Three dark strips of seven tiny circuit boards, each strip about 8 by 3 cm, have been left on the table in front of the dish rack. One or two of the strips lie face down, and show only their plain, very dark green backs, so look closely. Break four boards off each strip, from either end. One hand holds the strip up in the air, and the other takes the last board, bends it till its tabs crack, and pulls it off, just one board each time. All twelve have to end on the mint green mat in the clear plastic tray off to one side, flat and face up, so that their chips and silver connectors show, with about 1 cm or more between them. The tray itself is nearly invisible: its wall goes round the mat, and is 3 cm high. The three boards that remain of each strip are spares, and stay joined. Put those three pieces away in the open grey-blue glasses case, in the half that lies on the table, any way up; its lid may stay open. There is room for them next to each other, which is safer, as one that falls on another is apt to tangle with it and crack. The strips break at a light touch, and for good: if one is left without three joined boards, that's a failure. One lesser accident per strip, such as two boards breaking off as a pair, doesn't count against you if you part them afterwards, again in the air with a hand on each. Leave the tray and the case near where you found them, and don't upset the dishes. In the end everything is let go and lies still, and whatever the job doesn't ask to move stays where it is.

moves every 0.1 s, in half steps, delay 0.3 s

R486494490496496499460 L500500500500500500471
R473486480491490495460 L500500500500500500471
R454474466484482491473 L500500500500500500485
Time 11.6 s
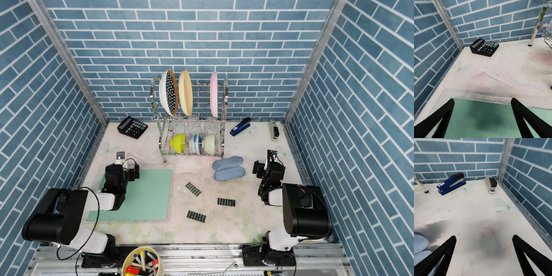C551 R580703377522542588598495478094 L405701373476539589597519518095

R441466458481476488494
R434472448473470486500
R433484443465470484500
R445490453467474486500
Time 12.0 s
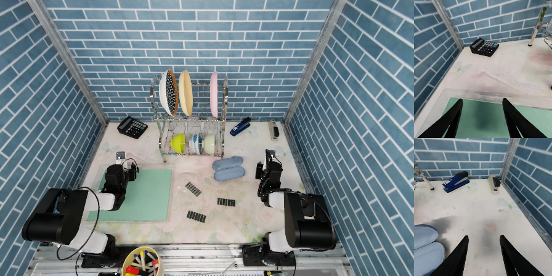C551 R575699375518545588598493484052 L405701373476539589597519518067

R444488455467474486500
R442490448465474484500
R449488452471476485500
R448482450473476484500
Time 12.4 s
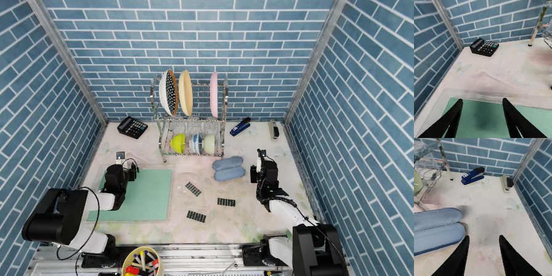C551 R565695367507554584599486500050 L405701373476539589597519518067

R449484446471476483500
R454484451473478484500
R452482451473478484500
R453484445472478482500
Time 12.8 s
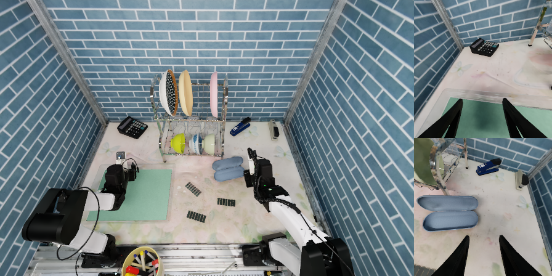C551 R555693361499565576597481518050 L405701373476539589597519518067

R458486450475480485500
R457490448476480483500
R453496445472480482500
R458498450476482483500
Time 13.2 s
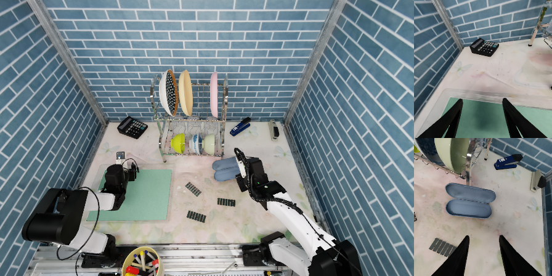C551 R545690354492574567591478535050 L405701373476539589597519518067

R456496450475482485500
R457500446473482484500
R461498453477484485500
R456502452475482485500
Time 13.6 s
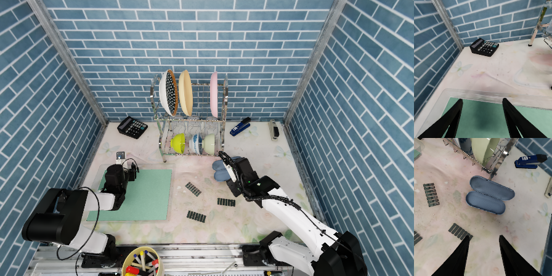C551 R535689346488582556583477551050 L405701373476539589597519518067

R453506447473480484500
R458504452477482485500
R454508449475480486500
R452510444473480486500
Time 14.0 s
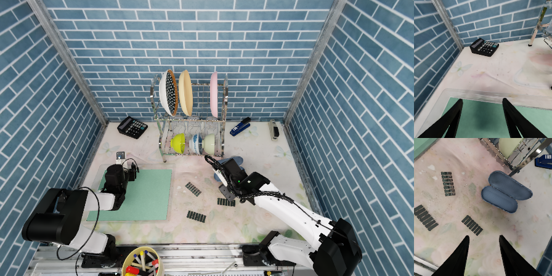C551 R526690339488589545574478564050 L405701373476539589597519518067

R456510450475482486500
R453514447473480486500
R453518445471478485500
R456516450475480486500
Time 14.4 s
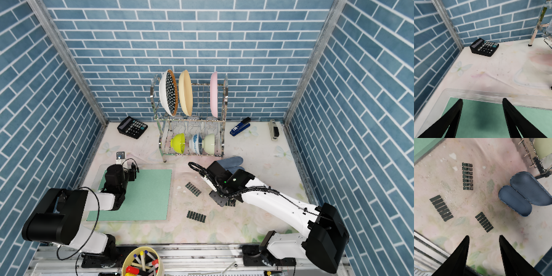C551 R517692332489594533563481575050 L405701373476539589597519518067

R455520445473478486500
R457522446473478484500
R464518452475480486500
R471520456477482487500
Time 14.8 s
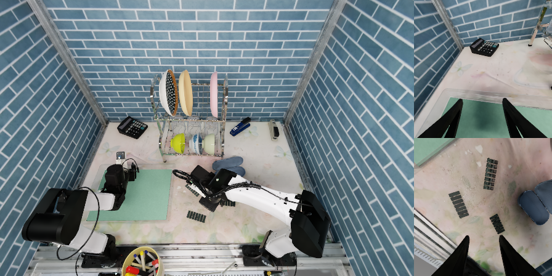C551 R508695326491598520552487584050 L405701373476539589597519518067

R482516461481484488500
R483514466482484489500
R486512469484486489500
R495514476488488490500
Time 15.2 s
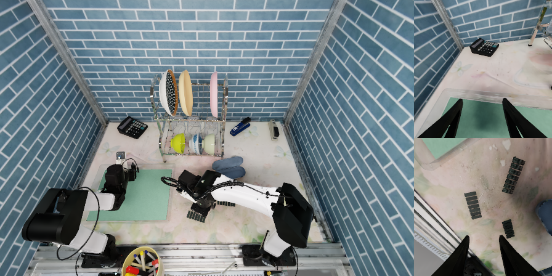C551 R501699320494599509544494590050 L405701373476539589597519518067

R499514481490492491500
R503514484492494491500
R503516484492494491500
R500516485492494493500
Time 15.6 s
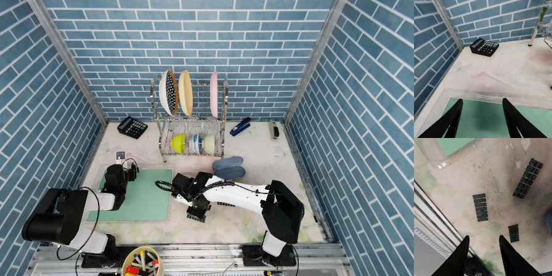C551 R498702317497600504539497592050 L405701373476539589597519518067

R500516485493494494500
R504512487493494494500
R506510487494496492500
R510508486494496492500
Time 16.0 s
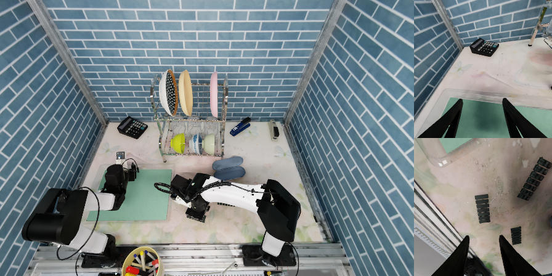C551 R497704317498600503537498593050 L405701373476539589597519518067

R510508486494496492500
R510504486494496492500
R512504487494496492500
R512504489496498493500
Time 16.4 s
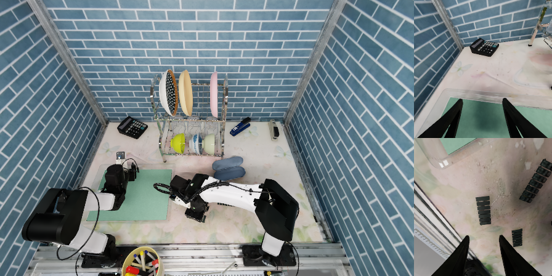C551 R496705317497600502536499593050 L405701373476539589597519518067

R509500492497498495500
R506500495
R504500499
hold
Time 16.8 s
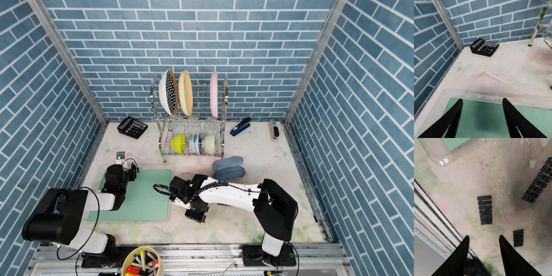C551 R496706316499600501535499594050 L405701373476539589597519518067

hold
hold
hold
R499514504
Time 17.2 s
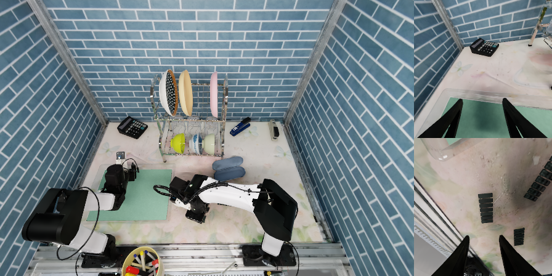C551 R497706315500600500535500594050 L405701373476539589597519518067

R500528506500496500500
R502548509500494500500
R506560508500492500500
R504552507500492500500
R502544509501494502500
R499538510503494505500
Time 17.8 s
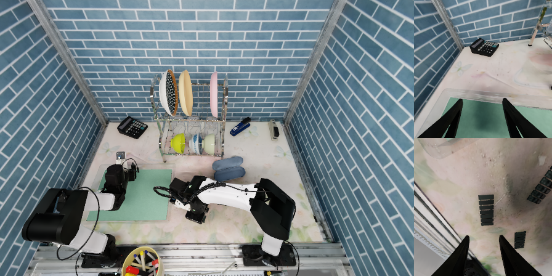C551 R497709315501600500532500595050 L405701373476539589597519518067

R502536509503496505500
R502528507
R502524507
R503524505
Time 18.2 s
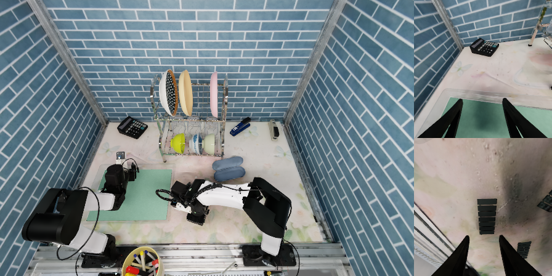C551 R497716316501600500528500596050 L405701373476539589597519518067

R505526504
R506526502
R506524502
R506520502
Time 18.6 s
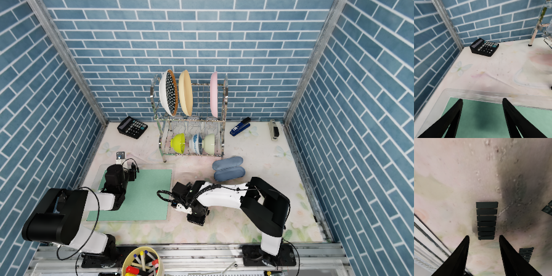C551 R497719316500600500527500596050 L405701373476539589597519518067

R508518502
R508516502
R508514502
R508512500
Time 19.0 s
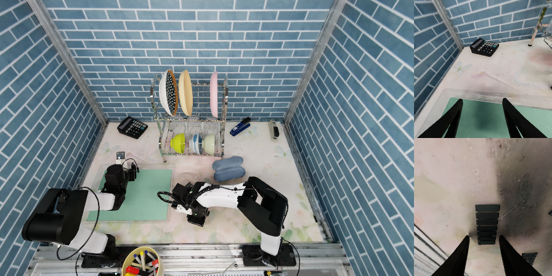C551 R497721316500600500527500596050 L405701373476539589597519518067

R510510501
R510510501
R508506500
R504504501
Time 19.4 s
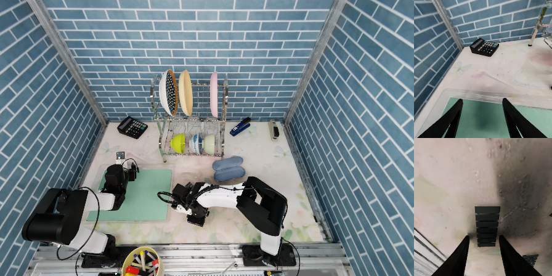C551 R497722316499600501527500596050 L405701373476539589597519518067

hold
hold
hold
hold
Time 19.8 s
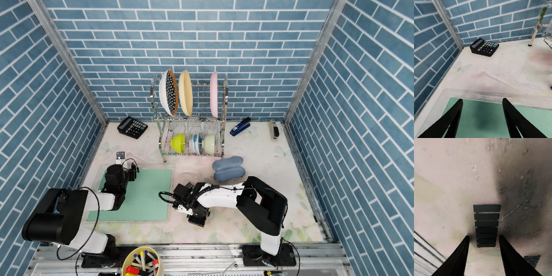C551 R498722316500600500528500596050 L405701373476539589597519518067

R502502501501500498488
R501502498501500498488
R502502499501500498493
R502502499
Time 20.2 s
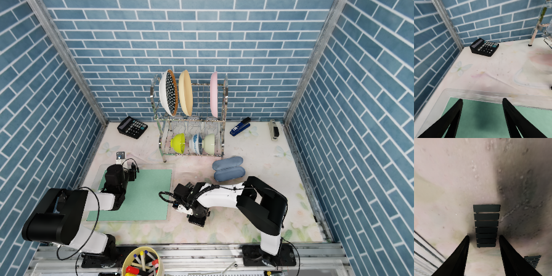C551 R498722316500600500528500596048 L405701373476539589597519518067

hold
hold
R502502499501500498484
R502502501501500498484
R502502501501500498491
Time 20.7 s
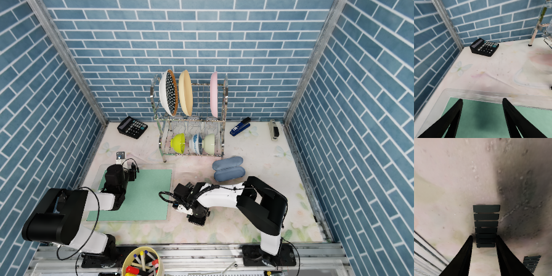C551 R498722316499600500528500596039 L405701373476539589597519518067

R502502501501500498492
R502502501501500498492
R502502501501500498492
R501488502
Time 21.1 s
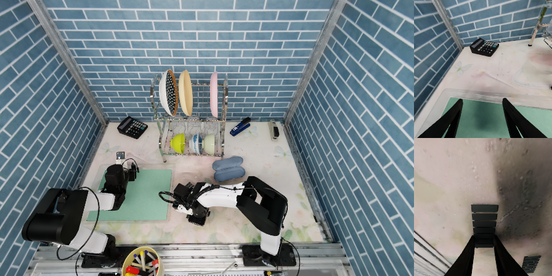C551 R498722316499600500528500596031 L405701373476539589597519518067

R501474502502500501490
R493460510512502510490 L508492494495500494500
R485446515520502518490 L515482490490498491500
R470432525529504529490 L524468482482498482500
R456424531537506538490 L532456484478496477500
R443426540544506544490 L536454477467494470500
R437430546545508544490 L541466466456494464500
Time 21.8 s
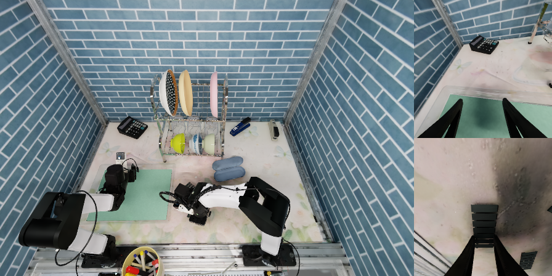C551 R499720317499600503528497596031 L406701371477543587597517518067

R431430551547508547490 L545478453448494462500
R426428556548510551490 L545482444445494461500
R423424557549510554490 L547482439443494461500
R421418558550510556490 L547478439443494461500
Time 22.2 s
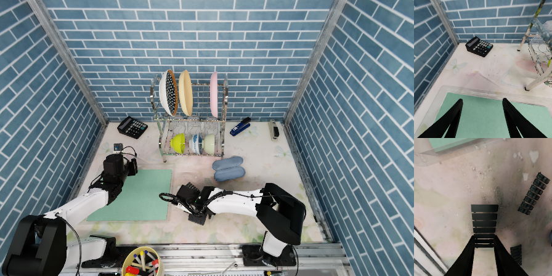C551 R494714320485597521530484594031 L412689371483552583598505518067

R416412561552510557490 L547472437445494461500
R413408562554510559490 L550472435443496461500
R413402562555508562490 L550476433443496461500
R415398563555508562490 L552474434443496461500
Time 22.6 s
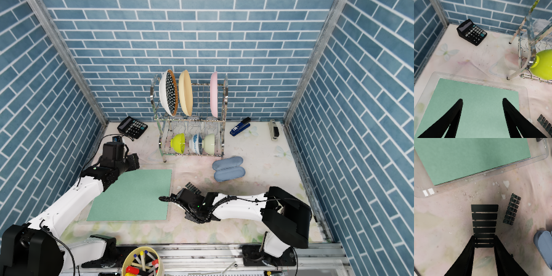C551 R488711326471587539536472589031 L419681366493571570597490520067

R416396561555508562490 L553470432443496461500
R414398560555508562490 L553464432445496461500
R417398557556508560490 L554462430445496459500
R421394556555508562490 L554460430445496459500
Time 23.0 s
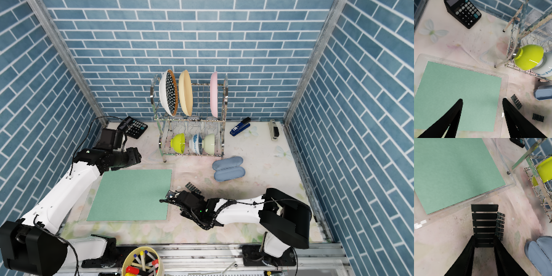C551 R480706333457570557544461581031 L427674362507584553594476525067

R422384554556508564490 L554460430443496459500
R426376554556506566490 L554458430445496461500
R432374549556506566490 L555470433446496464500
R436368548554506566490 L556480435450496465500
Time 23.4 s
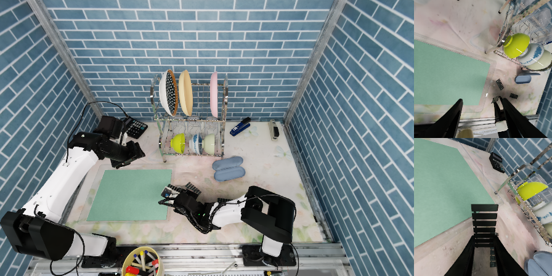C551 R471703340448549571553453571031 L434666356524591535588464532067

R442366542549506562490 L552504444458496473500
R453366534542506558490 L546518457466498480500
R465372527534506554490 L539522467475498486500
R474386524528504546490 L531528473478498489500
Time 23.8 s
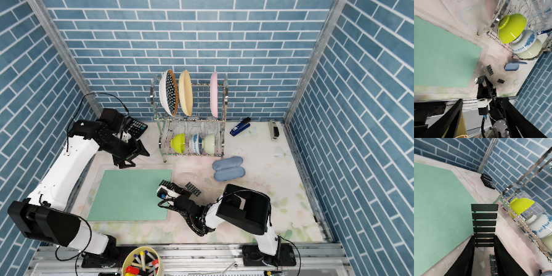C551 R463701345443526578560448561031 L442662351539590518580457542067

R481402522524504540490 L522528481483498493500
R484412518521504535490 L518524487487498494500
R485416516518504532490 L516522488488500497500
R485418515516502532490 L516522488490500497500
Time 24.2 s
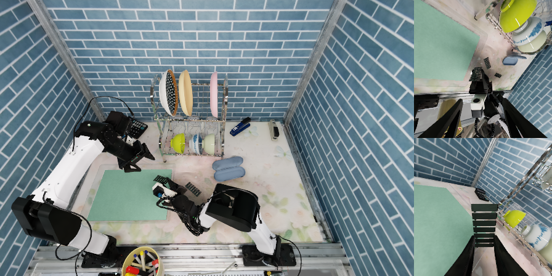C551 R458695348441509580567450555031 L447664348544589511577456546067

R487420515516502532490 L516522488490500497500
R487424515516502530490 L512520487490500497500
R490430512513502527490 L510512488492500498500
R493430510511502526490 L506508487492500498500
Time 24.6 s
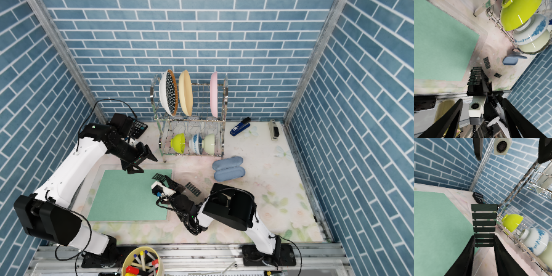C551 R457692349441503581569450552031 L449667348545589510577456547067

R493430508511502526490 L506506485492500500500
R493430508511502526490 L505506483490500499500
R493432508511502526490 L503506482490500499500
R496440507508500521490 L501506484490500499500
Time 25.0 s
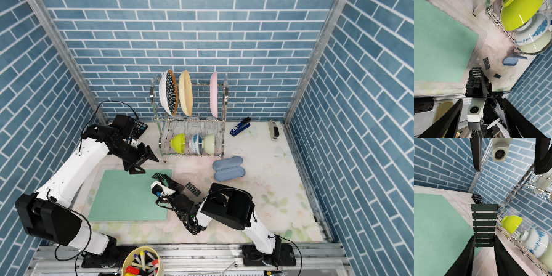C551 R456692350442501581570450551031 L450668349546588510576455547067

R501458504506500516490 L500506485492500500500
R502474501504500509490 L499504487494500500500
R501480498502500507490 L500504494
R499486498
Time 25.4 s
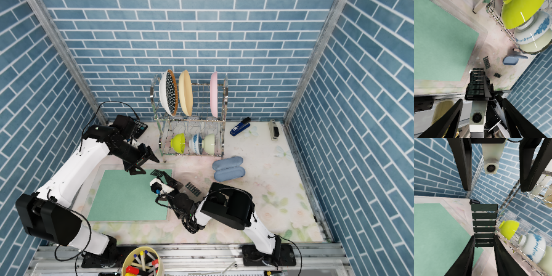C551 R455686351442493581574454549031 L450669348546588509576456547067

R499490498
R499494498
R499494498
R498494499
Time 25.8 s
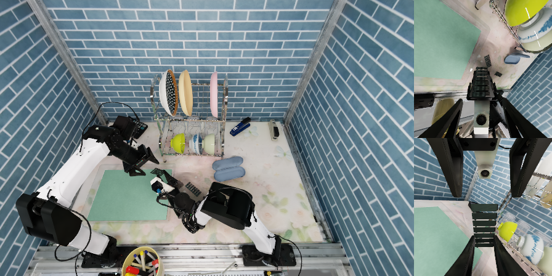C551 R455684351443491582576456548031 L450669347546588507576457549067

R500494500
R500496500
hold
hold
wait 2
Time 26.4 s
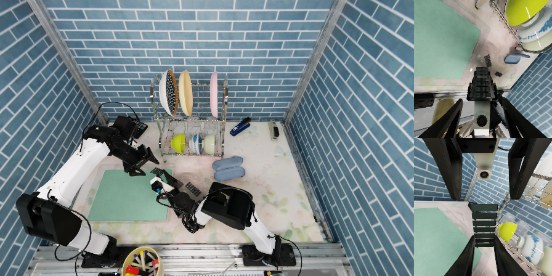C551 R455684351443490582576456548031 L450669347546589507576457549067

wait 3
L504506499500500500477
L506512500500500500477
L508516500500500500488
L508512502
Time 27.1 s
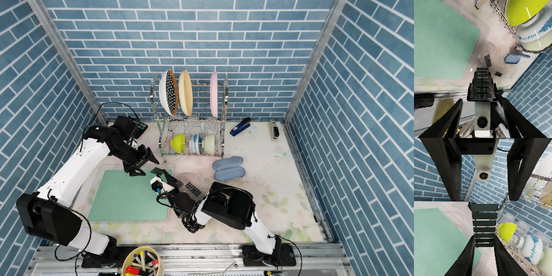C551 R455683351443490582576456548031 L450669347546589506576457549061

L505506506504500499493
L502500507504500499493
L500496506
L499496504
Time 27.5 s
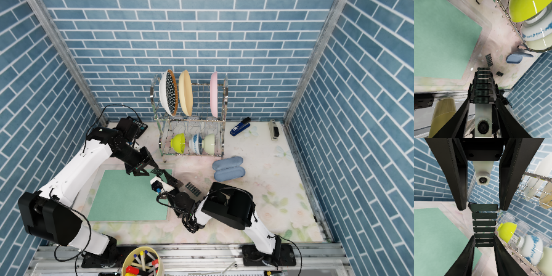C551 R455683351443490582576456548031 L451672346546589505576458549043

L499496504
L499496504
L499496504502498499488
L499496502502498501488
L499496502502498501493
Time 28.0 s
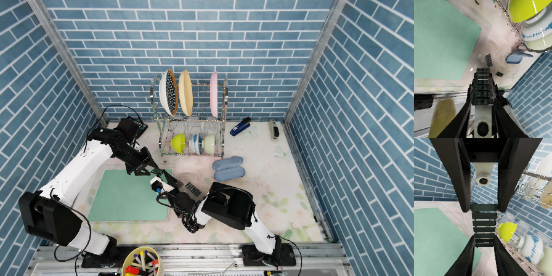C551 R455683351443490582576456548031 L452672346546589505576457549038

L499496502502500501495
L499496502502500501495
L499496502502500501495
L495496509509496505505
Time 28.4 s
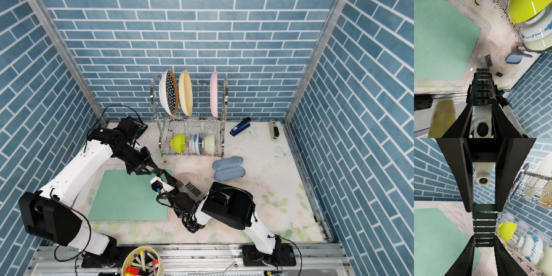C551 R455683351443490582576456548031 L452672346546589505576457549031

L494496515514490508500
L493496519520488510500
L492496521523484513500
L492494521527484514500
L492494521527482514500
L490492520529482515500
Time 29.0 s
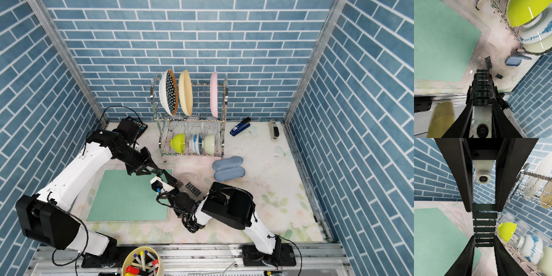C551 R455683351443490582576456548031 L452672346544589510576457549031

L490492520529480515500
L490490520529480515500
L490490520527480514500
L488488519525482514500
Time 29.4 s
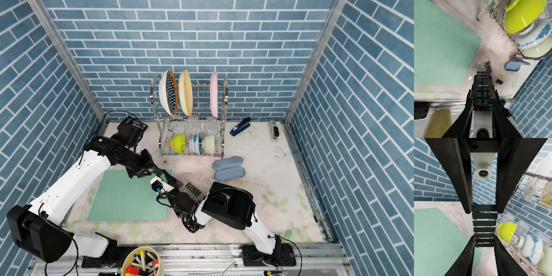C551 R455683351443490582576456548031 L452672346537590521576457549031

L489488518525484514500
L489486516524486511500
L488486513522486511500
L484476512516488509500
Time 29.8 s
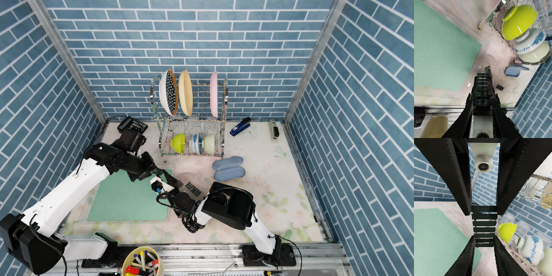C551 R455683351443490581576456548031 L452672345531590531576457549031

L481470509513490506500
L472476509512496508500
L464480508512500510500
L456498516514506517500
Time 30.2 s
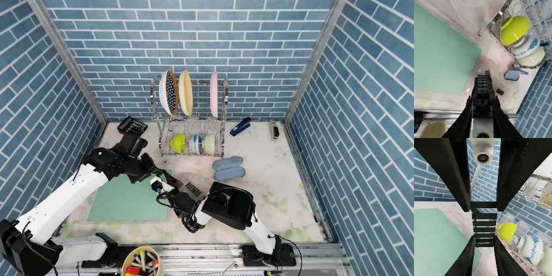C551 R455683351443490581576456548031 L451671345526589539575457549031

L447522524516510523500
L445552532518516530500
L445566540520520533500
L456550544523520528500
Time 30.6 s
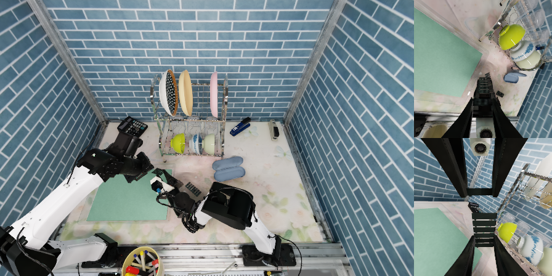C551 R455683351443490582576456548031 L447669346523587543577456547031

L458542550528522527500
L459540555532522528500
L457542554530520527500
L456546558531522530500
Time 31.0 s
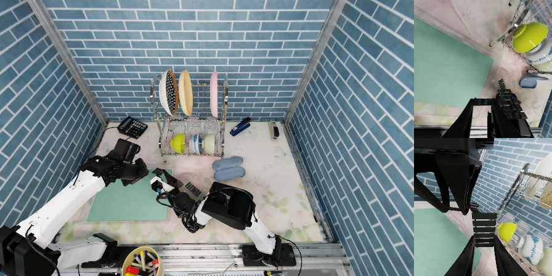C551 R455683351443490582576456548031 L440681348515589544585466540031

L455546562532522532500
L457544561530522532500
L457546561530522532500
L456548564530522532500
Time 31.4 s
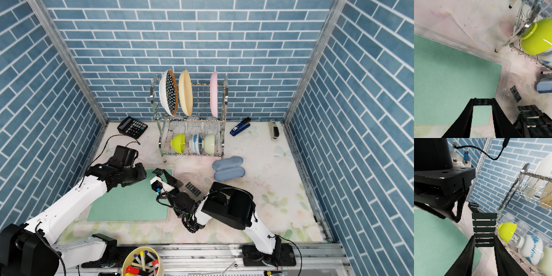C551 R455683351443490582576456548031 L433691352510586550592472529031

L460542559529520529500
L462542558529520529500
L467536557532520528500
L470528552530516525500
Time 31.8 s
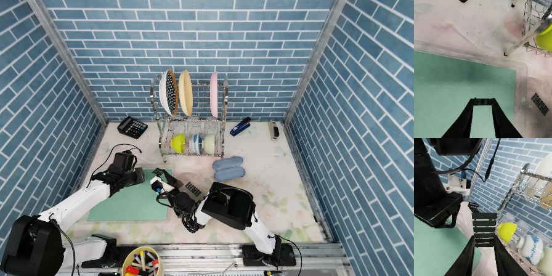C551 R455683351443490582576456548031 L427702357505583556597483517031

L476522547527514522500
L481512544524510517500
L482510541523508515500
L482510532519504514500
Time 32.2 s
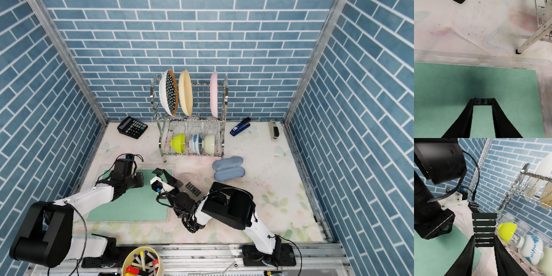C551 R455683351443490582576456548031 L423712360502579561599492508031

L486504527516502511500
L489500524514500508500
L489502522513500506500
L489508518509500505500
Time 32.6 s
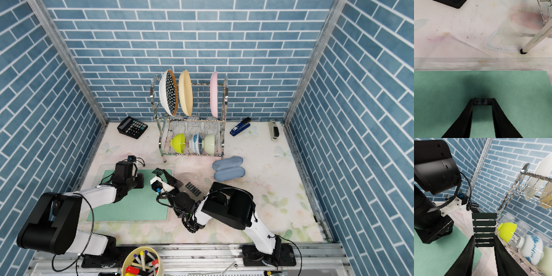C551 R455683351443490582576456548031 L421716363501576565600497503031

L488512513507498506500
L490510514507498504500
L492504514509500505500
L490500514509500505500
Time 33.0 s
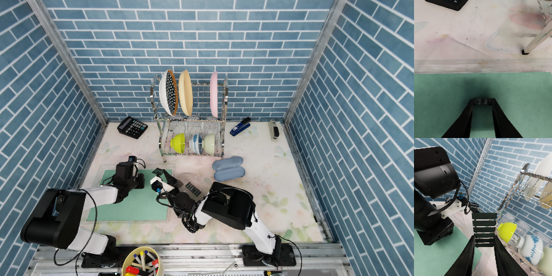C551 R455683351443490582576456548031 L421717364501574567600498502031

L492494514507498504500
L492494512507498504500
L490494512505498504500
L490496512505498504500
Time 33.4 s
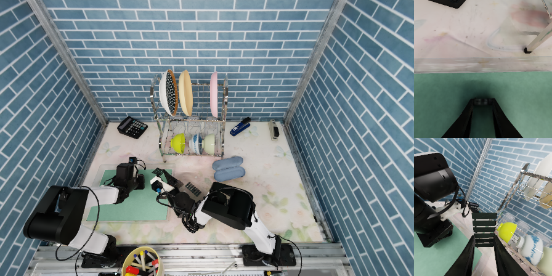C551 R455683351443490582576456548031 L421719364500574567600498502031

L491496510505498504500
L493496508
L496496505
hold
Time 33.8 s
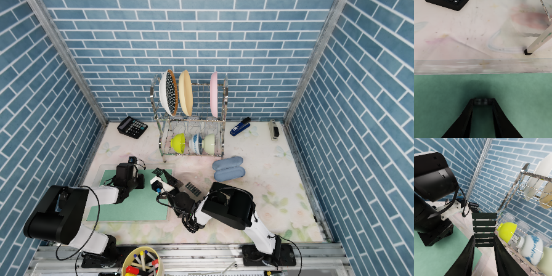C551 R455683351443490582576456548031 L421719365500573568600498502031

hold
hold
hold
L501502498500500500514
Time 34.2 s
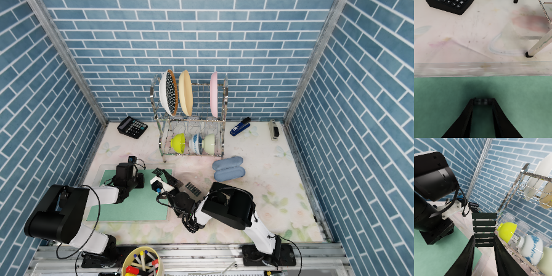C551 R455683351443490582576456548031 L420718366499572570600499502031

L501502498500500500513
L501502498500500500509
hold
hold
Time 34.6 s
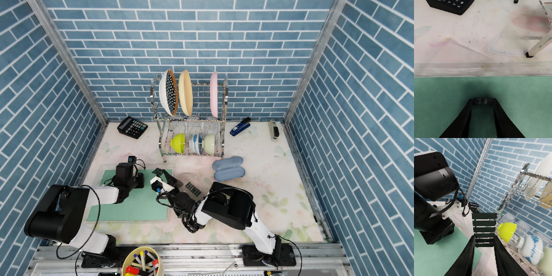C551 R455683351443490582576456548031 L420718366499572570600500503039

hold
L502484494496500499500
L502466492497500497500
L510442486489502487523
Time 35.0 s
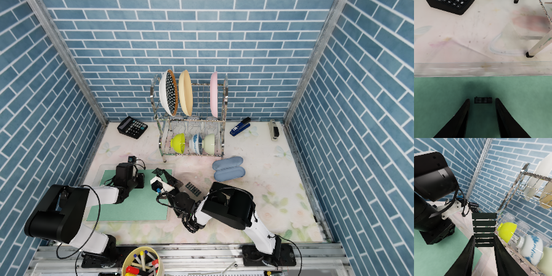C551 R455683351443490582576456548031 L420718366498572570600500503043

L517420486486500477523
L528406483476500466512
L537410467464500460500
L544418450455498456500
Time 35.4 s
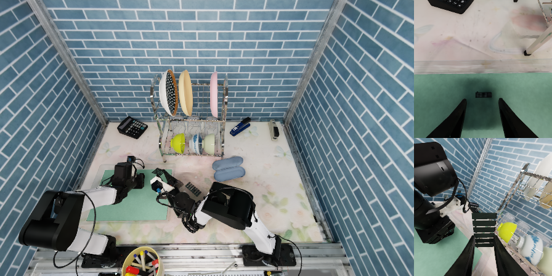C551 R455683351443490582576456548031 L420714364500573568600498503059

L547424439448498456500
L551428431444496455500
L552424430442494454500
L550422427442490456500
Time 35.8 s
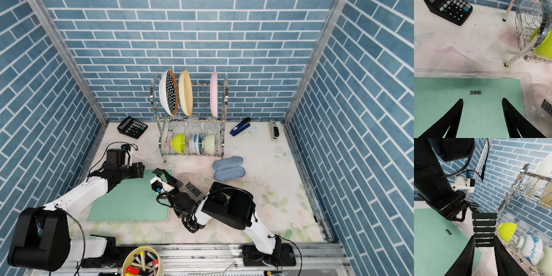C551 R455683351443490582576456548031 L423697365511578562598483505065

L550426427439488457500
L549428425436488461500
L549426423436486463500
L551428423435486465500
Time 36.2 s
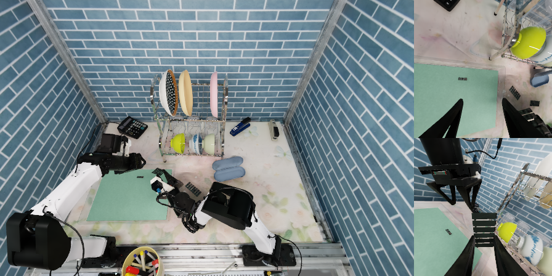C551 R455683351443490582576456548031 L430683361525585547593466513065

L554430422437486465500
L558444423440486470500
L563456425443488473500
L568486432452490478500
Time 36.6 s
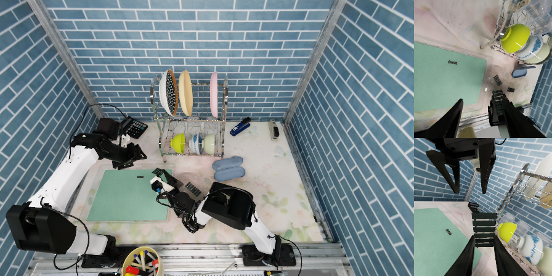C551 R455683351443490582576456548031 L435671357535589530586457528065

L564506444459490482500
L551512454468492487500
L537522465476494489500
L528526475481494493500
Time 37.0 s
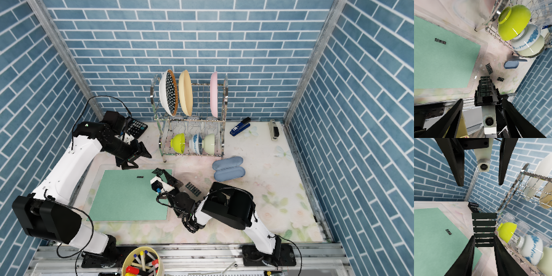C551 R455683351443490582576456548031 L444666352543589515580455540065

L525526478485496494500
L525516480490498493500
L522512481492500493500
L520510483492500493500
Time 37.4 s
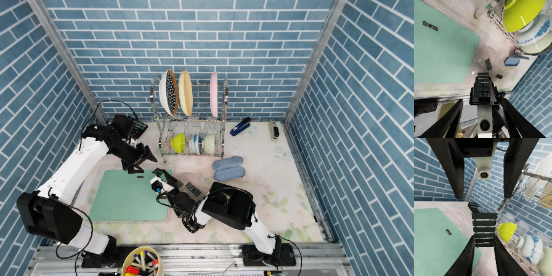C551 R455683351443490582576456548031 L448670350545589509578456545065

L520510481492500493500
L518510480491500495500
L517508478489500495500
L514502479491500495500
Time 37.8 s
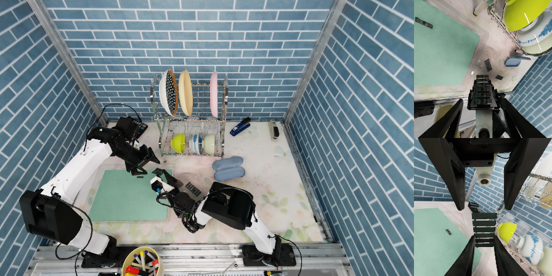C551 R455683351443490582576456548031 L450673350545589510577456546065

L511500478491500495500
L509500476489500495500
L507498475488500497500
L507496475488500497500
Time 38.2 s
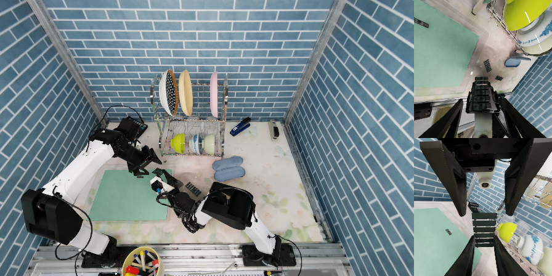C551 R455683351443490582576456548031 L452675350546588510577455545065

L507496475488500497500
L507496477488500497500
L506496481490500497500
L504496487
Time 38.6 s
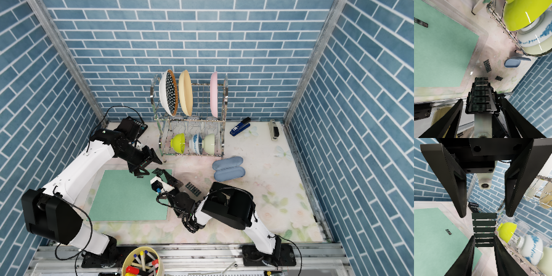C551 R455683351443490582576456548031 L452675350546588510577455546065

L502496494
L501496498
L499496502
L499496504
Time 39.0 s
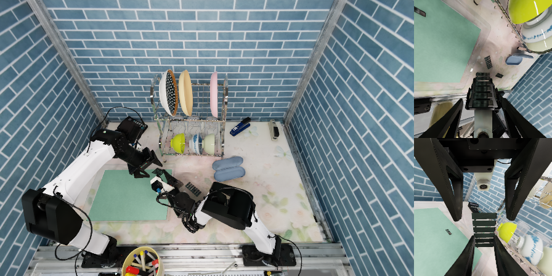C551 R455683351443490582576456548031 L453675347547588505576457548065

L501496504
L501496504
L499496504
L501496504
L501496504
L499496504
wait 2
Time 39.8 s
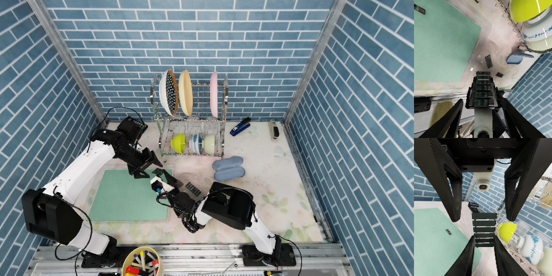C551 R455683351443490582576456548031 L453675347547588505576457548065

hold
L498500501502500501472
L497500503502500501472
L497500503502500499473
L498500501502500501488
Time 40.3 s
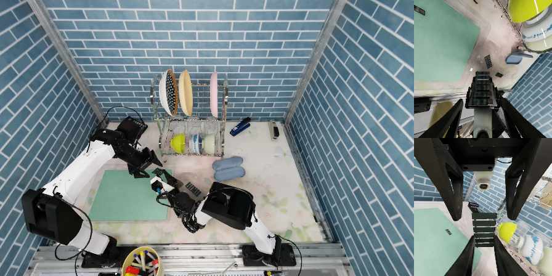C551 R455683351443490582576456548031 L453675347547588505576457548059

L499500502502502501493
L499500502502502501495
L499500502502502501495
L499500502502500501495
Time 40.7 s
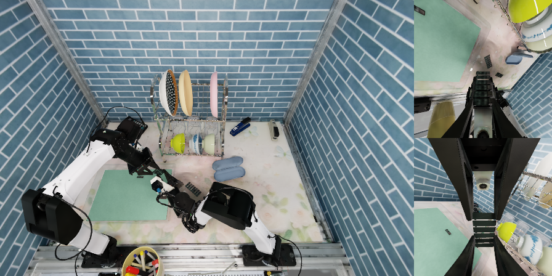C551 R455683351444490582576456547031 L453674347547588505576457548031

L497500510508496502505
L495500517513492506500
L494498521518488509500
L490502526523484513500
R500504500 L491502524525482514500
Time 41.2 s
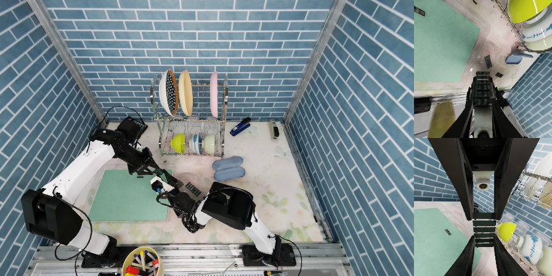C551 R455683352444490582577457547031 L453674347547588506576456548031

R498504499 L489502524525480514500
R498504499 L489500524525480514500
R500504500 L489498524527480514500
R499504502 L489498524527480516500
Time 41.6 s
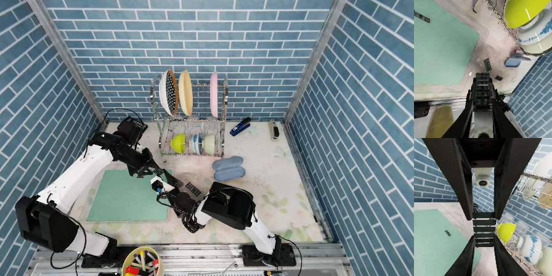C551 R455683352444489582577457547031 L453674347543589514576456547031

R499504502 L489498524527480516500
R500504500 L488496521525480514500
L489500518523480513500
R500494500 L491506508516482511500
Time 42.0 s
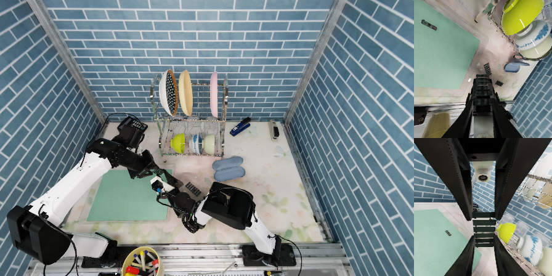C551 R455683351443489582577457547031 L453673347537590524576456547031

R500494500 L491510502511486512500
R500494500 L487502501506488508500
R500494500 L484496497504490507500
R500494500 L474498497504494509500
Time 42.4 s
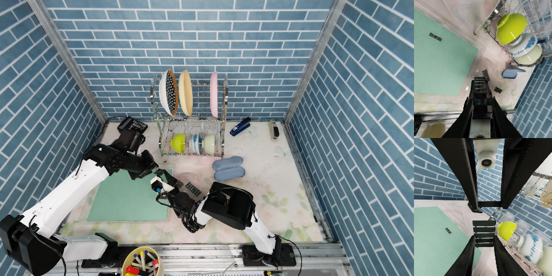C551 R455684352444491582576456548031 L452671348531588537576454546031

R500494500 L464500494505498512500
R501494498 L452520499509504519500
R500494500 L443542504512508524500
R500494500 L438572513514512531500
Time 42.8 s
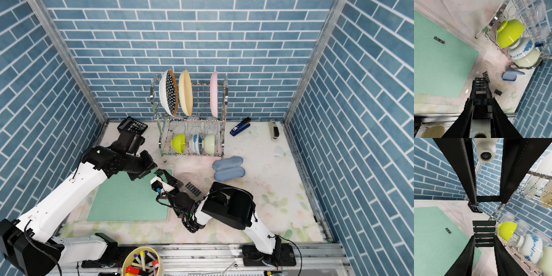C551 R455684352444491582576456548031 L451670348529587540576454546031

R500496500 L439582524519516535500
L455564527520516531500
L455556533525518530500
L455554539528518531500
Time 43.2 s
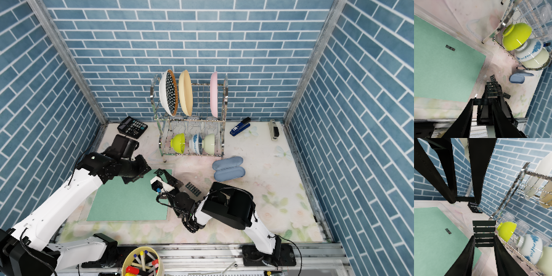C551 R455684352444491582576456548031 L443675347522588543581459541031

L455554535525514528500
L454560537525516530500
L453558541528518531500
L456552537527516529500
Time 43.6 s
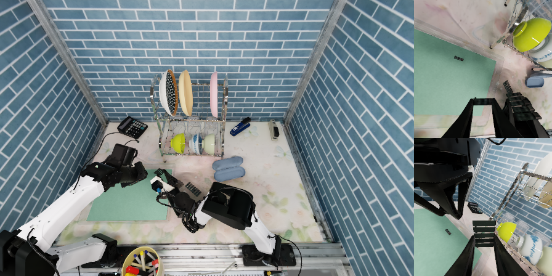C551 R455683352444490582576456547031 L437686349515587548590468530031

L456554537528516531500
L455552541530518532500
L460546538527516529500
L460550536527514529500
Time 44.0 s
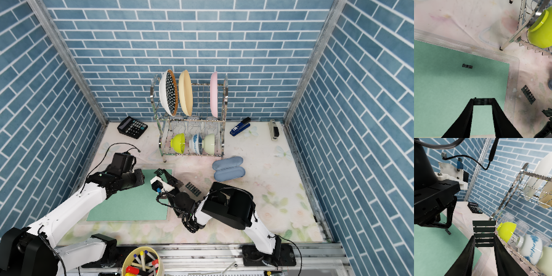C551 R455683352444490582576456547031 L430697351509584553595478520031

L467546536528514527500
L470542531524512524500
L475534528521508521500
L481524530520506516500
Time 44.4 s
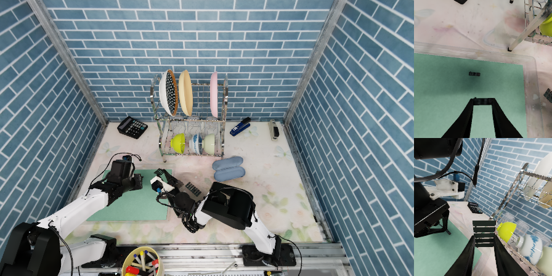C551 R455683352444490582576456547031 L425706354504580560599488510031

L483522524517504513500
L482524518514502510500
L485516515512500508500
L488516511510498507500
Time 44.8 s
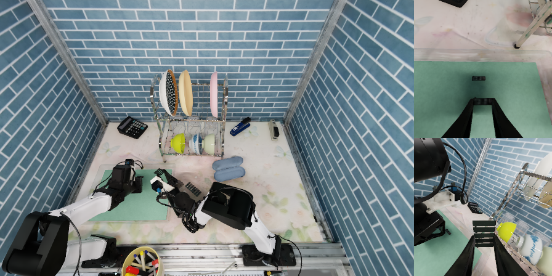C551 R455683352444490582576456547031 L422712356502576565600495503031

L490516507509498505500
L491520504507496504500
L489524501505496504500
L491520504503496503500
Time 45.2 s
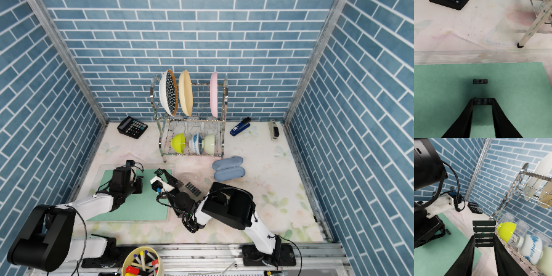C551 R455683352444490582576456547031 L421715357501574568600498501031

L491514504503496503500
L491508502503496503500
L491506502503496503500
L490508499503496503500
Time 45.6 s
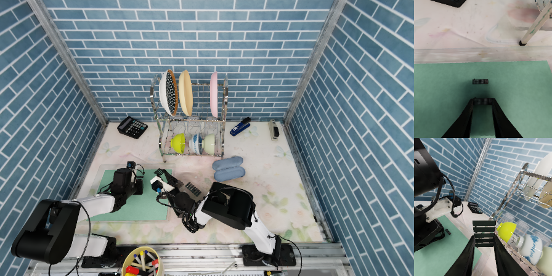C551 R455683352444490582576456547031 L421717357501573568600498501031

L490508499
L490508497
L492504498
L496500501
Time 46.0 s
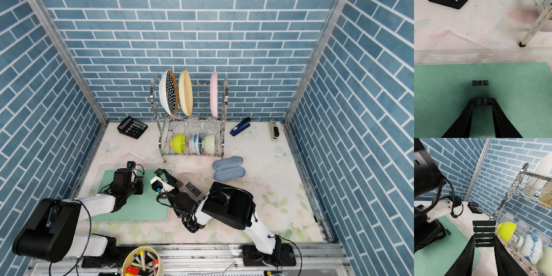C551 R455683352444490582576456547031 L421718358501572569600498501031

hold
hold
hold
hold
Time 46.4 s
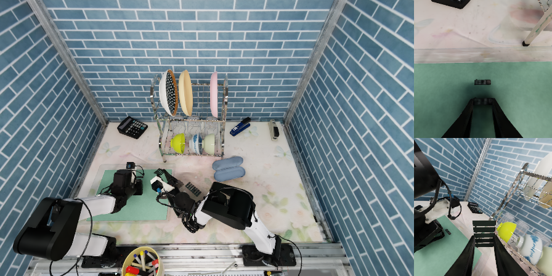C551 R455683352444490582576456547031 L420718358499572570600500502031

hold
L501502498498500499514
L501502498498500499513
L501502498498500499509
hold
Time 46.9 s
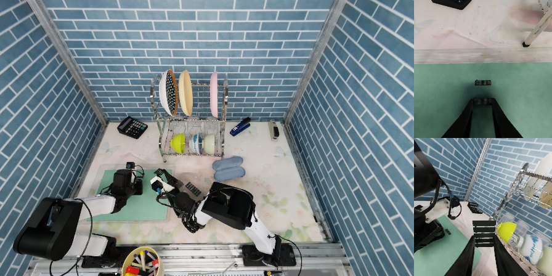C551 R455683352444490582576456547031 L420718358499572570600500502033

hold
hold
L502484494
L503468490495500496500
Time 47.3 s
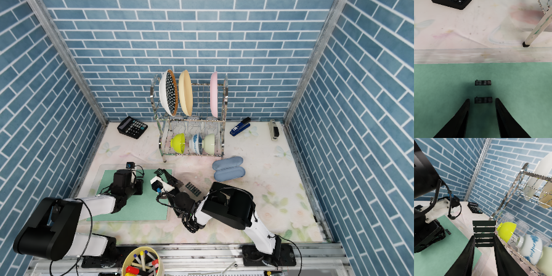C551 R455683352444490582576456547031 L420718358499572570600500502043

L509442490491500487523
L516422494486500477523
L528414491476500466512
L537418480466500461500
L545426465456500458500
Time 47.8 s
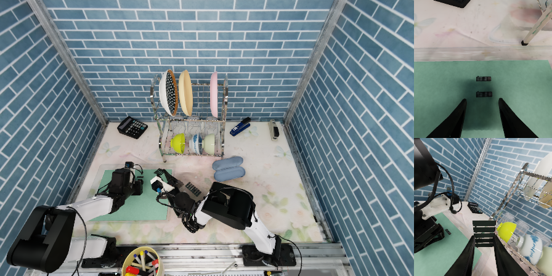C551 R455683352444490582576456547031 L420714356500574568600498503060

L550428456452498457500
L551428452450496456500
L552430450448494458500
L551434452443492459500
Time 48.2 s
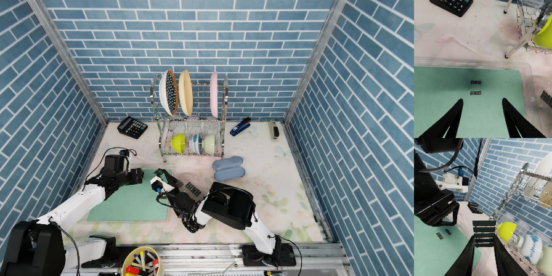C551 R455683352444490582576456547031 L423698358511579560598483505065

L552432450443490459500
L550428450443488461500
L549426447442486462500
L550428448444486465500
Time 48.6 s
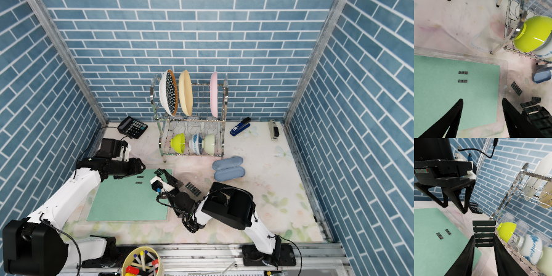C551 R455683352444490582576456547031 L430685356524586544593467513065

L553432447443486467500
L559448446444486469500
L563460447448488472500
L570490452457490477500
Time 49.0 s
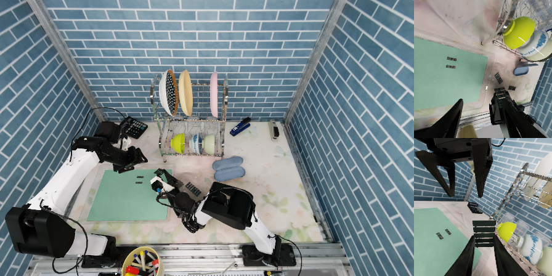C551 R455683352444490582576456547031 L436673355536589528586457528065

L566508459465492484500
L553512469475494486500
L540520478480494490500
L532526484486496492500
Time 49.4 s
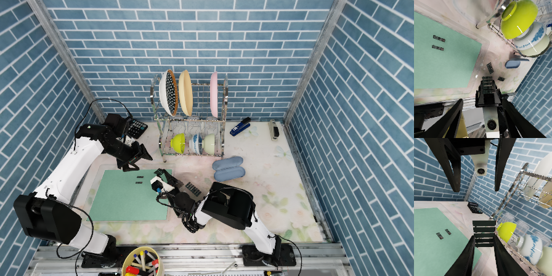C551 R455683352444490582576456547031 L444669351544589513579455541065

L529528486489498495500
L529522487492500493500
L524518490493500494500
L521516492493500494500
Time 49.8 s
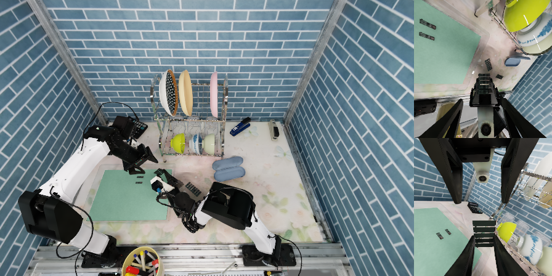C551 R455683352444490582576456547031 L449672350546589508577456546065

L522516490493500496500
L522516488493500496500
L520516487493500496500
L514512487493500496500
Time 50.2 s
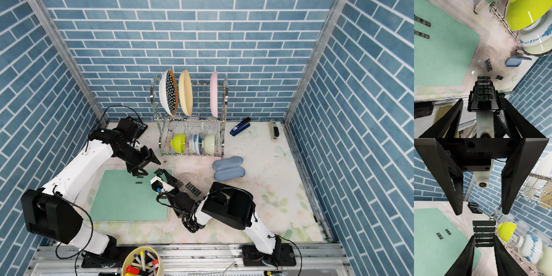C551 R455683352444490582576456547031 L451675350546588509577456546065

L512506489493500496500
L510504488493502496500
L510504486493502496500
L511504484492502498500
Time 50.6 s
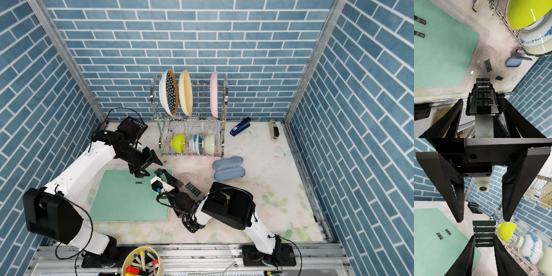C551 R455683352444490582576456547031 L452677350546588509576455547065

L511502484493502496500
L508502486492502498500
L506504487492500498500
L503502490494500498500
L502500492
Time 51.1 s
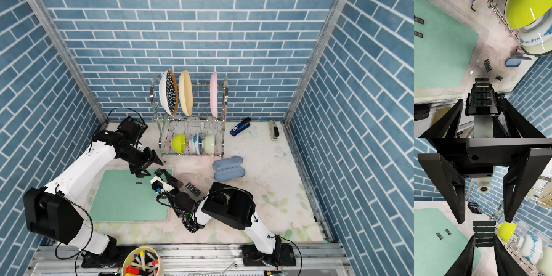C551 R455683352444490582576456547031 L453677350547588508576455546065

L500500494
hold
hold
hold
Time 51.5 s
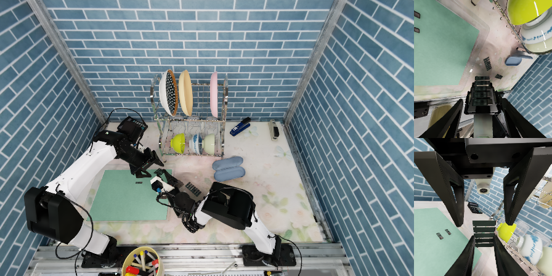C551 R455683352444490582576456547031 L453677349548587506576455547065

hold
hold
L499498502500500500472
L501498502502500501472
L501498502502500501473
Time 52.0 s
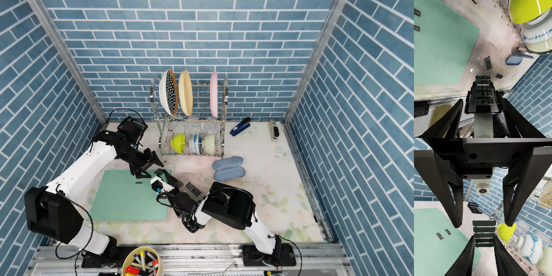C551 R455683352444490582576456547031 L453677348548588505576456548065

L501498502502500501488
L501498504502500501493
L499498504502500501495
L501498504502500501495
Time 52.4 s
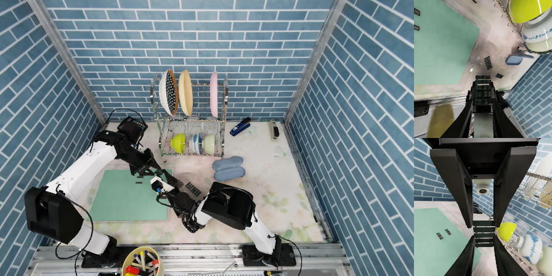C551 R455683352444490582576456547031 L454677348548588505576456548032

L501498502502500501495
L496498513507496504505
L493498523513492506500
L492496529520490510500
L490492535526486512500
L489490532528486512500
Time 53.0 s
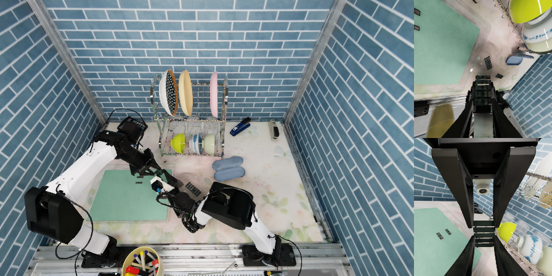C551 R455683352444490582576456547031 L454677348547588505576456548031

L487488530530484513500
L487488530530482511500
L487486530532482513500
L485486529532482513500
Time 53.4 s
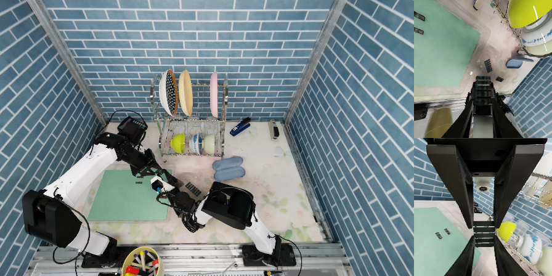C551 R456683352444491582576456547031 L454678349544589511576457548031

L485484529532482513500
L486484525530482513500
L485484523528482512500
L486484521526484512500
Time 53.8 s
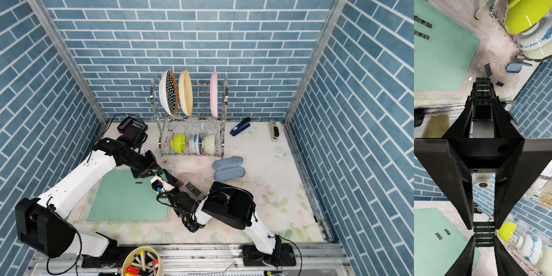C551 R456683352444490582577456547031 L454677349539590521576456548031

L485484516524484509500
L481476515521488508500
L478468512519490506500
R502504501 L468470511519494507500
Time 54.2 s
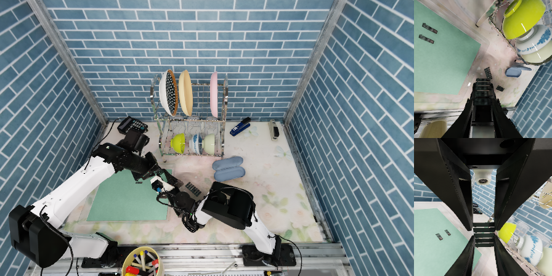C551 R455683352443490582577457548031 L454677348533590529576456548031

R502504501 L457474506519498512500
L446500505522504519500
L437526503522508525500
L434552506524514532500
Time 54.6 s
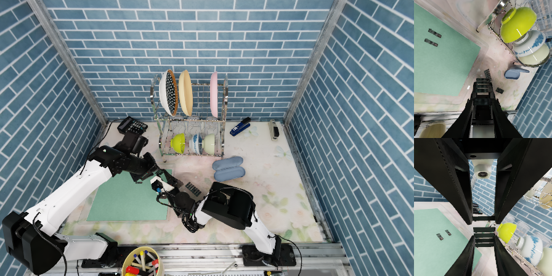C551 R455683352443490582576457548031 L452674348531589535576455547031

L435558517529518536500
L449538525529516529500
L451536532533518528500
L450538536537518530500
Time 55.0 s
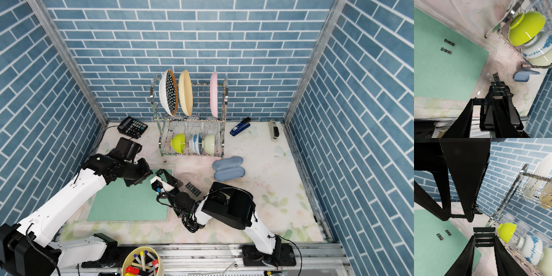C551 R455683352443490582576457548031 L444681345523590538582461542031

L453534532534516526500
L451536534535516529500
L449534539539518532500
L454530537535516529500
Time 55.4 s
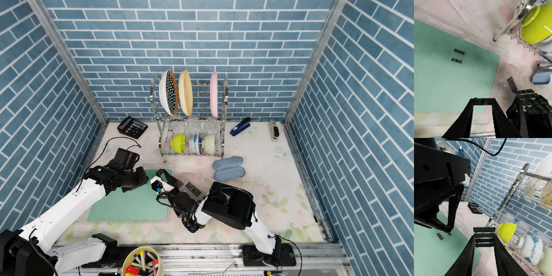C551 R455683352443490582576456548031 L437691344515589543590469531031

L454532537535516531500
L452532542539518530500
L458524538536516527500
L460524536536516527500
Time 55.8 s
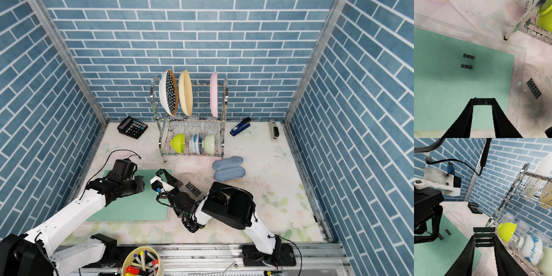C551 R455683352443490582576456548031 L430701344509586550596479520031

L469514543538516526500
L470510539535512523500
L475510536532508520500
L478504539529506517500
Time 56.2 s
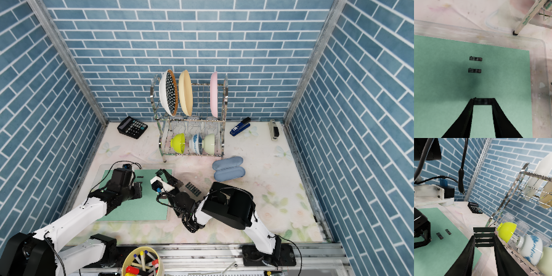C551 R455683352443490582576456548031 L425710345504582556599488510031

L481502536527504514500
L482498534523502513500
L485490531522500511500
L485490529521498508500
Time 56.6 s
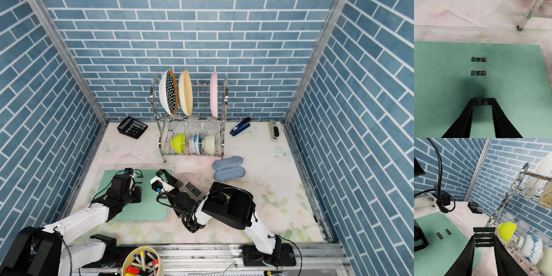C551 R455683352443490582576456548031 L422717346502579562600495503031

L486492525517498505500
L486498521515498504500
L488500521513496504500
L490498520513498504500
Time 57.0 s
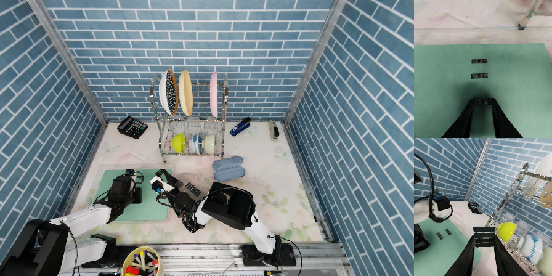C551 R455683352443490582576456548031 L422719347501576565600498501031

L490492520513498504500
L490492514512498503500
L500500500500500500500
hold
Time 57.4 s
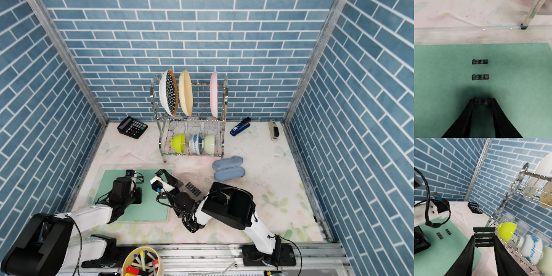C551 R455683352443490582576456548031 L421720348500575566600498501031

hold
hold
L498500499500500500514
L498500499500500500513
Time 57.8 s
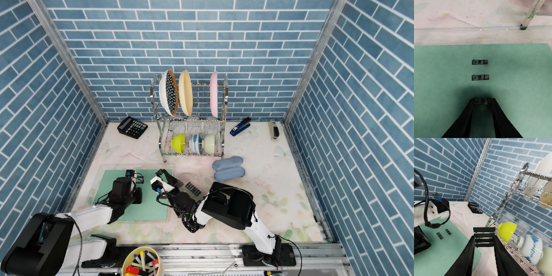C551 R455683352443490582576456548031 L421720348500575567600498501031

L496500501499498502509
L492500500
L492500500
L492500500
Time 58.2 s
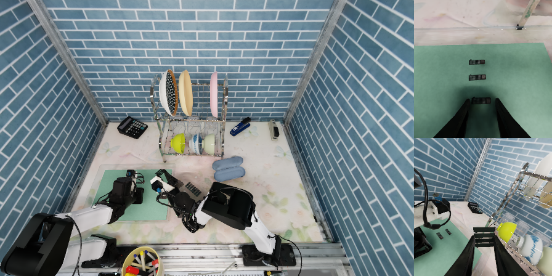C551 R455683352443490582576456548031 L423720348503575566600497499043

L492484498498496501500
L493468494496498499500
L502444494491498489523
L514426502489498480523
L530414504480500469512
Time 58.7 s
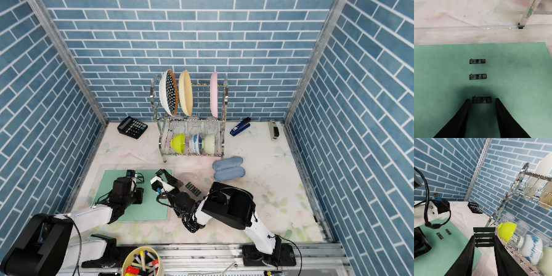C551 R455683352443490582576456548031 L422720347501576565600498500043

L540416497472500461500
L547420489462498458500
L553420484459498455500
L557424483456496456500
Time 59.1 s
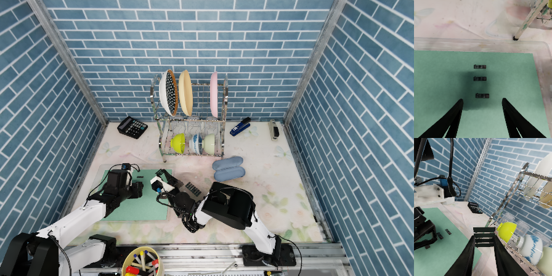C551 R455683352443490582576456548031 L422708348505579561600491504065

L556426481455494456500
L556426479454492458500
L556424481454490458500
L556422481453488459500
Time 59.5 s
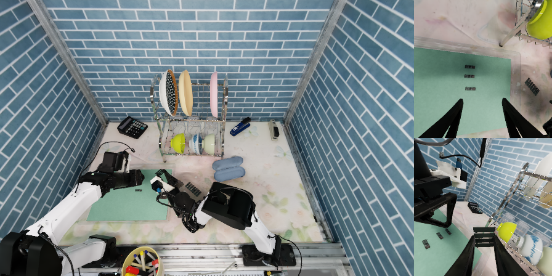C551 R455683352443490582576456548031 L428694350517586547596475511065

L554420480453488459500
L556424481453486461500
L558428479454486464500
L562446478456486466500
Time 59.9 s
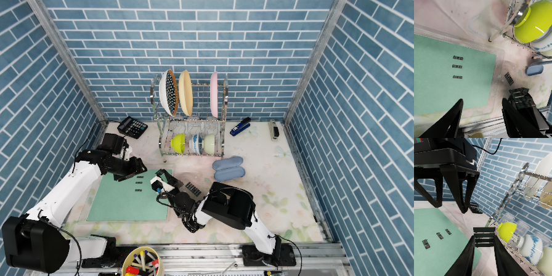C551 R455683352443490582576456548031 L434682350529591530590463523065

L566460480459488469500
L570490481465492475500
L571508485475494480500
L559512490484496483500
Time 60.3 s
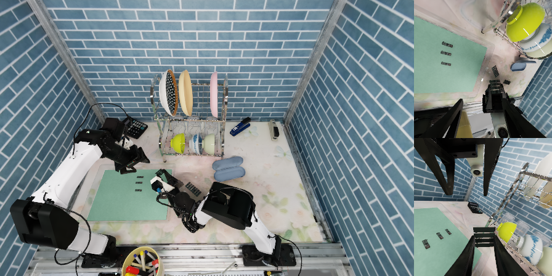C551 R455683352443490582576456548031 L440672351539591516582458538065

L547516495492496485500
L537520500495498488500
L535524502497500489500
L532520503499502489500
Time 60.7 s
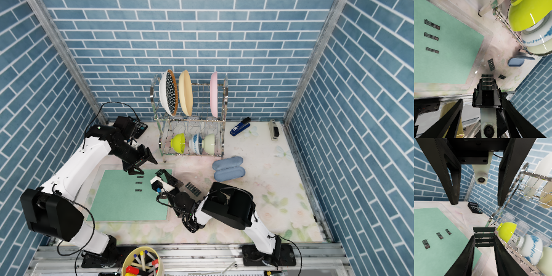C551 R455683352443490582576456548031 L448673349543590506579459546065

L530518504499502489500
L529516502499502489500
L529516502501502490500
L529518500499502489500
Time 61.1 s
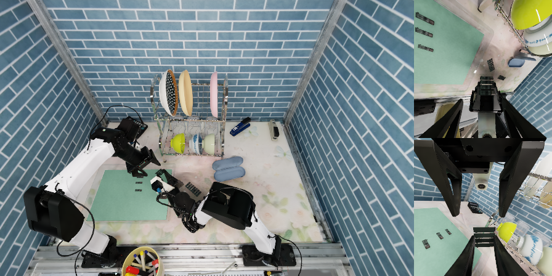C551 R455683352443490582576456548031 L450676349544590506578459548065

L527514500501502490500
L525506501501502490500
L521502500500502492500
L519500499500504492500
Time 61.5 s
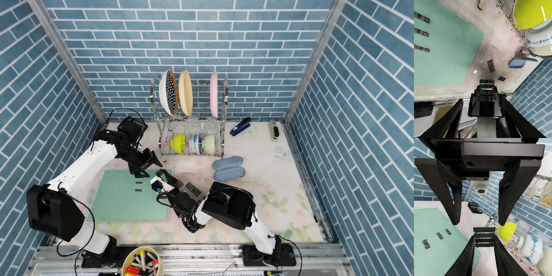C551 R455683352443490582576456548031 L451679350544590506577459548065

L519500499500504492500
L517500499500504492500
L515500498498504491500
L511500497498502493500
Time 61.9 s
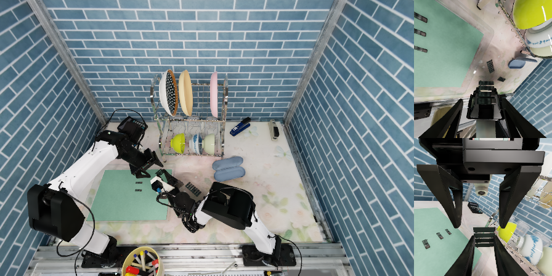C551 R455683352443490582576456548031 L452680350545589506577458548065

L507502498
L504502499
hold
hold
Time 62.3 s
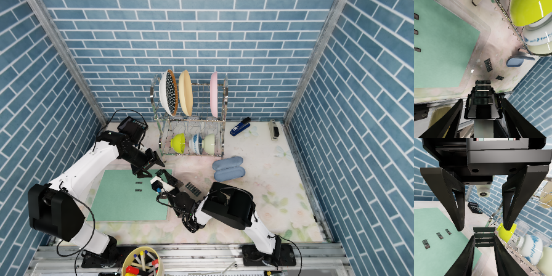C551 R455683352443490582576456548031 L454680350547588506576456547065

hold
hold
L499500498499500502476
L499502498499500502476
L499502498499500502483
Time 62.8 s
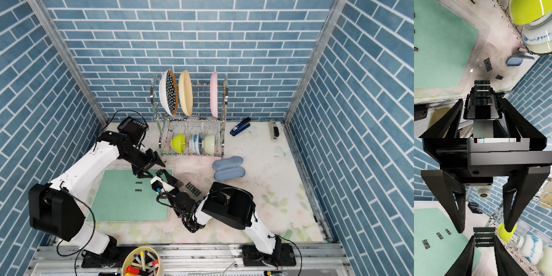C551 R455683352443490582576456548031 L454680350548587505576455547065

L499502498499500502495
hold
hold
hold
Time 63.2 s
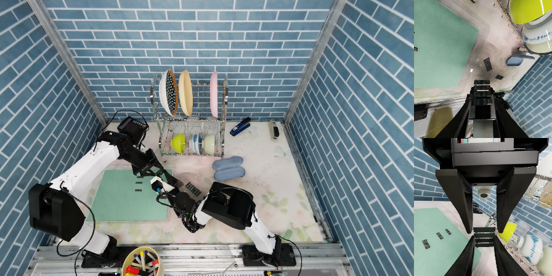C551 R455683352443490582576456548031 L455680350548587505576455547039

hold
L496502499500500500488
L498500499500500500488
L498500499500500500493
L498498499500500500495
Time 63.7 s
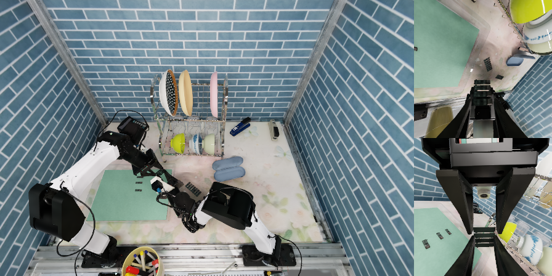C551 R455683352443490582576456548031 L455680350548588505576456547036

L500498500500500500495
L500498500500500500495
L496498507507494504505
L494498513512490508500
L494496515520486510500
L493492517525484514500
R500496500 L493490517527484514500
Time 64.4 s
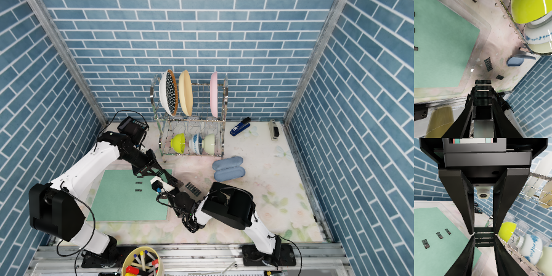C551 R455684352444491582576456548031 L454680350547588505576456548031

R500496500 L493488517527484514500
R502496501 L493488517527482514500
R502496501 L494488515527482514500
L492486514527484514500
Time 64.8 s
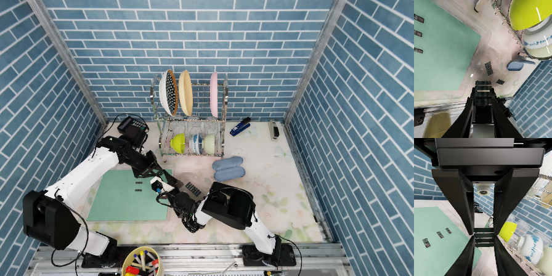C551 R455684352443491582576456548031 L454681349542590514576456548031

L492486512526484512500
L491486510522486511500
L491486508520486510500
L488480505516490509500
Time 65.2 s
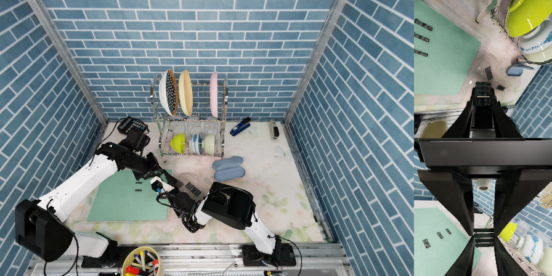C551 R455684352443491582576456548031 L454680349536590525576457548031

L484472504513492506500
L473474499514498508500
L463478491516502511500
R518504497495502496490 L453496489520508516500
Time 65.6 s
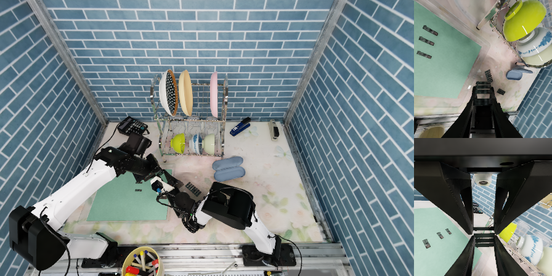C551 R455683351443490582576456548031 L454679348531590532576457548031

R534508489489504495490 L443516488522512523500
R557508481479508494490 L438540492527516531500
R569504478470510496490 L439546503534520533500
R553506482474508497490 L454528514532516526500
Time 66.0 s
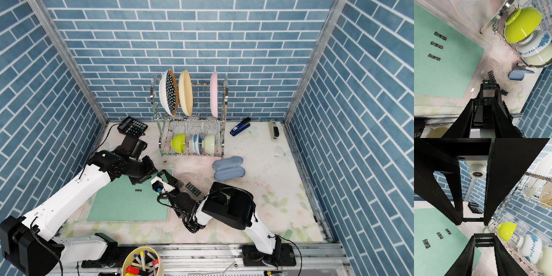C551 R457684351443491582576456548031 L449679345527590535579458545031

R557518481471510494490 L460520524535516525500
R565536477463512489490 L462518531536518525500
R570544474463512485490 L459524526535516525500
R576536474462514487490 L456528523536516527500
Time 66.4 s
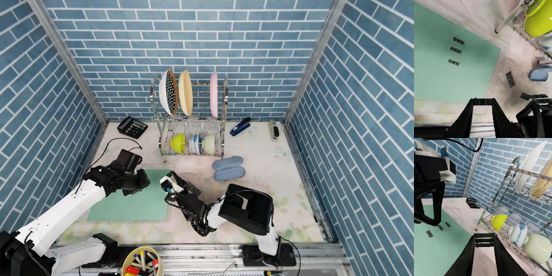C551 R467680348446498584578461549031 L440689340517591539588468536031

R581542473458514486490 L457524525538518526500
R580550475459514482490 L459522526536518525500
R585554473457514481490 L462518531538516526500
R588558469456514479490 L466514538543518525500
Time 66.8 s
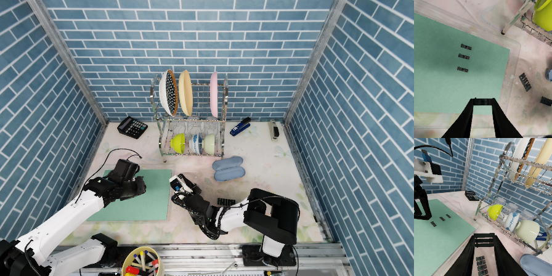C551 R477680344450511586580468550031 L434697339510588546593476526031

R588562469457514477490 L468510539541516522500
R594562471457514475490 L472504540539514522500
R600566471455514475490 L478496541540512520500
R595564473458512473490 L482492541537512517500
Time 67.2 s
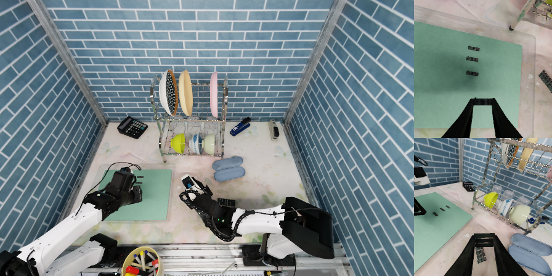C551 R489679340455525585583477551031 L428706337505585553598485515031

R600564479455512475490 L483492539535508514500
R603564482453514474490 L486490540533506514500
R596558484455512477490 L489488538532506511500
R595548490454510478490 L490490535528504510500
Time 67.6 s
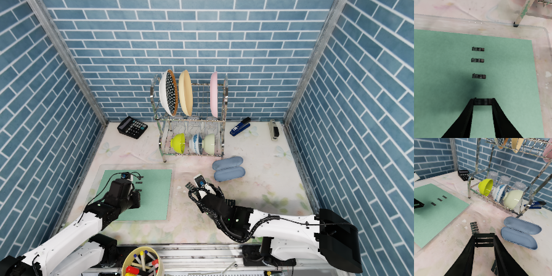C551 R501681336460540582585482550031 L424712337502580560599492508031

R593540496454508480490 L489490532524504509500
R584532499457508483490 L490490528522502509500
R576532505456504485490 L492490527519500506500
R571534514454502485490 L495490526517500505500
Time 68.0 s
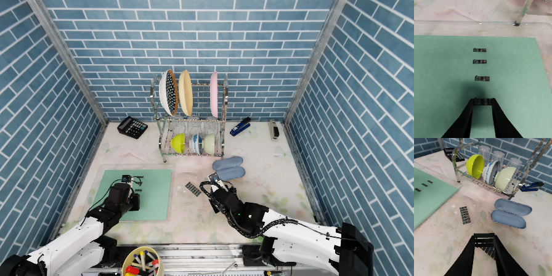C551 R516686337470557576588485546031 L422715338500576565600497503031

R561530518456500485490 L497486526516500503500
R550528527454496487490 L495486526516498503500
R540528534453494489490 L495486524516498503500
R536524535457494490490 L497484524516498501500
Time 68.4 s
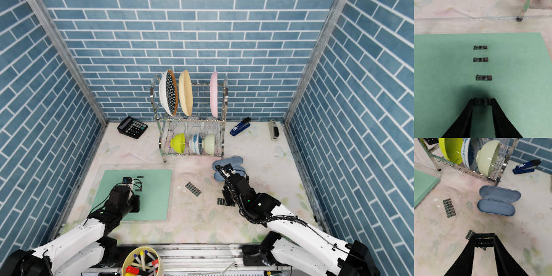C551 R530689342480571568592490538031 L422718338500575566600499502031

R530524542457496492490 L497484524515498500500
R525522545456498494490 L497484524514498502500
R520522545458500494490 L496484522514498502500
R521522543456500494490 L496484520514498502500
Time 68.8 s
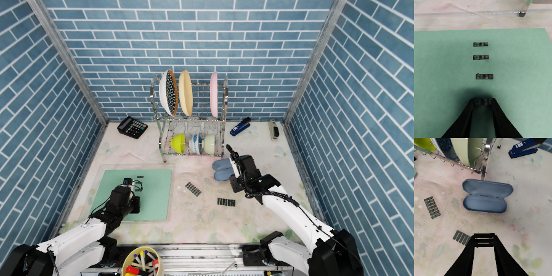C551 R538691351486583555593493535031 L421720338499575566600500501031

R519524537456500494490 L497486518512498501500
R517522528460502495490 L495488517510498503500
R516524515462502493490 L495486517510498503500
R514524502464500494490 L495486517510498503500
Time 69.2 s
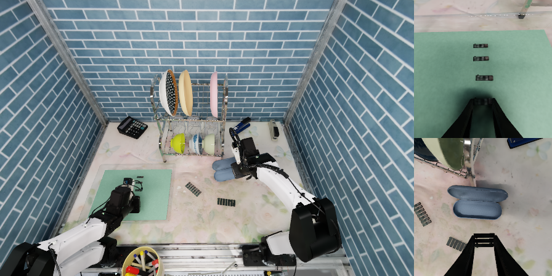C551 R541693363489590542594496533031 L421720338499575567600499502031

R515524500468500495490 L496486515510498501500
R514524496470500496490 L496486515510498501500
R512522487472500496490 L496486515510498501500
R509522484474500497490 L496486515510498503500
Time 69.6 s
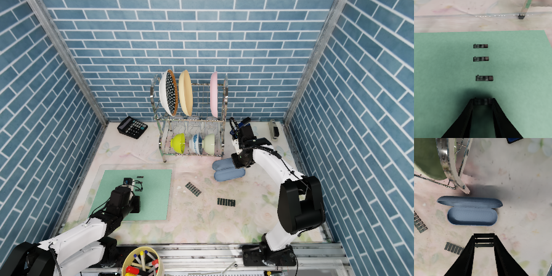C551 R543694371492594533595497531031 L421720338499574567600499502031

R509524484476500497490 L497488516510498503500
R510528486478500498490 L498488514508500502500
R510528488478500498490 L499490510506500500500
R510528488478500498490 L500492506
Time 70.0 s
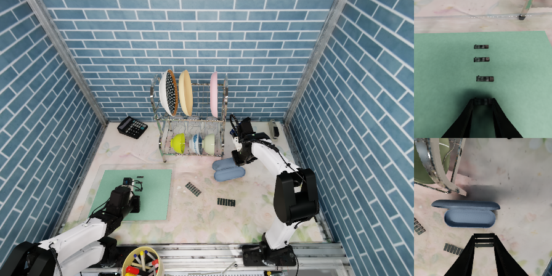C551 R544695374494596528596498530031 L421720339499574567600500502031

R506522485480498498490 L501494504
R506518481482498499490
R505516476482498499490
R505516476482498499490
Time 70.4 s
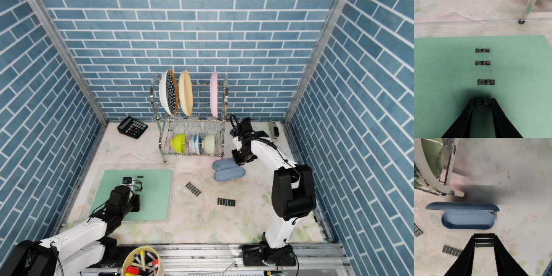C551 R545697376494597526596498529031 L421719340498572569600501502031

R505514476482498499490
R505516476482498499490
R504514478484498499490
R504512480488500499490
R502506486492500500490
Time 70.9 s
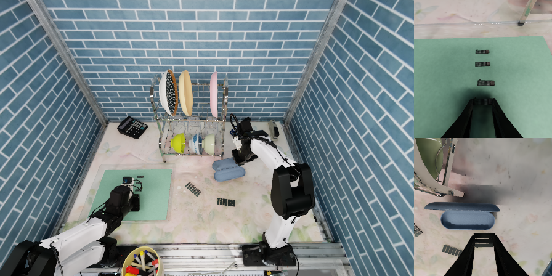C551 R545697375494597524596499529031 L421719340498572570600500502031

R502502492
hold
hold
hold
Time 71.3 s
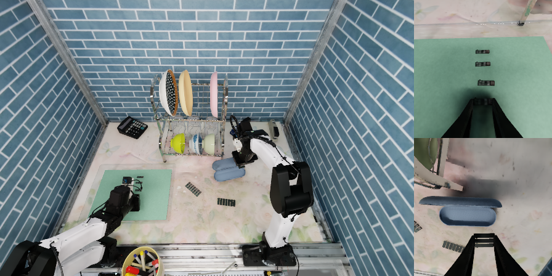C551 R545699373495598518596500529031 L421719340498572570600500502031

hold
R498518508 L501500498500500500514
R494538513502504501490 L501500498500500500513
R493564519502508501490 L501500498500500500509
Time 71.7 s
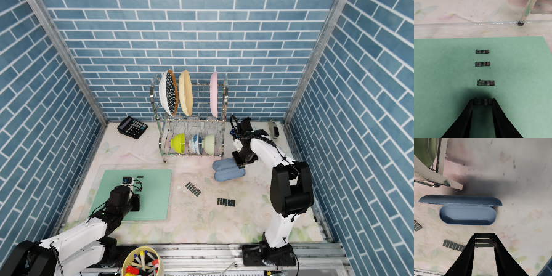C551 R545699373494598517596500529031 L421719340498572570600500502031

R491582518504510501490 L501504498
R492582512502508501490 L500488494
R495570511504508499490 L501472490
R497550512506506500490 L499446487
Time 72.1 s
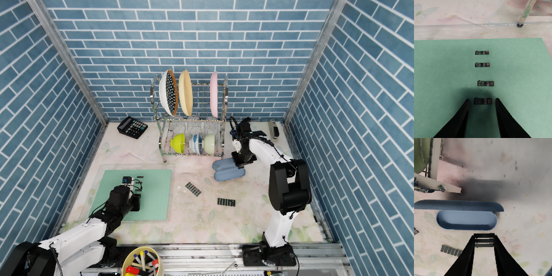C551 R545704374494598517596500528031 L421719341498571570600500502043

R496538507506504500490 L499426487
R498530501 L500424485
R499528498 L500434479491498504500
R498524493 L497456476488498505500
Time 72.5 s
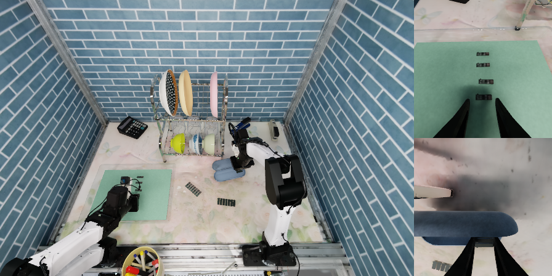C551 R545714376494598517597501526031 L420714339499570572600499502043

R500522492498502499490 L494466477488496505500
R499518489496502499514 L492478483493496504500
R499516489496502499509 L494482492495496503500
R498512491499502498506 L495486496
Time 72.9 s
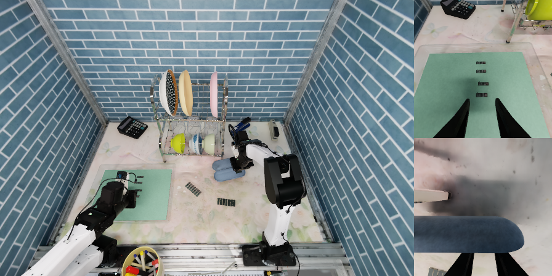C551 R544716376494598519597501526031 L422703338500569572600499501043

R500510492 L497484503
R500510492 L498480506
R500510492 L498478508
R500506494 L498482508
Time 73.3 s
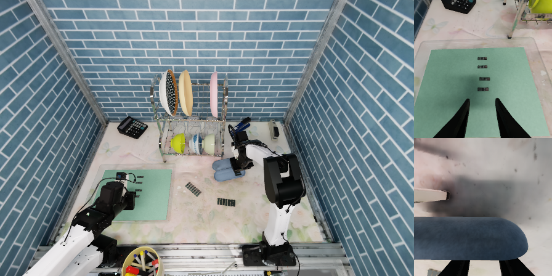C551 R544717376494598518597501526040 L421703336499573569600500501043

L499490504
hold
R500480500500500500509
R500462500500500500509
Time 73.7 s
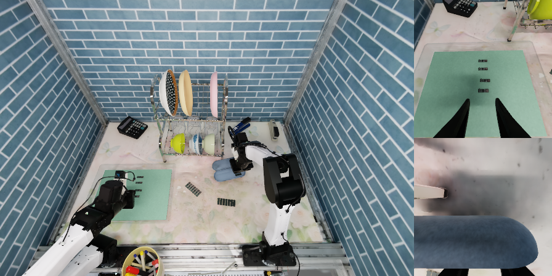C551 R544718375495598517597501525040 L421700337498571570600500502043

R506436493498490499506
R513408491501478498500
R530402475501466496500
R544408456501454496500
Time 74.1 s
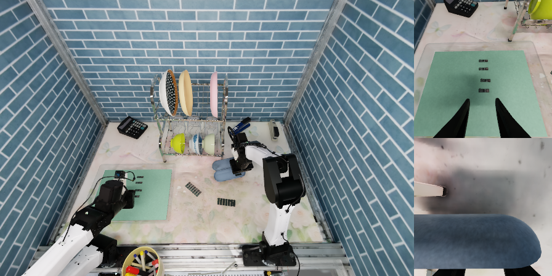C551 R545718374495599516597500525048 L421700337498572570600501503043

R540436462499464498500
R546462449495460496500
R548484435493454496500
R541490439492460498500
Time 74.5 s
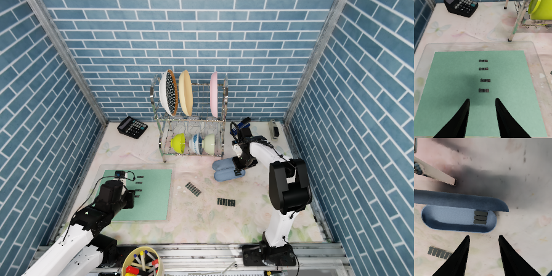C551 R548707372496599516593498537049 L421700337498572570600501503043

R543484438496458499500
R541482437498452499500
R531486442498458499500
R525488434496456499500
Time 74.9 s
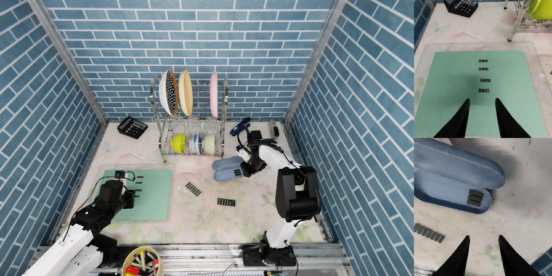C551 R556705364497599512585497552049 L421700337498572570600501503043

R517490426496452499500
R511492434496460501500
R492490433496460499500
R471492433496456499500
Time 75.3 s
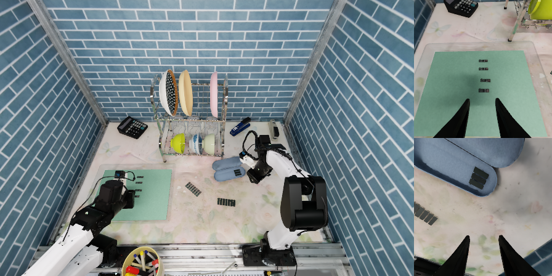C551 R562705356497599510574496567049 L421700337498572570600501503043

R448496429494452498500
R429494436495448496500
R446494457495460496500
R446496464493464496500
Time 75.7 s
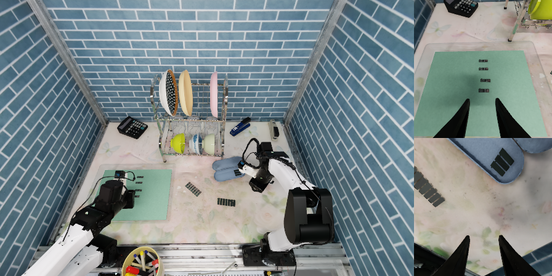C551 R561705346497600508560496580049 L421700337498572570600501503043

R441496466493464496500
R451496469493470496500
R448498472493468496500
R454500478492472493500
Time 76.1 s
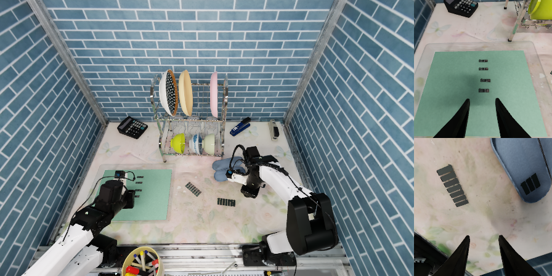C551 R550705341497600506540496591049 L421700337498572570600501503043

R461500484493476494500
R462500489495478496500
R469498493497482497500
R471498494497484497500
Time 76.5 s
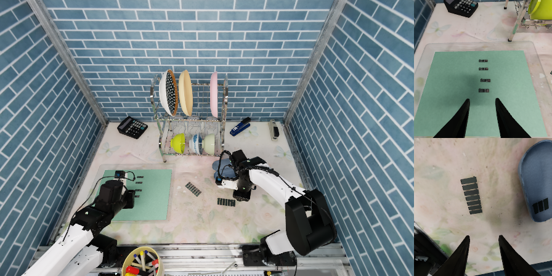C551 R540706337498600503524497597049 L421700337498572570600501503043

R476496497498488499500
R483500501498492499500
R489502503500494500500
R491506504
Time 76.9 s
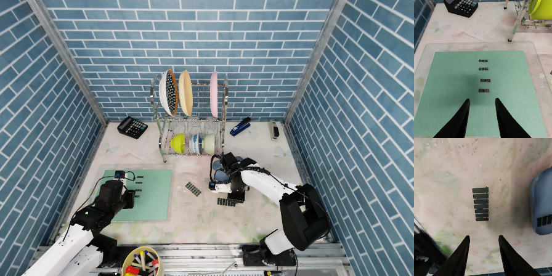C551 R535708335500600501514499599049 L421700337498572570600501503043

R491508502500494500500
R492512498
R495512494496496499500
R500510492494496498500
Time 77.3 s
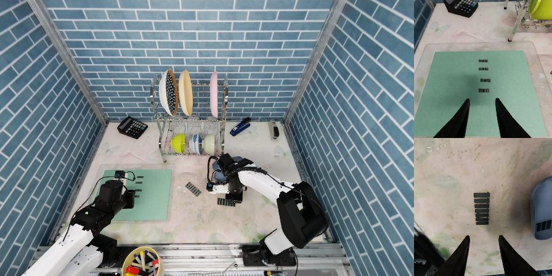C551 R533709335500600502511498599049 L421700337498572570600501503043

R502506492
R505502491
R505502491
R505502491
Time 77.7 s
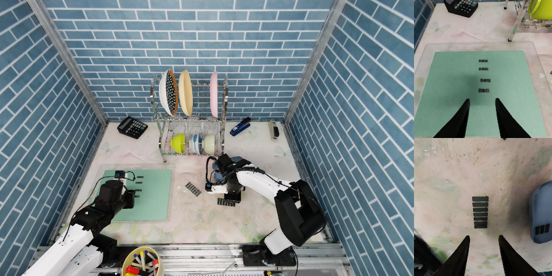C551 R532710336500600503510497599049 L421700337498572570600501503043

R505502491
R505500491
R502500492
R502500494
hold
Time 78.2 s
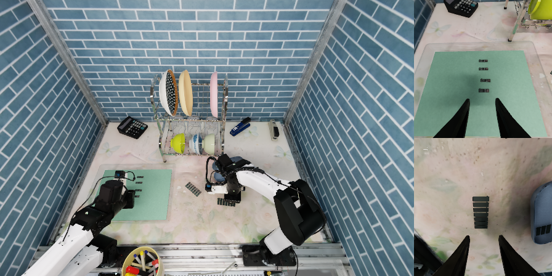C551 R532711336500600502510498600049 L421700337498572570600501503043

hold
hold
hold
hold
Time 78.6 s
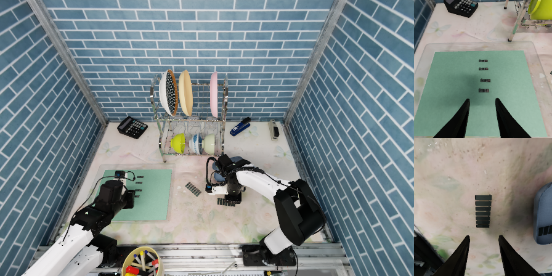C551 R532711335501600500509500600049 L421700337498572570600501503043

R500516500502502501500
R500530500502504501500
R500542500
R498542506502506501500
R495534509505508504500
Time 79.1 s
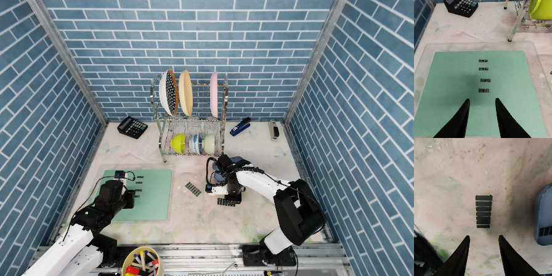C551 R532711334501600500509500600049 L421700337498572570600501503043

R494522513505508504500
R495518511505506504500
R493518510505504504500
R496520507504504501500
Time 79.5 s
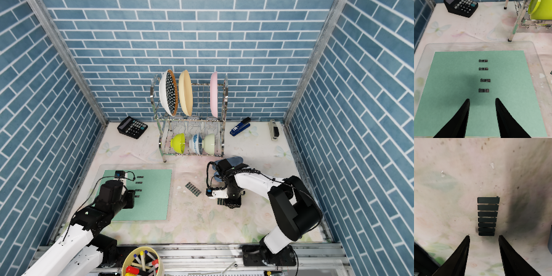C551 R533718333502600498510502600049 L421700337498572570600501503043

R496518505504504501500
R496516507504504501500
R498514508504506501500
R498512508504506501500
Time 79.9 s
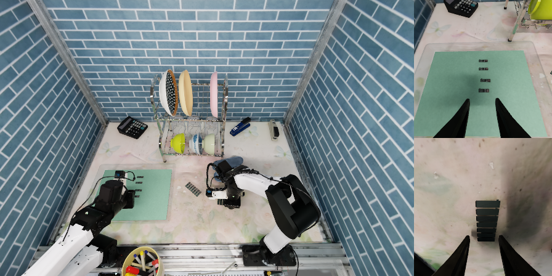C551 R533720333501600499510501599049 L421700337498572570600501503043

R498510506504504501500
R499506504
R498504506
R499504504
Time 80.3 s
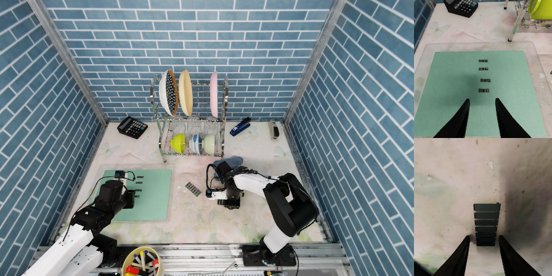C551 R533722334501600499511501599049 L421700337498572570600501503043

R499504504
R501504504
R500504506
R500504506
R499504504504504501489
R499504504504504501489
R499504504502504501494
R501504502
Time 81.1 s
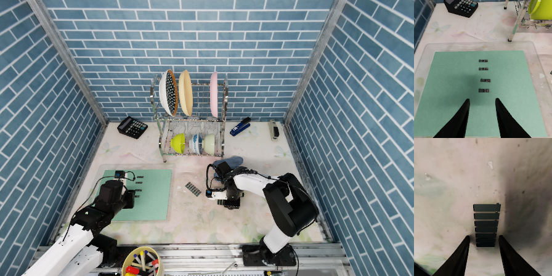C551 R532722334501600499511500599047 L421700337498572570600501503043

R501504502
R501504502
R499504502502502501484
R499504502502502501483
R501504502502502501490
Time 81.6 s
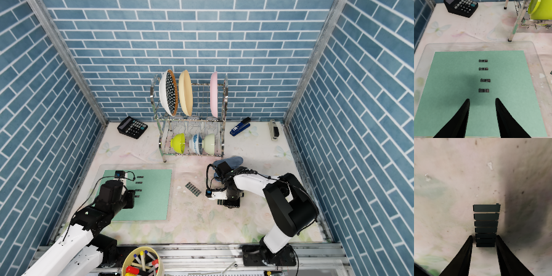C551 R532722334500600500511500599039 L421700337498572570600501503043

R501504502502502501492
R501504502502502501492
R501504502502502501491
R500490500
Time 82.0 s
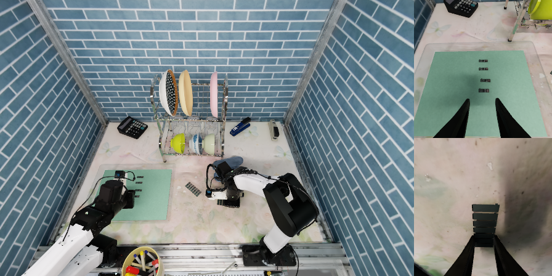C551 R532722334500600500511500599031 L421700337498572570600500503043

R500476500504502501490
R488460505510504509490
R476444510518506516490
R456436514526508526490
R442438514530510532490
R429446517531510536490
R419450522534512539490
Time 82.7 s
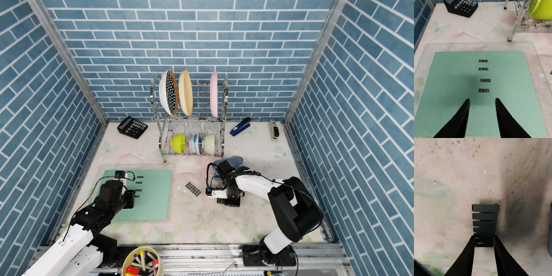C551 R531718335496600505513496599031 L421700337498572570600500503043

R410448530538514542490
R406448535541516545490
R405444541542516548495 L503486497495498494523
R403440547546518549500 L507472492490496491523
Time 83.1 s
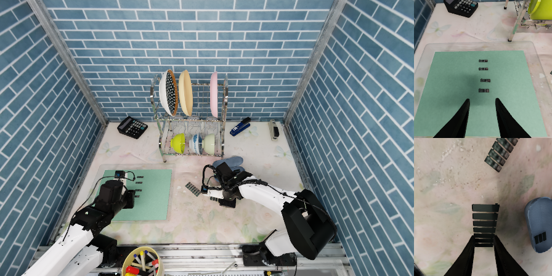C551 R522712334483597518516485598029 L421700337498572570600500503043

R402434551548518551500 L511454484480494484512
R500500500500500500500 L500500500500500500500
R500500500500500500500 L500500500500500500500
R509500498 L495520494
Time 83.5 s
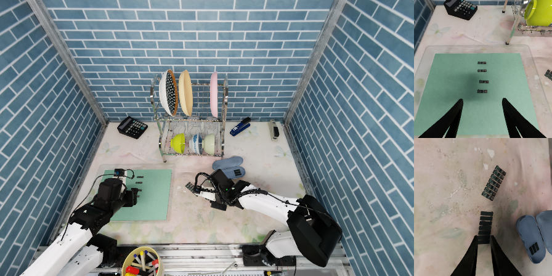C551 R510710335468589532522475594022 L422696338500571570600497503065

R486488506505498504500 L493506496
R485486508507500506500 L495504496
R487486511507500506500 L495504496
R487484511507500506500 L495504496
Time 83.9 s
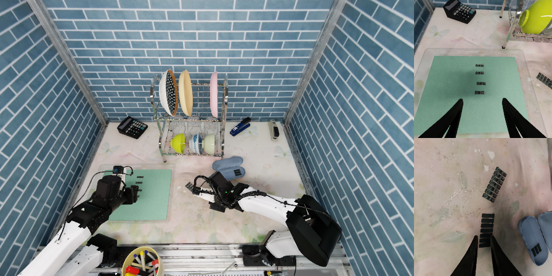C551 R510711334468589532523475594022 L423693338502571571600495503066

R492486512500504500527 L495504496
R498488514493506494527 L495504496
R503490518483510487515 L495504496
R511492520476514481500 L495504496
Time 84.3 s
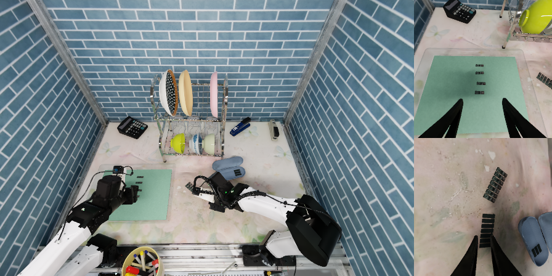C551 R510711334468589532523475594028 L423693338502571571600495503066

R520496516471518477500 L497504497
R527500508470518475500 L497504497
R527502500475516480500 L499502498
R526500497475514480500
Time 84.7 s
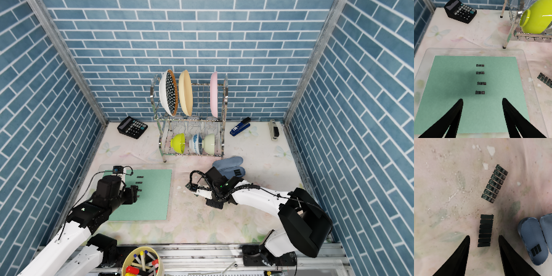C551 R510711337476594526524480595048 L422693338501571570600496503066

R527500500473514480500
R520496502480512484500
R521496500479512486500
R522498496480512484500
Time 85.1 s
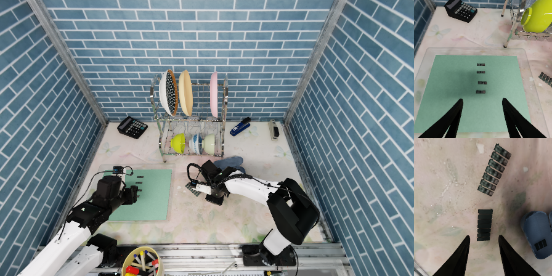C551 R512712338488598515528489595048 L422694338500571570600496504066

R517496499485510487500
R513496498490508493500
R512494495493504496500
R509492498495504496500
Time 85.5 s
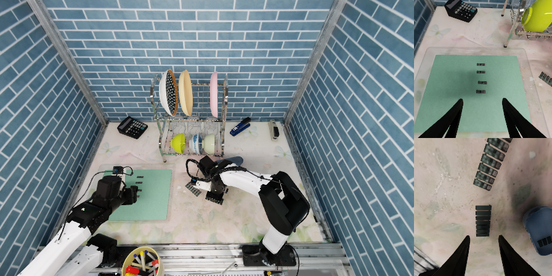C551 R514712339495600506532495595048 L422694338500572570600496504066

R506492502
R503492503
R503494503
hold
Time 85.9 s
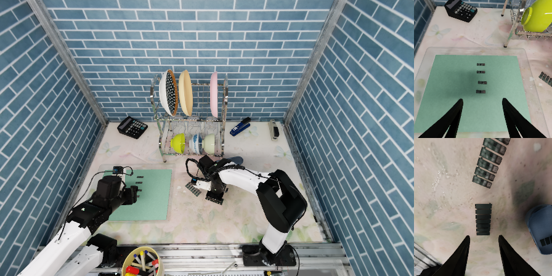C551 R515712338498600504533497594048 L422694338500572570600496504066

hold
hold
hold
hold
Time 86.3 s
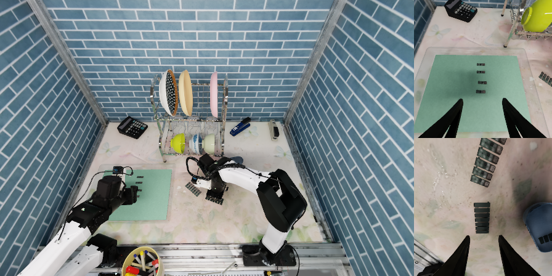C551 R515712339498600503535498594048 L422694338500572570600496504066

hold
R505514497
R510528495498502499500
R513540491
R516546488
R513542489497500497500
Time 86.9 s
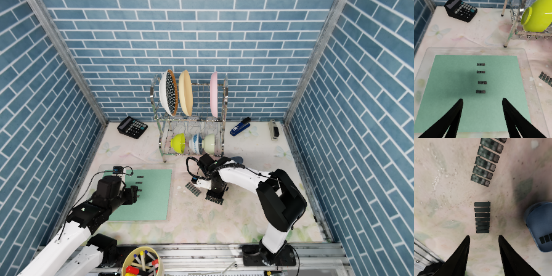C551 R516712339498600503535498594048 L422694338500572570600496504066

R508530494
R506526495
R506526493
R507528492
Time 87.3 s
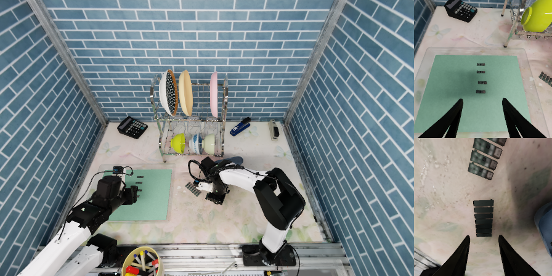C551 R518717337500600501536499593048 L422694338500572570600496504066

R506528493
R506524493
R506522493
R506520493
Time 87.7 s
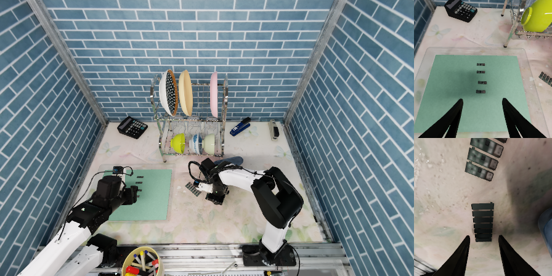C551 R518719338500600501536499593048 L422694338500572570600496504066

R507518492
R507516492
R507512492
R509512492
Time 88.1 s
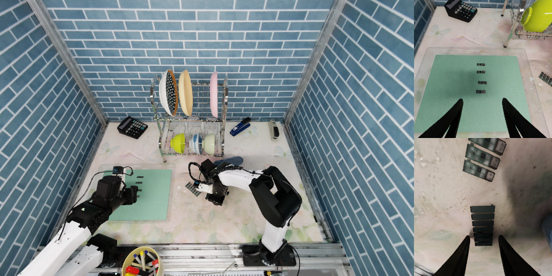C551 R517721338499600501536499593048 L422694338500572570600496504066

R509512490
R509512490
R507510492
R504506495
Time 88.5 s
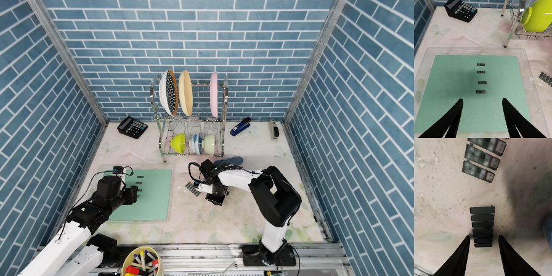C551 R517722338499600501536499593048 L422694338500572570600496504066

R504506493
R506506493499500498490
R506506493499500498490
R506504495499498498494
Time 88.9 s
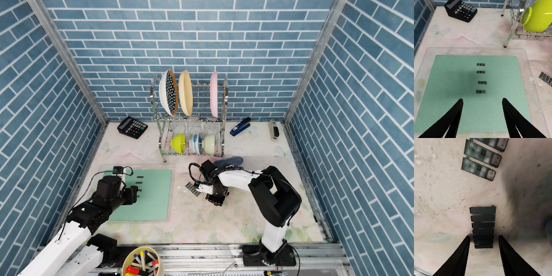C551 R518722338499600501536499593048 L422694338500572570600496504066

R507504496
R506504495
R505504497
R505504497501500498483
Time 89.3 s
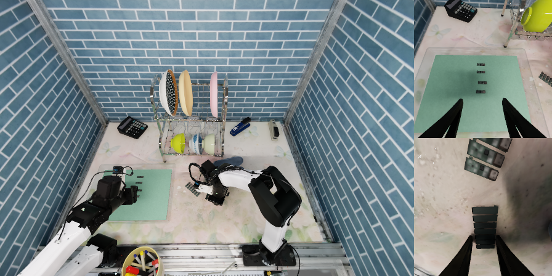C551 R517722337498600500536500593039 L422694338500572570600496504066

R507504496501500498483
R506502495501500498490
R506502495501500498492
R506502495499500498492
R506502495499498498492
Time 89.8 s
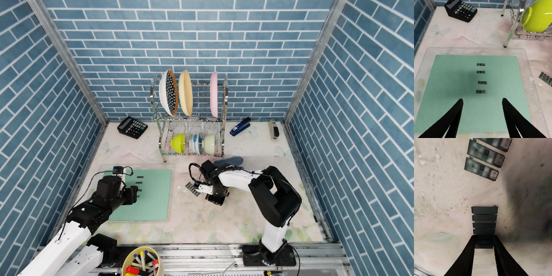C551 R517722337498600500536500593031 L422694338500572570600496504066

R505488497501500498490
R503474497502500499490
R491458502512500508490
R482444505521500514490
R463430514532504526490
R442426521541504533490
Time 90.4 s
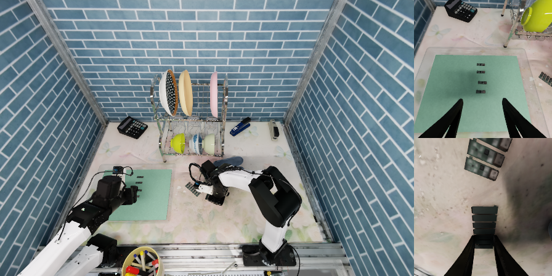C551 R518722337498600500536500593031 L422694338500572570600496504066

R428430525546506536490
R420434531547506539490
R415434536550508542490 L504492507495498496500
R411432543551510546490 L507482512490496491500
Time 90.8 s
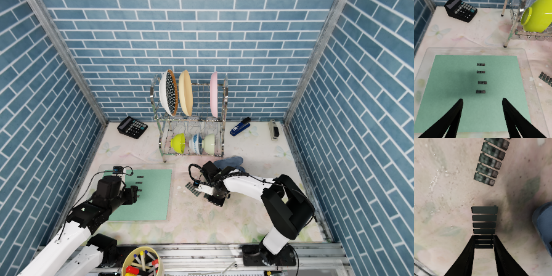C551 R515715336490599512536492593031 L422694338500572570600496504066

R408428544555510549490 L513468520480494484500
R403422549556510552490 L519464522471492477500
R400416550558510552490 L523460521463490470500
R398408552557510554490 L527462516458488467500
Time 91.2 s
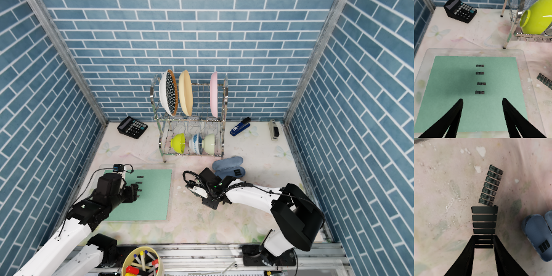C551 R505712337477592530538480590031 L423691340501573569600495504066

R398402552559512557490 L531460507452488463500
R398400550558512558490 L534460497448488462500
R399404548558512558490 L538460490447486462500
R401404546556512558490 L539464482445486461500
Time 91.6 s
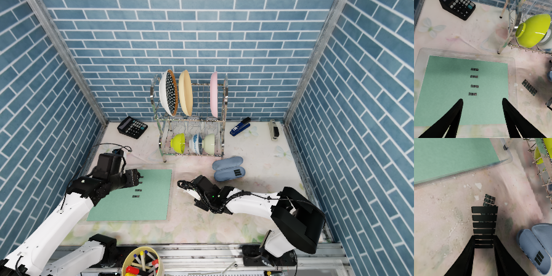C551 R495708339463579549543468585031 L426682347507581558598484511066

R404396545557512560490 L541466472442486462500
R404386543559510563490 L541464466440486462500
R405382541561510563490 L545462459440486462500
R408378538561510563490 L545464453438486461500
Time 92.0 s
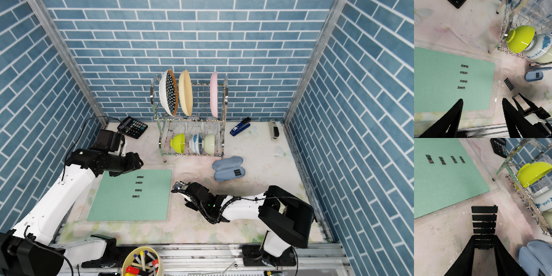C551 R483704343452560564550459576031 L432671352519588543593470521066

R413372533559508563490 L549480447440486464500
R433370529546508557490 L535496450451488473500
R436360527545508559490 L537506452455490477500
R453374520536506550490 L526508460463492483500
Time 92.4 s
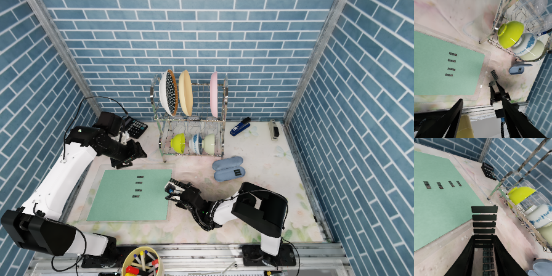C551 R471703346445537575557451566031 L439662352532591527586460533066

R454392516533504545490 L531518472469494485500
R464406510528504539490 L533532474474496488500
R464408510528504539490 L532538476476496489500
R467412507525504536490 L529544479476496491500
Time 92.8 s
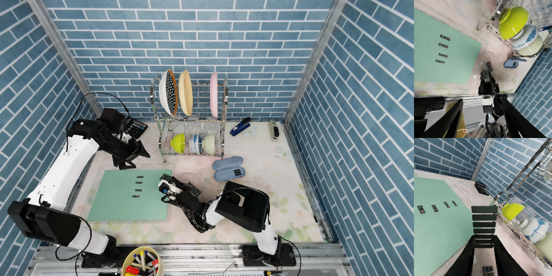C551 R464696349442517580565451558031 L443661350540590516580457543066

R471414506523502536490 L521540483479496492500
R474416505520502533490 L518538487483498493500
R476418505518502532490 L517538486485498496500
R476422503516502530490 L515538485485498496500
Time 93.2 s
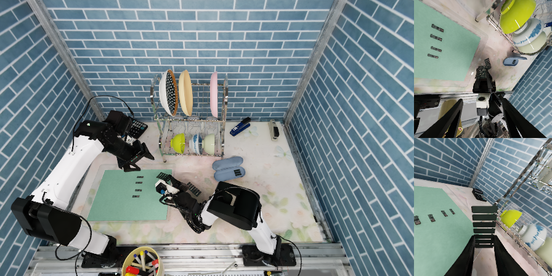C551 R460693351442507581568450553031 L447663348543590512578457546066

R477426502516502530490 L515536485485498496500
R479432500515502527490 L511532484487498496500
R484434499514502525490 L509528484487500496500
R487436501512502524490 L507522481487500496500
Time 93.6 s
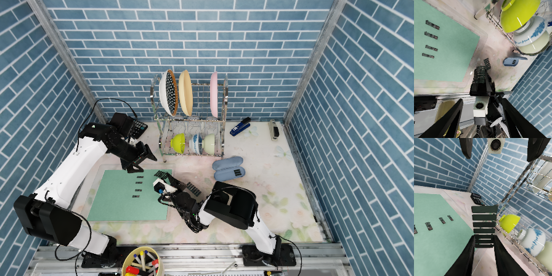C551 R458691351442501581571451551031 L448666349544589511577457546066

R490436499512502524490 L506520481486500498500
R490438499510500524490 L504520478484500497500
R490440499510500524490 L504520478484500497500
R490446499508500521490 L502518480486500498500
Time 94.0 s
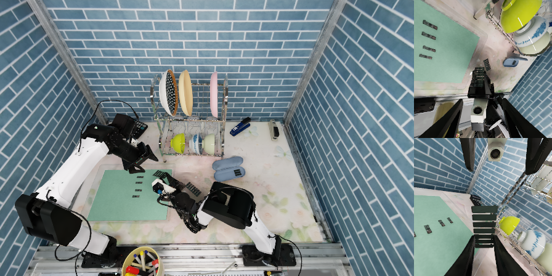C551 R457690352442499582571451550031 L449668349544589512577456547066

R494460498506500516490 L501514484488500499500
R498476499504500509490 L499508489492500500500
R502490501 L500504494
R502496501
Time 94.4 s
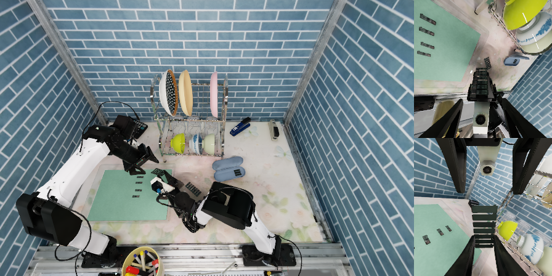C551 R455685352443492582575455548031 L450669348545589508576457548066

hold
hold
hold
hold
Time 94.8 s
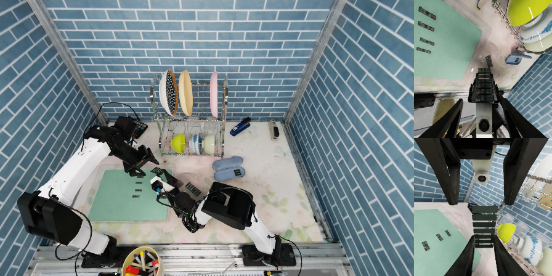C551 R455682352443489581577456547031 L450670347545589506576458549066

L504504501500500500478
L510508503500500500478
L514510502500500500488
L515510504
L510506507504498499493
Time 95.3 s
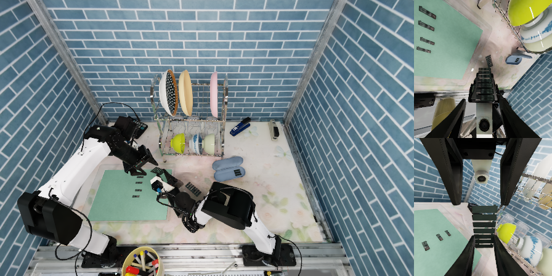C551 R455682352443489581577456547031 L450670346545589505576459550051

L505502510504498499492
L503500511504498499495
L502496509
L502498509
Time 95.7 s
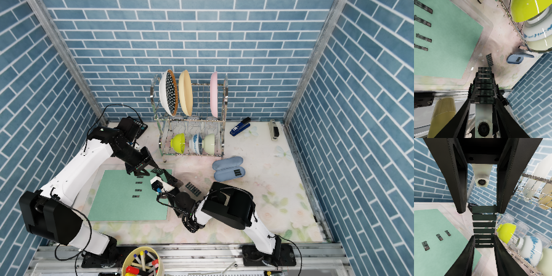C551 R455682352443489581576456547031 L452672346545589504576459550040

L502498507
L501498504504500501489
L501498502502500501489
L499498502502502501494
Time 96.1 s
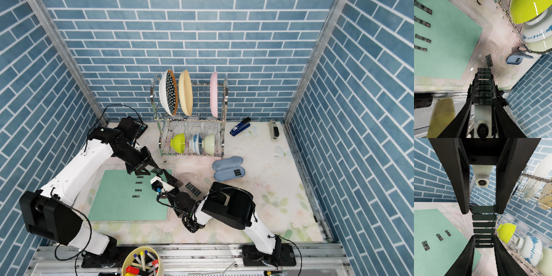C551 R455683352443489581576456547031 L452672346545589505576459550037

L499498502502502501495
L499498502502500501495
L499498502502500501495
L497498510507496504505
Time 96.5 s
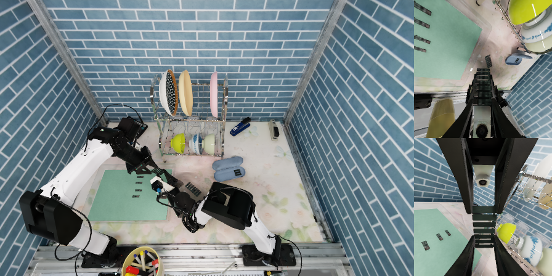C551 R455683352443489582576456547031 L452672347545589505576458550031

L496498515514492508500
L494496519519488512500
L492494521525484514500
R501494498 L491490518527482514500
R501496498 L489490518530482513500
R501496498 L489488518530482513500
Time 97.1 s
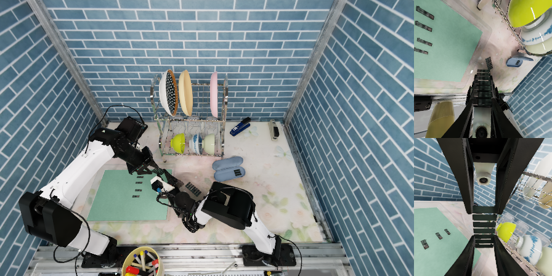C551 R456683352444490582576456547031 L452673347542590509577460550031

L489490518530480513500
L489488518527480514500
L487488515527480514500
L487486515527482514500
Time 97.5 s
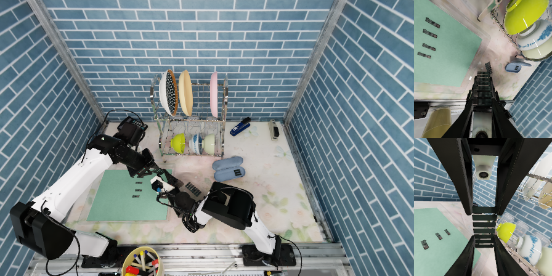C551 R456683352444490582576456547031 L452672347536591521576459550031

L486486513526482512500
L487484511524484511500
L485486510520486510500
L481478507517488507500
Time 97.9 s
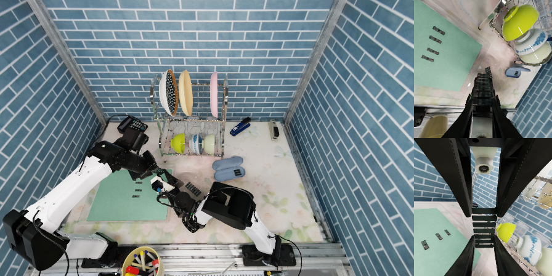C551 R456683352443489582576456547031 L453672346529591531576459550031

L479470507513490506500
R499506502 L467466499514494508500
R499508502 L454464493516498511500
R499506502 L438482490518504518500
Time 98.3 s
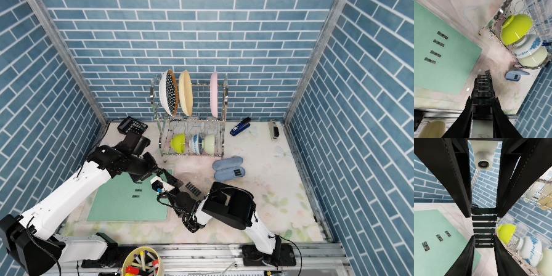C551 R455682351443488581576457548031 L453671346525590537576458550031

R499504502 L427508493519510522500
R499504502 L423544501517514528500
L426562510518518530500
L443552519521520527500
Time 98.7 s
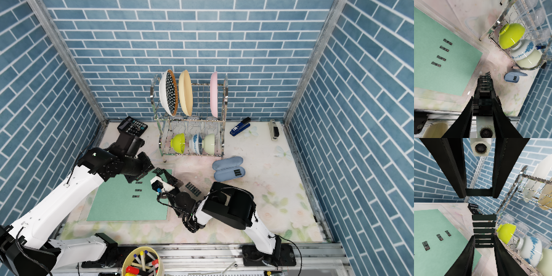C551 R455682351443489581576456548031 L448668344522588543577458547031

L451548532528522527500
L456548544530522527500
L459550548530520527500
L468552560532520528500
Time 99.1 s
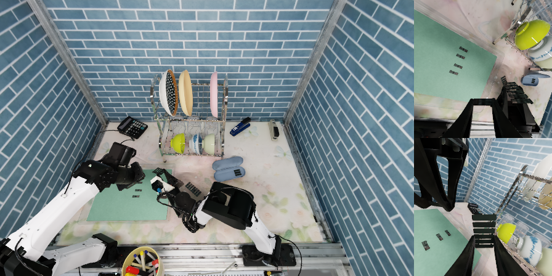C551 R455682351443489581576456548031 L437679342514589544585467540031

L478552569533522528500
L483550572533520528500
L493544583536518527500
L502534594540518526500
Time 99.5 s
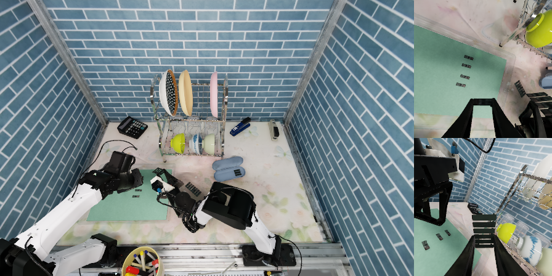C551 R455682351443489581576456548031 L432691345509587549592475529031

L508522596541516522500
L511520593541516522500
L516518588541516522500
L511506570535510516500
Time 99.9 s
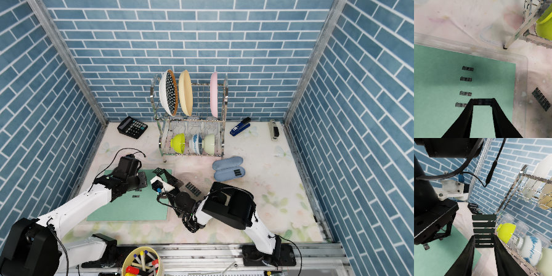C551 R455682351443489581576456548031 L431703353504583555597485517031

L506506558531508515500
L502504551530506513500
L500504542524504511500
L500510529518502509500
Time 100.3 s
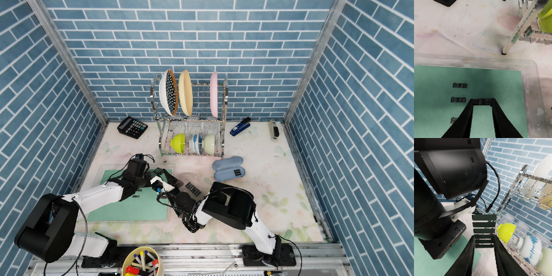C551 R455682352443489581576456548031 L433711362501578563599493507031

L497504524515500506500
L496506520513500506500
L496504515510500507500
L494504513509500505500
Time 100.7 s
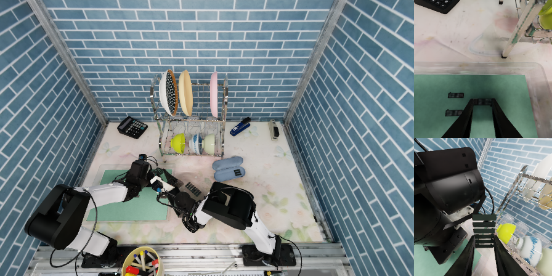C551 R455682352443489581576456547031 L434715365500574567600497504031

L495502511509498505500
L493506508507498504500
L491504508507498504500
L492504506505498504500
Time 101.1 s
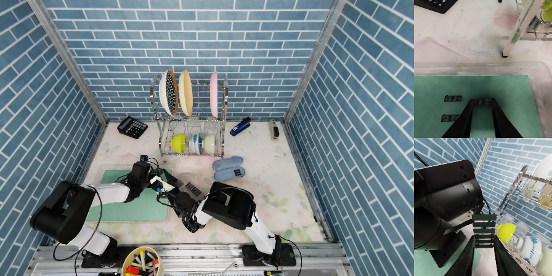C551 R455682352443489581576456547031 L434717366500573568600498502031

L492504506505498504500
L491502508505498504500
L491500508505498504500
L493496508507498504500
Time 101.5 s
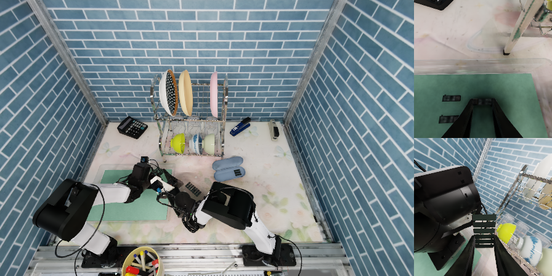C551 R455682352443489581576456548031 L434719365499574568600499502031

L493494508508498502500
L493494508508498502500
L493494508507498504500
L493494508505498504500
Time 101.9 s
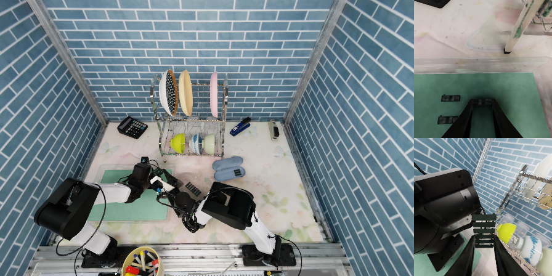C551 R455682352443489581576456548031 L434720365499574567600499502031

L494496507
L497496503
hold
hold
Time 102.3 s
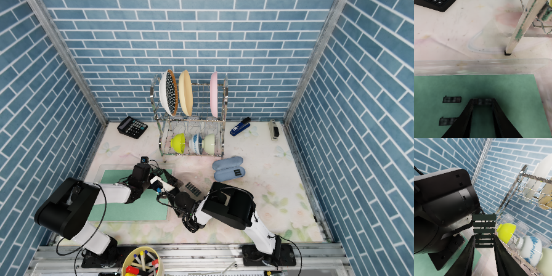C551 R455682352443489581576456548031 L433719366498572569600500503031

hold
hold
L500500500500500500514
L500500500500500500513
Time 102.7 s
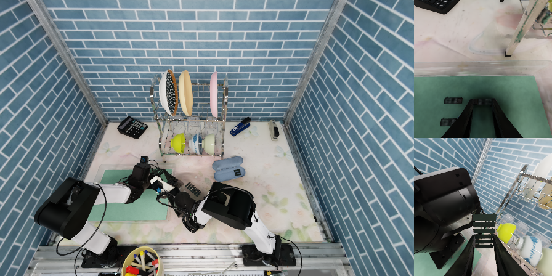C551 R455682352443489581576456548031 L433719366498572570600501503031

L500500500500500500509
hold
hold
hold
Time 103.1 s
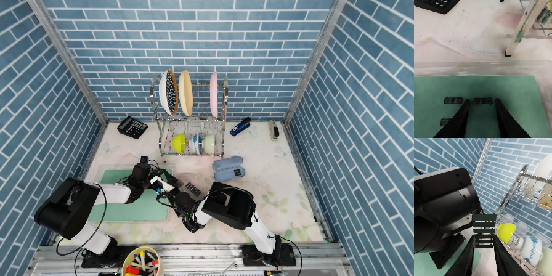C551 R455682352443489581576456548031 L433719366498572570600501503043

L499484496499500498500
L500466492497500497500
L499440481489500488523
L498420477481500478523
L495406467472498469512
L491408452462498464500
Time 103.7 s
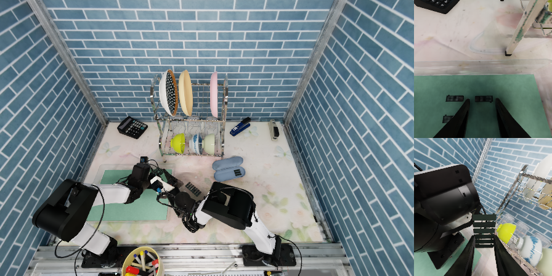C551 R455682352443489581576456548031 L433717365498573569600501503049

L495416432451498461500
L499422418445498459500
L509422417443498459500
L518420416441496458500
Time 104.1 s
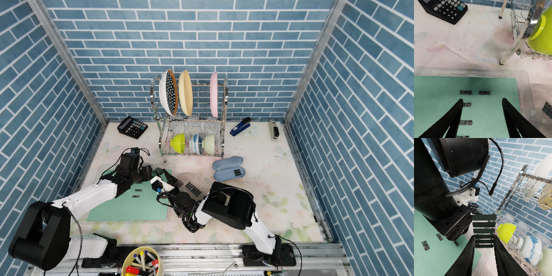C551 R455682352443489581576456548031 L430700364505576565599488506065

L530416419441494458500
L535414423441492458500
L542420427439490457500
L548424428437486459500
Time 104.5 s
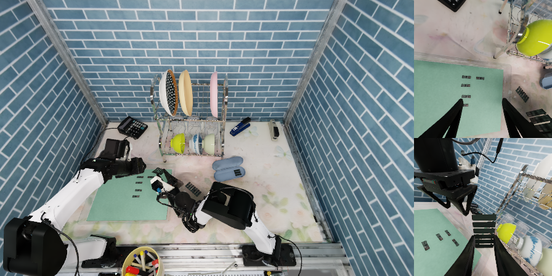C551 R455682352443489581576456548031 L429685358517585549596474513065

L552428434440486462500
L555430439442484464500
L558450444447484468500
L565468448448486470500
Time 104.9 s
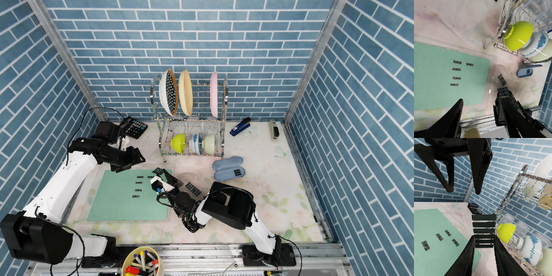C551 R455682352443489581576456548031 L434671354530590532589462524065

L568502453455488475500
L563522462462490479500
L553528469470490481500
L542532477477492485500
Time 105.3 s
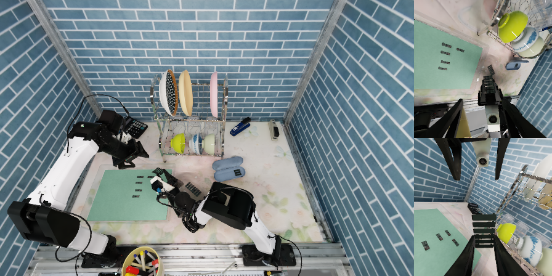C551 R455682352443489581576456548031 L441664352539590518582457538065

L534530485482494489500
L531526488488496490500
L526520489490498491500
L524518488490498493500
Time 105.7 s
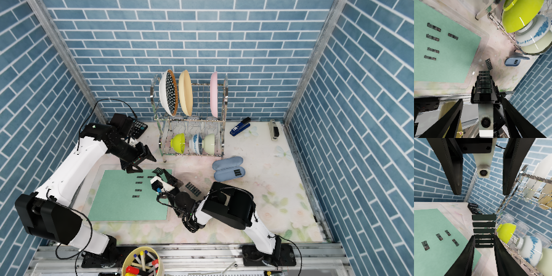C551 R455682352443489581576456548031 L448668349543590510578457545065

L522514488490498493500
L521514485490498493500
L519518485490498493500
L517516484489500495500
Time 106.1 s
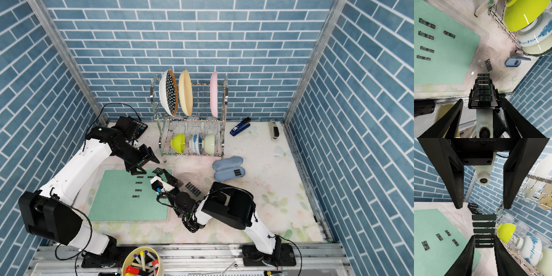C551 R455682352443489581576456548031 L450672350544589510578457546065

L515508484489500495500
L513502485491500495500
L509502484489500495500
L507502481489500495500
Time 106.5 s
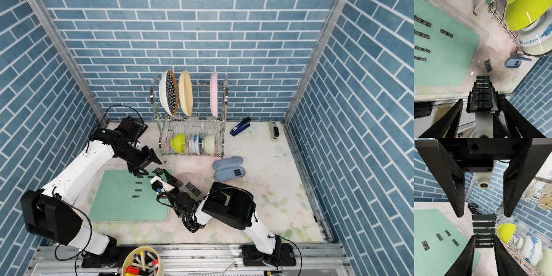C551 R455682352443489581576456548031 L452674350544589510577456546065

L507502481489500495500
L507502481489500495500
L505504483490500497500
L504504487492500498500
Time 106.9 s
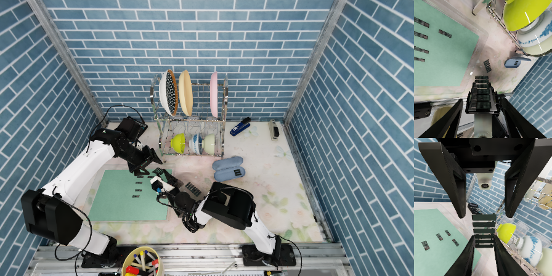C551 R455682352443489581576456548031 L452674350545589510577456546065

L501502490
L499502496
hold
hold
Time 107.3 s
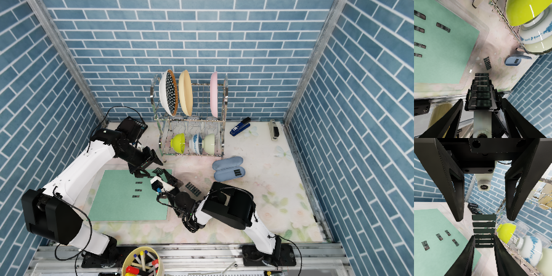C551 R455682352443489581576456548031 L453674348546588507576456548065

hold
hold
L499498502502500501471
L498498501502500501471
L498498501502500501474
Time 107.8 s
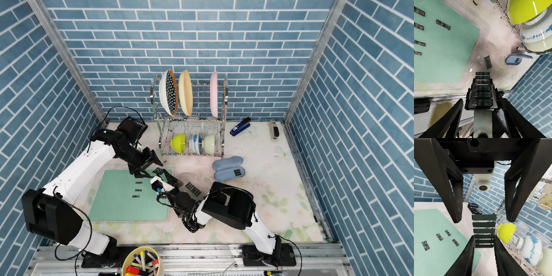C551 R455682352443489581576456548031 L453675348547588506576457548065

L498498501502500501488
L499498502502500501494
L499498502502500501495
L499498502502500501495
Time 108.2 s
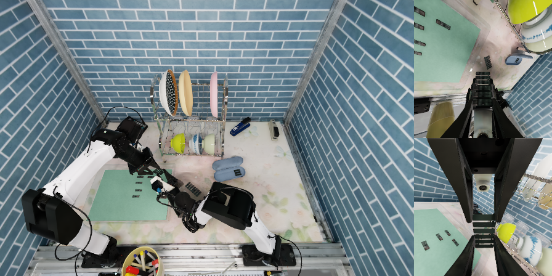C551 R455682352443489582576456547031 L453675348547588506576457548032

L498498501502500501495
L495498511507496504505
L494498519512492508500
L491496522520488510500
L490494526525484514500
R500496500 L491488524530484513500
R500494500 L491488524529482515500
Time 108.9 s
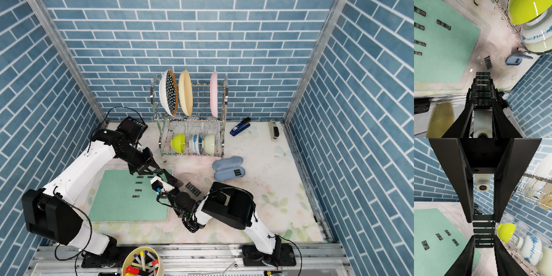C551 R455683352443490582576456547031 L453675348546589507576457549031

R500496500 L491486524529482515500
R502496501 L491486524529482515500
R502496501 L489484524529482515500
L489484522530480513500
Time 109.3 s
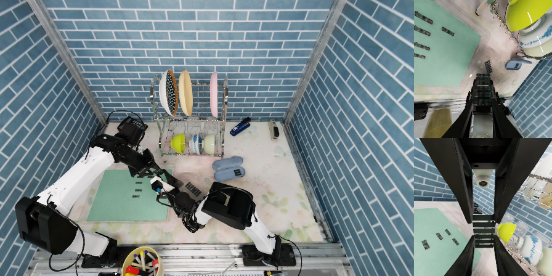C551 R455683352443490582576456547031 L453675348541590516576457549031

L490484520530482513500
L488482519528482512500
L489482518526484512500
L489482516522486511500
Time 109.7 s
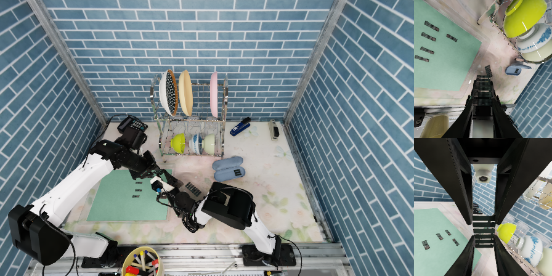C551 R455683352443489581576456548031 L453675347534590526576457549031

L486474513518488509500
L483466510517490507500
L471462500516494509500
L459456492519498512500
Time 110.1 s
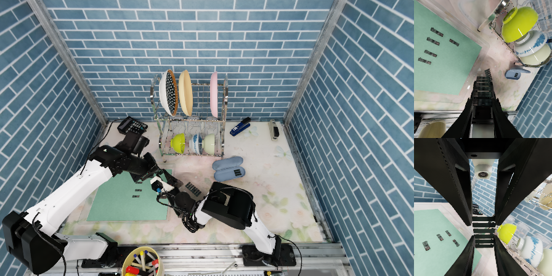C551 R455682351443489581576456548031 L453675347529590534576457549031

L448478485520504518500
L444506484522510523500
L439544489522514531500
L440562499524518534500
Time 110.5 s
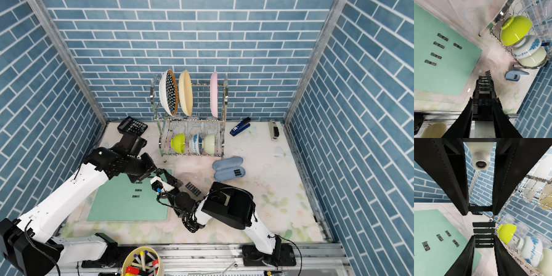C551 R455682351443489581576457548031 L450671345526588539576456548031

L454542514525516528500
L460540530532518526500
L466540540536520527500
L467540541534518526500
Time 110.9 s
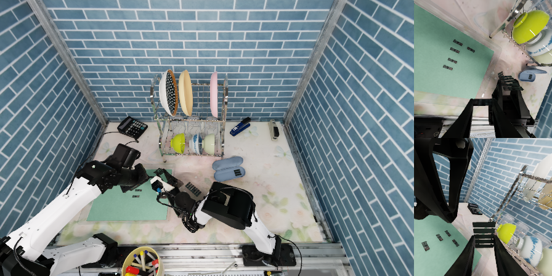C551 R455682352443489581576457548031 L441680339517590541585465541031

L475540551534518526500
L481540565538520528500
L484534564536516525500
L492532579538516526500
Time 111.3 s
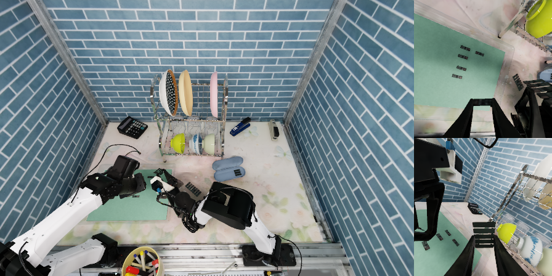C551 R455683352443489581576456548031 L436691339511588546592474530031

L500524594545518525500
L501512590542514520500
L505510585542514520500
L508506588544514519500
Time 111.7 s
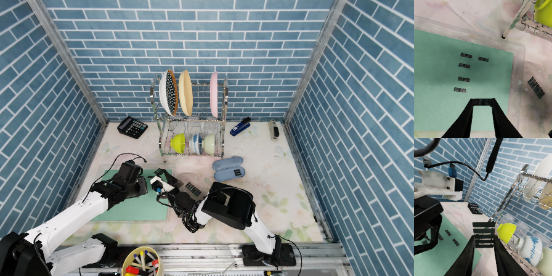C551 R455683352443489581576456548031 L434702344505585552597483518031

L507514577542512520500
L504514566537510517500
L505492556532506511500
L507484548529504506500
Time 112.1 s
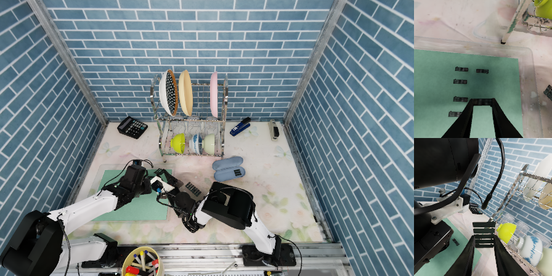C551 R455683352443489581576456548031 L434711352502580560599491508031

L505486539526502505500
L500500527519502507500
L500498523515500506500
L500492521513498504500
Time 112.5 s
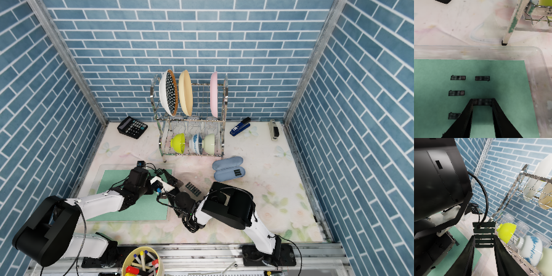C551 R455683352443489581576456548031 L434715356500575566600496504031

L502490521514498502500
L501496517512498503500
L499496516510498503500
L498496514510498503500
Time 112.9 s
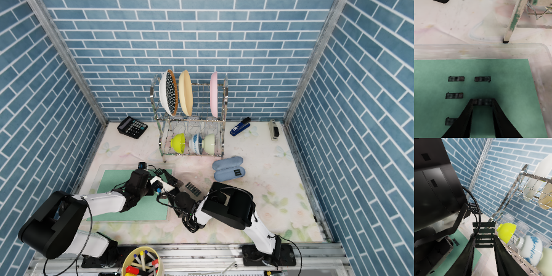C551 R455683352443489581576456548031 L434718357499574567600498503031

L498494514510498503500
L498494514510498503500
L497492516510498503500
L499490516510498503500
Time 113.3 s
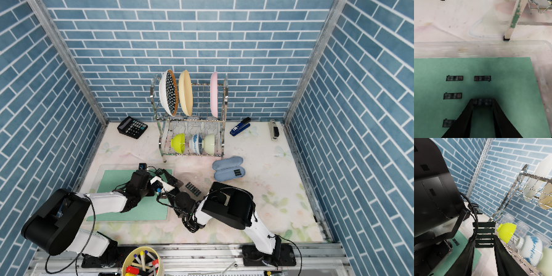C551 R455683352443489581576456548031 L434720356499575567600499503031

L499488516510498503500
L497490516510498503500
L498490514510498503500
L498490514508498502500
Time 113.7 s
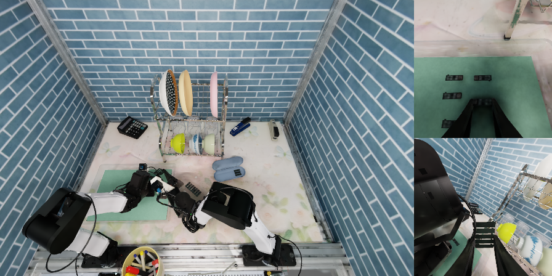C551 R455683352443489581576456548031 L433720356499575567600499503031

L499490510506500502500
L502492507
L501494504
L501496502
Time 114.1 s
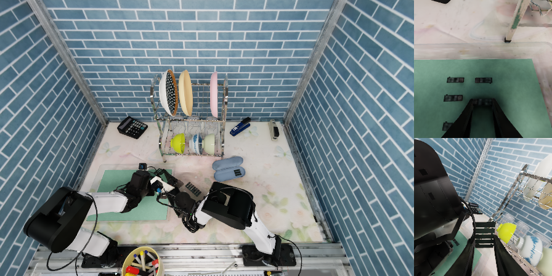C551 R455683352443489581576456548031 L433720357498573568600500503031

hold
hold
hold
hold
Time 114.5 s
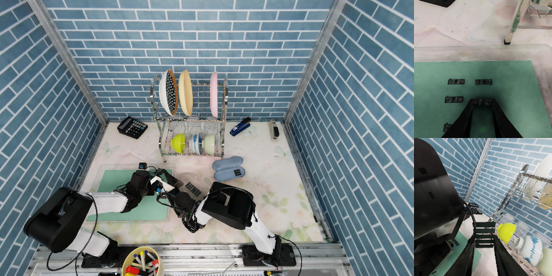C551 R455683352443489581576456548031 L433719358497572569600501503031

L502498501500500500514
L502498501500500500513
L501498502500500500509
hold
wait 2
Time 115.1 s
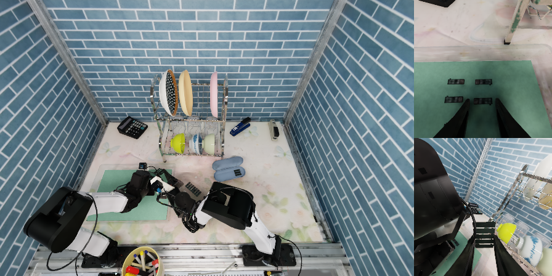C551 R455683352443489581576456548031 L433719358497572569600501503043

L501482496499500498500
L500466492
L496444470493500490523
L494434450485500485523
L485438415471498477512
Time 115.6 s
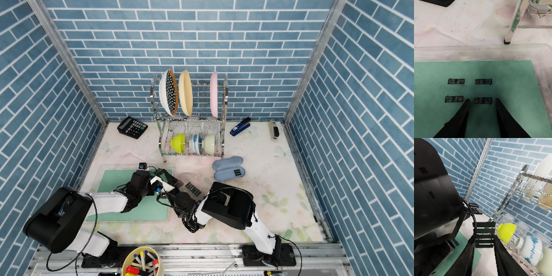C551 R455683352443489581576456548031 L433718358497572569600501503043

L479450386460498474500
L476472374453498474500
L482488374451498475500
L486496377448500477500
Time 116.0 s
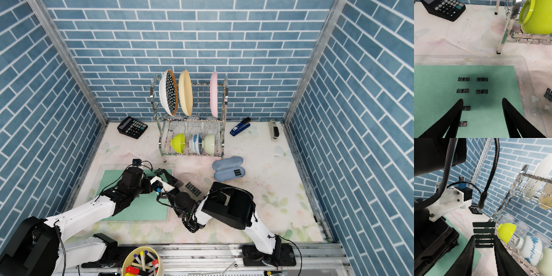C551 R455683352443489581576456548031 L433704353503571570600493503065

L493506408457500481500
L496484405459498478500
L498462398458498473500
L503436405456494471500
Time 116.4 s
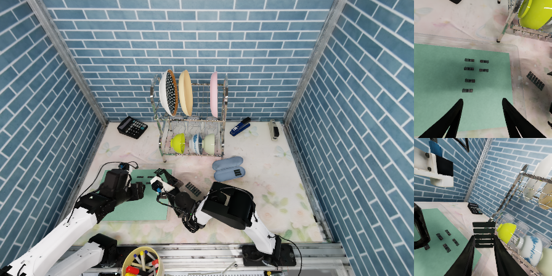C551 R455683352443489581576456548031 L429696338511580559598482506065

L512424414457494469500
L528426446454496470500
L537434471449494469500
L549438510445492467500
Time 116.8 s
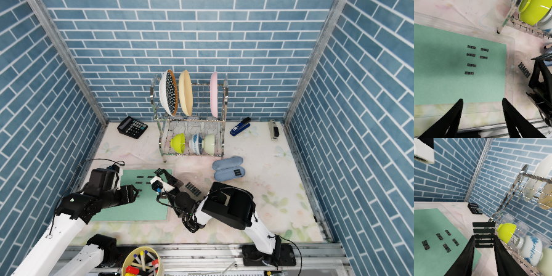C551 R455683352443489581576456548031 L427686329518585550595473512065

L556436537446488464500
L558448546452486465500
L554458545455484468500
L546466530460486472500
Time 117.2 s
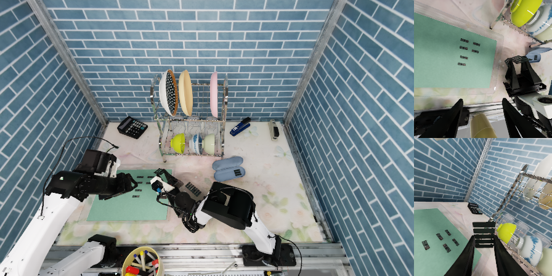C551 R455683352443489581576456548031 L432672330527590534591464521065

L551480531460486472500
L558496531460486472500
L546506515465490477500
L546522505472492482500
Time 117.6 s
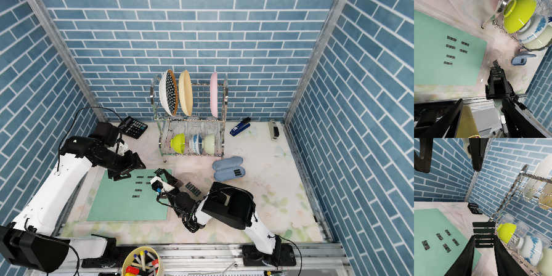C551 R455683352443489581576456548031 L439665343536591521585458533065

L545528496478492483500
L548532499479494486500
L536532498481494488500
L528538496482496491500
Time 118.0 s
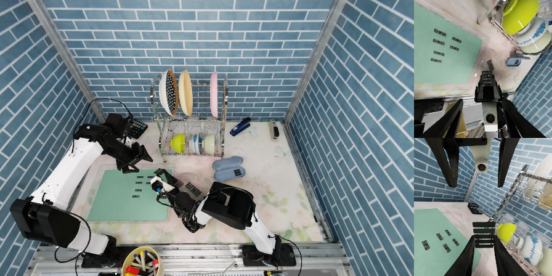C551 R455683352443489581576456548031 L445666349542590513580457542065

L522538490486496492500
L523538486488498492500
L522534488488498492500
L520526489490498493500
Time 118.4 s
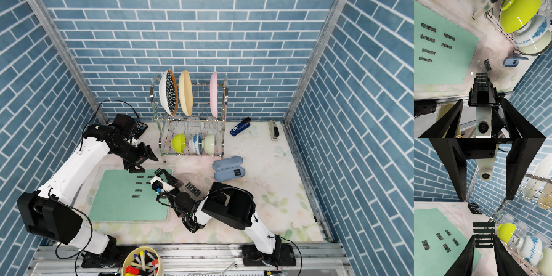C551 R455683352443489581576456548031 L449670350544589511578456544065

L518524489490498493500
L517528486487498494500
L517530484487500494500
L515526485487500494500
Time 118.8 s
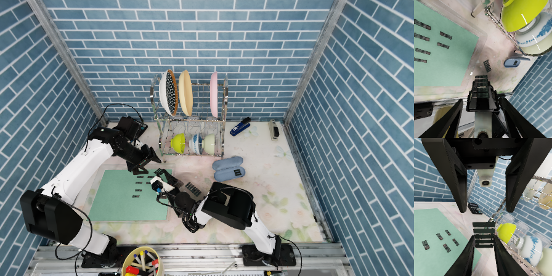C551 R455683352443489581576456548031 L451673351545589511577455545065

L511524484487500494500
L509520484487498494500
L507520481487498496500
L507518481487498496500
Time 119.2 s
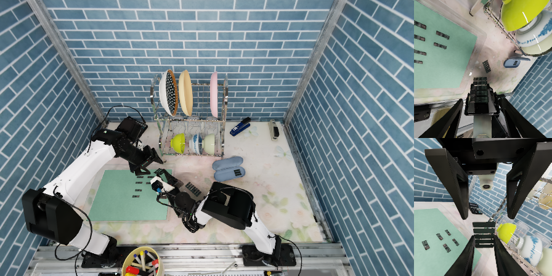C551 R455683352443489581576456548031 L453675351545588511577455544065

L507516481487500496500
L505514483488500497500
L504510487490500497500
L501506488492500498500
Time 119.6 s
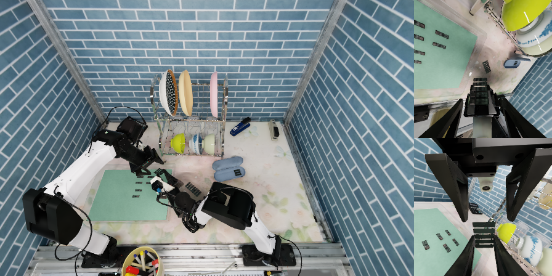C551 R455683352443489581576456548031 L453676351546588511577455545065

L500502492
L499502496
hold
hold
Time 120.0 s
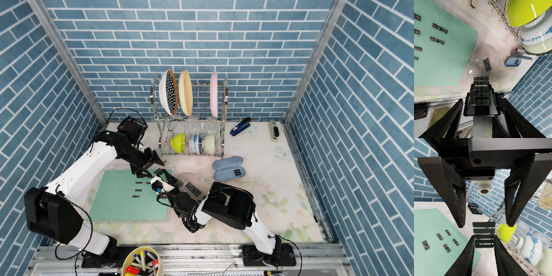C551 R455683352443489581576456548031 L454677349547588508576455547065

hold
hold
hold
L498500501500500500475
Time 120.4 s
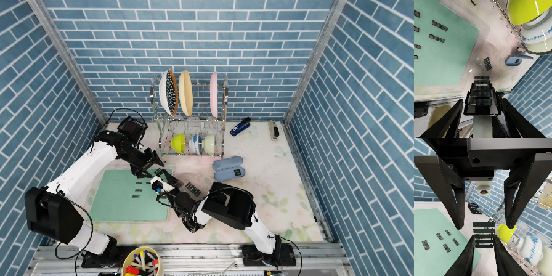C551 R455683352443489581576456548031 L454677349547588506576456548065

L496500501500500500475
L498500501500500500483
hold
hold
hold
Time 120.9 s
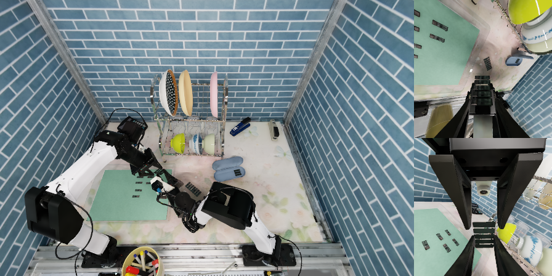C551 R455683352443489581576456548031 L454677349547588506576456548041

hold
hold
L500500500502500501488
L499500502502500501488
L499500502502500501494
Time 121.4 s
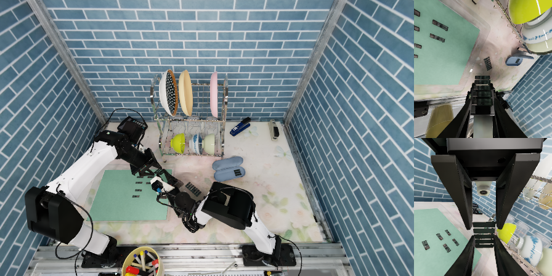C551 R455683352443489581576456548031 L454677349547588506576456548038

L499500502502500501495
L499500502502500501495
L499500502502500501495
L497498512508496502505
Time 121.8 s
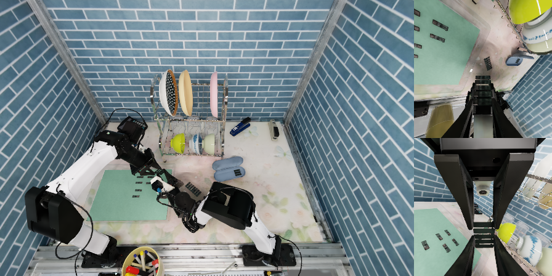C551 R455683352443489582576456547031 L454677349547588506576456548031

L494498521515494506500
L492494527520490510500
L489490532526486512500
R499496498 L487488532529484515500
R499496498 L487486532529482515500
R499496498 L487486530531480515500
R499496498 L487484530531480515500
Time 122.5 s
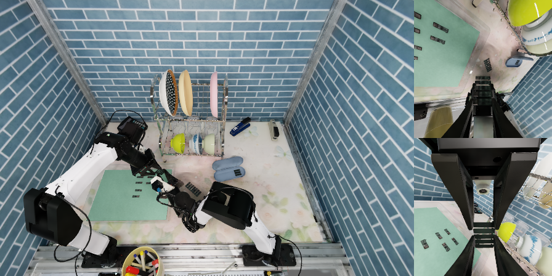C551 R456683352444490582576456547031 L454678349546588509576456548031

R499496498 L488482528531480515500
L486482527531480515500
L485482525529480515500
L485482523529480515500
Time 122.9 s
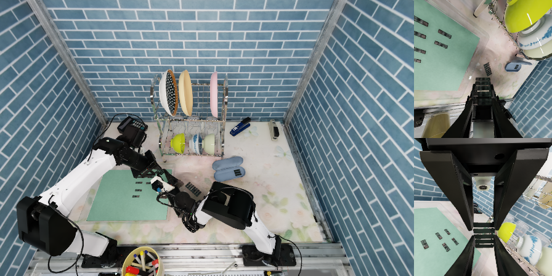C551 R456683352444490582576456547031 L454678349541589519576455547031

L486482519525480514500
L485482516523482513500
L481474515522484511500
L480466513518488509500
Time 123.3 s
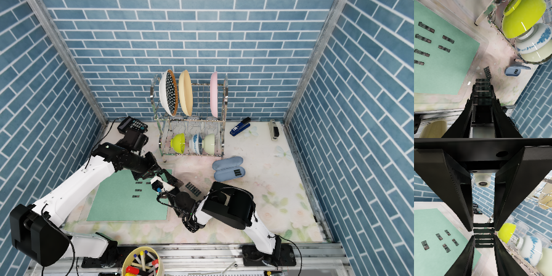C551 R455683352443489582576456548031 L454677348535589528576455547031

R501502502 L470456502519492512500
R501504504 L461450491520498516500
R501504504 L448466477524502524500
R501504502 L443486467526508526500
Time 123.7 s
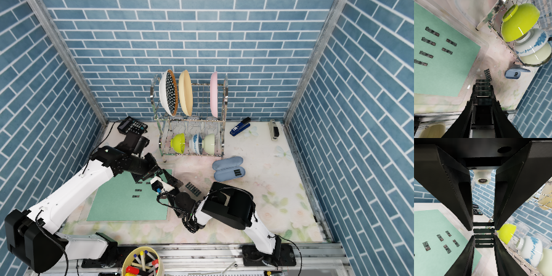C551 R455682351443488581576457548031 L453676348532589533576455547031

R501504502 L441524466527512531500
R501504502 L442550469525516534500
R501504502 L457542490525514530500
R501504502 L469540512529516529500
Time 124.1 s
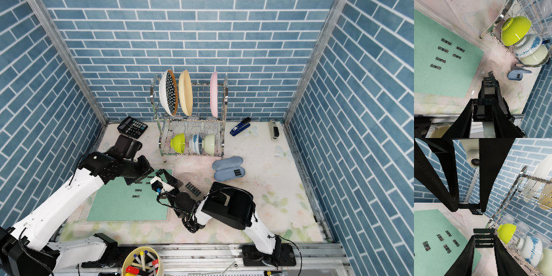C551 R455682351443489581576457548031 L446674343525588541580458542031

L475542528535518529500
L479540529532516526500
L482540541534516526500
L488536555538516526500
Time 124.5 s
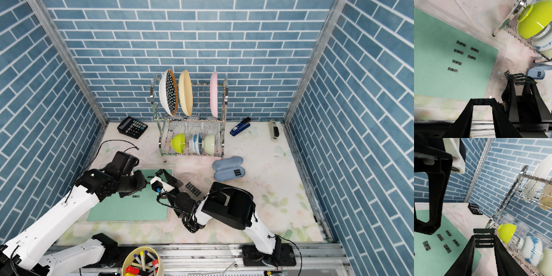C551 R455682351443489581576456548031 L439685337515589543589469533031

L491530554537514523500
L496532563541516524500
L502530580547516526500
L506516573540512520500
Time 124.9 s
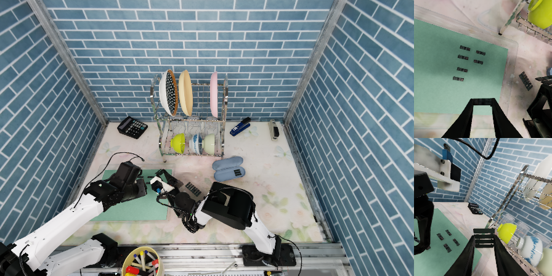C551 R455683351443489581576456548031 L436697338508587549595479522031

L507510571541512518500
L510500574546510515500
L509510563541510516500
L505514554535508514500
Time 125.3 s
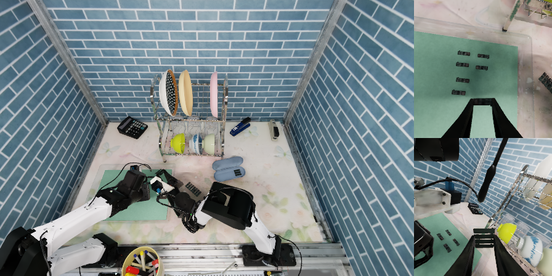C551 R455683351443489581576456548031 L434708343503583556599489512031

L506490550533504508500
L506484543530502504500
L506486537526500503500
L502496528519498506500
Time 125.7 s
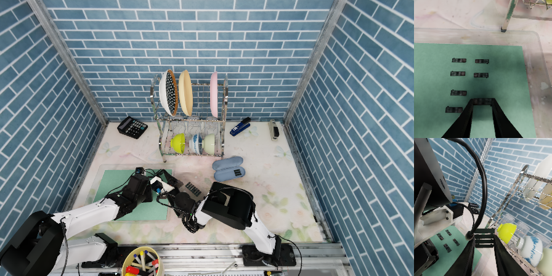C551 R455683351443489581576456548031 L434716347500578563600496504031

L502492521515498504500
L502488521516498503500
L500488521514498502500
L499494516512496501500
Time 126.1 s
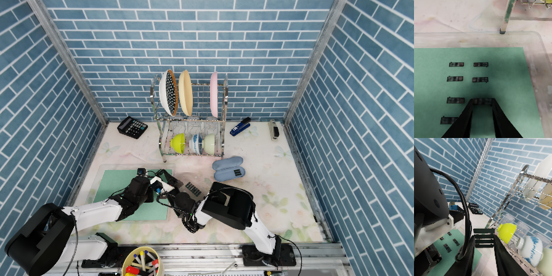C551 R455683351443489581576456548031 L435718348500575566600499502031

L499492516510496501500
L498492514510496501500
L498494514510496503500
L498494514510496503500
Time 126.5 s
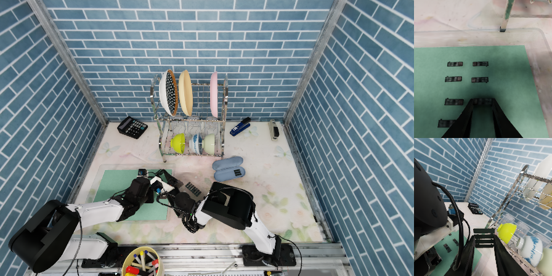C551 R455683351443489581576456548031 L435720349499575567600500501031

L498490514510496503500
L498490514510496501500
L499490512508496500500
L499490512508496500500
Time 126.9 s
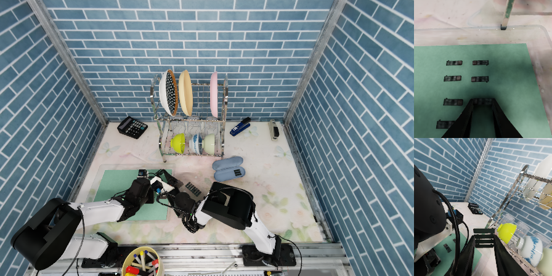C551 R455683351443489581576456548031 L435720349499575567600500501031

L497490512508496502500
L497490512508496502500
L499490510506498500500
L500490506
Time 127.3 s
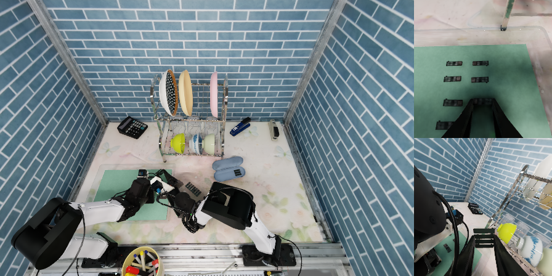C551 R455683351443489581576456548031 L434720349499574567600500502031

L501494504
L501496502
hold
hold
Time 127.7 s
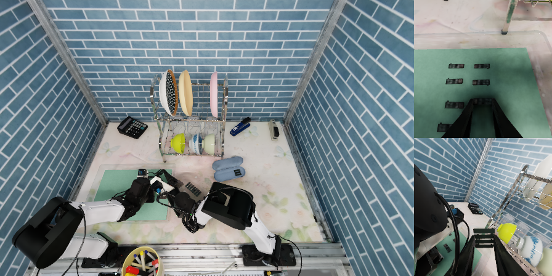C551 R455683351443489581576456548031 L434720350498572569600500503031

hold
L500498500502500501514
L500498500500500500513
L500498500500500500509
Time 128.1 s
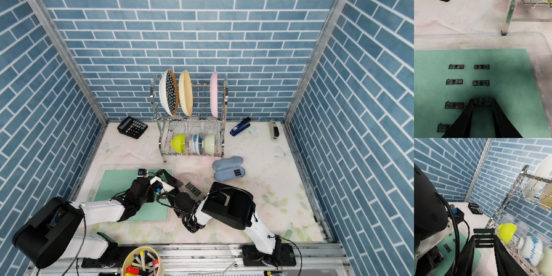C551 R455683351443489581576456548031 L434719350498572569600500503031

hold
hold
hold
L500484494
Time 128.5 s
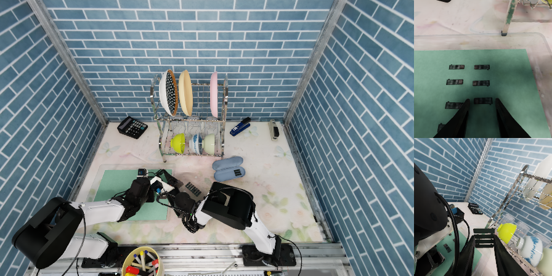C551 R455683351443489581576456548031 L434719350498572570600500503043

L501466490497498497500
L498446477488496490523
L497436466477494485523
L492434441465492475512
L487442415454490472500
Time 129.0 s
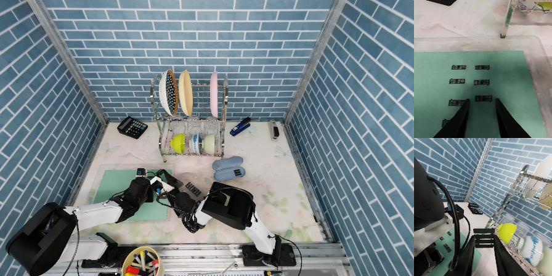C551 R455683351443489581576456548031 L434716349498571570600500503048

L482450395444490469500
L485452385440492468500
L493444396439492466500
L502434407440492464500
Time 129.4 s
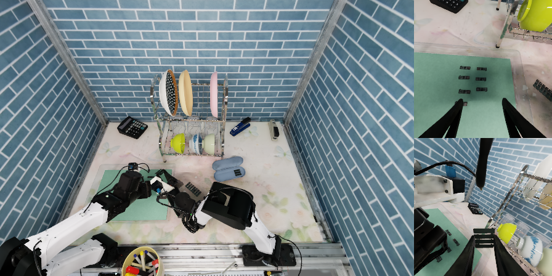C551 R455683351443489581576456548031 L433701345505575566599488507065

L518424437440492464500
L532416461440494462500
L544424492441494460500
L549428512441492458500
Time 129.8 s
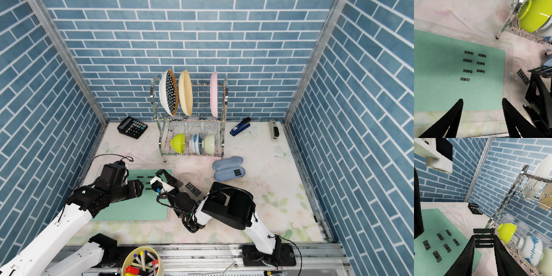C551 R455683351443489581576456548031 L431687335514585551595474517065

L553436526445492459500
L555438533448492458500
L560460530453492461500
L563482527454490464500
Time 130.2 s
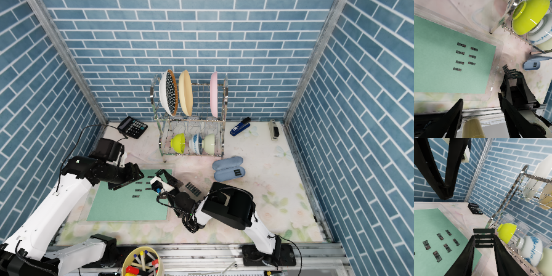C551 R455683351443489581576456548031 L435674339526591531589465528065

L563514512461492470500
L559526505468492474500
L554530499475494478500
L546530499482496482500
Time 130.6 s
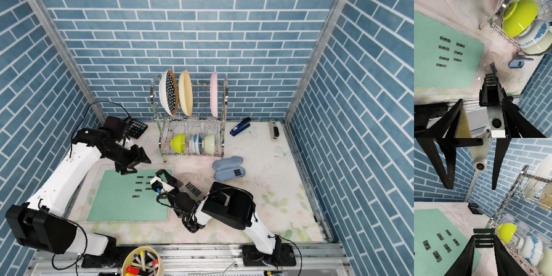C551 R455683351443489581576456548031 L443668349539591516582458539065

L537536496485496487500
L531534494486496490500
L527530493488498492500
L524524495490498493500
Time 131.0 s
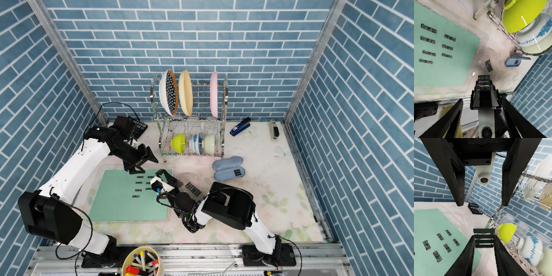C551 R455683351443489581576456548031 L449672350545589510579456543065

L523524494490498493500
L521526493488498492500
L519526493487498494500
L517524492487498494500
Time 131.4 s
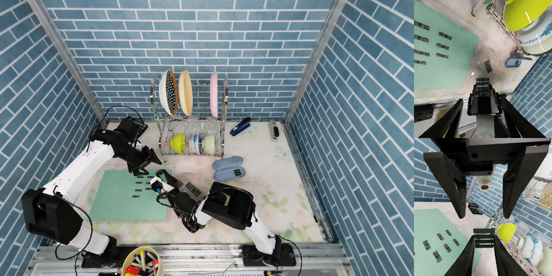C551 R455683351443489581576456548031 L451676351545589510578455544065

L515520490487500494500
L512516489487500494500
L512512489487500494500
L510512488487498494500
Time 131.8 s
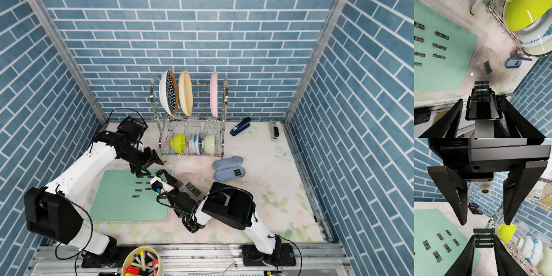C551 R455683351443489581576456548031 L453678351546588510578455544065

L510512486487498494500
L510510488489500495500
L507506490491500495500
L504502493
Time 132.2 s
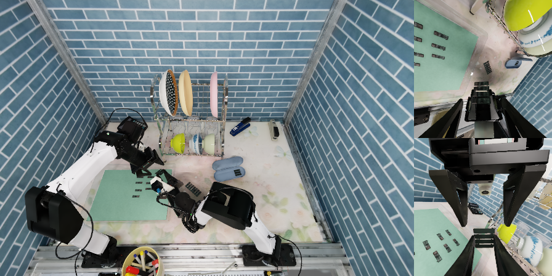C551 R455683351443489581576456548031 L453678351546588510577455545065

L502500494
L500500494
L499500496
hold
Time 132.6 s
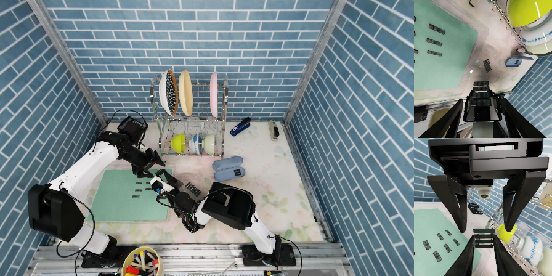C551 R455683351443489581576456548031 L454679351548587507576454547065

hold
hold
hold
hold
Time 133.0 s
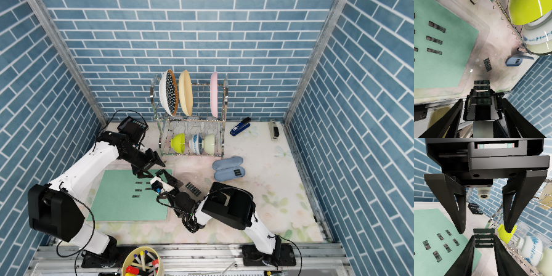C551 R455683351443489581576456548031 L454680350548587506576455547065

L498500499501500502472
L496500499501500502471
L496500499501500502473
L496500499501500502488
L496498499502500501494
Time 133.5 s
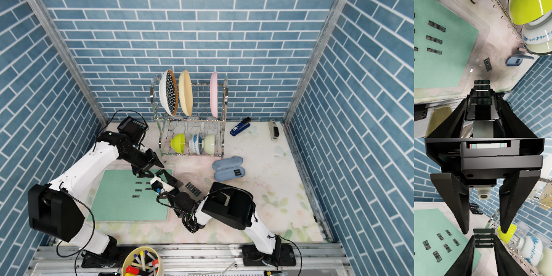C551 R455683351443489581576456548031 L454680350548587505576455547046

L498498499502500501495
L498498499502500501495
L498498499502500501495
L496498507507494504505
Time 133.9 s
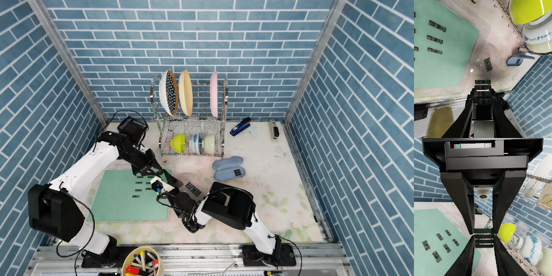C551 R455683351443489582576456548031 L454680350548588505576455547031

L492498512514490508500
L491496516519486512500
L491494518523484513500
L491492518525484514500
L491492518525484514500
L493492517525484515500
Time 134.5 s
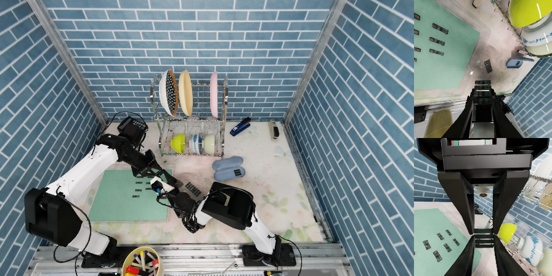C551 R455683351443489581576456548031 L454680349545588511576455548031

L493490517525482515500
L494488513525484514500
L493488510523484513500
L493488508522486511500
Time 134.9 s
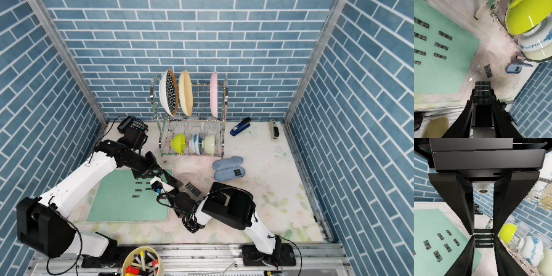C551 R455683351442489581576456548031 L454680349539590521576456548031

L493488508518488509500
L490484507513490506500
L489474509512494503500
L479464507514498508500
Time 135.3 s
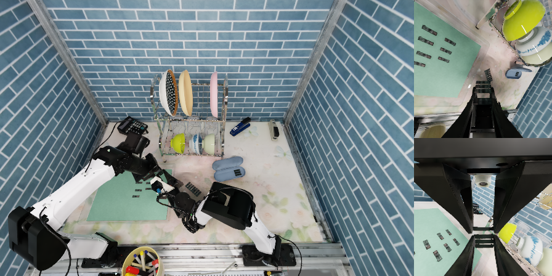C551 R455683351443490581576456548031 L454679348532589531576456547031

L470456502516502511500
R518496503494502500490 L462472508520506516500
R536496506487506501490 L458488515524510519500
R563494512477510500490 L455520520526514526500
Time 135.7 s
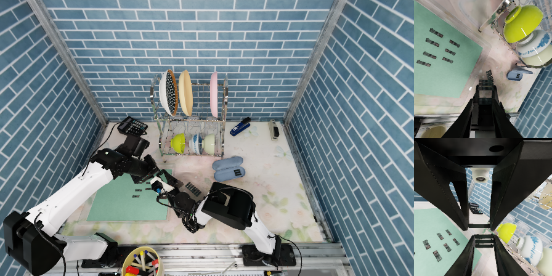C551 R455683351443490581576456548031 L452678347529589534577457548031

R582494519468514501490 L450548521528516531500
R567502519473512500490 L464538525526514526500
R567516519470514497490 L471530529531514523500
R570532516464514494490 L475524535535516523500
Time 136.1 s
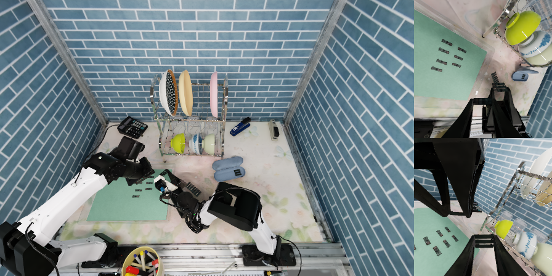C551 R461681351445494583577459548031 L446679345523590538583462541031

R579538516461514491490 L475532528535516525500
R586528519460516495490 L478536525534516526500
R589532517458516494490 L482536526538516528500
R583544514457514492490 L486530525536516525500
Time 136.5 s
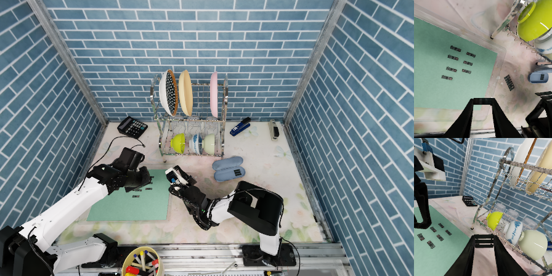C551 R472678354451503587581467548031 L441689343515589542590470532031

R586552512455512491490 L488526526539514524500
R587558509453512491490 L491520533541514522500
R582560505453510489490 L495516532542512520500
R582560503453510491490 L496512534540510520500
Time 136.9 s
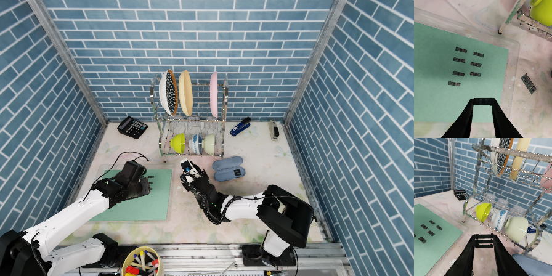C551 R486676358459516590587477544031 L437700341508587549596480521031

R583562501451510490490 L500504537539510517500
R579558500452510492490 L502498538537508515500
R579556500454510495490 L502498536534506512500
R577550501453508497490 L503498534531504509500
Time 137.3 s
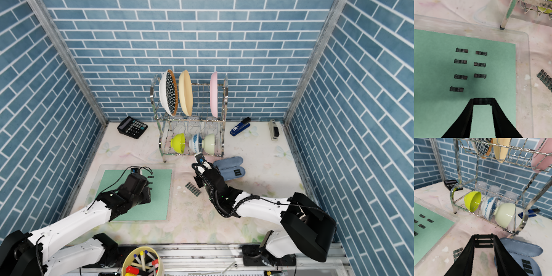C551 R500678361466532589590484540031 L436709339503582557599489511031

R572540502457508498490 L503498534527502508500
R570536502456508500490 L502500530524502509500
R567536499458508500490 L501502525521502508500
R555536497463506500490 L500500523519502507500
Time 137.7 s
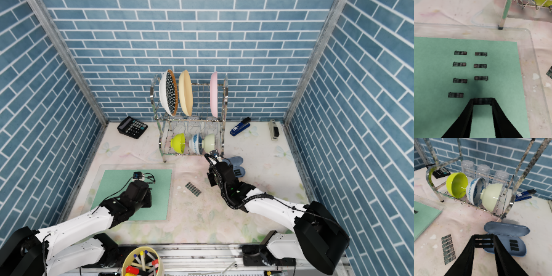C551 R515685363475550583593489534031 L435713340501577564600494505031

R547536495465504500490 L500496523517500505500
R537530494468502501490 L502492523516498503500
R533526495473502500490 L502492523514498502500
R521524493477500500490 L502490521512498501500
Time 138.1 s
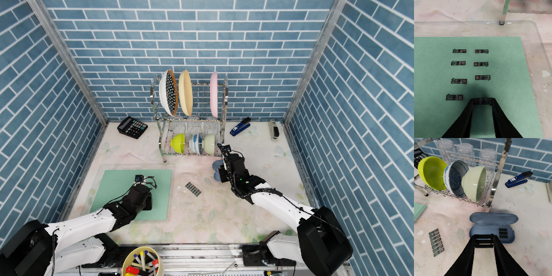C551 R526689365481563576596495528031 L434717340499575566600499503031

R512528493479498500490 L502490521512498501500
R510530495482498499490 L501490519512498501500
R511530497484498499490 L501490519510498501500
R509528498486498498490 L501490517510498501500
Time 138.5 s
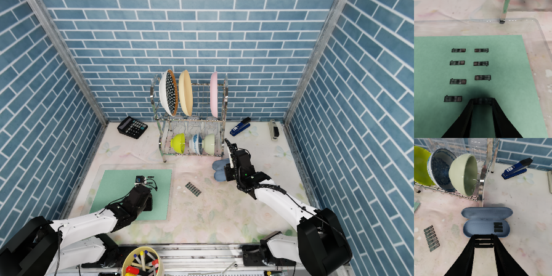C551 R532691365483569570597499525031 L434718340499574567600499502031

R509526498486498498490 L501490519510498501500
R505522497488496499490 L501492519510498501500
R501518496490496497490 L499496516510498503500
R499516496490496497490 L499494516508498502500
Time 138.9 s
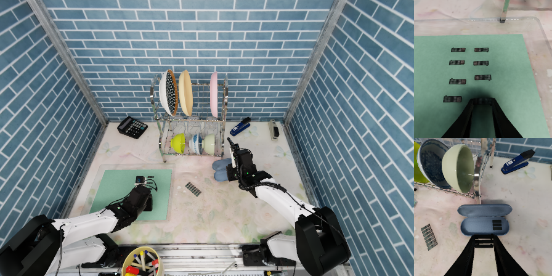C551 R534693365483572567597501524031 L434719340499574567600500502031

R497516495490496497490 L499492516508498502500
R497516495490496497490 L499490516510498501500
R497514495490496497490 L499490516510498501500
R499512496492496498490 L499490516510498501500
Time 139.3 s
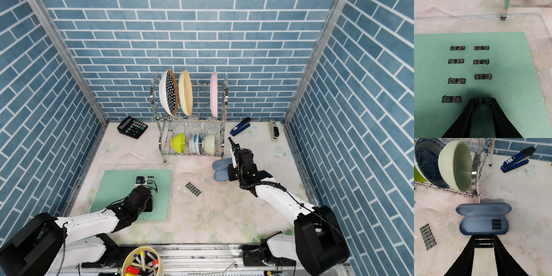C551 R535694365483573567597501524031 L434720340499575567600500502031

L499490516508498502500
L499490516508498502500
L500490515508498502500
L500490515506496502500
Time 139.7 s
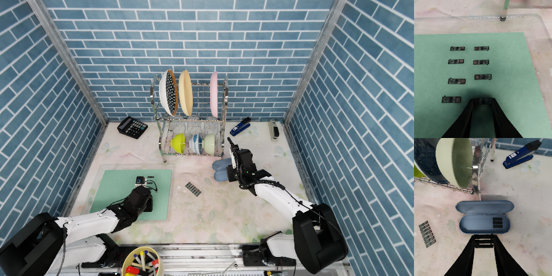C551 R535696365483575564597501525031 L434720340499574567600500502031

L501490513506498500500
L501490511
L502490509
L502492507
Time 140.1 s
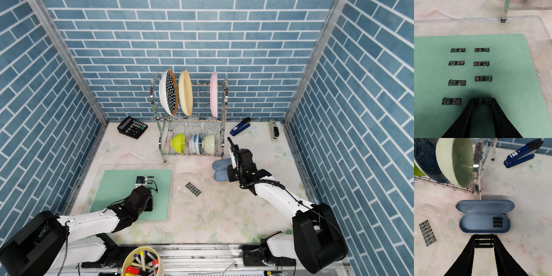C551 R535696365482576563597501526031 L434720341498573568600501502031

L503494505
L503494505
L503496503
L501496502
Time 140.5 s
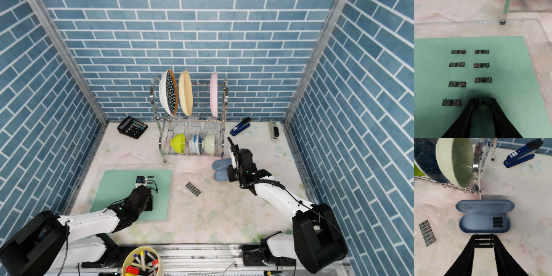C551 R535696365482576563597501526031 L434720341498572569600501502031

R499510512498502499490 L501496502500500500514
R495522524496502499490 L501496502500500500513
R492542535492502498490 L501496502500500500509
R490552543492502498490
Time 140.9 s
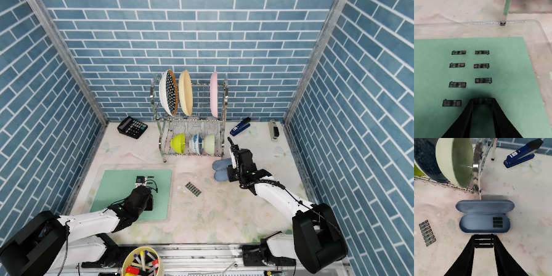C551 R535696365482576563597501526031 L434720341498572569600501502033

R490552541 L501482498
R489550538499500502490 L500468492
R490538528 L500446485
R489530522505498504490 L496438478
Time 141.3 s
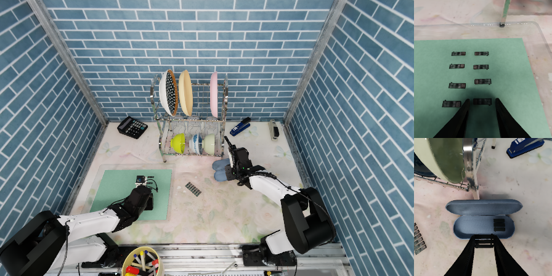C551 R534705369486581557597500525031 L434719342498572570600501502043

R492520514507498504490 L492444471493498504500
R495518509505500504490 L487456467488498507500
R498520499 L485474466485498508500
R500524492 L486484469485498508500
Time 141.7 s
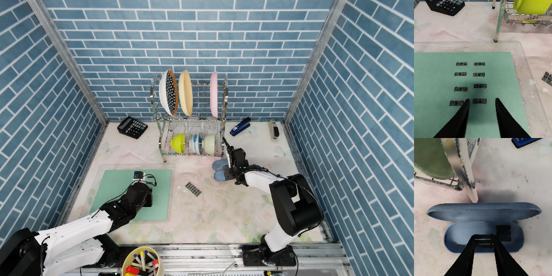C551 R533712372486582556597501524031 L436707343500568574600497502043

R504524487 L486498475488498507500
R504524487496500499490 L489506480490496505500
R504520487496500499514 L491510487493496504500
R504518487496500499509 L495508490493498502500
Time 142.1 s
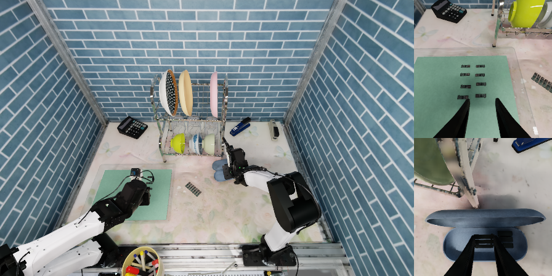C551 R533713374485580558597501524031 L436700340500569573600499502043

R503516488498500499505 L497504495
R503516488 L499504496
R503516488 L499504498
R503514488 L499504498
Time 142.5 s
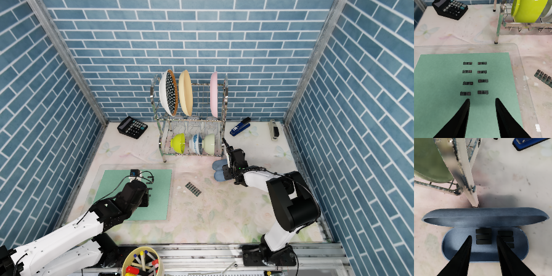C551 R533713374485580558597501524041 L435700339498571571600501502043

R502508494
R499504498
hold
R499482498498500499510
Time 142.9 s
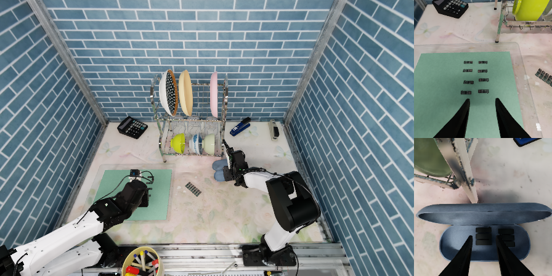C551 R533715373485581557597501524039 L434700338497572570600501503043

R499462496498498499510
R498434487493494496506
R494402484492488493500
R493410490495488496500
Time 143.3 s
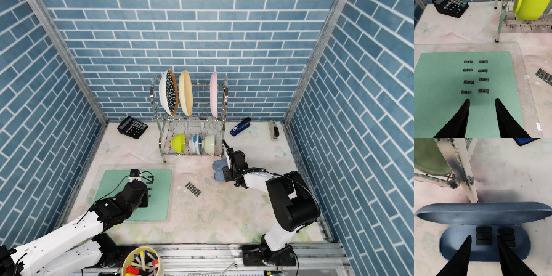C551 R533716372485581556597501524046 L434700338497572570600501503043

R493434458490484493500
R493464423479480488500
R487480401475476485500
R478480398477474485500
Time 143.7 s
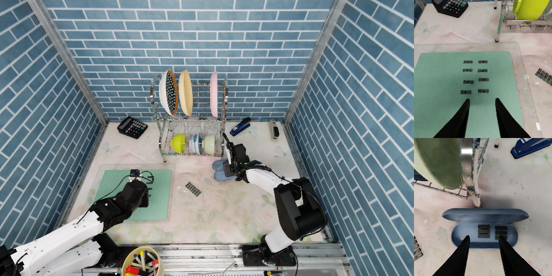C551 R533705372484582555596500527049 L434701338497572569600501503043

R478486404479476488500
R468496408477478485500
R461502412475478485500
R463500425479482486500
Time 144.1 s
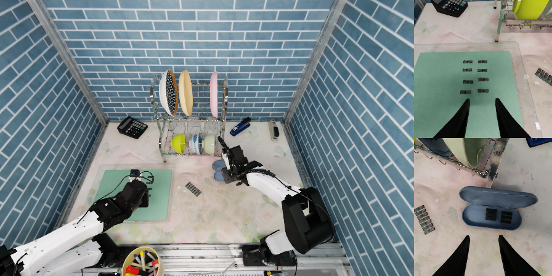C551 R530702360484588545592498538049 L434701338498572569600501502043

R452494451481486486500
R440494470480486484500
R431496478480486484500
R431498486480486484500
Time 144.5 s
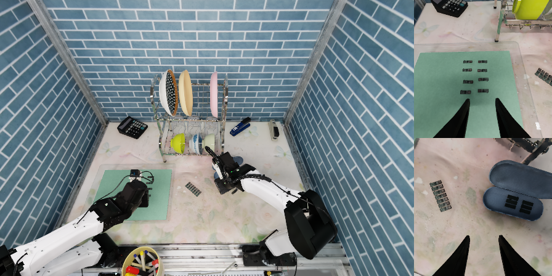C551 R522704348484593533586497551049 L434701338498572569600501502043

R435498494478486481500
R430496503476484481500
R455496497482488484500
R458498494480486484500
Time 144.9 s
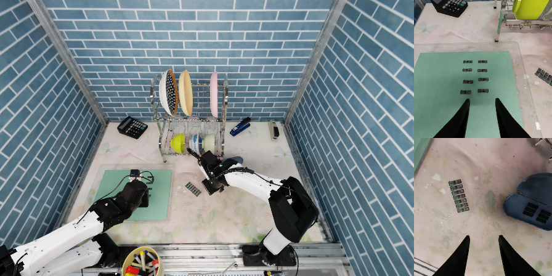C551 R509704347486596523580497560049 L434701338498572569600501502043

R460498495478484483500
R447498503478480483500
R455504497477480485500
R470504487478482483500
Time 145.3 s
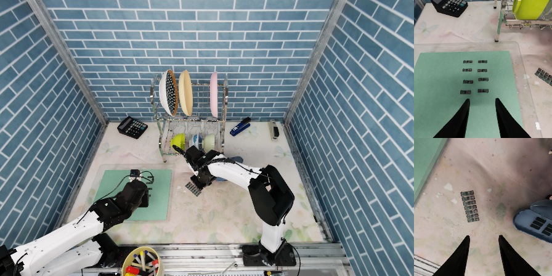C551 R498705350491598516576497565049 L434701338498572569600501502043

R482504484480484484500
R486502483483486487500
R496500478485490487500
R502502478486492490500
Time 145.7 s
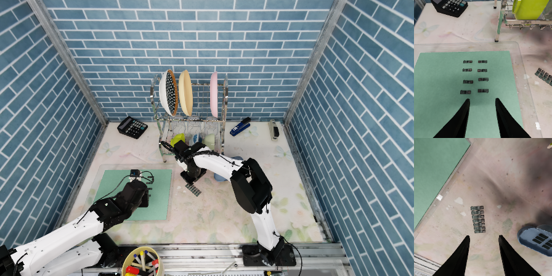C551 R488707355494599509571498570049 L434701338498572569600501502043

R504504478488494490500
R504508480490494491500
R503510482492494493500
R501510484492494493500
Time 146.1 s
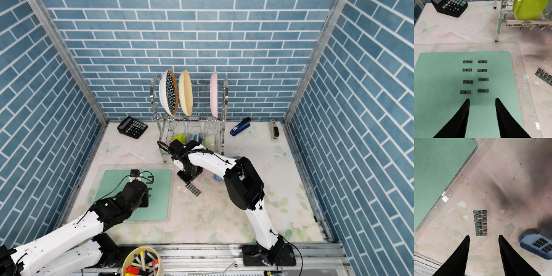C551 R486708355496600505568499573049 L434701338498572569600501502043

R500508485493494494500
R500504485493496494500
R500498485493496494500
R500494485495496496500
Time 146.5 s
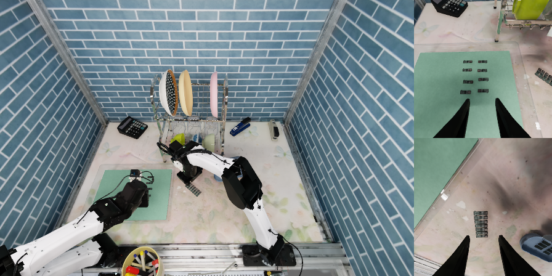C551 R486710355498600503568499574049 L434701338498572569600501502043

R502492486495496496500
R504494485495496496500
R504494487495496496500
R505494489497498497500
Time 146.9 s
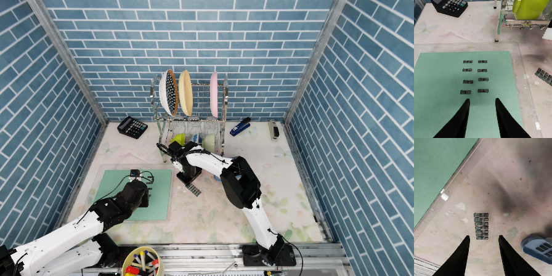C551 R485711355498600503567499574049 L434701338498572569600501502043

R504496493
R503500497
hold
hold
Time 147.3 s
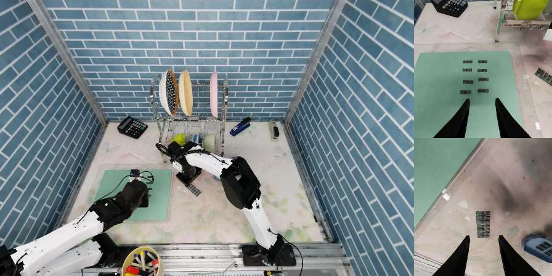C551 R485711354499600502566500575049 L434701338498572569600501502043

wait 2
R498516501
R498530501
R498544501
R501554498
R503554497
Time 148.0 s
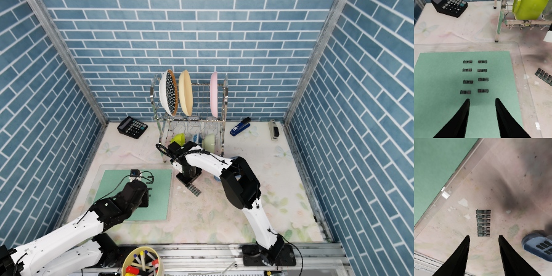C551 R485711354499600501566500575049 L435701338498572569600501502043

R501540496
R501532498
R501530498
R503532497
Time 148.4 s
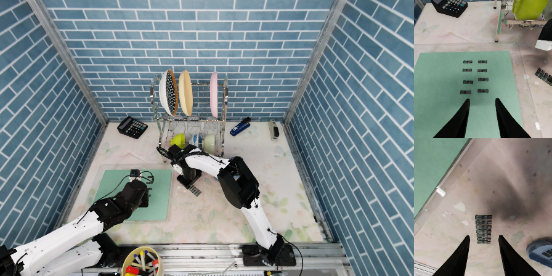C551 R485716353500600501566500575049 L435701338498572569600501502043

R506534495
R506532495
R506530495
R506526495
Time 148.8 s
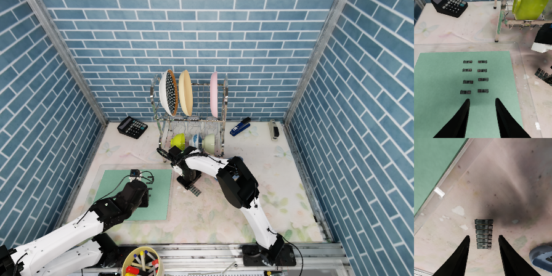C551 R485718354499600501566500575049 L435701338498572569600501502043

R506524495
R506520495
R506518495
R508518494
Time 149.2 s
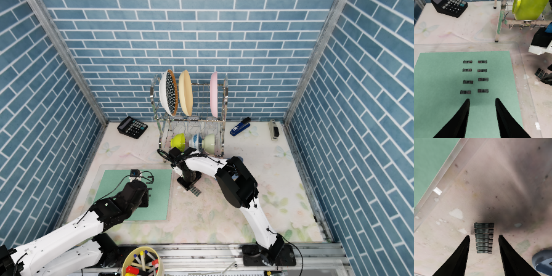C551 R485720354499600502566500575049 L435701338498572569600501502043

R506516493
R506514493
R503510497
R502504501
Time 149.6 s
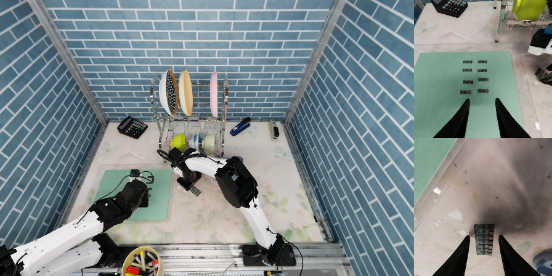C551 R485721354499600501566500575049 L435701338498572569600501502043

R502504499
R502504499498500499489
R502504499498500499489
R502504501499500498494
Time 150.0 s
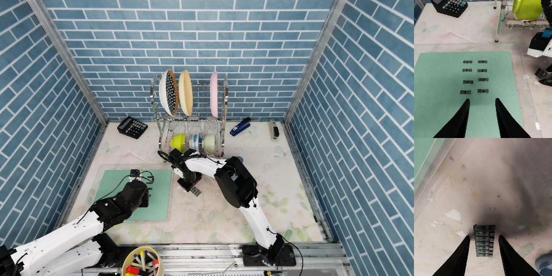C551 R485722353499600501566500575049 L435701338498572569600501502043

R502504501
hold
hold
R499502502500500500484
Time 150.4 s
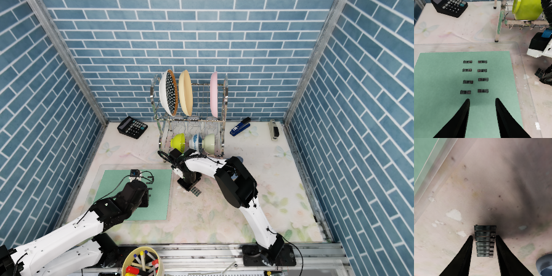C551 R485722353499600500566500575039 L435701338498572569600501502043

R500502500500500500484
R500502500500500500490
R502502499500500500492
R502502499500500500492
R502502499500500500492
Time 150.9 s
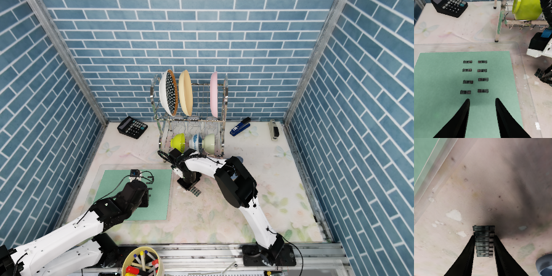C551 R485722353499600500566500575031 L435701338498572569600501502043

R502490499
R501476498498502499490
R499468496494510500490
R495460496491520504490
R492454493484532506490
R493452490479540507490
R490452485475546507490
R495454482473550507490
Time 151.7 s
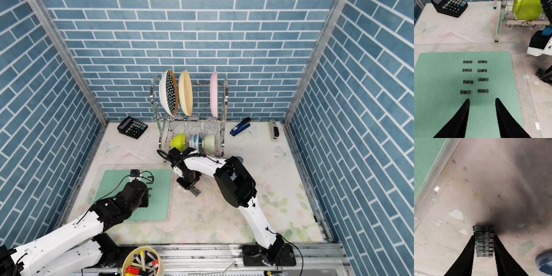C551 R484721353500600498569502573031 L435701338498572569600501502043

R493452481471554508490
R492452479471554508490
R488452478471554508490
R486452477469554508490
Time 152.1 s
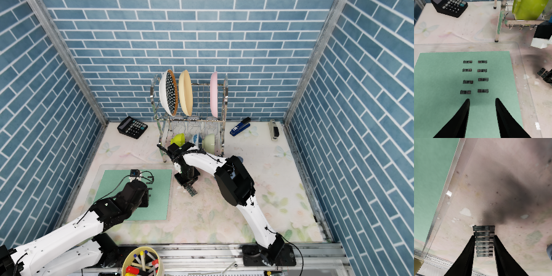C551 R482716351495599488581511557031 L435701338498572569600501502043

R484452477469554508490 L504492487501506502523
R483452479469554508490 L505484474501512504523
R484452477469554508490 L508470457500520508512
R481452478470554510490 L506466443499526512500
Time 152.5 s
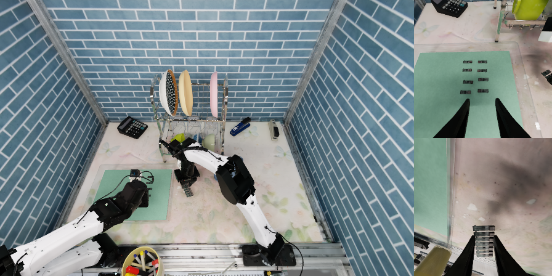C551 R480712349488597477592519534031 L435700338498572570600501502049

R479450479470554510490 L509462432497532518500
R479448479472552511490 L509462426495536524500
R484450485479542508490 L500476442495526526500
R485446485480540511490 L505478447494526527500
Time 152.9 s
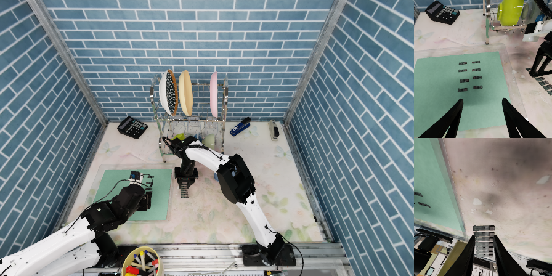C551 R478709346480593468597524508031 L439694333508569572600499491065

R481438488482542513490 L510474451496526528500
R484438489486536513490 L510474459498524522500
R479428492487540515490 L519470470500524521500
R478422491485544516490 L524472476500524523500
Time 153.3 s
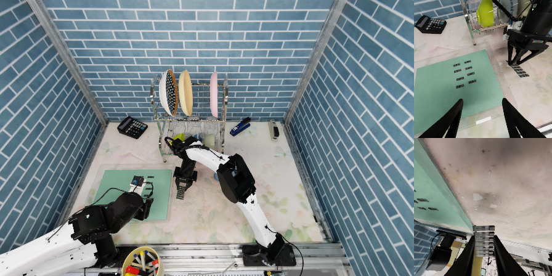C551 R476709343473588461596523486031 L444686324517569570596505471065

R481428493489536516490 L520480481500520523500
R479428494489536516490 L528482491500522521500
R478430496487538517490 L529486500502524521500
R479430492485538516490 L540498514502530521500
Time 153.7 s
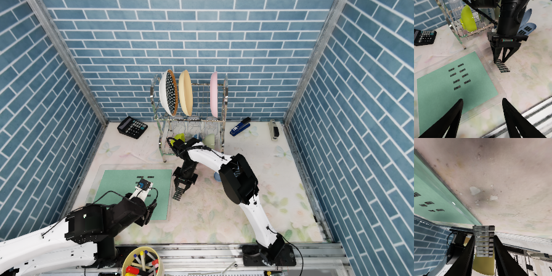C551 R474707340466585459592521467031 L451680319524570567590510457065

R479430494487536517490 L546512522501532517500
R482432499493528517490 L537518517501526513500
R484436499496522515490 L530522517500520506500
R485438500498518514490 L525530515499516504500
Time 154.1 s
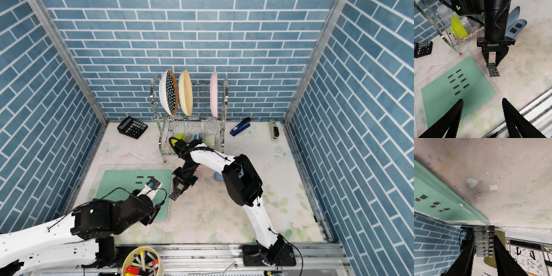C551 R472704338458581459585519451031 L456677320525572565583518447065

R488442499498514514490 L519534520499510502500
R490442497501512513490 L515540515497508503500
R492444498501508513490 L512534508497508503500
R494444500502506513490 L508530507497506503500
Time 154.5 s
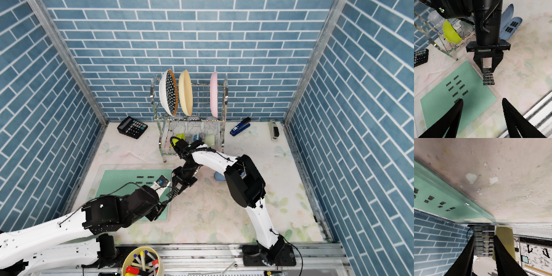C551 R471703338453579460579518441031 L461679324528572563578521441065

R494444500504504514490 L507530506
R494446498504504514490 L505534506
R496450499505502512490 L503536505497504503500
R498466501504502509490 L502534507
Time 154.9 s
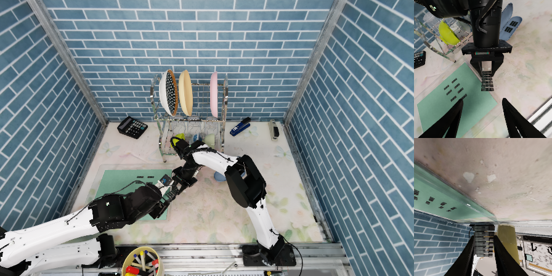C551 R470702338452578460577516438031 L463681326529572563577522440065

R498486499 L501530504
L500526500
R502506501 L499522496
R501504502 L497522495
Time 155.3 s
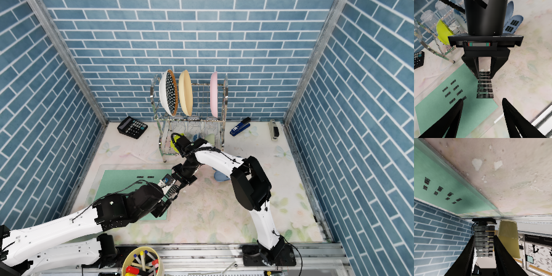C551 R469695338447576463575522438031 L464683328529572563577522440065

L495522494495502503500
L493524494494502505500
L495520494
L497512495
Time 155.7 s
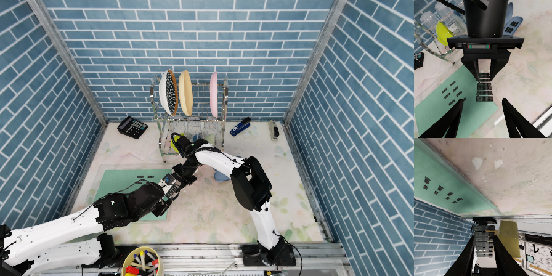C551 R469695337446576462575522437031 L464684328529572563577522439065

L499506498
hold
hold
hold
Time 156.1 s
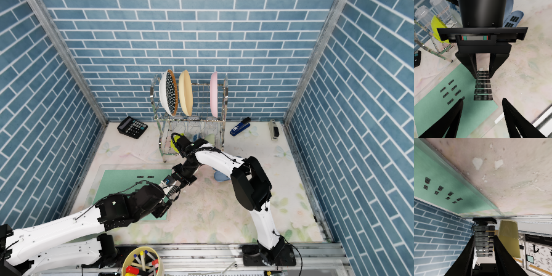C551 R469695338446575463575522437031 L464686328529574561576522439065

L501504504500500500478
L502508507500500500478
L504510509500500500488
L507508510
L506502508502500499493
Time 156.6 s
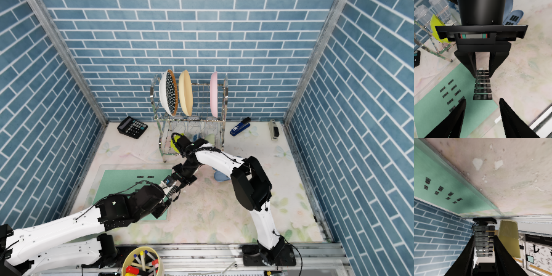C551 R470695338446575463575522437031 L464687328529574561576522438050

L507498506503500497493
L503498503
L503496503
L503496503
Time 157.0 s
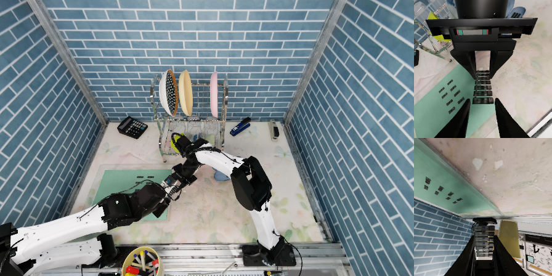C551 R470695338446575463575522437031 L464689329528574561576522438040

L503494503
L501494502501500498488
L502496501500500500488
L500496500500500500493
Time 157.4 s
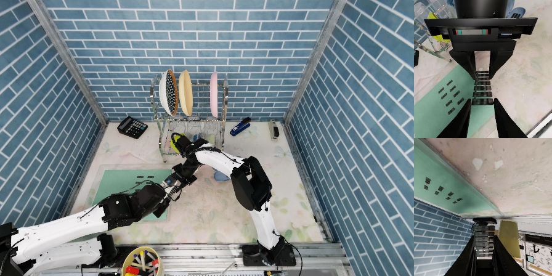C551 R470695338446575463575522437031 L464689329528574561576522438038

L500496500500500500495
L500496500500500500495
L500496500500500500495
L507488504506502493505
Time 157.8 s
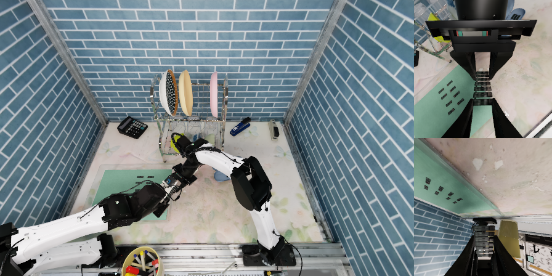C551 R470695338446575463575522437031 L464689329529574561576522438031

L512480510512502487500
L514476510520504483500
L514476510523504478500
L514474510526504474500
L511472512528504475500
L512472510530504475500
L512470510531504473500
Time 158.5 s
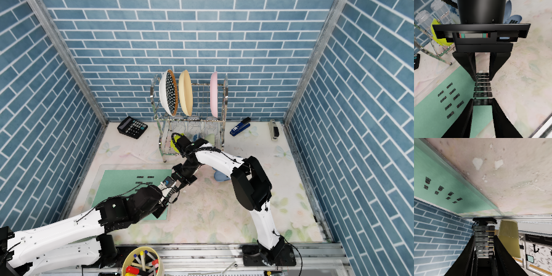C551 R469695338446575462575522437031 L464688329533569564575521438031

L512470510531504473500
L512468510531504473500
L510468507528504477500
L509470505525502478500
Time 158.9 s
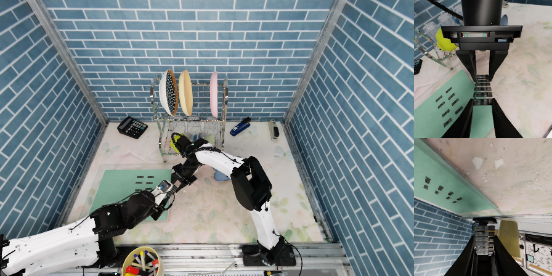C551 R469695338446575462575522437031 L464689329541560569575521438031

L507470504523502479500
L506474502522502481500
L499476496517500486500
R497498495 L495476488510498493500
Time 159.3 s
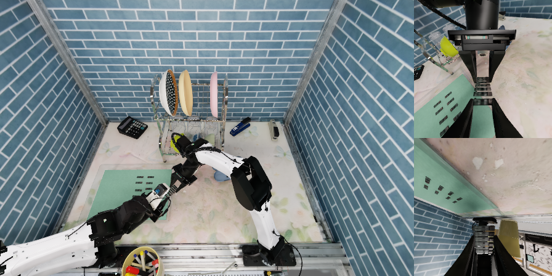C551 R470695338446575463575522437031 L464688328547550573575521437031

R497498497 L481474486504494495500
R497498497 L465480486499488498500
R499498498 L444488507492478498500
L435494525490472497500
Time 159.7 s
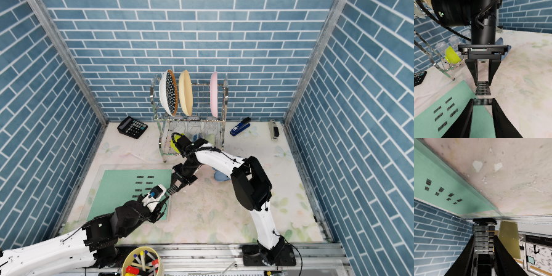C551 R470695338446576463575522437031 L464684327551540576576520438031

L432508547487468496500
L438518555485470494500
L459518548486478492500
L477526552486482492500
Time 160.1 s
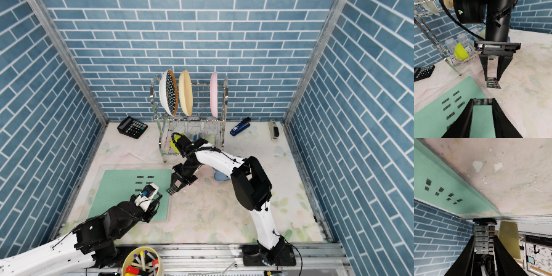C551 R470695338446576463575522437031 L455683329543541580582519446031

L487530559489482488500
L491526566492480485500
L498526572494476484500
L507526575497476480500
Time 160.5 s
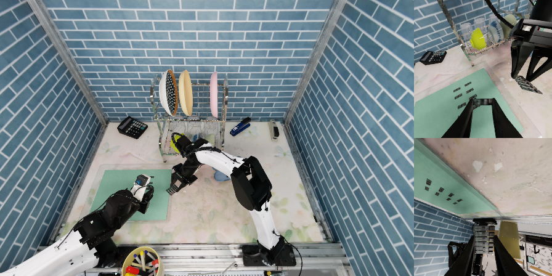C551 R470695338446576463575522437031 L445689337528549583590515460031

L513522577501474482500
L520514583506470479500
L526500591511468478500
L526488591515468477500
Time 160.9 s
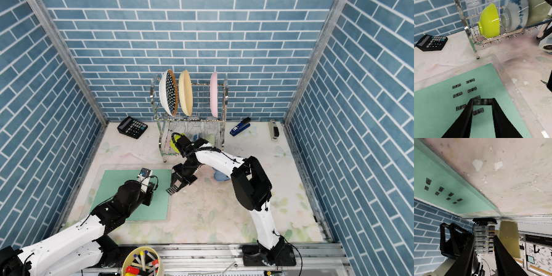C551 R470695338446576463575522437031 L442700346517559579595512471031

L522496583512466479500
L516506573509466482500
L511504555508472486500
L510510545508476488500
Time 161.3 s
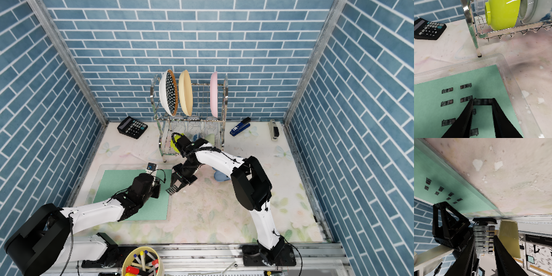C551 R470695338446576463575522437031 L445708356509562578598507483031

L506510537507480490500
L507510533507482492500
L505510524506486493500
L505506520508488494500
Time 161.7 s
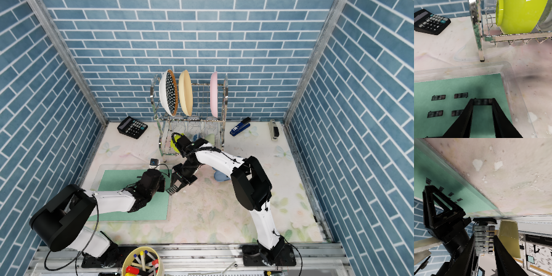C551 R470695338446576463575522437031 L447712363502562578600503495031

L505506518508490494500
L506502516507492496500
L506500514507494496500
L505500512507496498500
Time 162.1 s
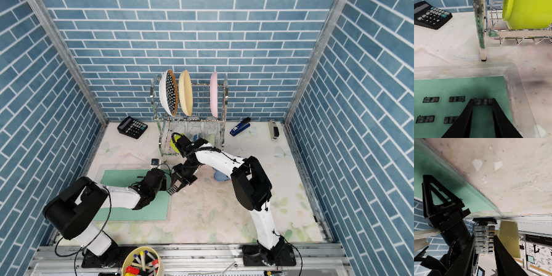C551 R470695338446576463575522437031 L447716365499563578600502500031

L505502510505496497500
L504506507
L503508505502496501500
L501506504
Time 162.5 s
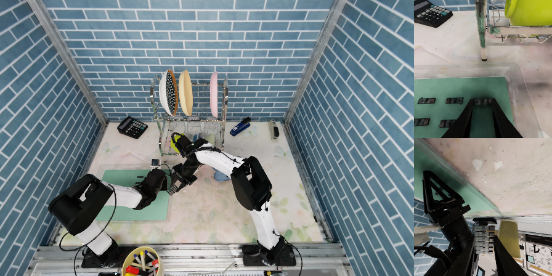C551 R470695338446576463575522437031 L447718366498562578600501501031

L501502504
L503498505
L503498505
L503498505
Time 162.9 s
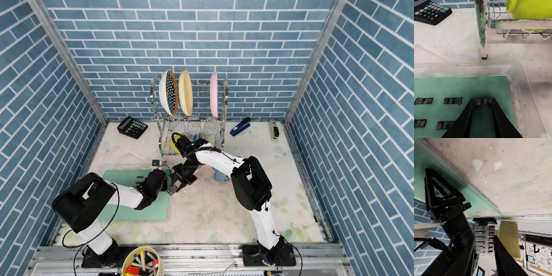C551 R470695338446576463575522437031 L447719366498563578600501501031

L503498505
L501496504
L501496504
L501498502
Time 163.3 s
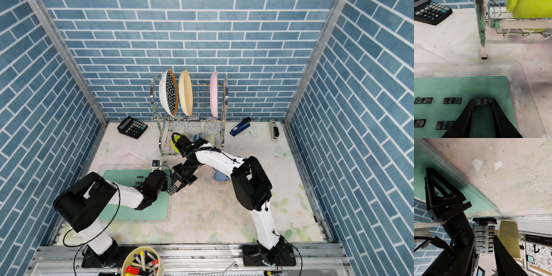C551 R470695338446576463575522437031 L447719366497563578600502502031

hold
hold
hold
hold
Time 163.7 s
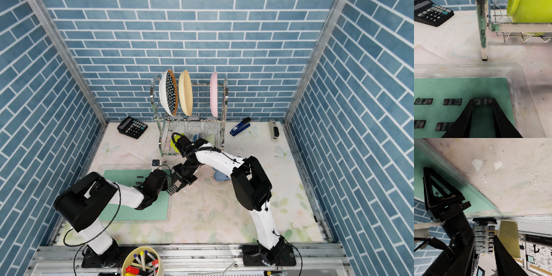C551 R470695338446576463575522437031 L447719367497561579600501503031

L500500500500500500514
L500500500500500500513
L500500500500500500509
hold
hold
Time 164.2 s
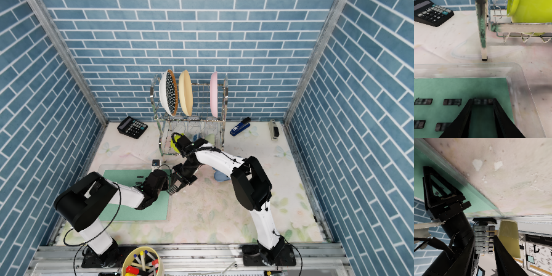C551 R470695338446576463575522437031 L447719367497561579600501503039

hold
L499484496
L498468491500502500500
L489446474497510503523
L479430458496516505523
L463438439493522510512
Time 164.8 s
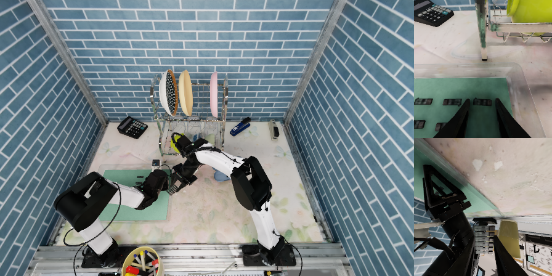C551 R470695338446576463575522437031 L447719366497562579600501503043

L448468420487528517500
L440498414479528521500
L445506409477530522500
L454502408477532521500
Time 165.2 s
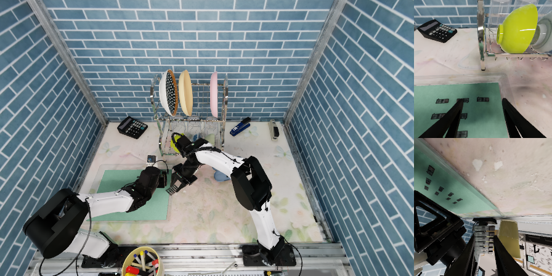C551 R470695338446576463575522437031 L446703364502556583600499498065

L459502403477534521500
L470494389477536522500
L480492375474540524500
L506486371472542525500
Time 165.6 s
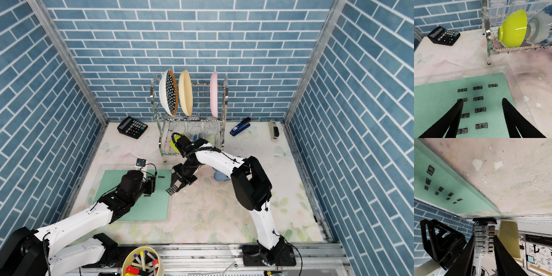C551 R470695338446576463575522437031 L437696354507557582599505488065

L532472376474544526500
L552472399476540524500
L545482417478528525500
L531490436481516522500
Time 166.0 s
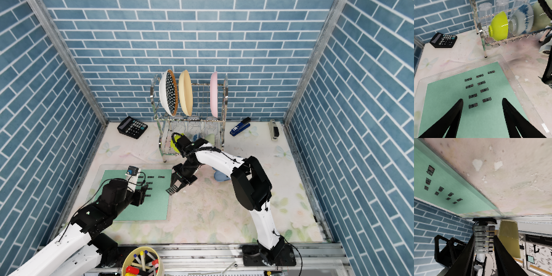C551 R470695338446576463575522437031 L436687339517560578595511470065

L535490452486512521500
L540484462491510518500
L530486475494506513500
L532498490495504511500
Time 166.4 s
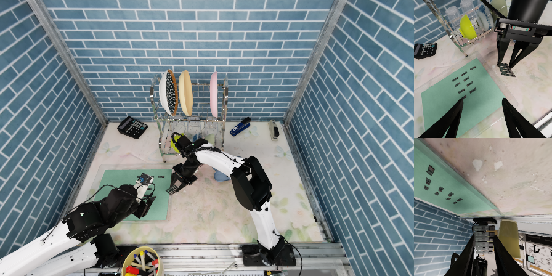C551 R470695338446576463575522437031 L449681326528568568584516449065

L534510504495506511500
L537524517497506510500
L539530524498508506500
L532528526500508500500
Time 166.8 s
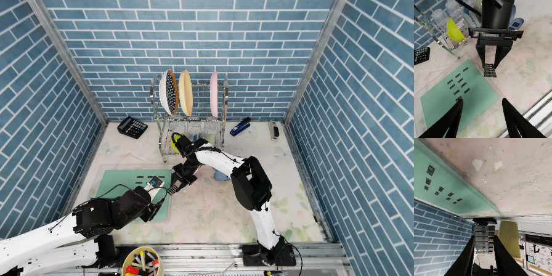C551 R470695338446576463575522437031 L457679323528572564579520442065

L520516516501506496500
L513524514499506498500
L507530510498506501500
L505536512495504503500
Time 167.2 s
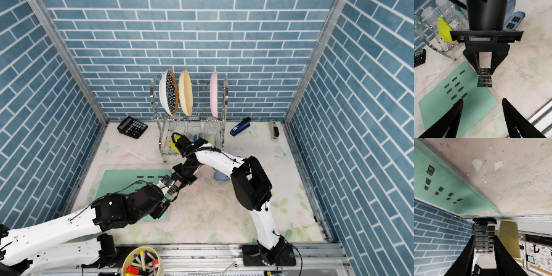C551 R470695338446576463575522437031 L463683327526573563577523441065

L504536507495506503500
L503530505496504501500
L501528504
L501528504
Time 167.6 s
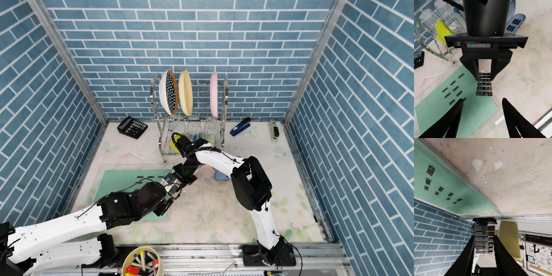C551 R470695338446576463575522437031 L465685329527573563577523440065

L499530504496504501500
L498528501495504503500
L497524497497504503500
L495520494497504503500
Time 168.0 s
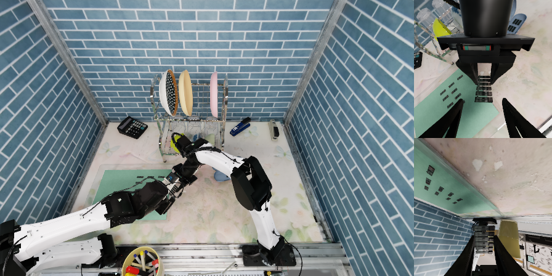C551 R470695338446576463575522437031 L466687331528573563577522440065

L493518494495504503500
L492518493495504503500
L492518493495504503500
L492516493
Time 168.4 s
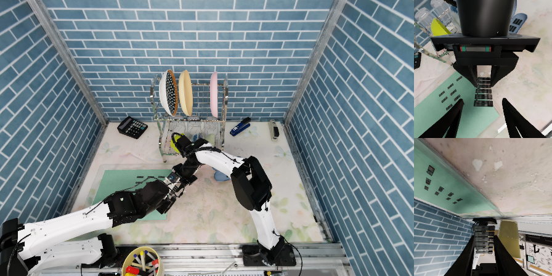C551 R470695338446576463575522437031 L467688332528573563577522440065

L495508494
hold
hold
hold
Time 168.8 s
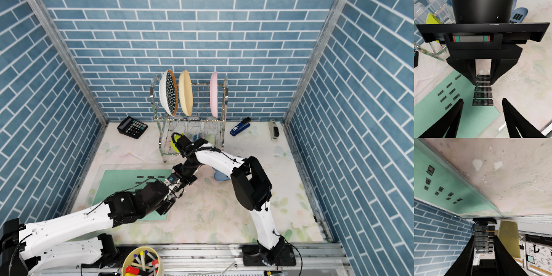C551 R470695338446576463575522437031 L466690331527574561576522439065

hold
hold
hold
L498502501500500500472
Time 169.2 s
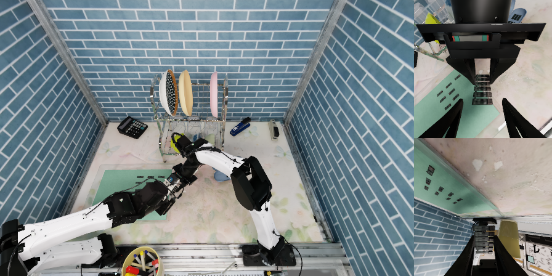C551 R470695338446576463575522437031 L466690331528574561576522438065

L499502502500500500472
L499502502500500500473
L502500501500500500488
L502498501500500500493
L502498501500500500495
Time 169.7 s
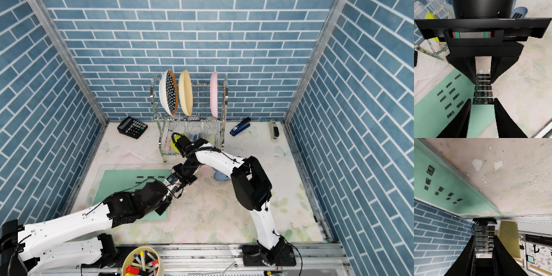C551 R470695338446576463575522437031 L465690331528574561576522438036

L502498501502500501495
L502498501502500501495
L508488507508500494505
L513478514514502487500
L516472515520502481500
L518466516524504476500
L519464514526504474500
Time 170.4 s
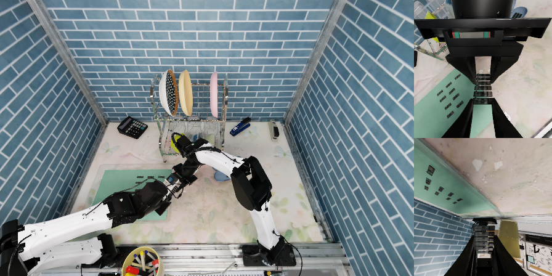C551 R470695338446576463575522437031 L465690331528574561576522438031

L516464515528504475500
L517462513529504473500
L515460513529504473500
L515460513529502473500
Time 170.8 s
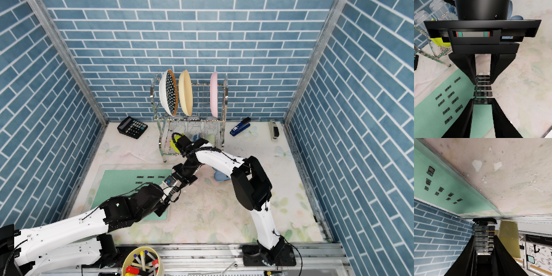C551 R470695338446576463575522437031 L465690331534568565575521438031

L514458510529502473500
L512460510528502475500
L510460507528502475500
L508464507525502478500
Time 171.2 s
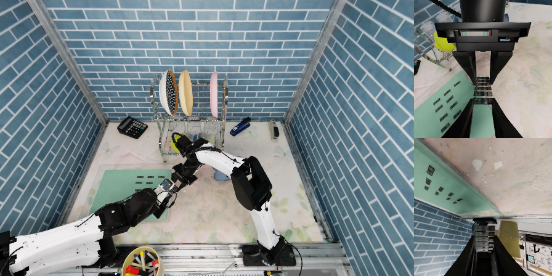C551 R470695338446575463574522437031 L465691331541560569575521438031

L507466504523502479500
L502460499518500482500
L500456492514498487500
L478460483507492490500
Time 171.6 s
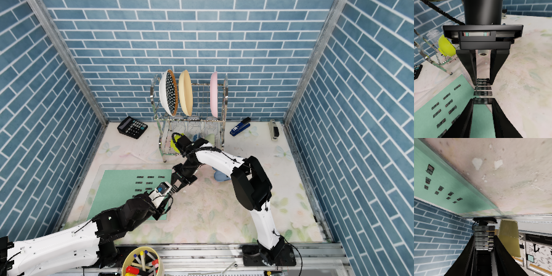C551 R470695338446575462574522437031 L465691331546551573575521438031

L457472477500484494500
L427494485493476496500
L412516495488470499500
L414530502485470502500
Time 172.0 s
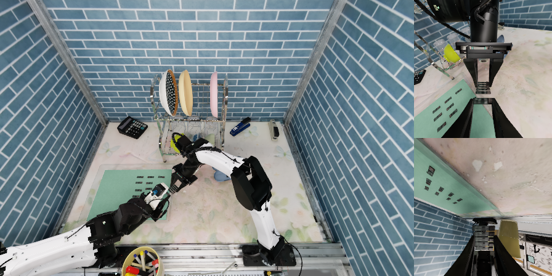C551 R470695338446576463574522437031 L464685329550542576577520439031

L414548510482470503500
L415560513482470503500
L419562514483472501500
L436562521482476499500
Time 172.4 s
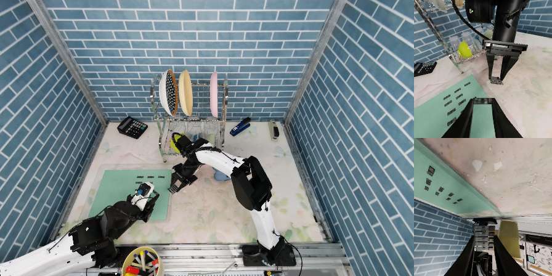C551 R470695338446576463574522437031 L453683328542541581585514449031

L449562531482480497500
L472548525485488496500
L499542539490490493500
L519532556495490490500
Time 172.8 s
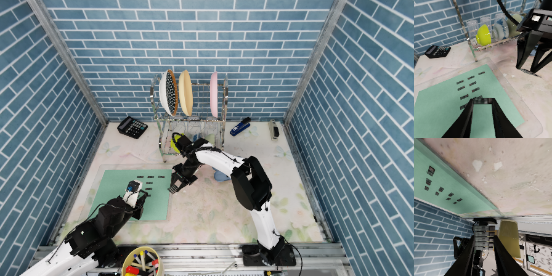C551 R470695338446576463574522437031 L438691332525547585594511466031

L520524560499488489500
L528512568504480485500
L542492579512476479500
L549484589515470477500
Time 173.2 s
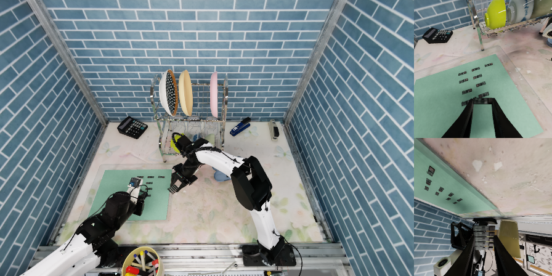C551 R470695338446576463574522437031 L435702337516558580596511473031

L556486593512468479500
L556478593517466478500
L544468577518470480500
L532484561515474484500
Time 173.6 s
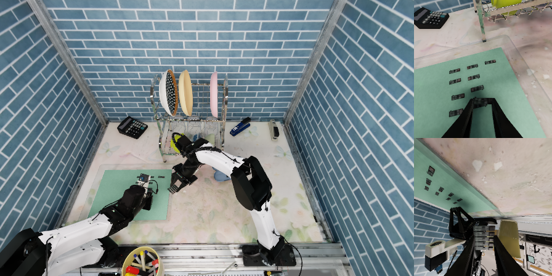C551 R470695338446576463574522437031 L439712345508565576598509482031

L522496546510476486500
L519502537507482490500
L516504530507486492500
L516500525509488492500
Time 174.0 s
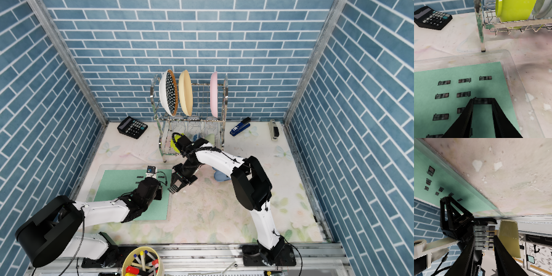C551 R470695338446576463574522437031 L445713354502562578600504494031

L514502523508490494500
L511502518507492496500
L510500517507492496500
L508498515507494496500
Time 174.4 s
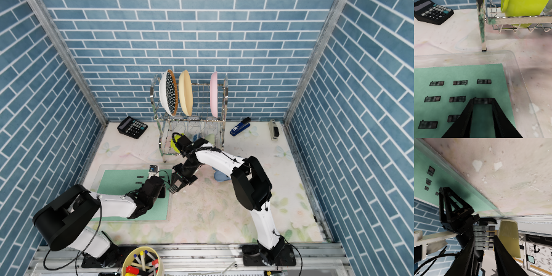C551 R470695338446576463574522437031 L446716357499563578600502499031

L507500512505496497500
L505502510
L504502507
L502500507
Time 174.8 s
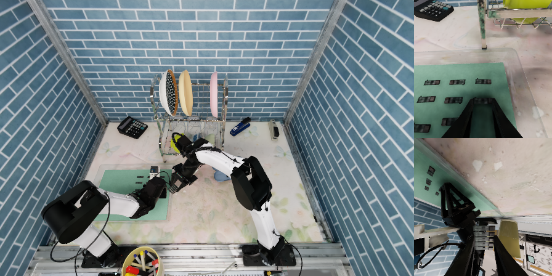C551 R470695338446576463574522437031 L447719357498563578600501501031

L502498507
L501498504
L499498504
hold
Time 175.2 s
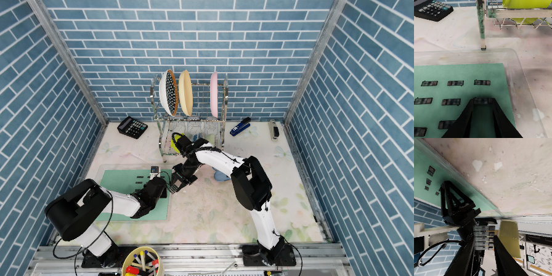C551 R470695338446576463574522437031 L447719358499562579600501501031

hold
hold
hold
L503498503
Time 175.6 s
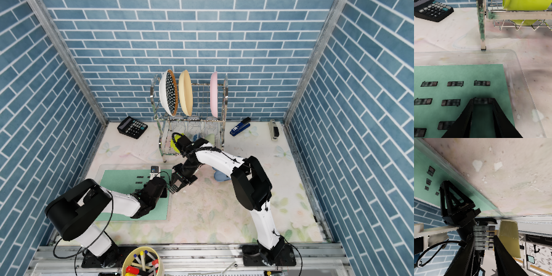C551 R470695338446576463574522437031 L447719358498562579600500502031

L503498503
L503498503
L503496503
L503496503
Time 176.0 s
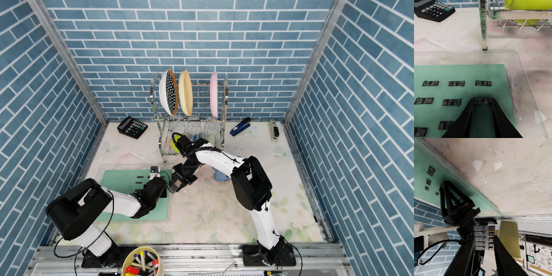C551 R470695338446576463574522437031 L447719358497561579600501503031

hold
hold
hold
hold
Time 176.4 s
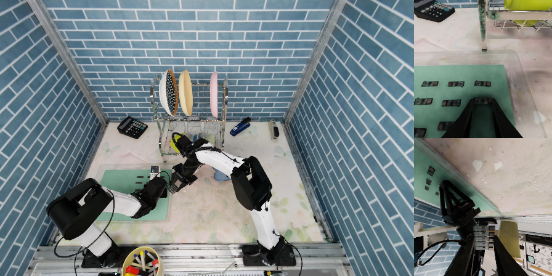C551 R470695338446576463574522437031 L447719359498561579600501503031

L501500498499500502514
L500500500499500502513
L500500500498500501509
hold
L497504497
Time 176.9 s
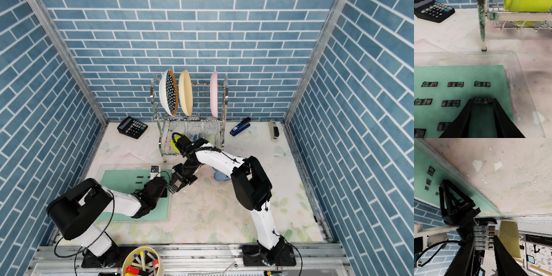C551 R470695338446576463574522437031 L447719359498561579600501502039

L495504496
L488488490
L479472486
L467448470499510504523
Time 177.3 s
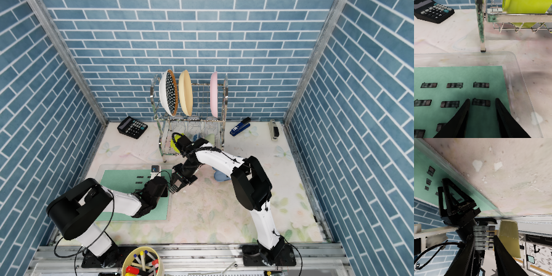C551 R470695338446576463574522437031 L448719359498561579600501502043

L453440453496518507523
L445458430490526514512
L449478419484532518500
L455498410479536523500
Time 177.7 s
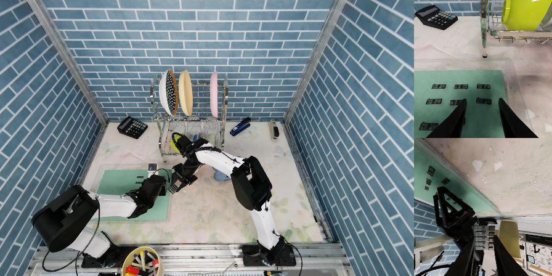C551 R470695338446576463574522437031 L445711358499559581600499502059

L469520427477530521500
L472512411477534522500
L473500390474540524500
L487480378476542524500
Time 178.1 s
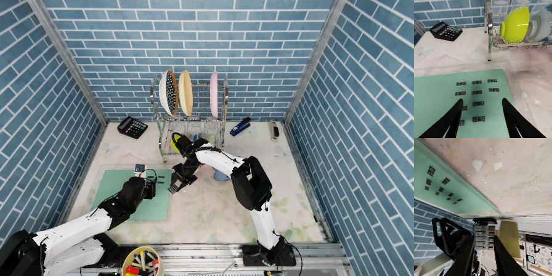C551 R470695338446576463574522437031 L438698350505556582600502492065

L505466381478544525500
L543466400475544528500
L562462416477540529500
L564468444482530526500
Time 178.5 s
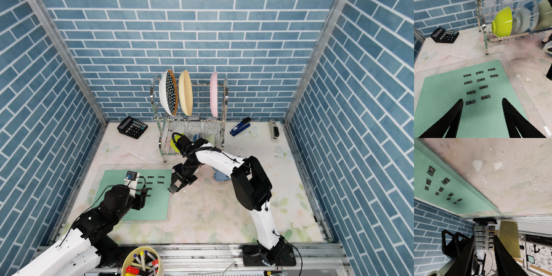C551 R470695338446576463574522437031 L435691336515559580597508476065

L559472467487520523500
L546480486491512518500
L556486502494512513500
L568492511495516509500
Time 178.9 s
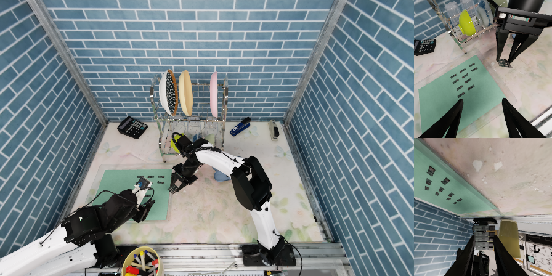C551 R470695338446576463574522437031 L448683324528568568585516450065

L567512526498516508500
L563522535499516502500
L555524535501516498500
L541510524502512492500
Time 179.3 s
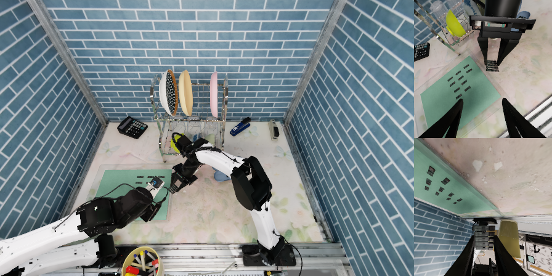C551 R470695338446576463574522437031 L456682324525574563580521444065

L534514520502510492500
L526520518500508494500
L522528519499506496500
L517532513498506499500
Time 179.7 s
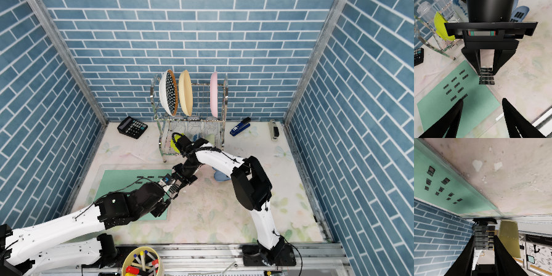C551 R470695338446576463574522437031 L462685328525575561577523440065

L516528511499506498500
L514524510499506498500
L512526510499506498500
L512526508499506498500
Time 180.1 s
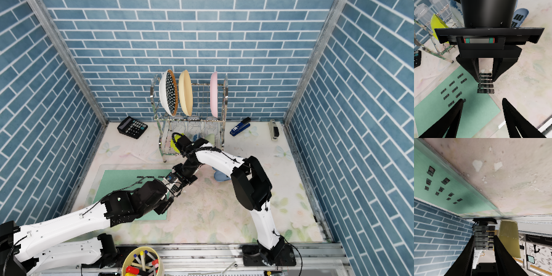C551 R470695338446576463574522437031 L465688331527574561576523439065

L512526508499506498500
L509520505
L508516500
L507514498
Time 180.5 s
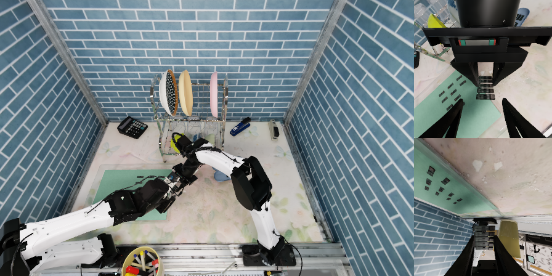C551 R470695338446576463574522437031 L466690333527574561576523439065

L505514497
L505516497
L503516497
L503514497
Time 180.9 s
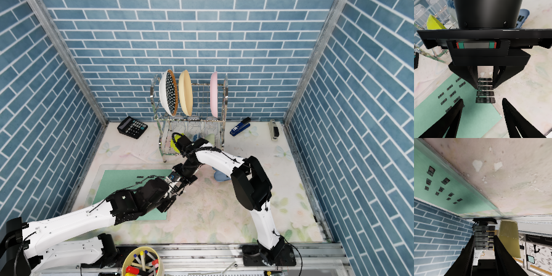C551 R470695338446576463574522437031 L466690334528574562576523439065

L502506499
hold
hold
hold
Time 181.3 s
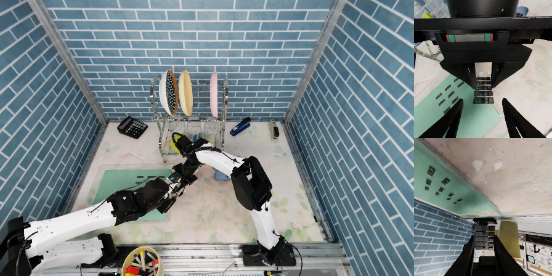C551 R470695338446576463574522437031 L467692333529574560575522438065

hold
hold
L498502499499498502472
L498502501499498502472
L499502502500498500473
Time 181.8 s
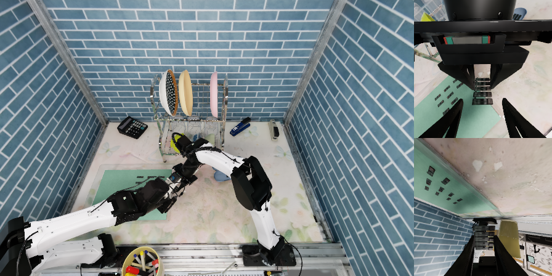C551 R470695338446576463574522437031 L467692334530574560575521437065

L498500501500500500488
L499498502500500500493
L500498500500500500495
L500498500500500500495
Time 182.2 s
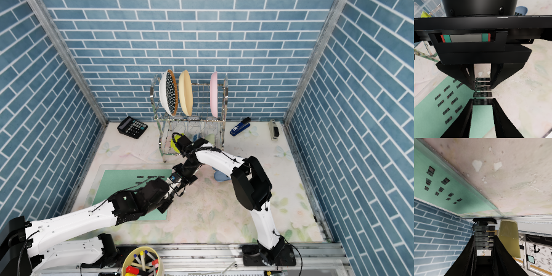C551 R470695338446576463574522437031 L467692334529574560575522437032

L500498500500500500495
L508486507506500493505
L517472513513502485500
L520464516518502480500
L524454519524504474500
L524452517527504472500
L524452517527504470500
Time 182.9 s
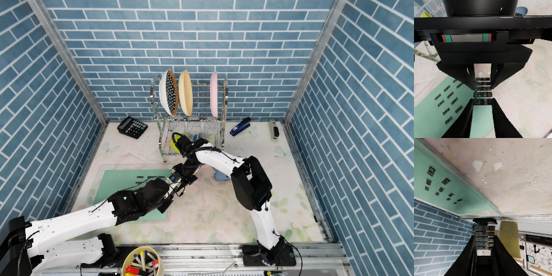C551 R470695338446576463574522437031 L467692334530574561575522437031

L523450515530504469500
L523448515530506469500
L521448514530506469500
L521448512530506469500
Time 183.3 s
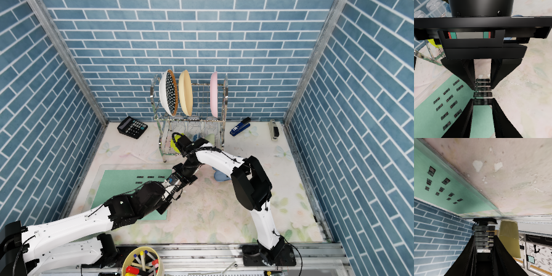C551 R470695338446576463574522437031 L467692334535568564575521437031

L519450512530504469500
L518452509529504471500
L515454506526504474500
L512458503524504476500
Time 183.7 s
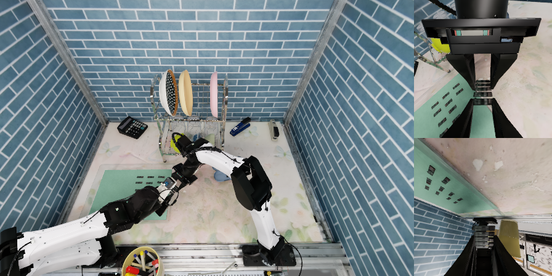C551 R470695338446575463574522437031 L466692333541560569575521437031

L507452498519502478500
L502450492515500484500
L488452484508492486500
L470466475503484490500
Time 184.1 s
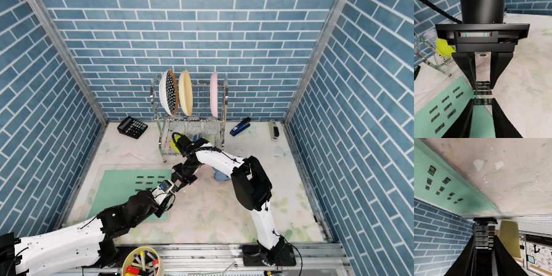C551 R470695338446575463574523437031 L466691333546552572575521437031

L444498484493472494500
L428524496487462494500
L419552514484454497500
L416574524480452498500
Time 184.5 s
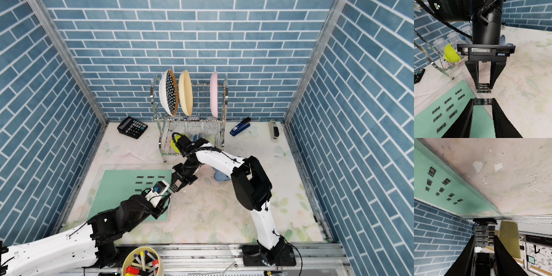C551 R470695338446576463574522437031 L465685330549544575578518440031

L433562524484460497500
L447554533487462494500
L459552542488462492500
L469542541492466491500
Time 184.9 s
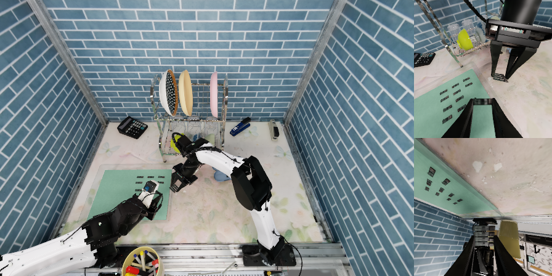C551 R470695338446576463574522437031 L454691332534548581589512455031

L483534553496466486500
L496524565499464481500
L501510561504468480500
L510508559506468481500
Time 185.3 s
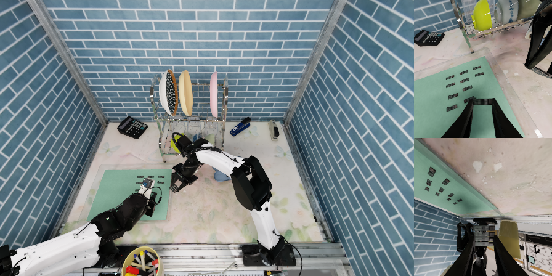C551 R470695338446576463574522437031 L446702337518557580595511471031

L521492564511468476500
L520480560514474479500
L517490551511476482500
L517492542511478484500
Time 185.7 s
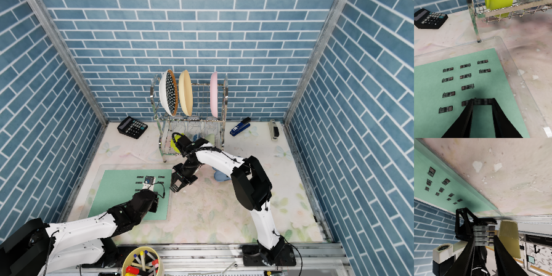C551 R470695338446576463574522437031 L444711342506563577598508485031

L515496535510482488500
L512498531509484490500
L512496524509486490500
L512498522509488492500
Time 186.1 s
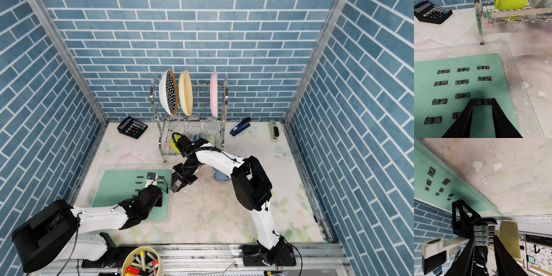C551 R470695338446576463574522437031 L446715347502563578600504495031

L511498520508490494500
L511496518508492494500
L512494516507494496500
L511496513507496498500
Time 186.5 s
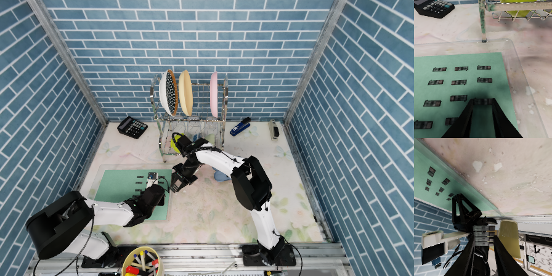C551 R470695338446576463574522437031 L446718349499563577600502500031

L509498511506496500500
L510496509506496500500
L510492509506498500500
L508490509505498497500
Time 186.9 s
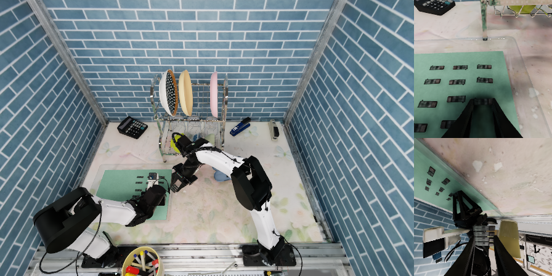C551 R470695338446576463574522437031 L446720349498563577600501502031

L508490509
L508490509
L506490508
L506490508
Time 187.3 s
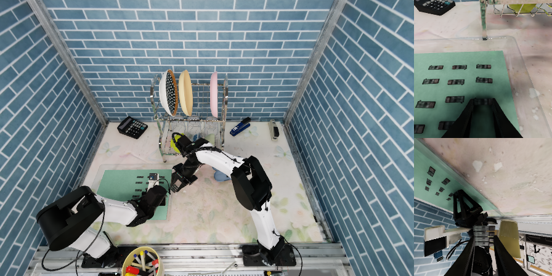C551 R470695338446576463574522437031 L447720350498563578600501502031

L504492507
L503496505
hold
hold
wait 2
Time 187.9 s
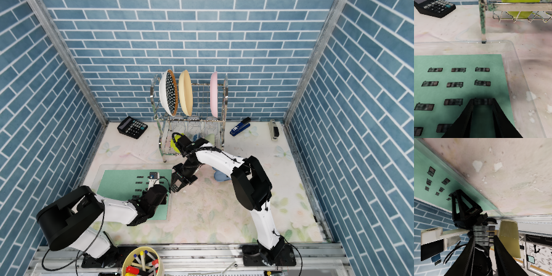C551 R470695338446576463574522437031 L447719351498562579600500502031

L500500500499500502514
L500500500499500502513
L500500500499500502509
hold
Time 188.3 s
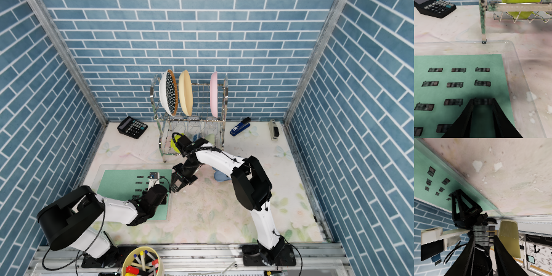C551 R470695338446576463574522437031 L447719351498561579600500503033

L497504497
L497504497
L487490494
L476476491
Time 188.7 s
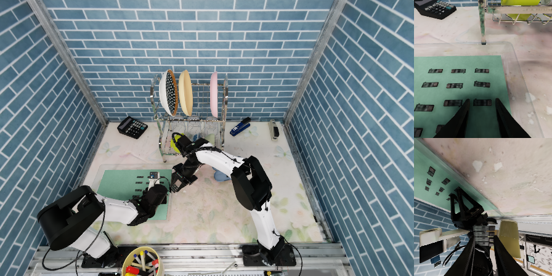C551 R470695338446576463574522437031 L448718351498561579600500503043

L456452479499508504523
L441440466496516507523
L431446430489530516512
L436460398481542524500
L453484382475546528500
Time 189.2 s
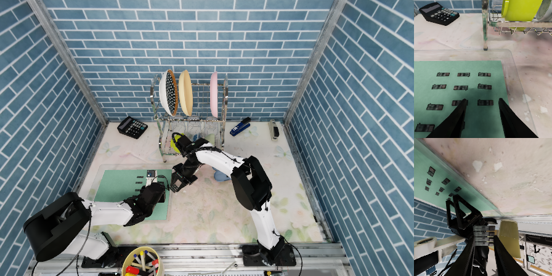C551 R470695338446576463574522437031 L445711351498558581600499503060

L467506382470544531500
L475524385468540532500
L485532415471530527500
L504496422479530521500
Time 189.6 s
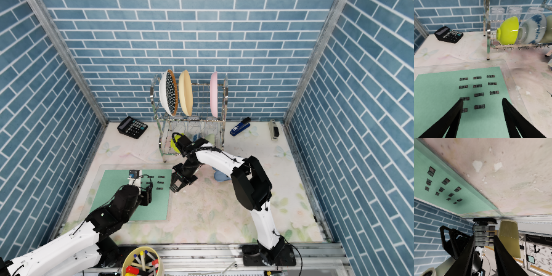C551 R470695338446576463574522437031 L436695341509553584599500490065

L520472423482530520500
L549444433486534519500
L560434451489530518500
L558454479490520520500
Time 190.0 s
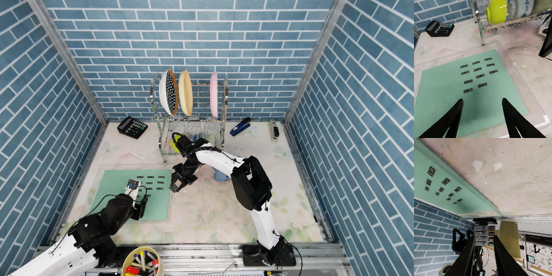C551 R470695338446576463574522437031 L436695328515563576595511472065

L559468498491518518500
L554474507494516513500
L561480520495520509500
L573490527494526507500
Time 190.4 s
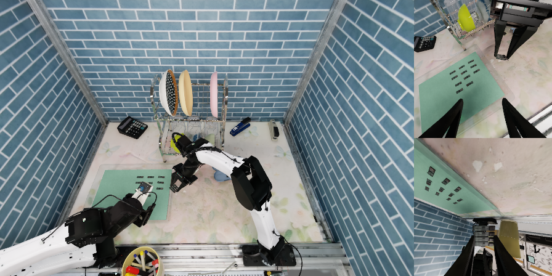C551 R470695338446576463574522437031 L448685321524569568586517452065

L564496523496524501500
L558508529497522497500
L551514531500520494500
L550516537500516494500
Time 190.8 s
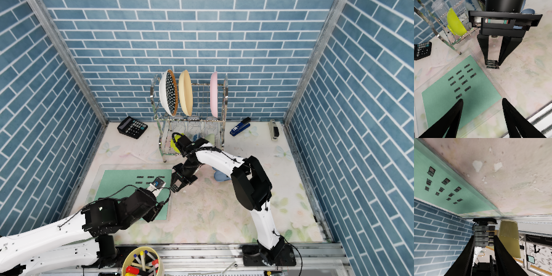C551 R470695338446576463574522437031 L457684324522574564581523446065

L541514524500514494500
L534514520500512492500
L526512518501510490500
L522520519500506492500
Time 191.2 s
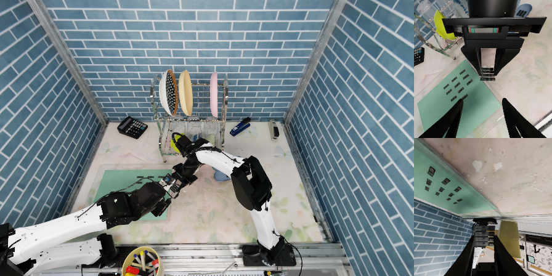C551 R470695338446576463574522437031 L462687330524576561577524440065

L517526513497506495500
L514524508497506495500
L512520508499506496500
L510520507499506496500
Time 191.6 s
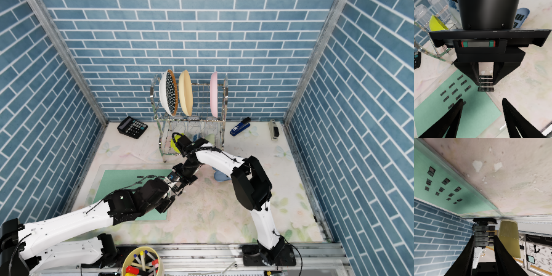C551 R470695338446576463574522437031 L466689333526574561576524439065

L510524507497504495500
L508522507497504495500
L505518504497504495500
L504512499497504495500
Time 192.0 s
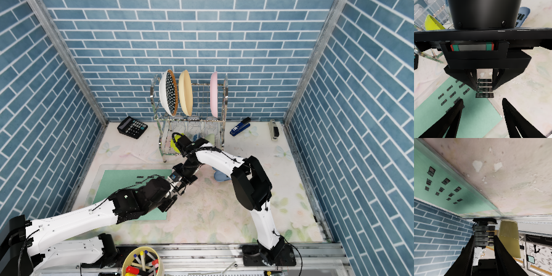C551 R470695338446576463574522437031 L467691335527574561575524439065

L503510497
L503510497
L501510496
L501508496
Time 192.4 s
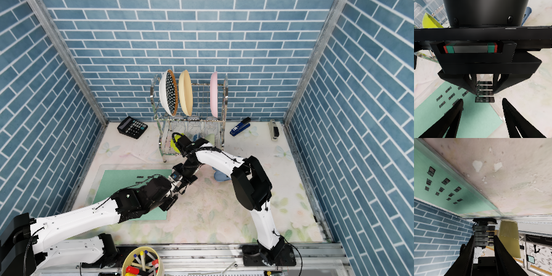C551 R470695338446576463574522437031 L468692336527574561575523439065

L501504496
hold
hold
hold
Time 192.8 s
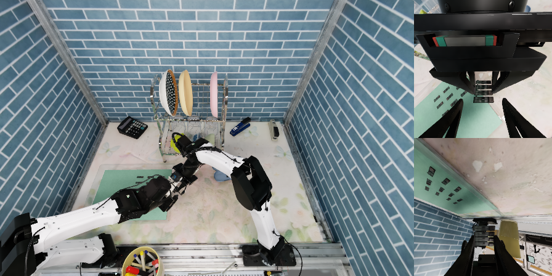C551 R470695338446576463574522437031 L468694335528575560575522437065

hold
hold
hold
hold
hold
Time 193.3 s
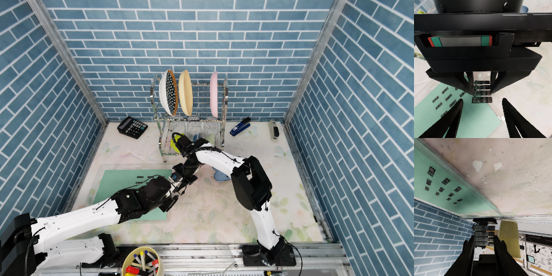C551 R470695338446576463574522437031 L468694335530575559575521437065

hold
L499502504501500502475
L501502504501500502475
L501502504501500502483
L501504504
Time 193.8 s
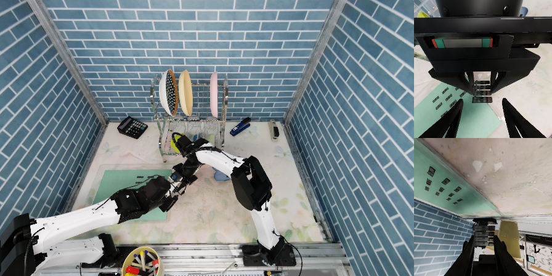C551 R470695338446576463574522437031 L468693335530575560575521437060

L501502504
L501504504
L499504504
hold
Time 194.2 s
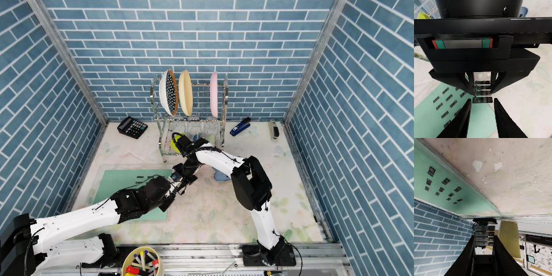C551 R470695338446576463574522437031 L468693335530574560574521437038

L499500502500498500488
L499500502500500500488
L500500500500500500493
L500500500500500500495
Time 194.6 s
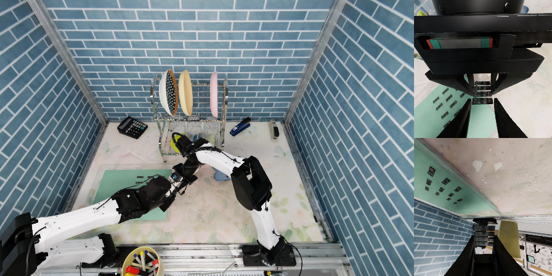C551 R470695338446576463574522437031 L468694336529575560574521437036

L500500500500500500495
L500500500500500500495
L505492504506502493505
L510484509512502487500
L512480510520504481500
L512474510523506478500
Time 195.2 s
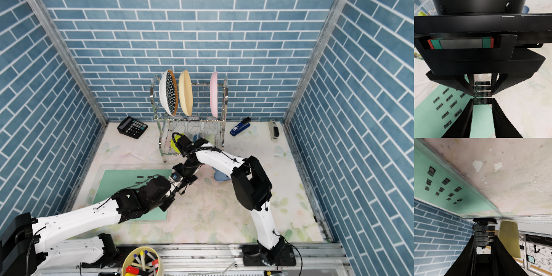C551 R470695338446576463574522437031 L468694336529575560574522437031

L512472508526506476500
L512470508526506476500
L511470505526506476500
L511470505526506476500
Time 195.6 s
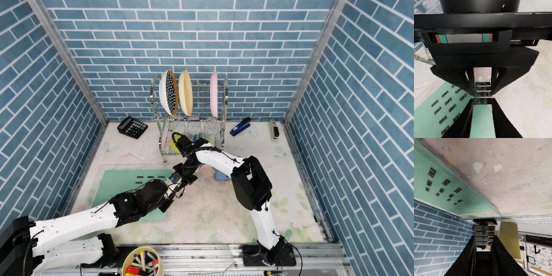C551 R470695338446576463574522437031 L468694336534569564574522437031

L510472503526506476500
L508472502523506478500
L506474500521506479500
L505476497518506482500
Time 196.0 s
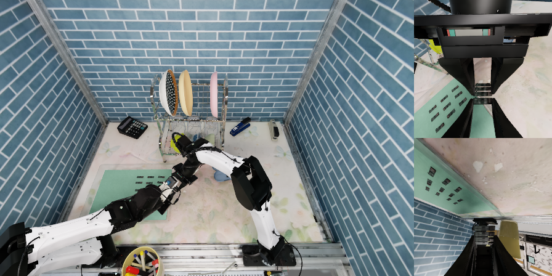C551 R470695338446576463574522437031 L468694336541560569574522437031

L502470492515504485500
L498466487510502488500
L486470483505494489500
L474484482498486491500
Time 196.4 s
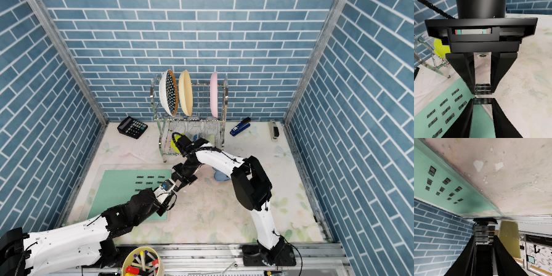C551 R470695338446575463574523437031 L467694335546551572574522437031

R513502506507496496490 L461516491489474495500
R522504511512492493490 L450542500485464496500
R539504517522488490490 L445558511481456494500
R551502525533484487490 L446562515481452493500
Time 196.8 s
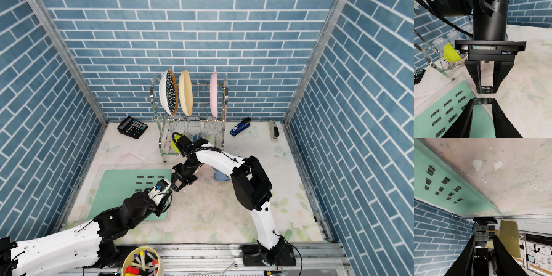C551 R470695338446575462574522437031 L465688334547544576578520441031

R565500533542480483490 L448560522480450490500
R576496539549476481490 L449556527483448487500
R584492541554474480490 L454550530487446482500
R588494540556472479490 L461546528491448481500
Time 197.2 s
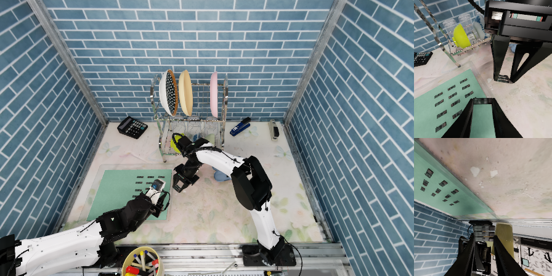C551 R473697339451580464579523444031 L458696335532551580588515456031

R588496540556470479490 L470536525493452479500
R588498542557470477490 L477530522495456480500
R587496546557470477490 L486524521499464481500
R586496550559472477490 L494520521501470482500
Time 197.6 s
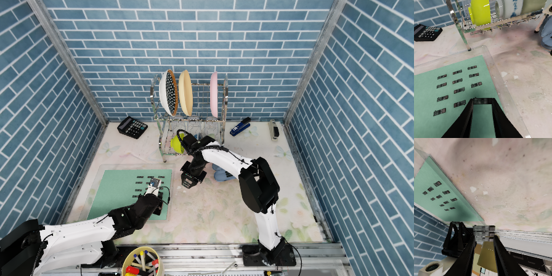C551 R484697343461589477587527459031 L451707339512559580597510478031

R583494553558472479490 L498514520503474484500
R581492557560472480490 L503512520504478487500
R578490560562472480490 L506506516505484489500
R578490560562470478490 L510502515507490492500
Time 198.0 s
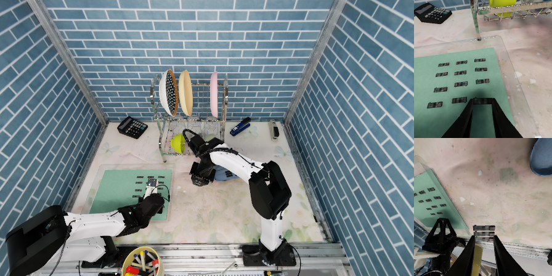C551 R496697345472596492594525478031 L447714340502562579600505494031

R576488562562472478490 L513498514507494492500
R573486563562472478490 L511498512506496493500
R552484557550480485490 L508496509504496495500
R547482555546482486490 L505498506
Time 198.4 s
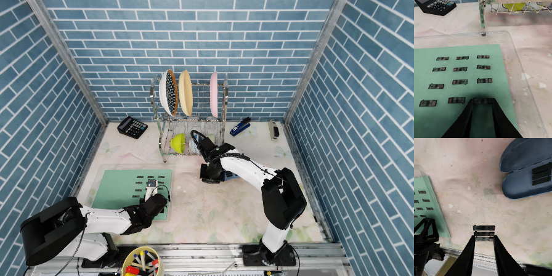C551 R507698349480598510598520497031 L447718341498562578600503500031

R541482553543484488490 L503500503
R541486545539488486490
R537484544539490488490 L502500501
R531482544536492492490 L500500500501498502500
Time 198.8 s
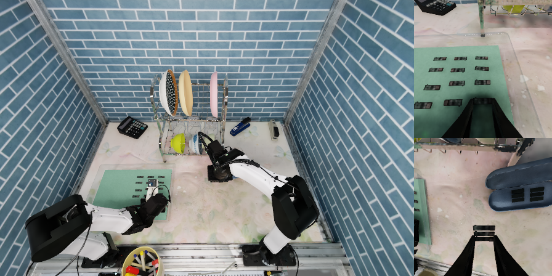C551 R515699353484596525598513512031 L448718342499561579600500501031

R530482542533494493490
R524480538531496494490
R521484535527498493490
R522488533524498495490
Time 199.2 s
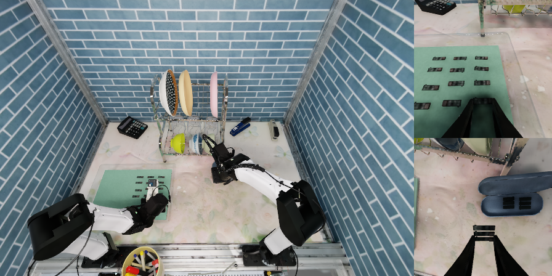C551 R520700355486593534598507521031 L448719342499561579600500502031

R524490534524500495490
R522490531524500497490
R516484530521502498490
R512480531520504497490
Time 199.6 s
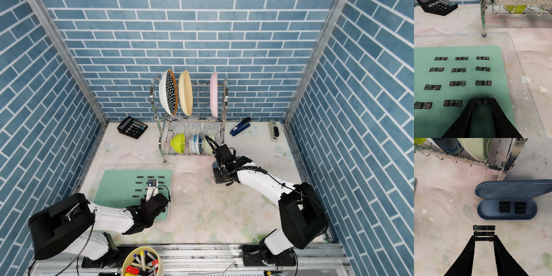C551 R522700357486591538597504525031 L447719342497561579600501503031

R511478528519504499490
R509478526517504499490
R510480524517506499490
R510480524515506498490
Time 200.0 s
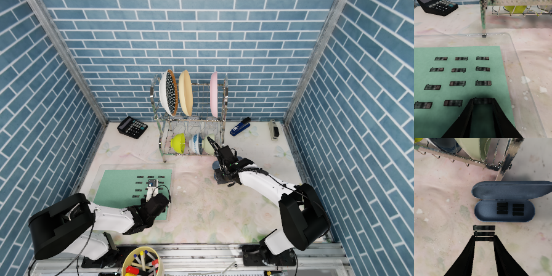C551 R523701357486591540596503526031 L447719342497561579600501503031

R510484522513506498490
R508488515509504498490
R504496507
hold
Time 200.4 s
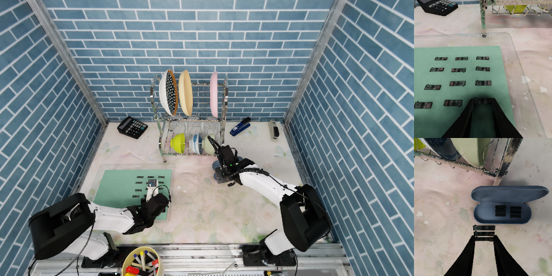C551 R524700359487589544597502526031 L447719342497561579600501503031

hold
hold
hold
R496514507 L500500500500500500514
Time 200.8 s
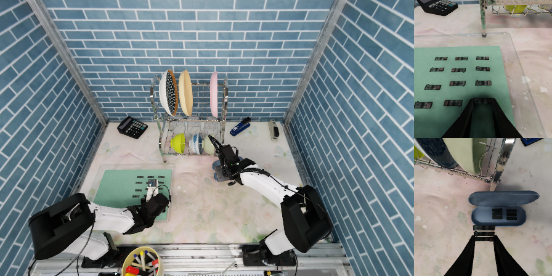C551 R525699361488587547597500524031 L447719342497561579600501503031

R496526515 L500500500500500500513
R493550525 L502500501500500500509
R492574529
R490582526 L501484496
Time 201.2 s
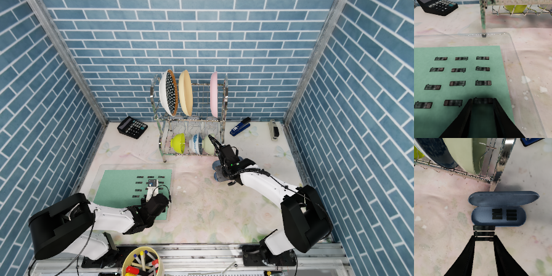C551 R524699361488587548597500524031 L447719342497561579600501503039

R488574526499498502490 L498468491
R487556523503498505490 L498442487
R487546517505498506490 L496426484
R488538511 L491430481
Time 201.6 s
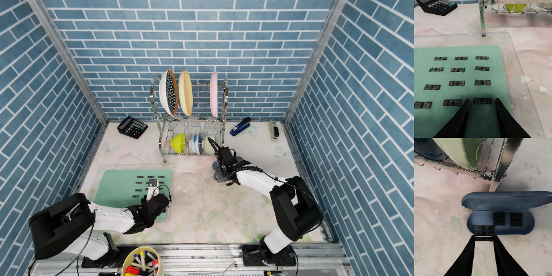C551 R525708364490588547597499524031 L448718342497561579600502502043

R490534507 L484442477494498507500
R493530504497498503490 L480462475493496510500
R494526500 L479472477493496510500
R494524498494498500490 L482488484493498508500
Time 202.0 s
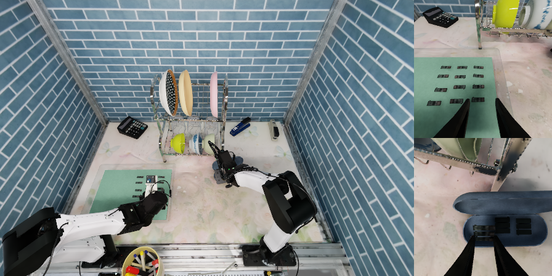C551 R524714366489587549597499524031 L450705341501558581600497501043

R495526494494498500490 L482496491496498507500
R495524494494498500514 L487498494
R495522494494498500509 L492498498
R495520494494498500505 L494496500
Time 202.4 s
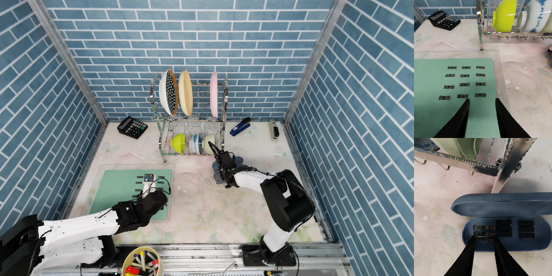C551 R524715367488586550597500524031 L449701339499561580600500502043

R495520494494498500500 L496494501
R495520494494498500500 L498494501
R495516494494498500500 L498494501
R497510495 L499496502
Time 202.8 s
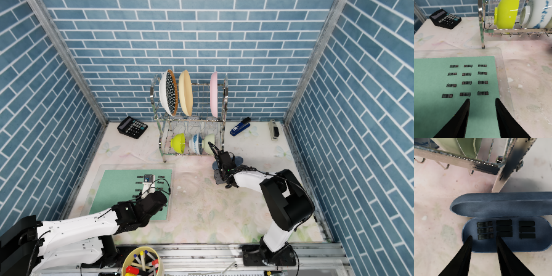C551 R524716367488586550597500524040 L448701338498562579600502502043

R496502499
hold
R500484500
R500466500
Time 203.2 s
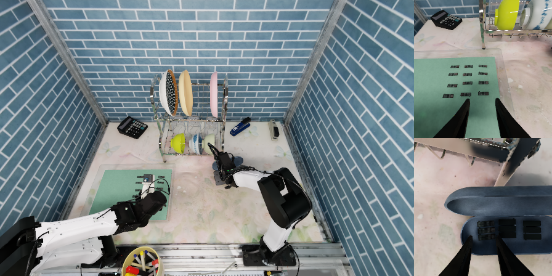C551 R523718366488587547597500524039 L448700338497561579600502502043

R503438497500500500505
R502406499502500501505
R504390493
R508396486
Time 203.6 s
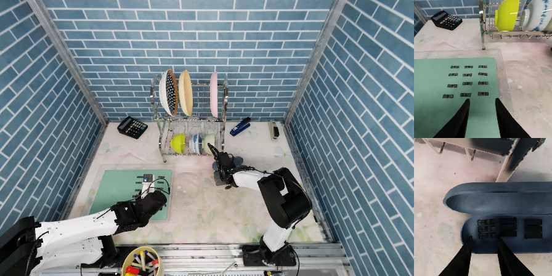C551 R524718366488588545597500525040 L448700338497561579600501502043

R513422477
R517442470
R516452473
R513452477
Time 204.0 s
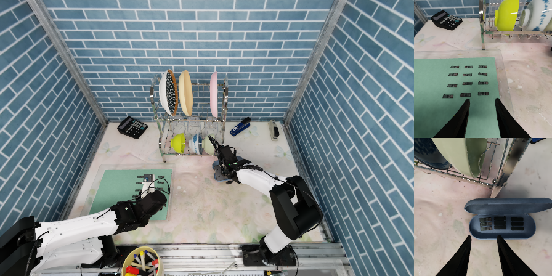C551 R524705366487587548597501525044 L448700338497561579600501502043

R509452484
R505458489
R505460491
R507462492
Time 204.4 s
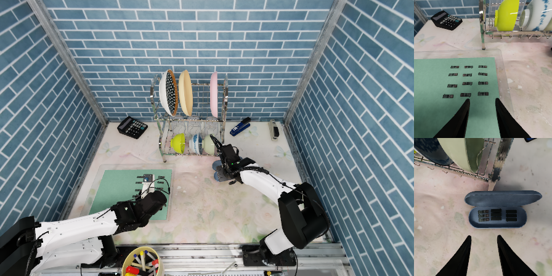C551 R526701362488588545597500525044 L448700338497561579600501502043

R507460492
R507458492506502502500
R504460493506502502500
R503466497506502502500
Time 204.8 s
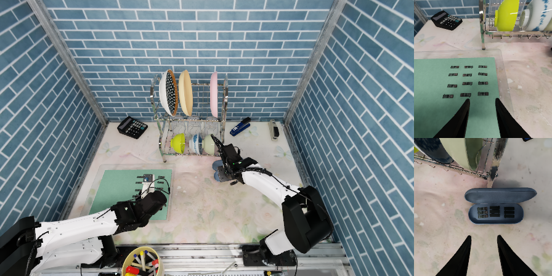C551 R527699360489589545597500525044 L448700338497561579600501502043

R502470501506502502500
R499472502506502502500
R499472502506502502500
R499470502506502502500
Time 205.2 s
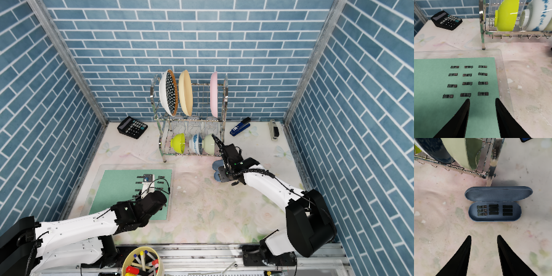C551 R528697359489589545597500525044 L448700338497561579600501502043

R499474504506502502500
R499482502
R502494501
hold
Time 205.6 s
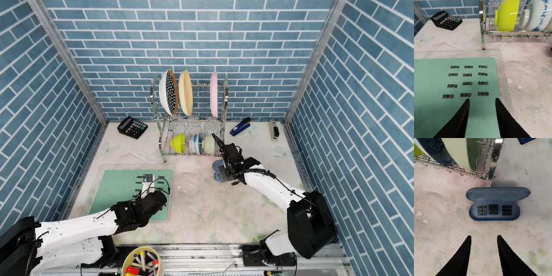C551 R528695359488588546597500525044 L448700338497561579600501502043

hold
hold
hold
hold
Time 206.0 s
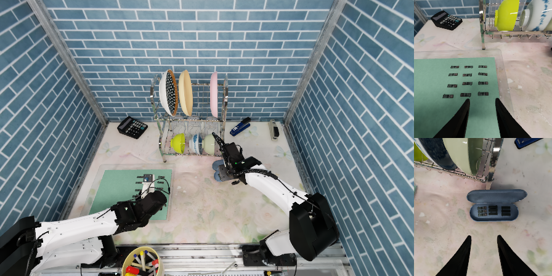C551 R528693359488588547597500524044 L448700338497561579600501502043

hold
hold
hold
hold
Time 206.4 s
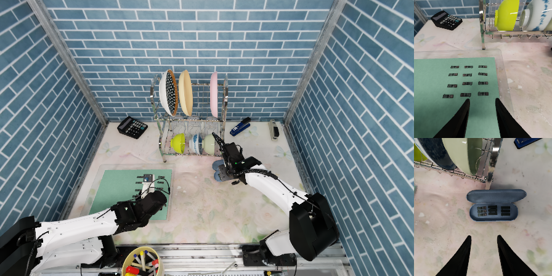C551 R528693359489588547597500524044 L448700338497561579600501502043

hold
hold
hold
hold
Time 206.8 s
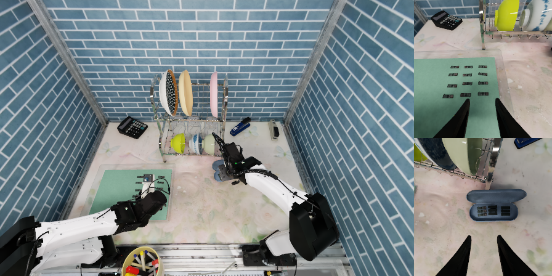C551 R528693359489588547597500524044 L448700338497561579600501502043

hold
hold
hold
hold
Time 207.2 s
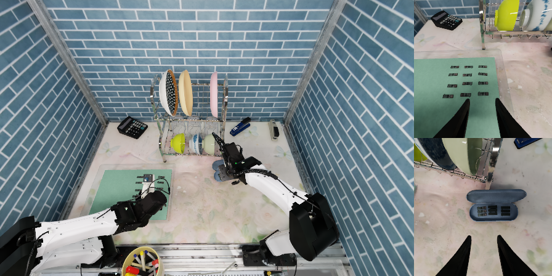C551 R528693359489588547597500524044 L448700338497561579600501502043

done
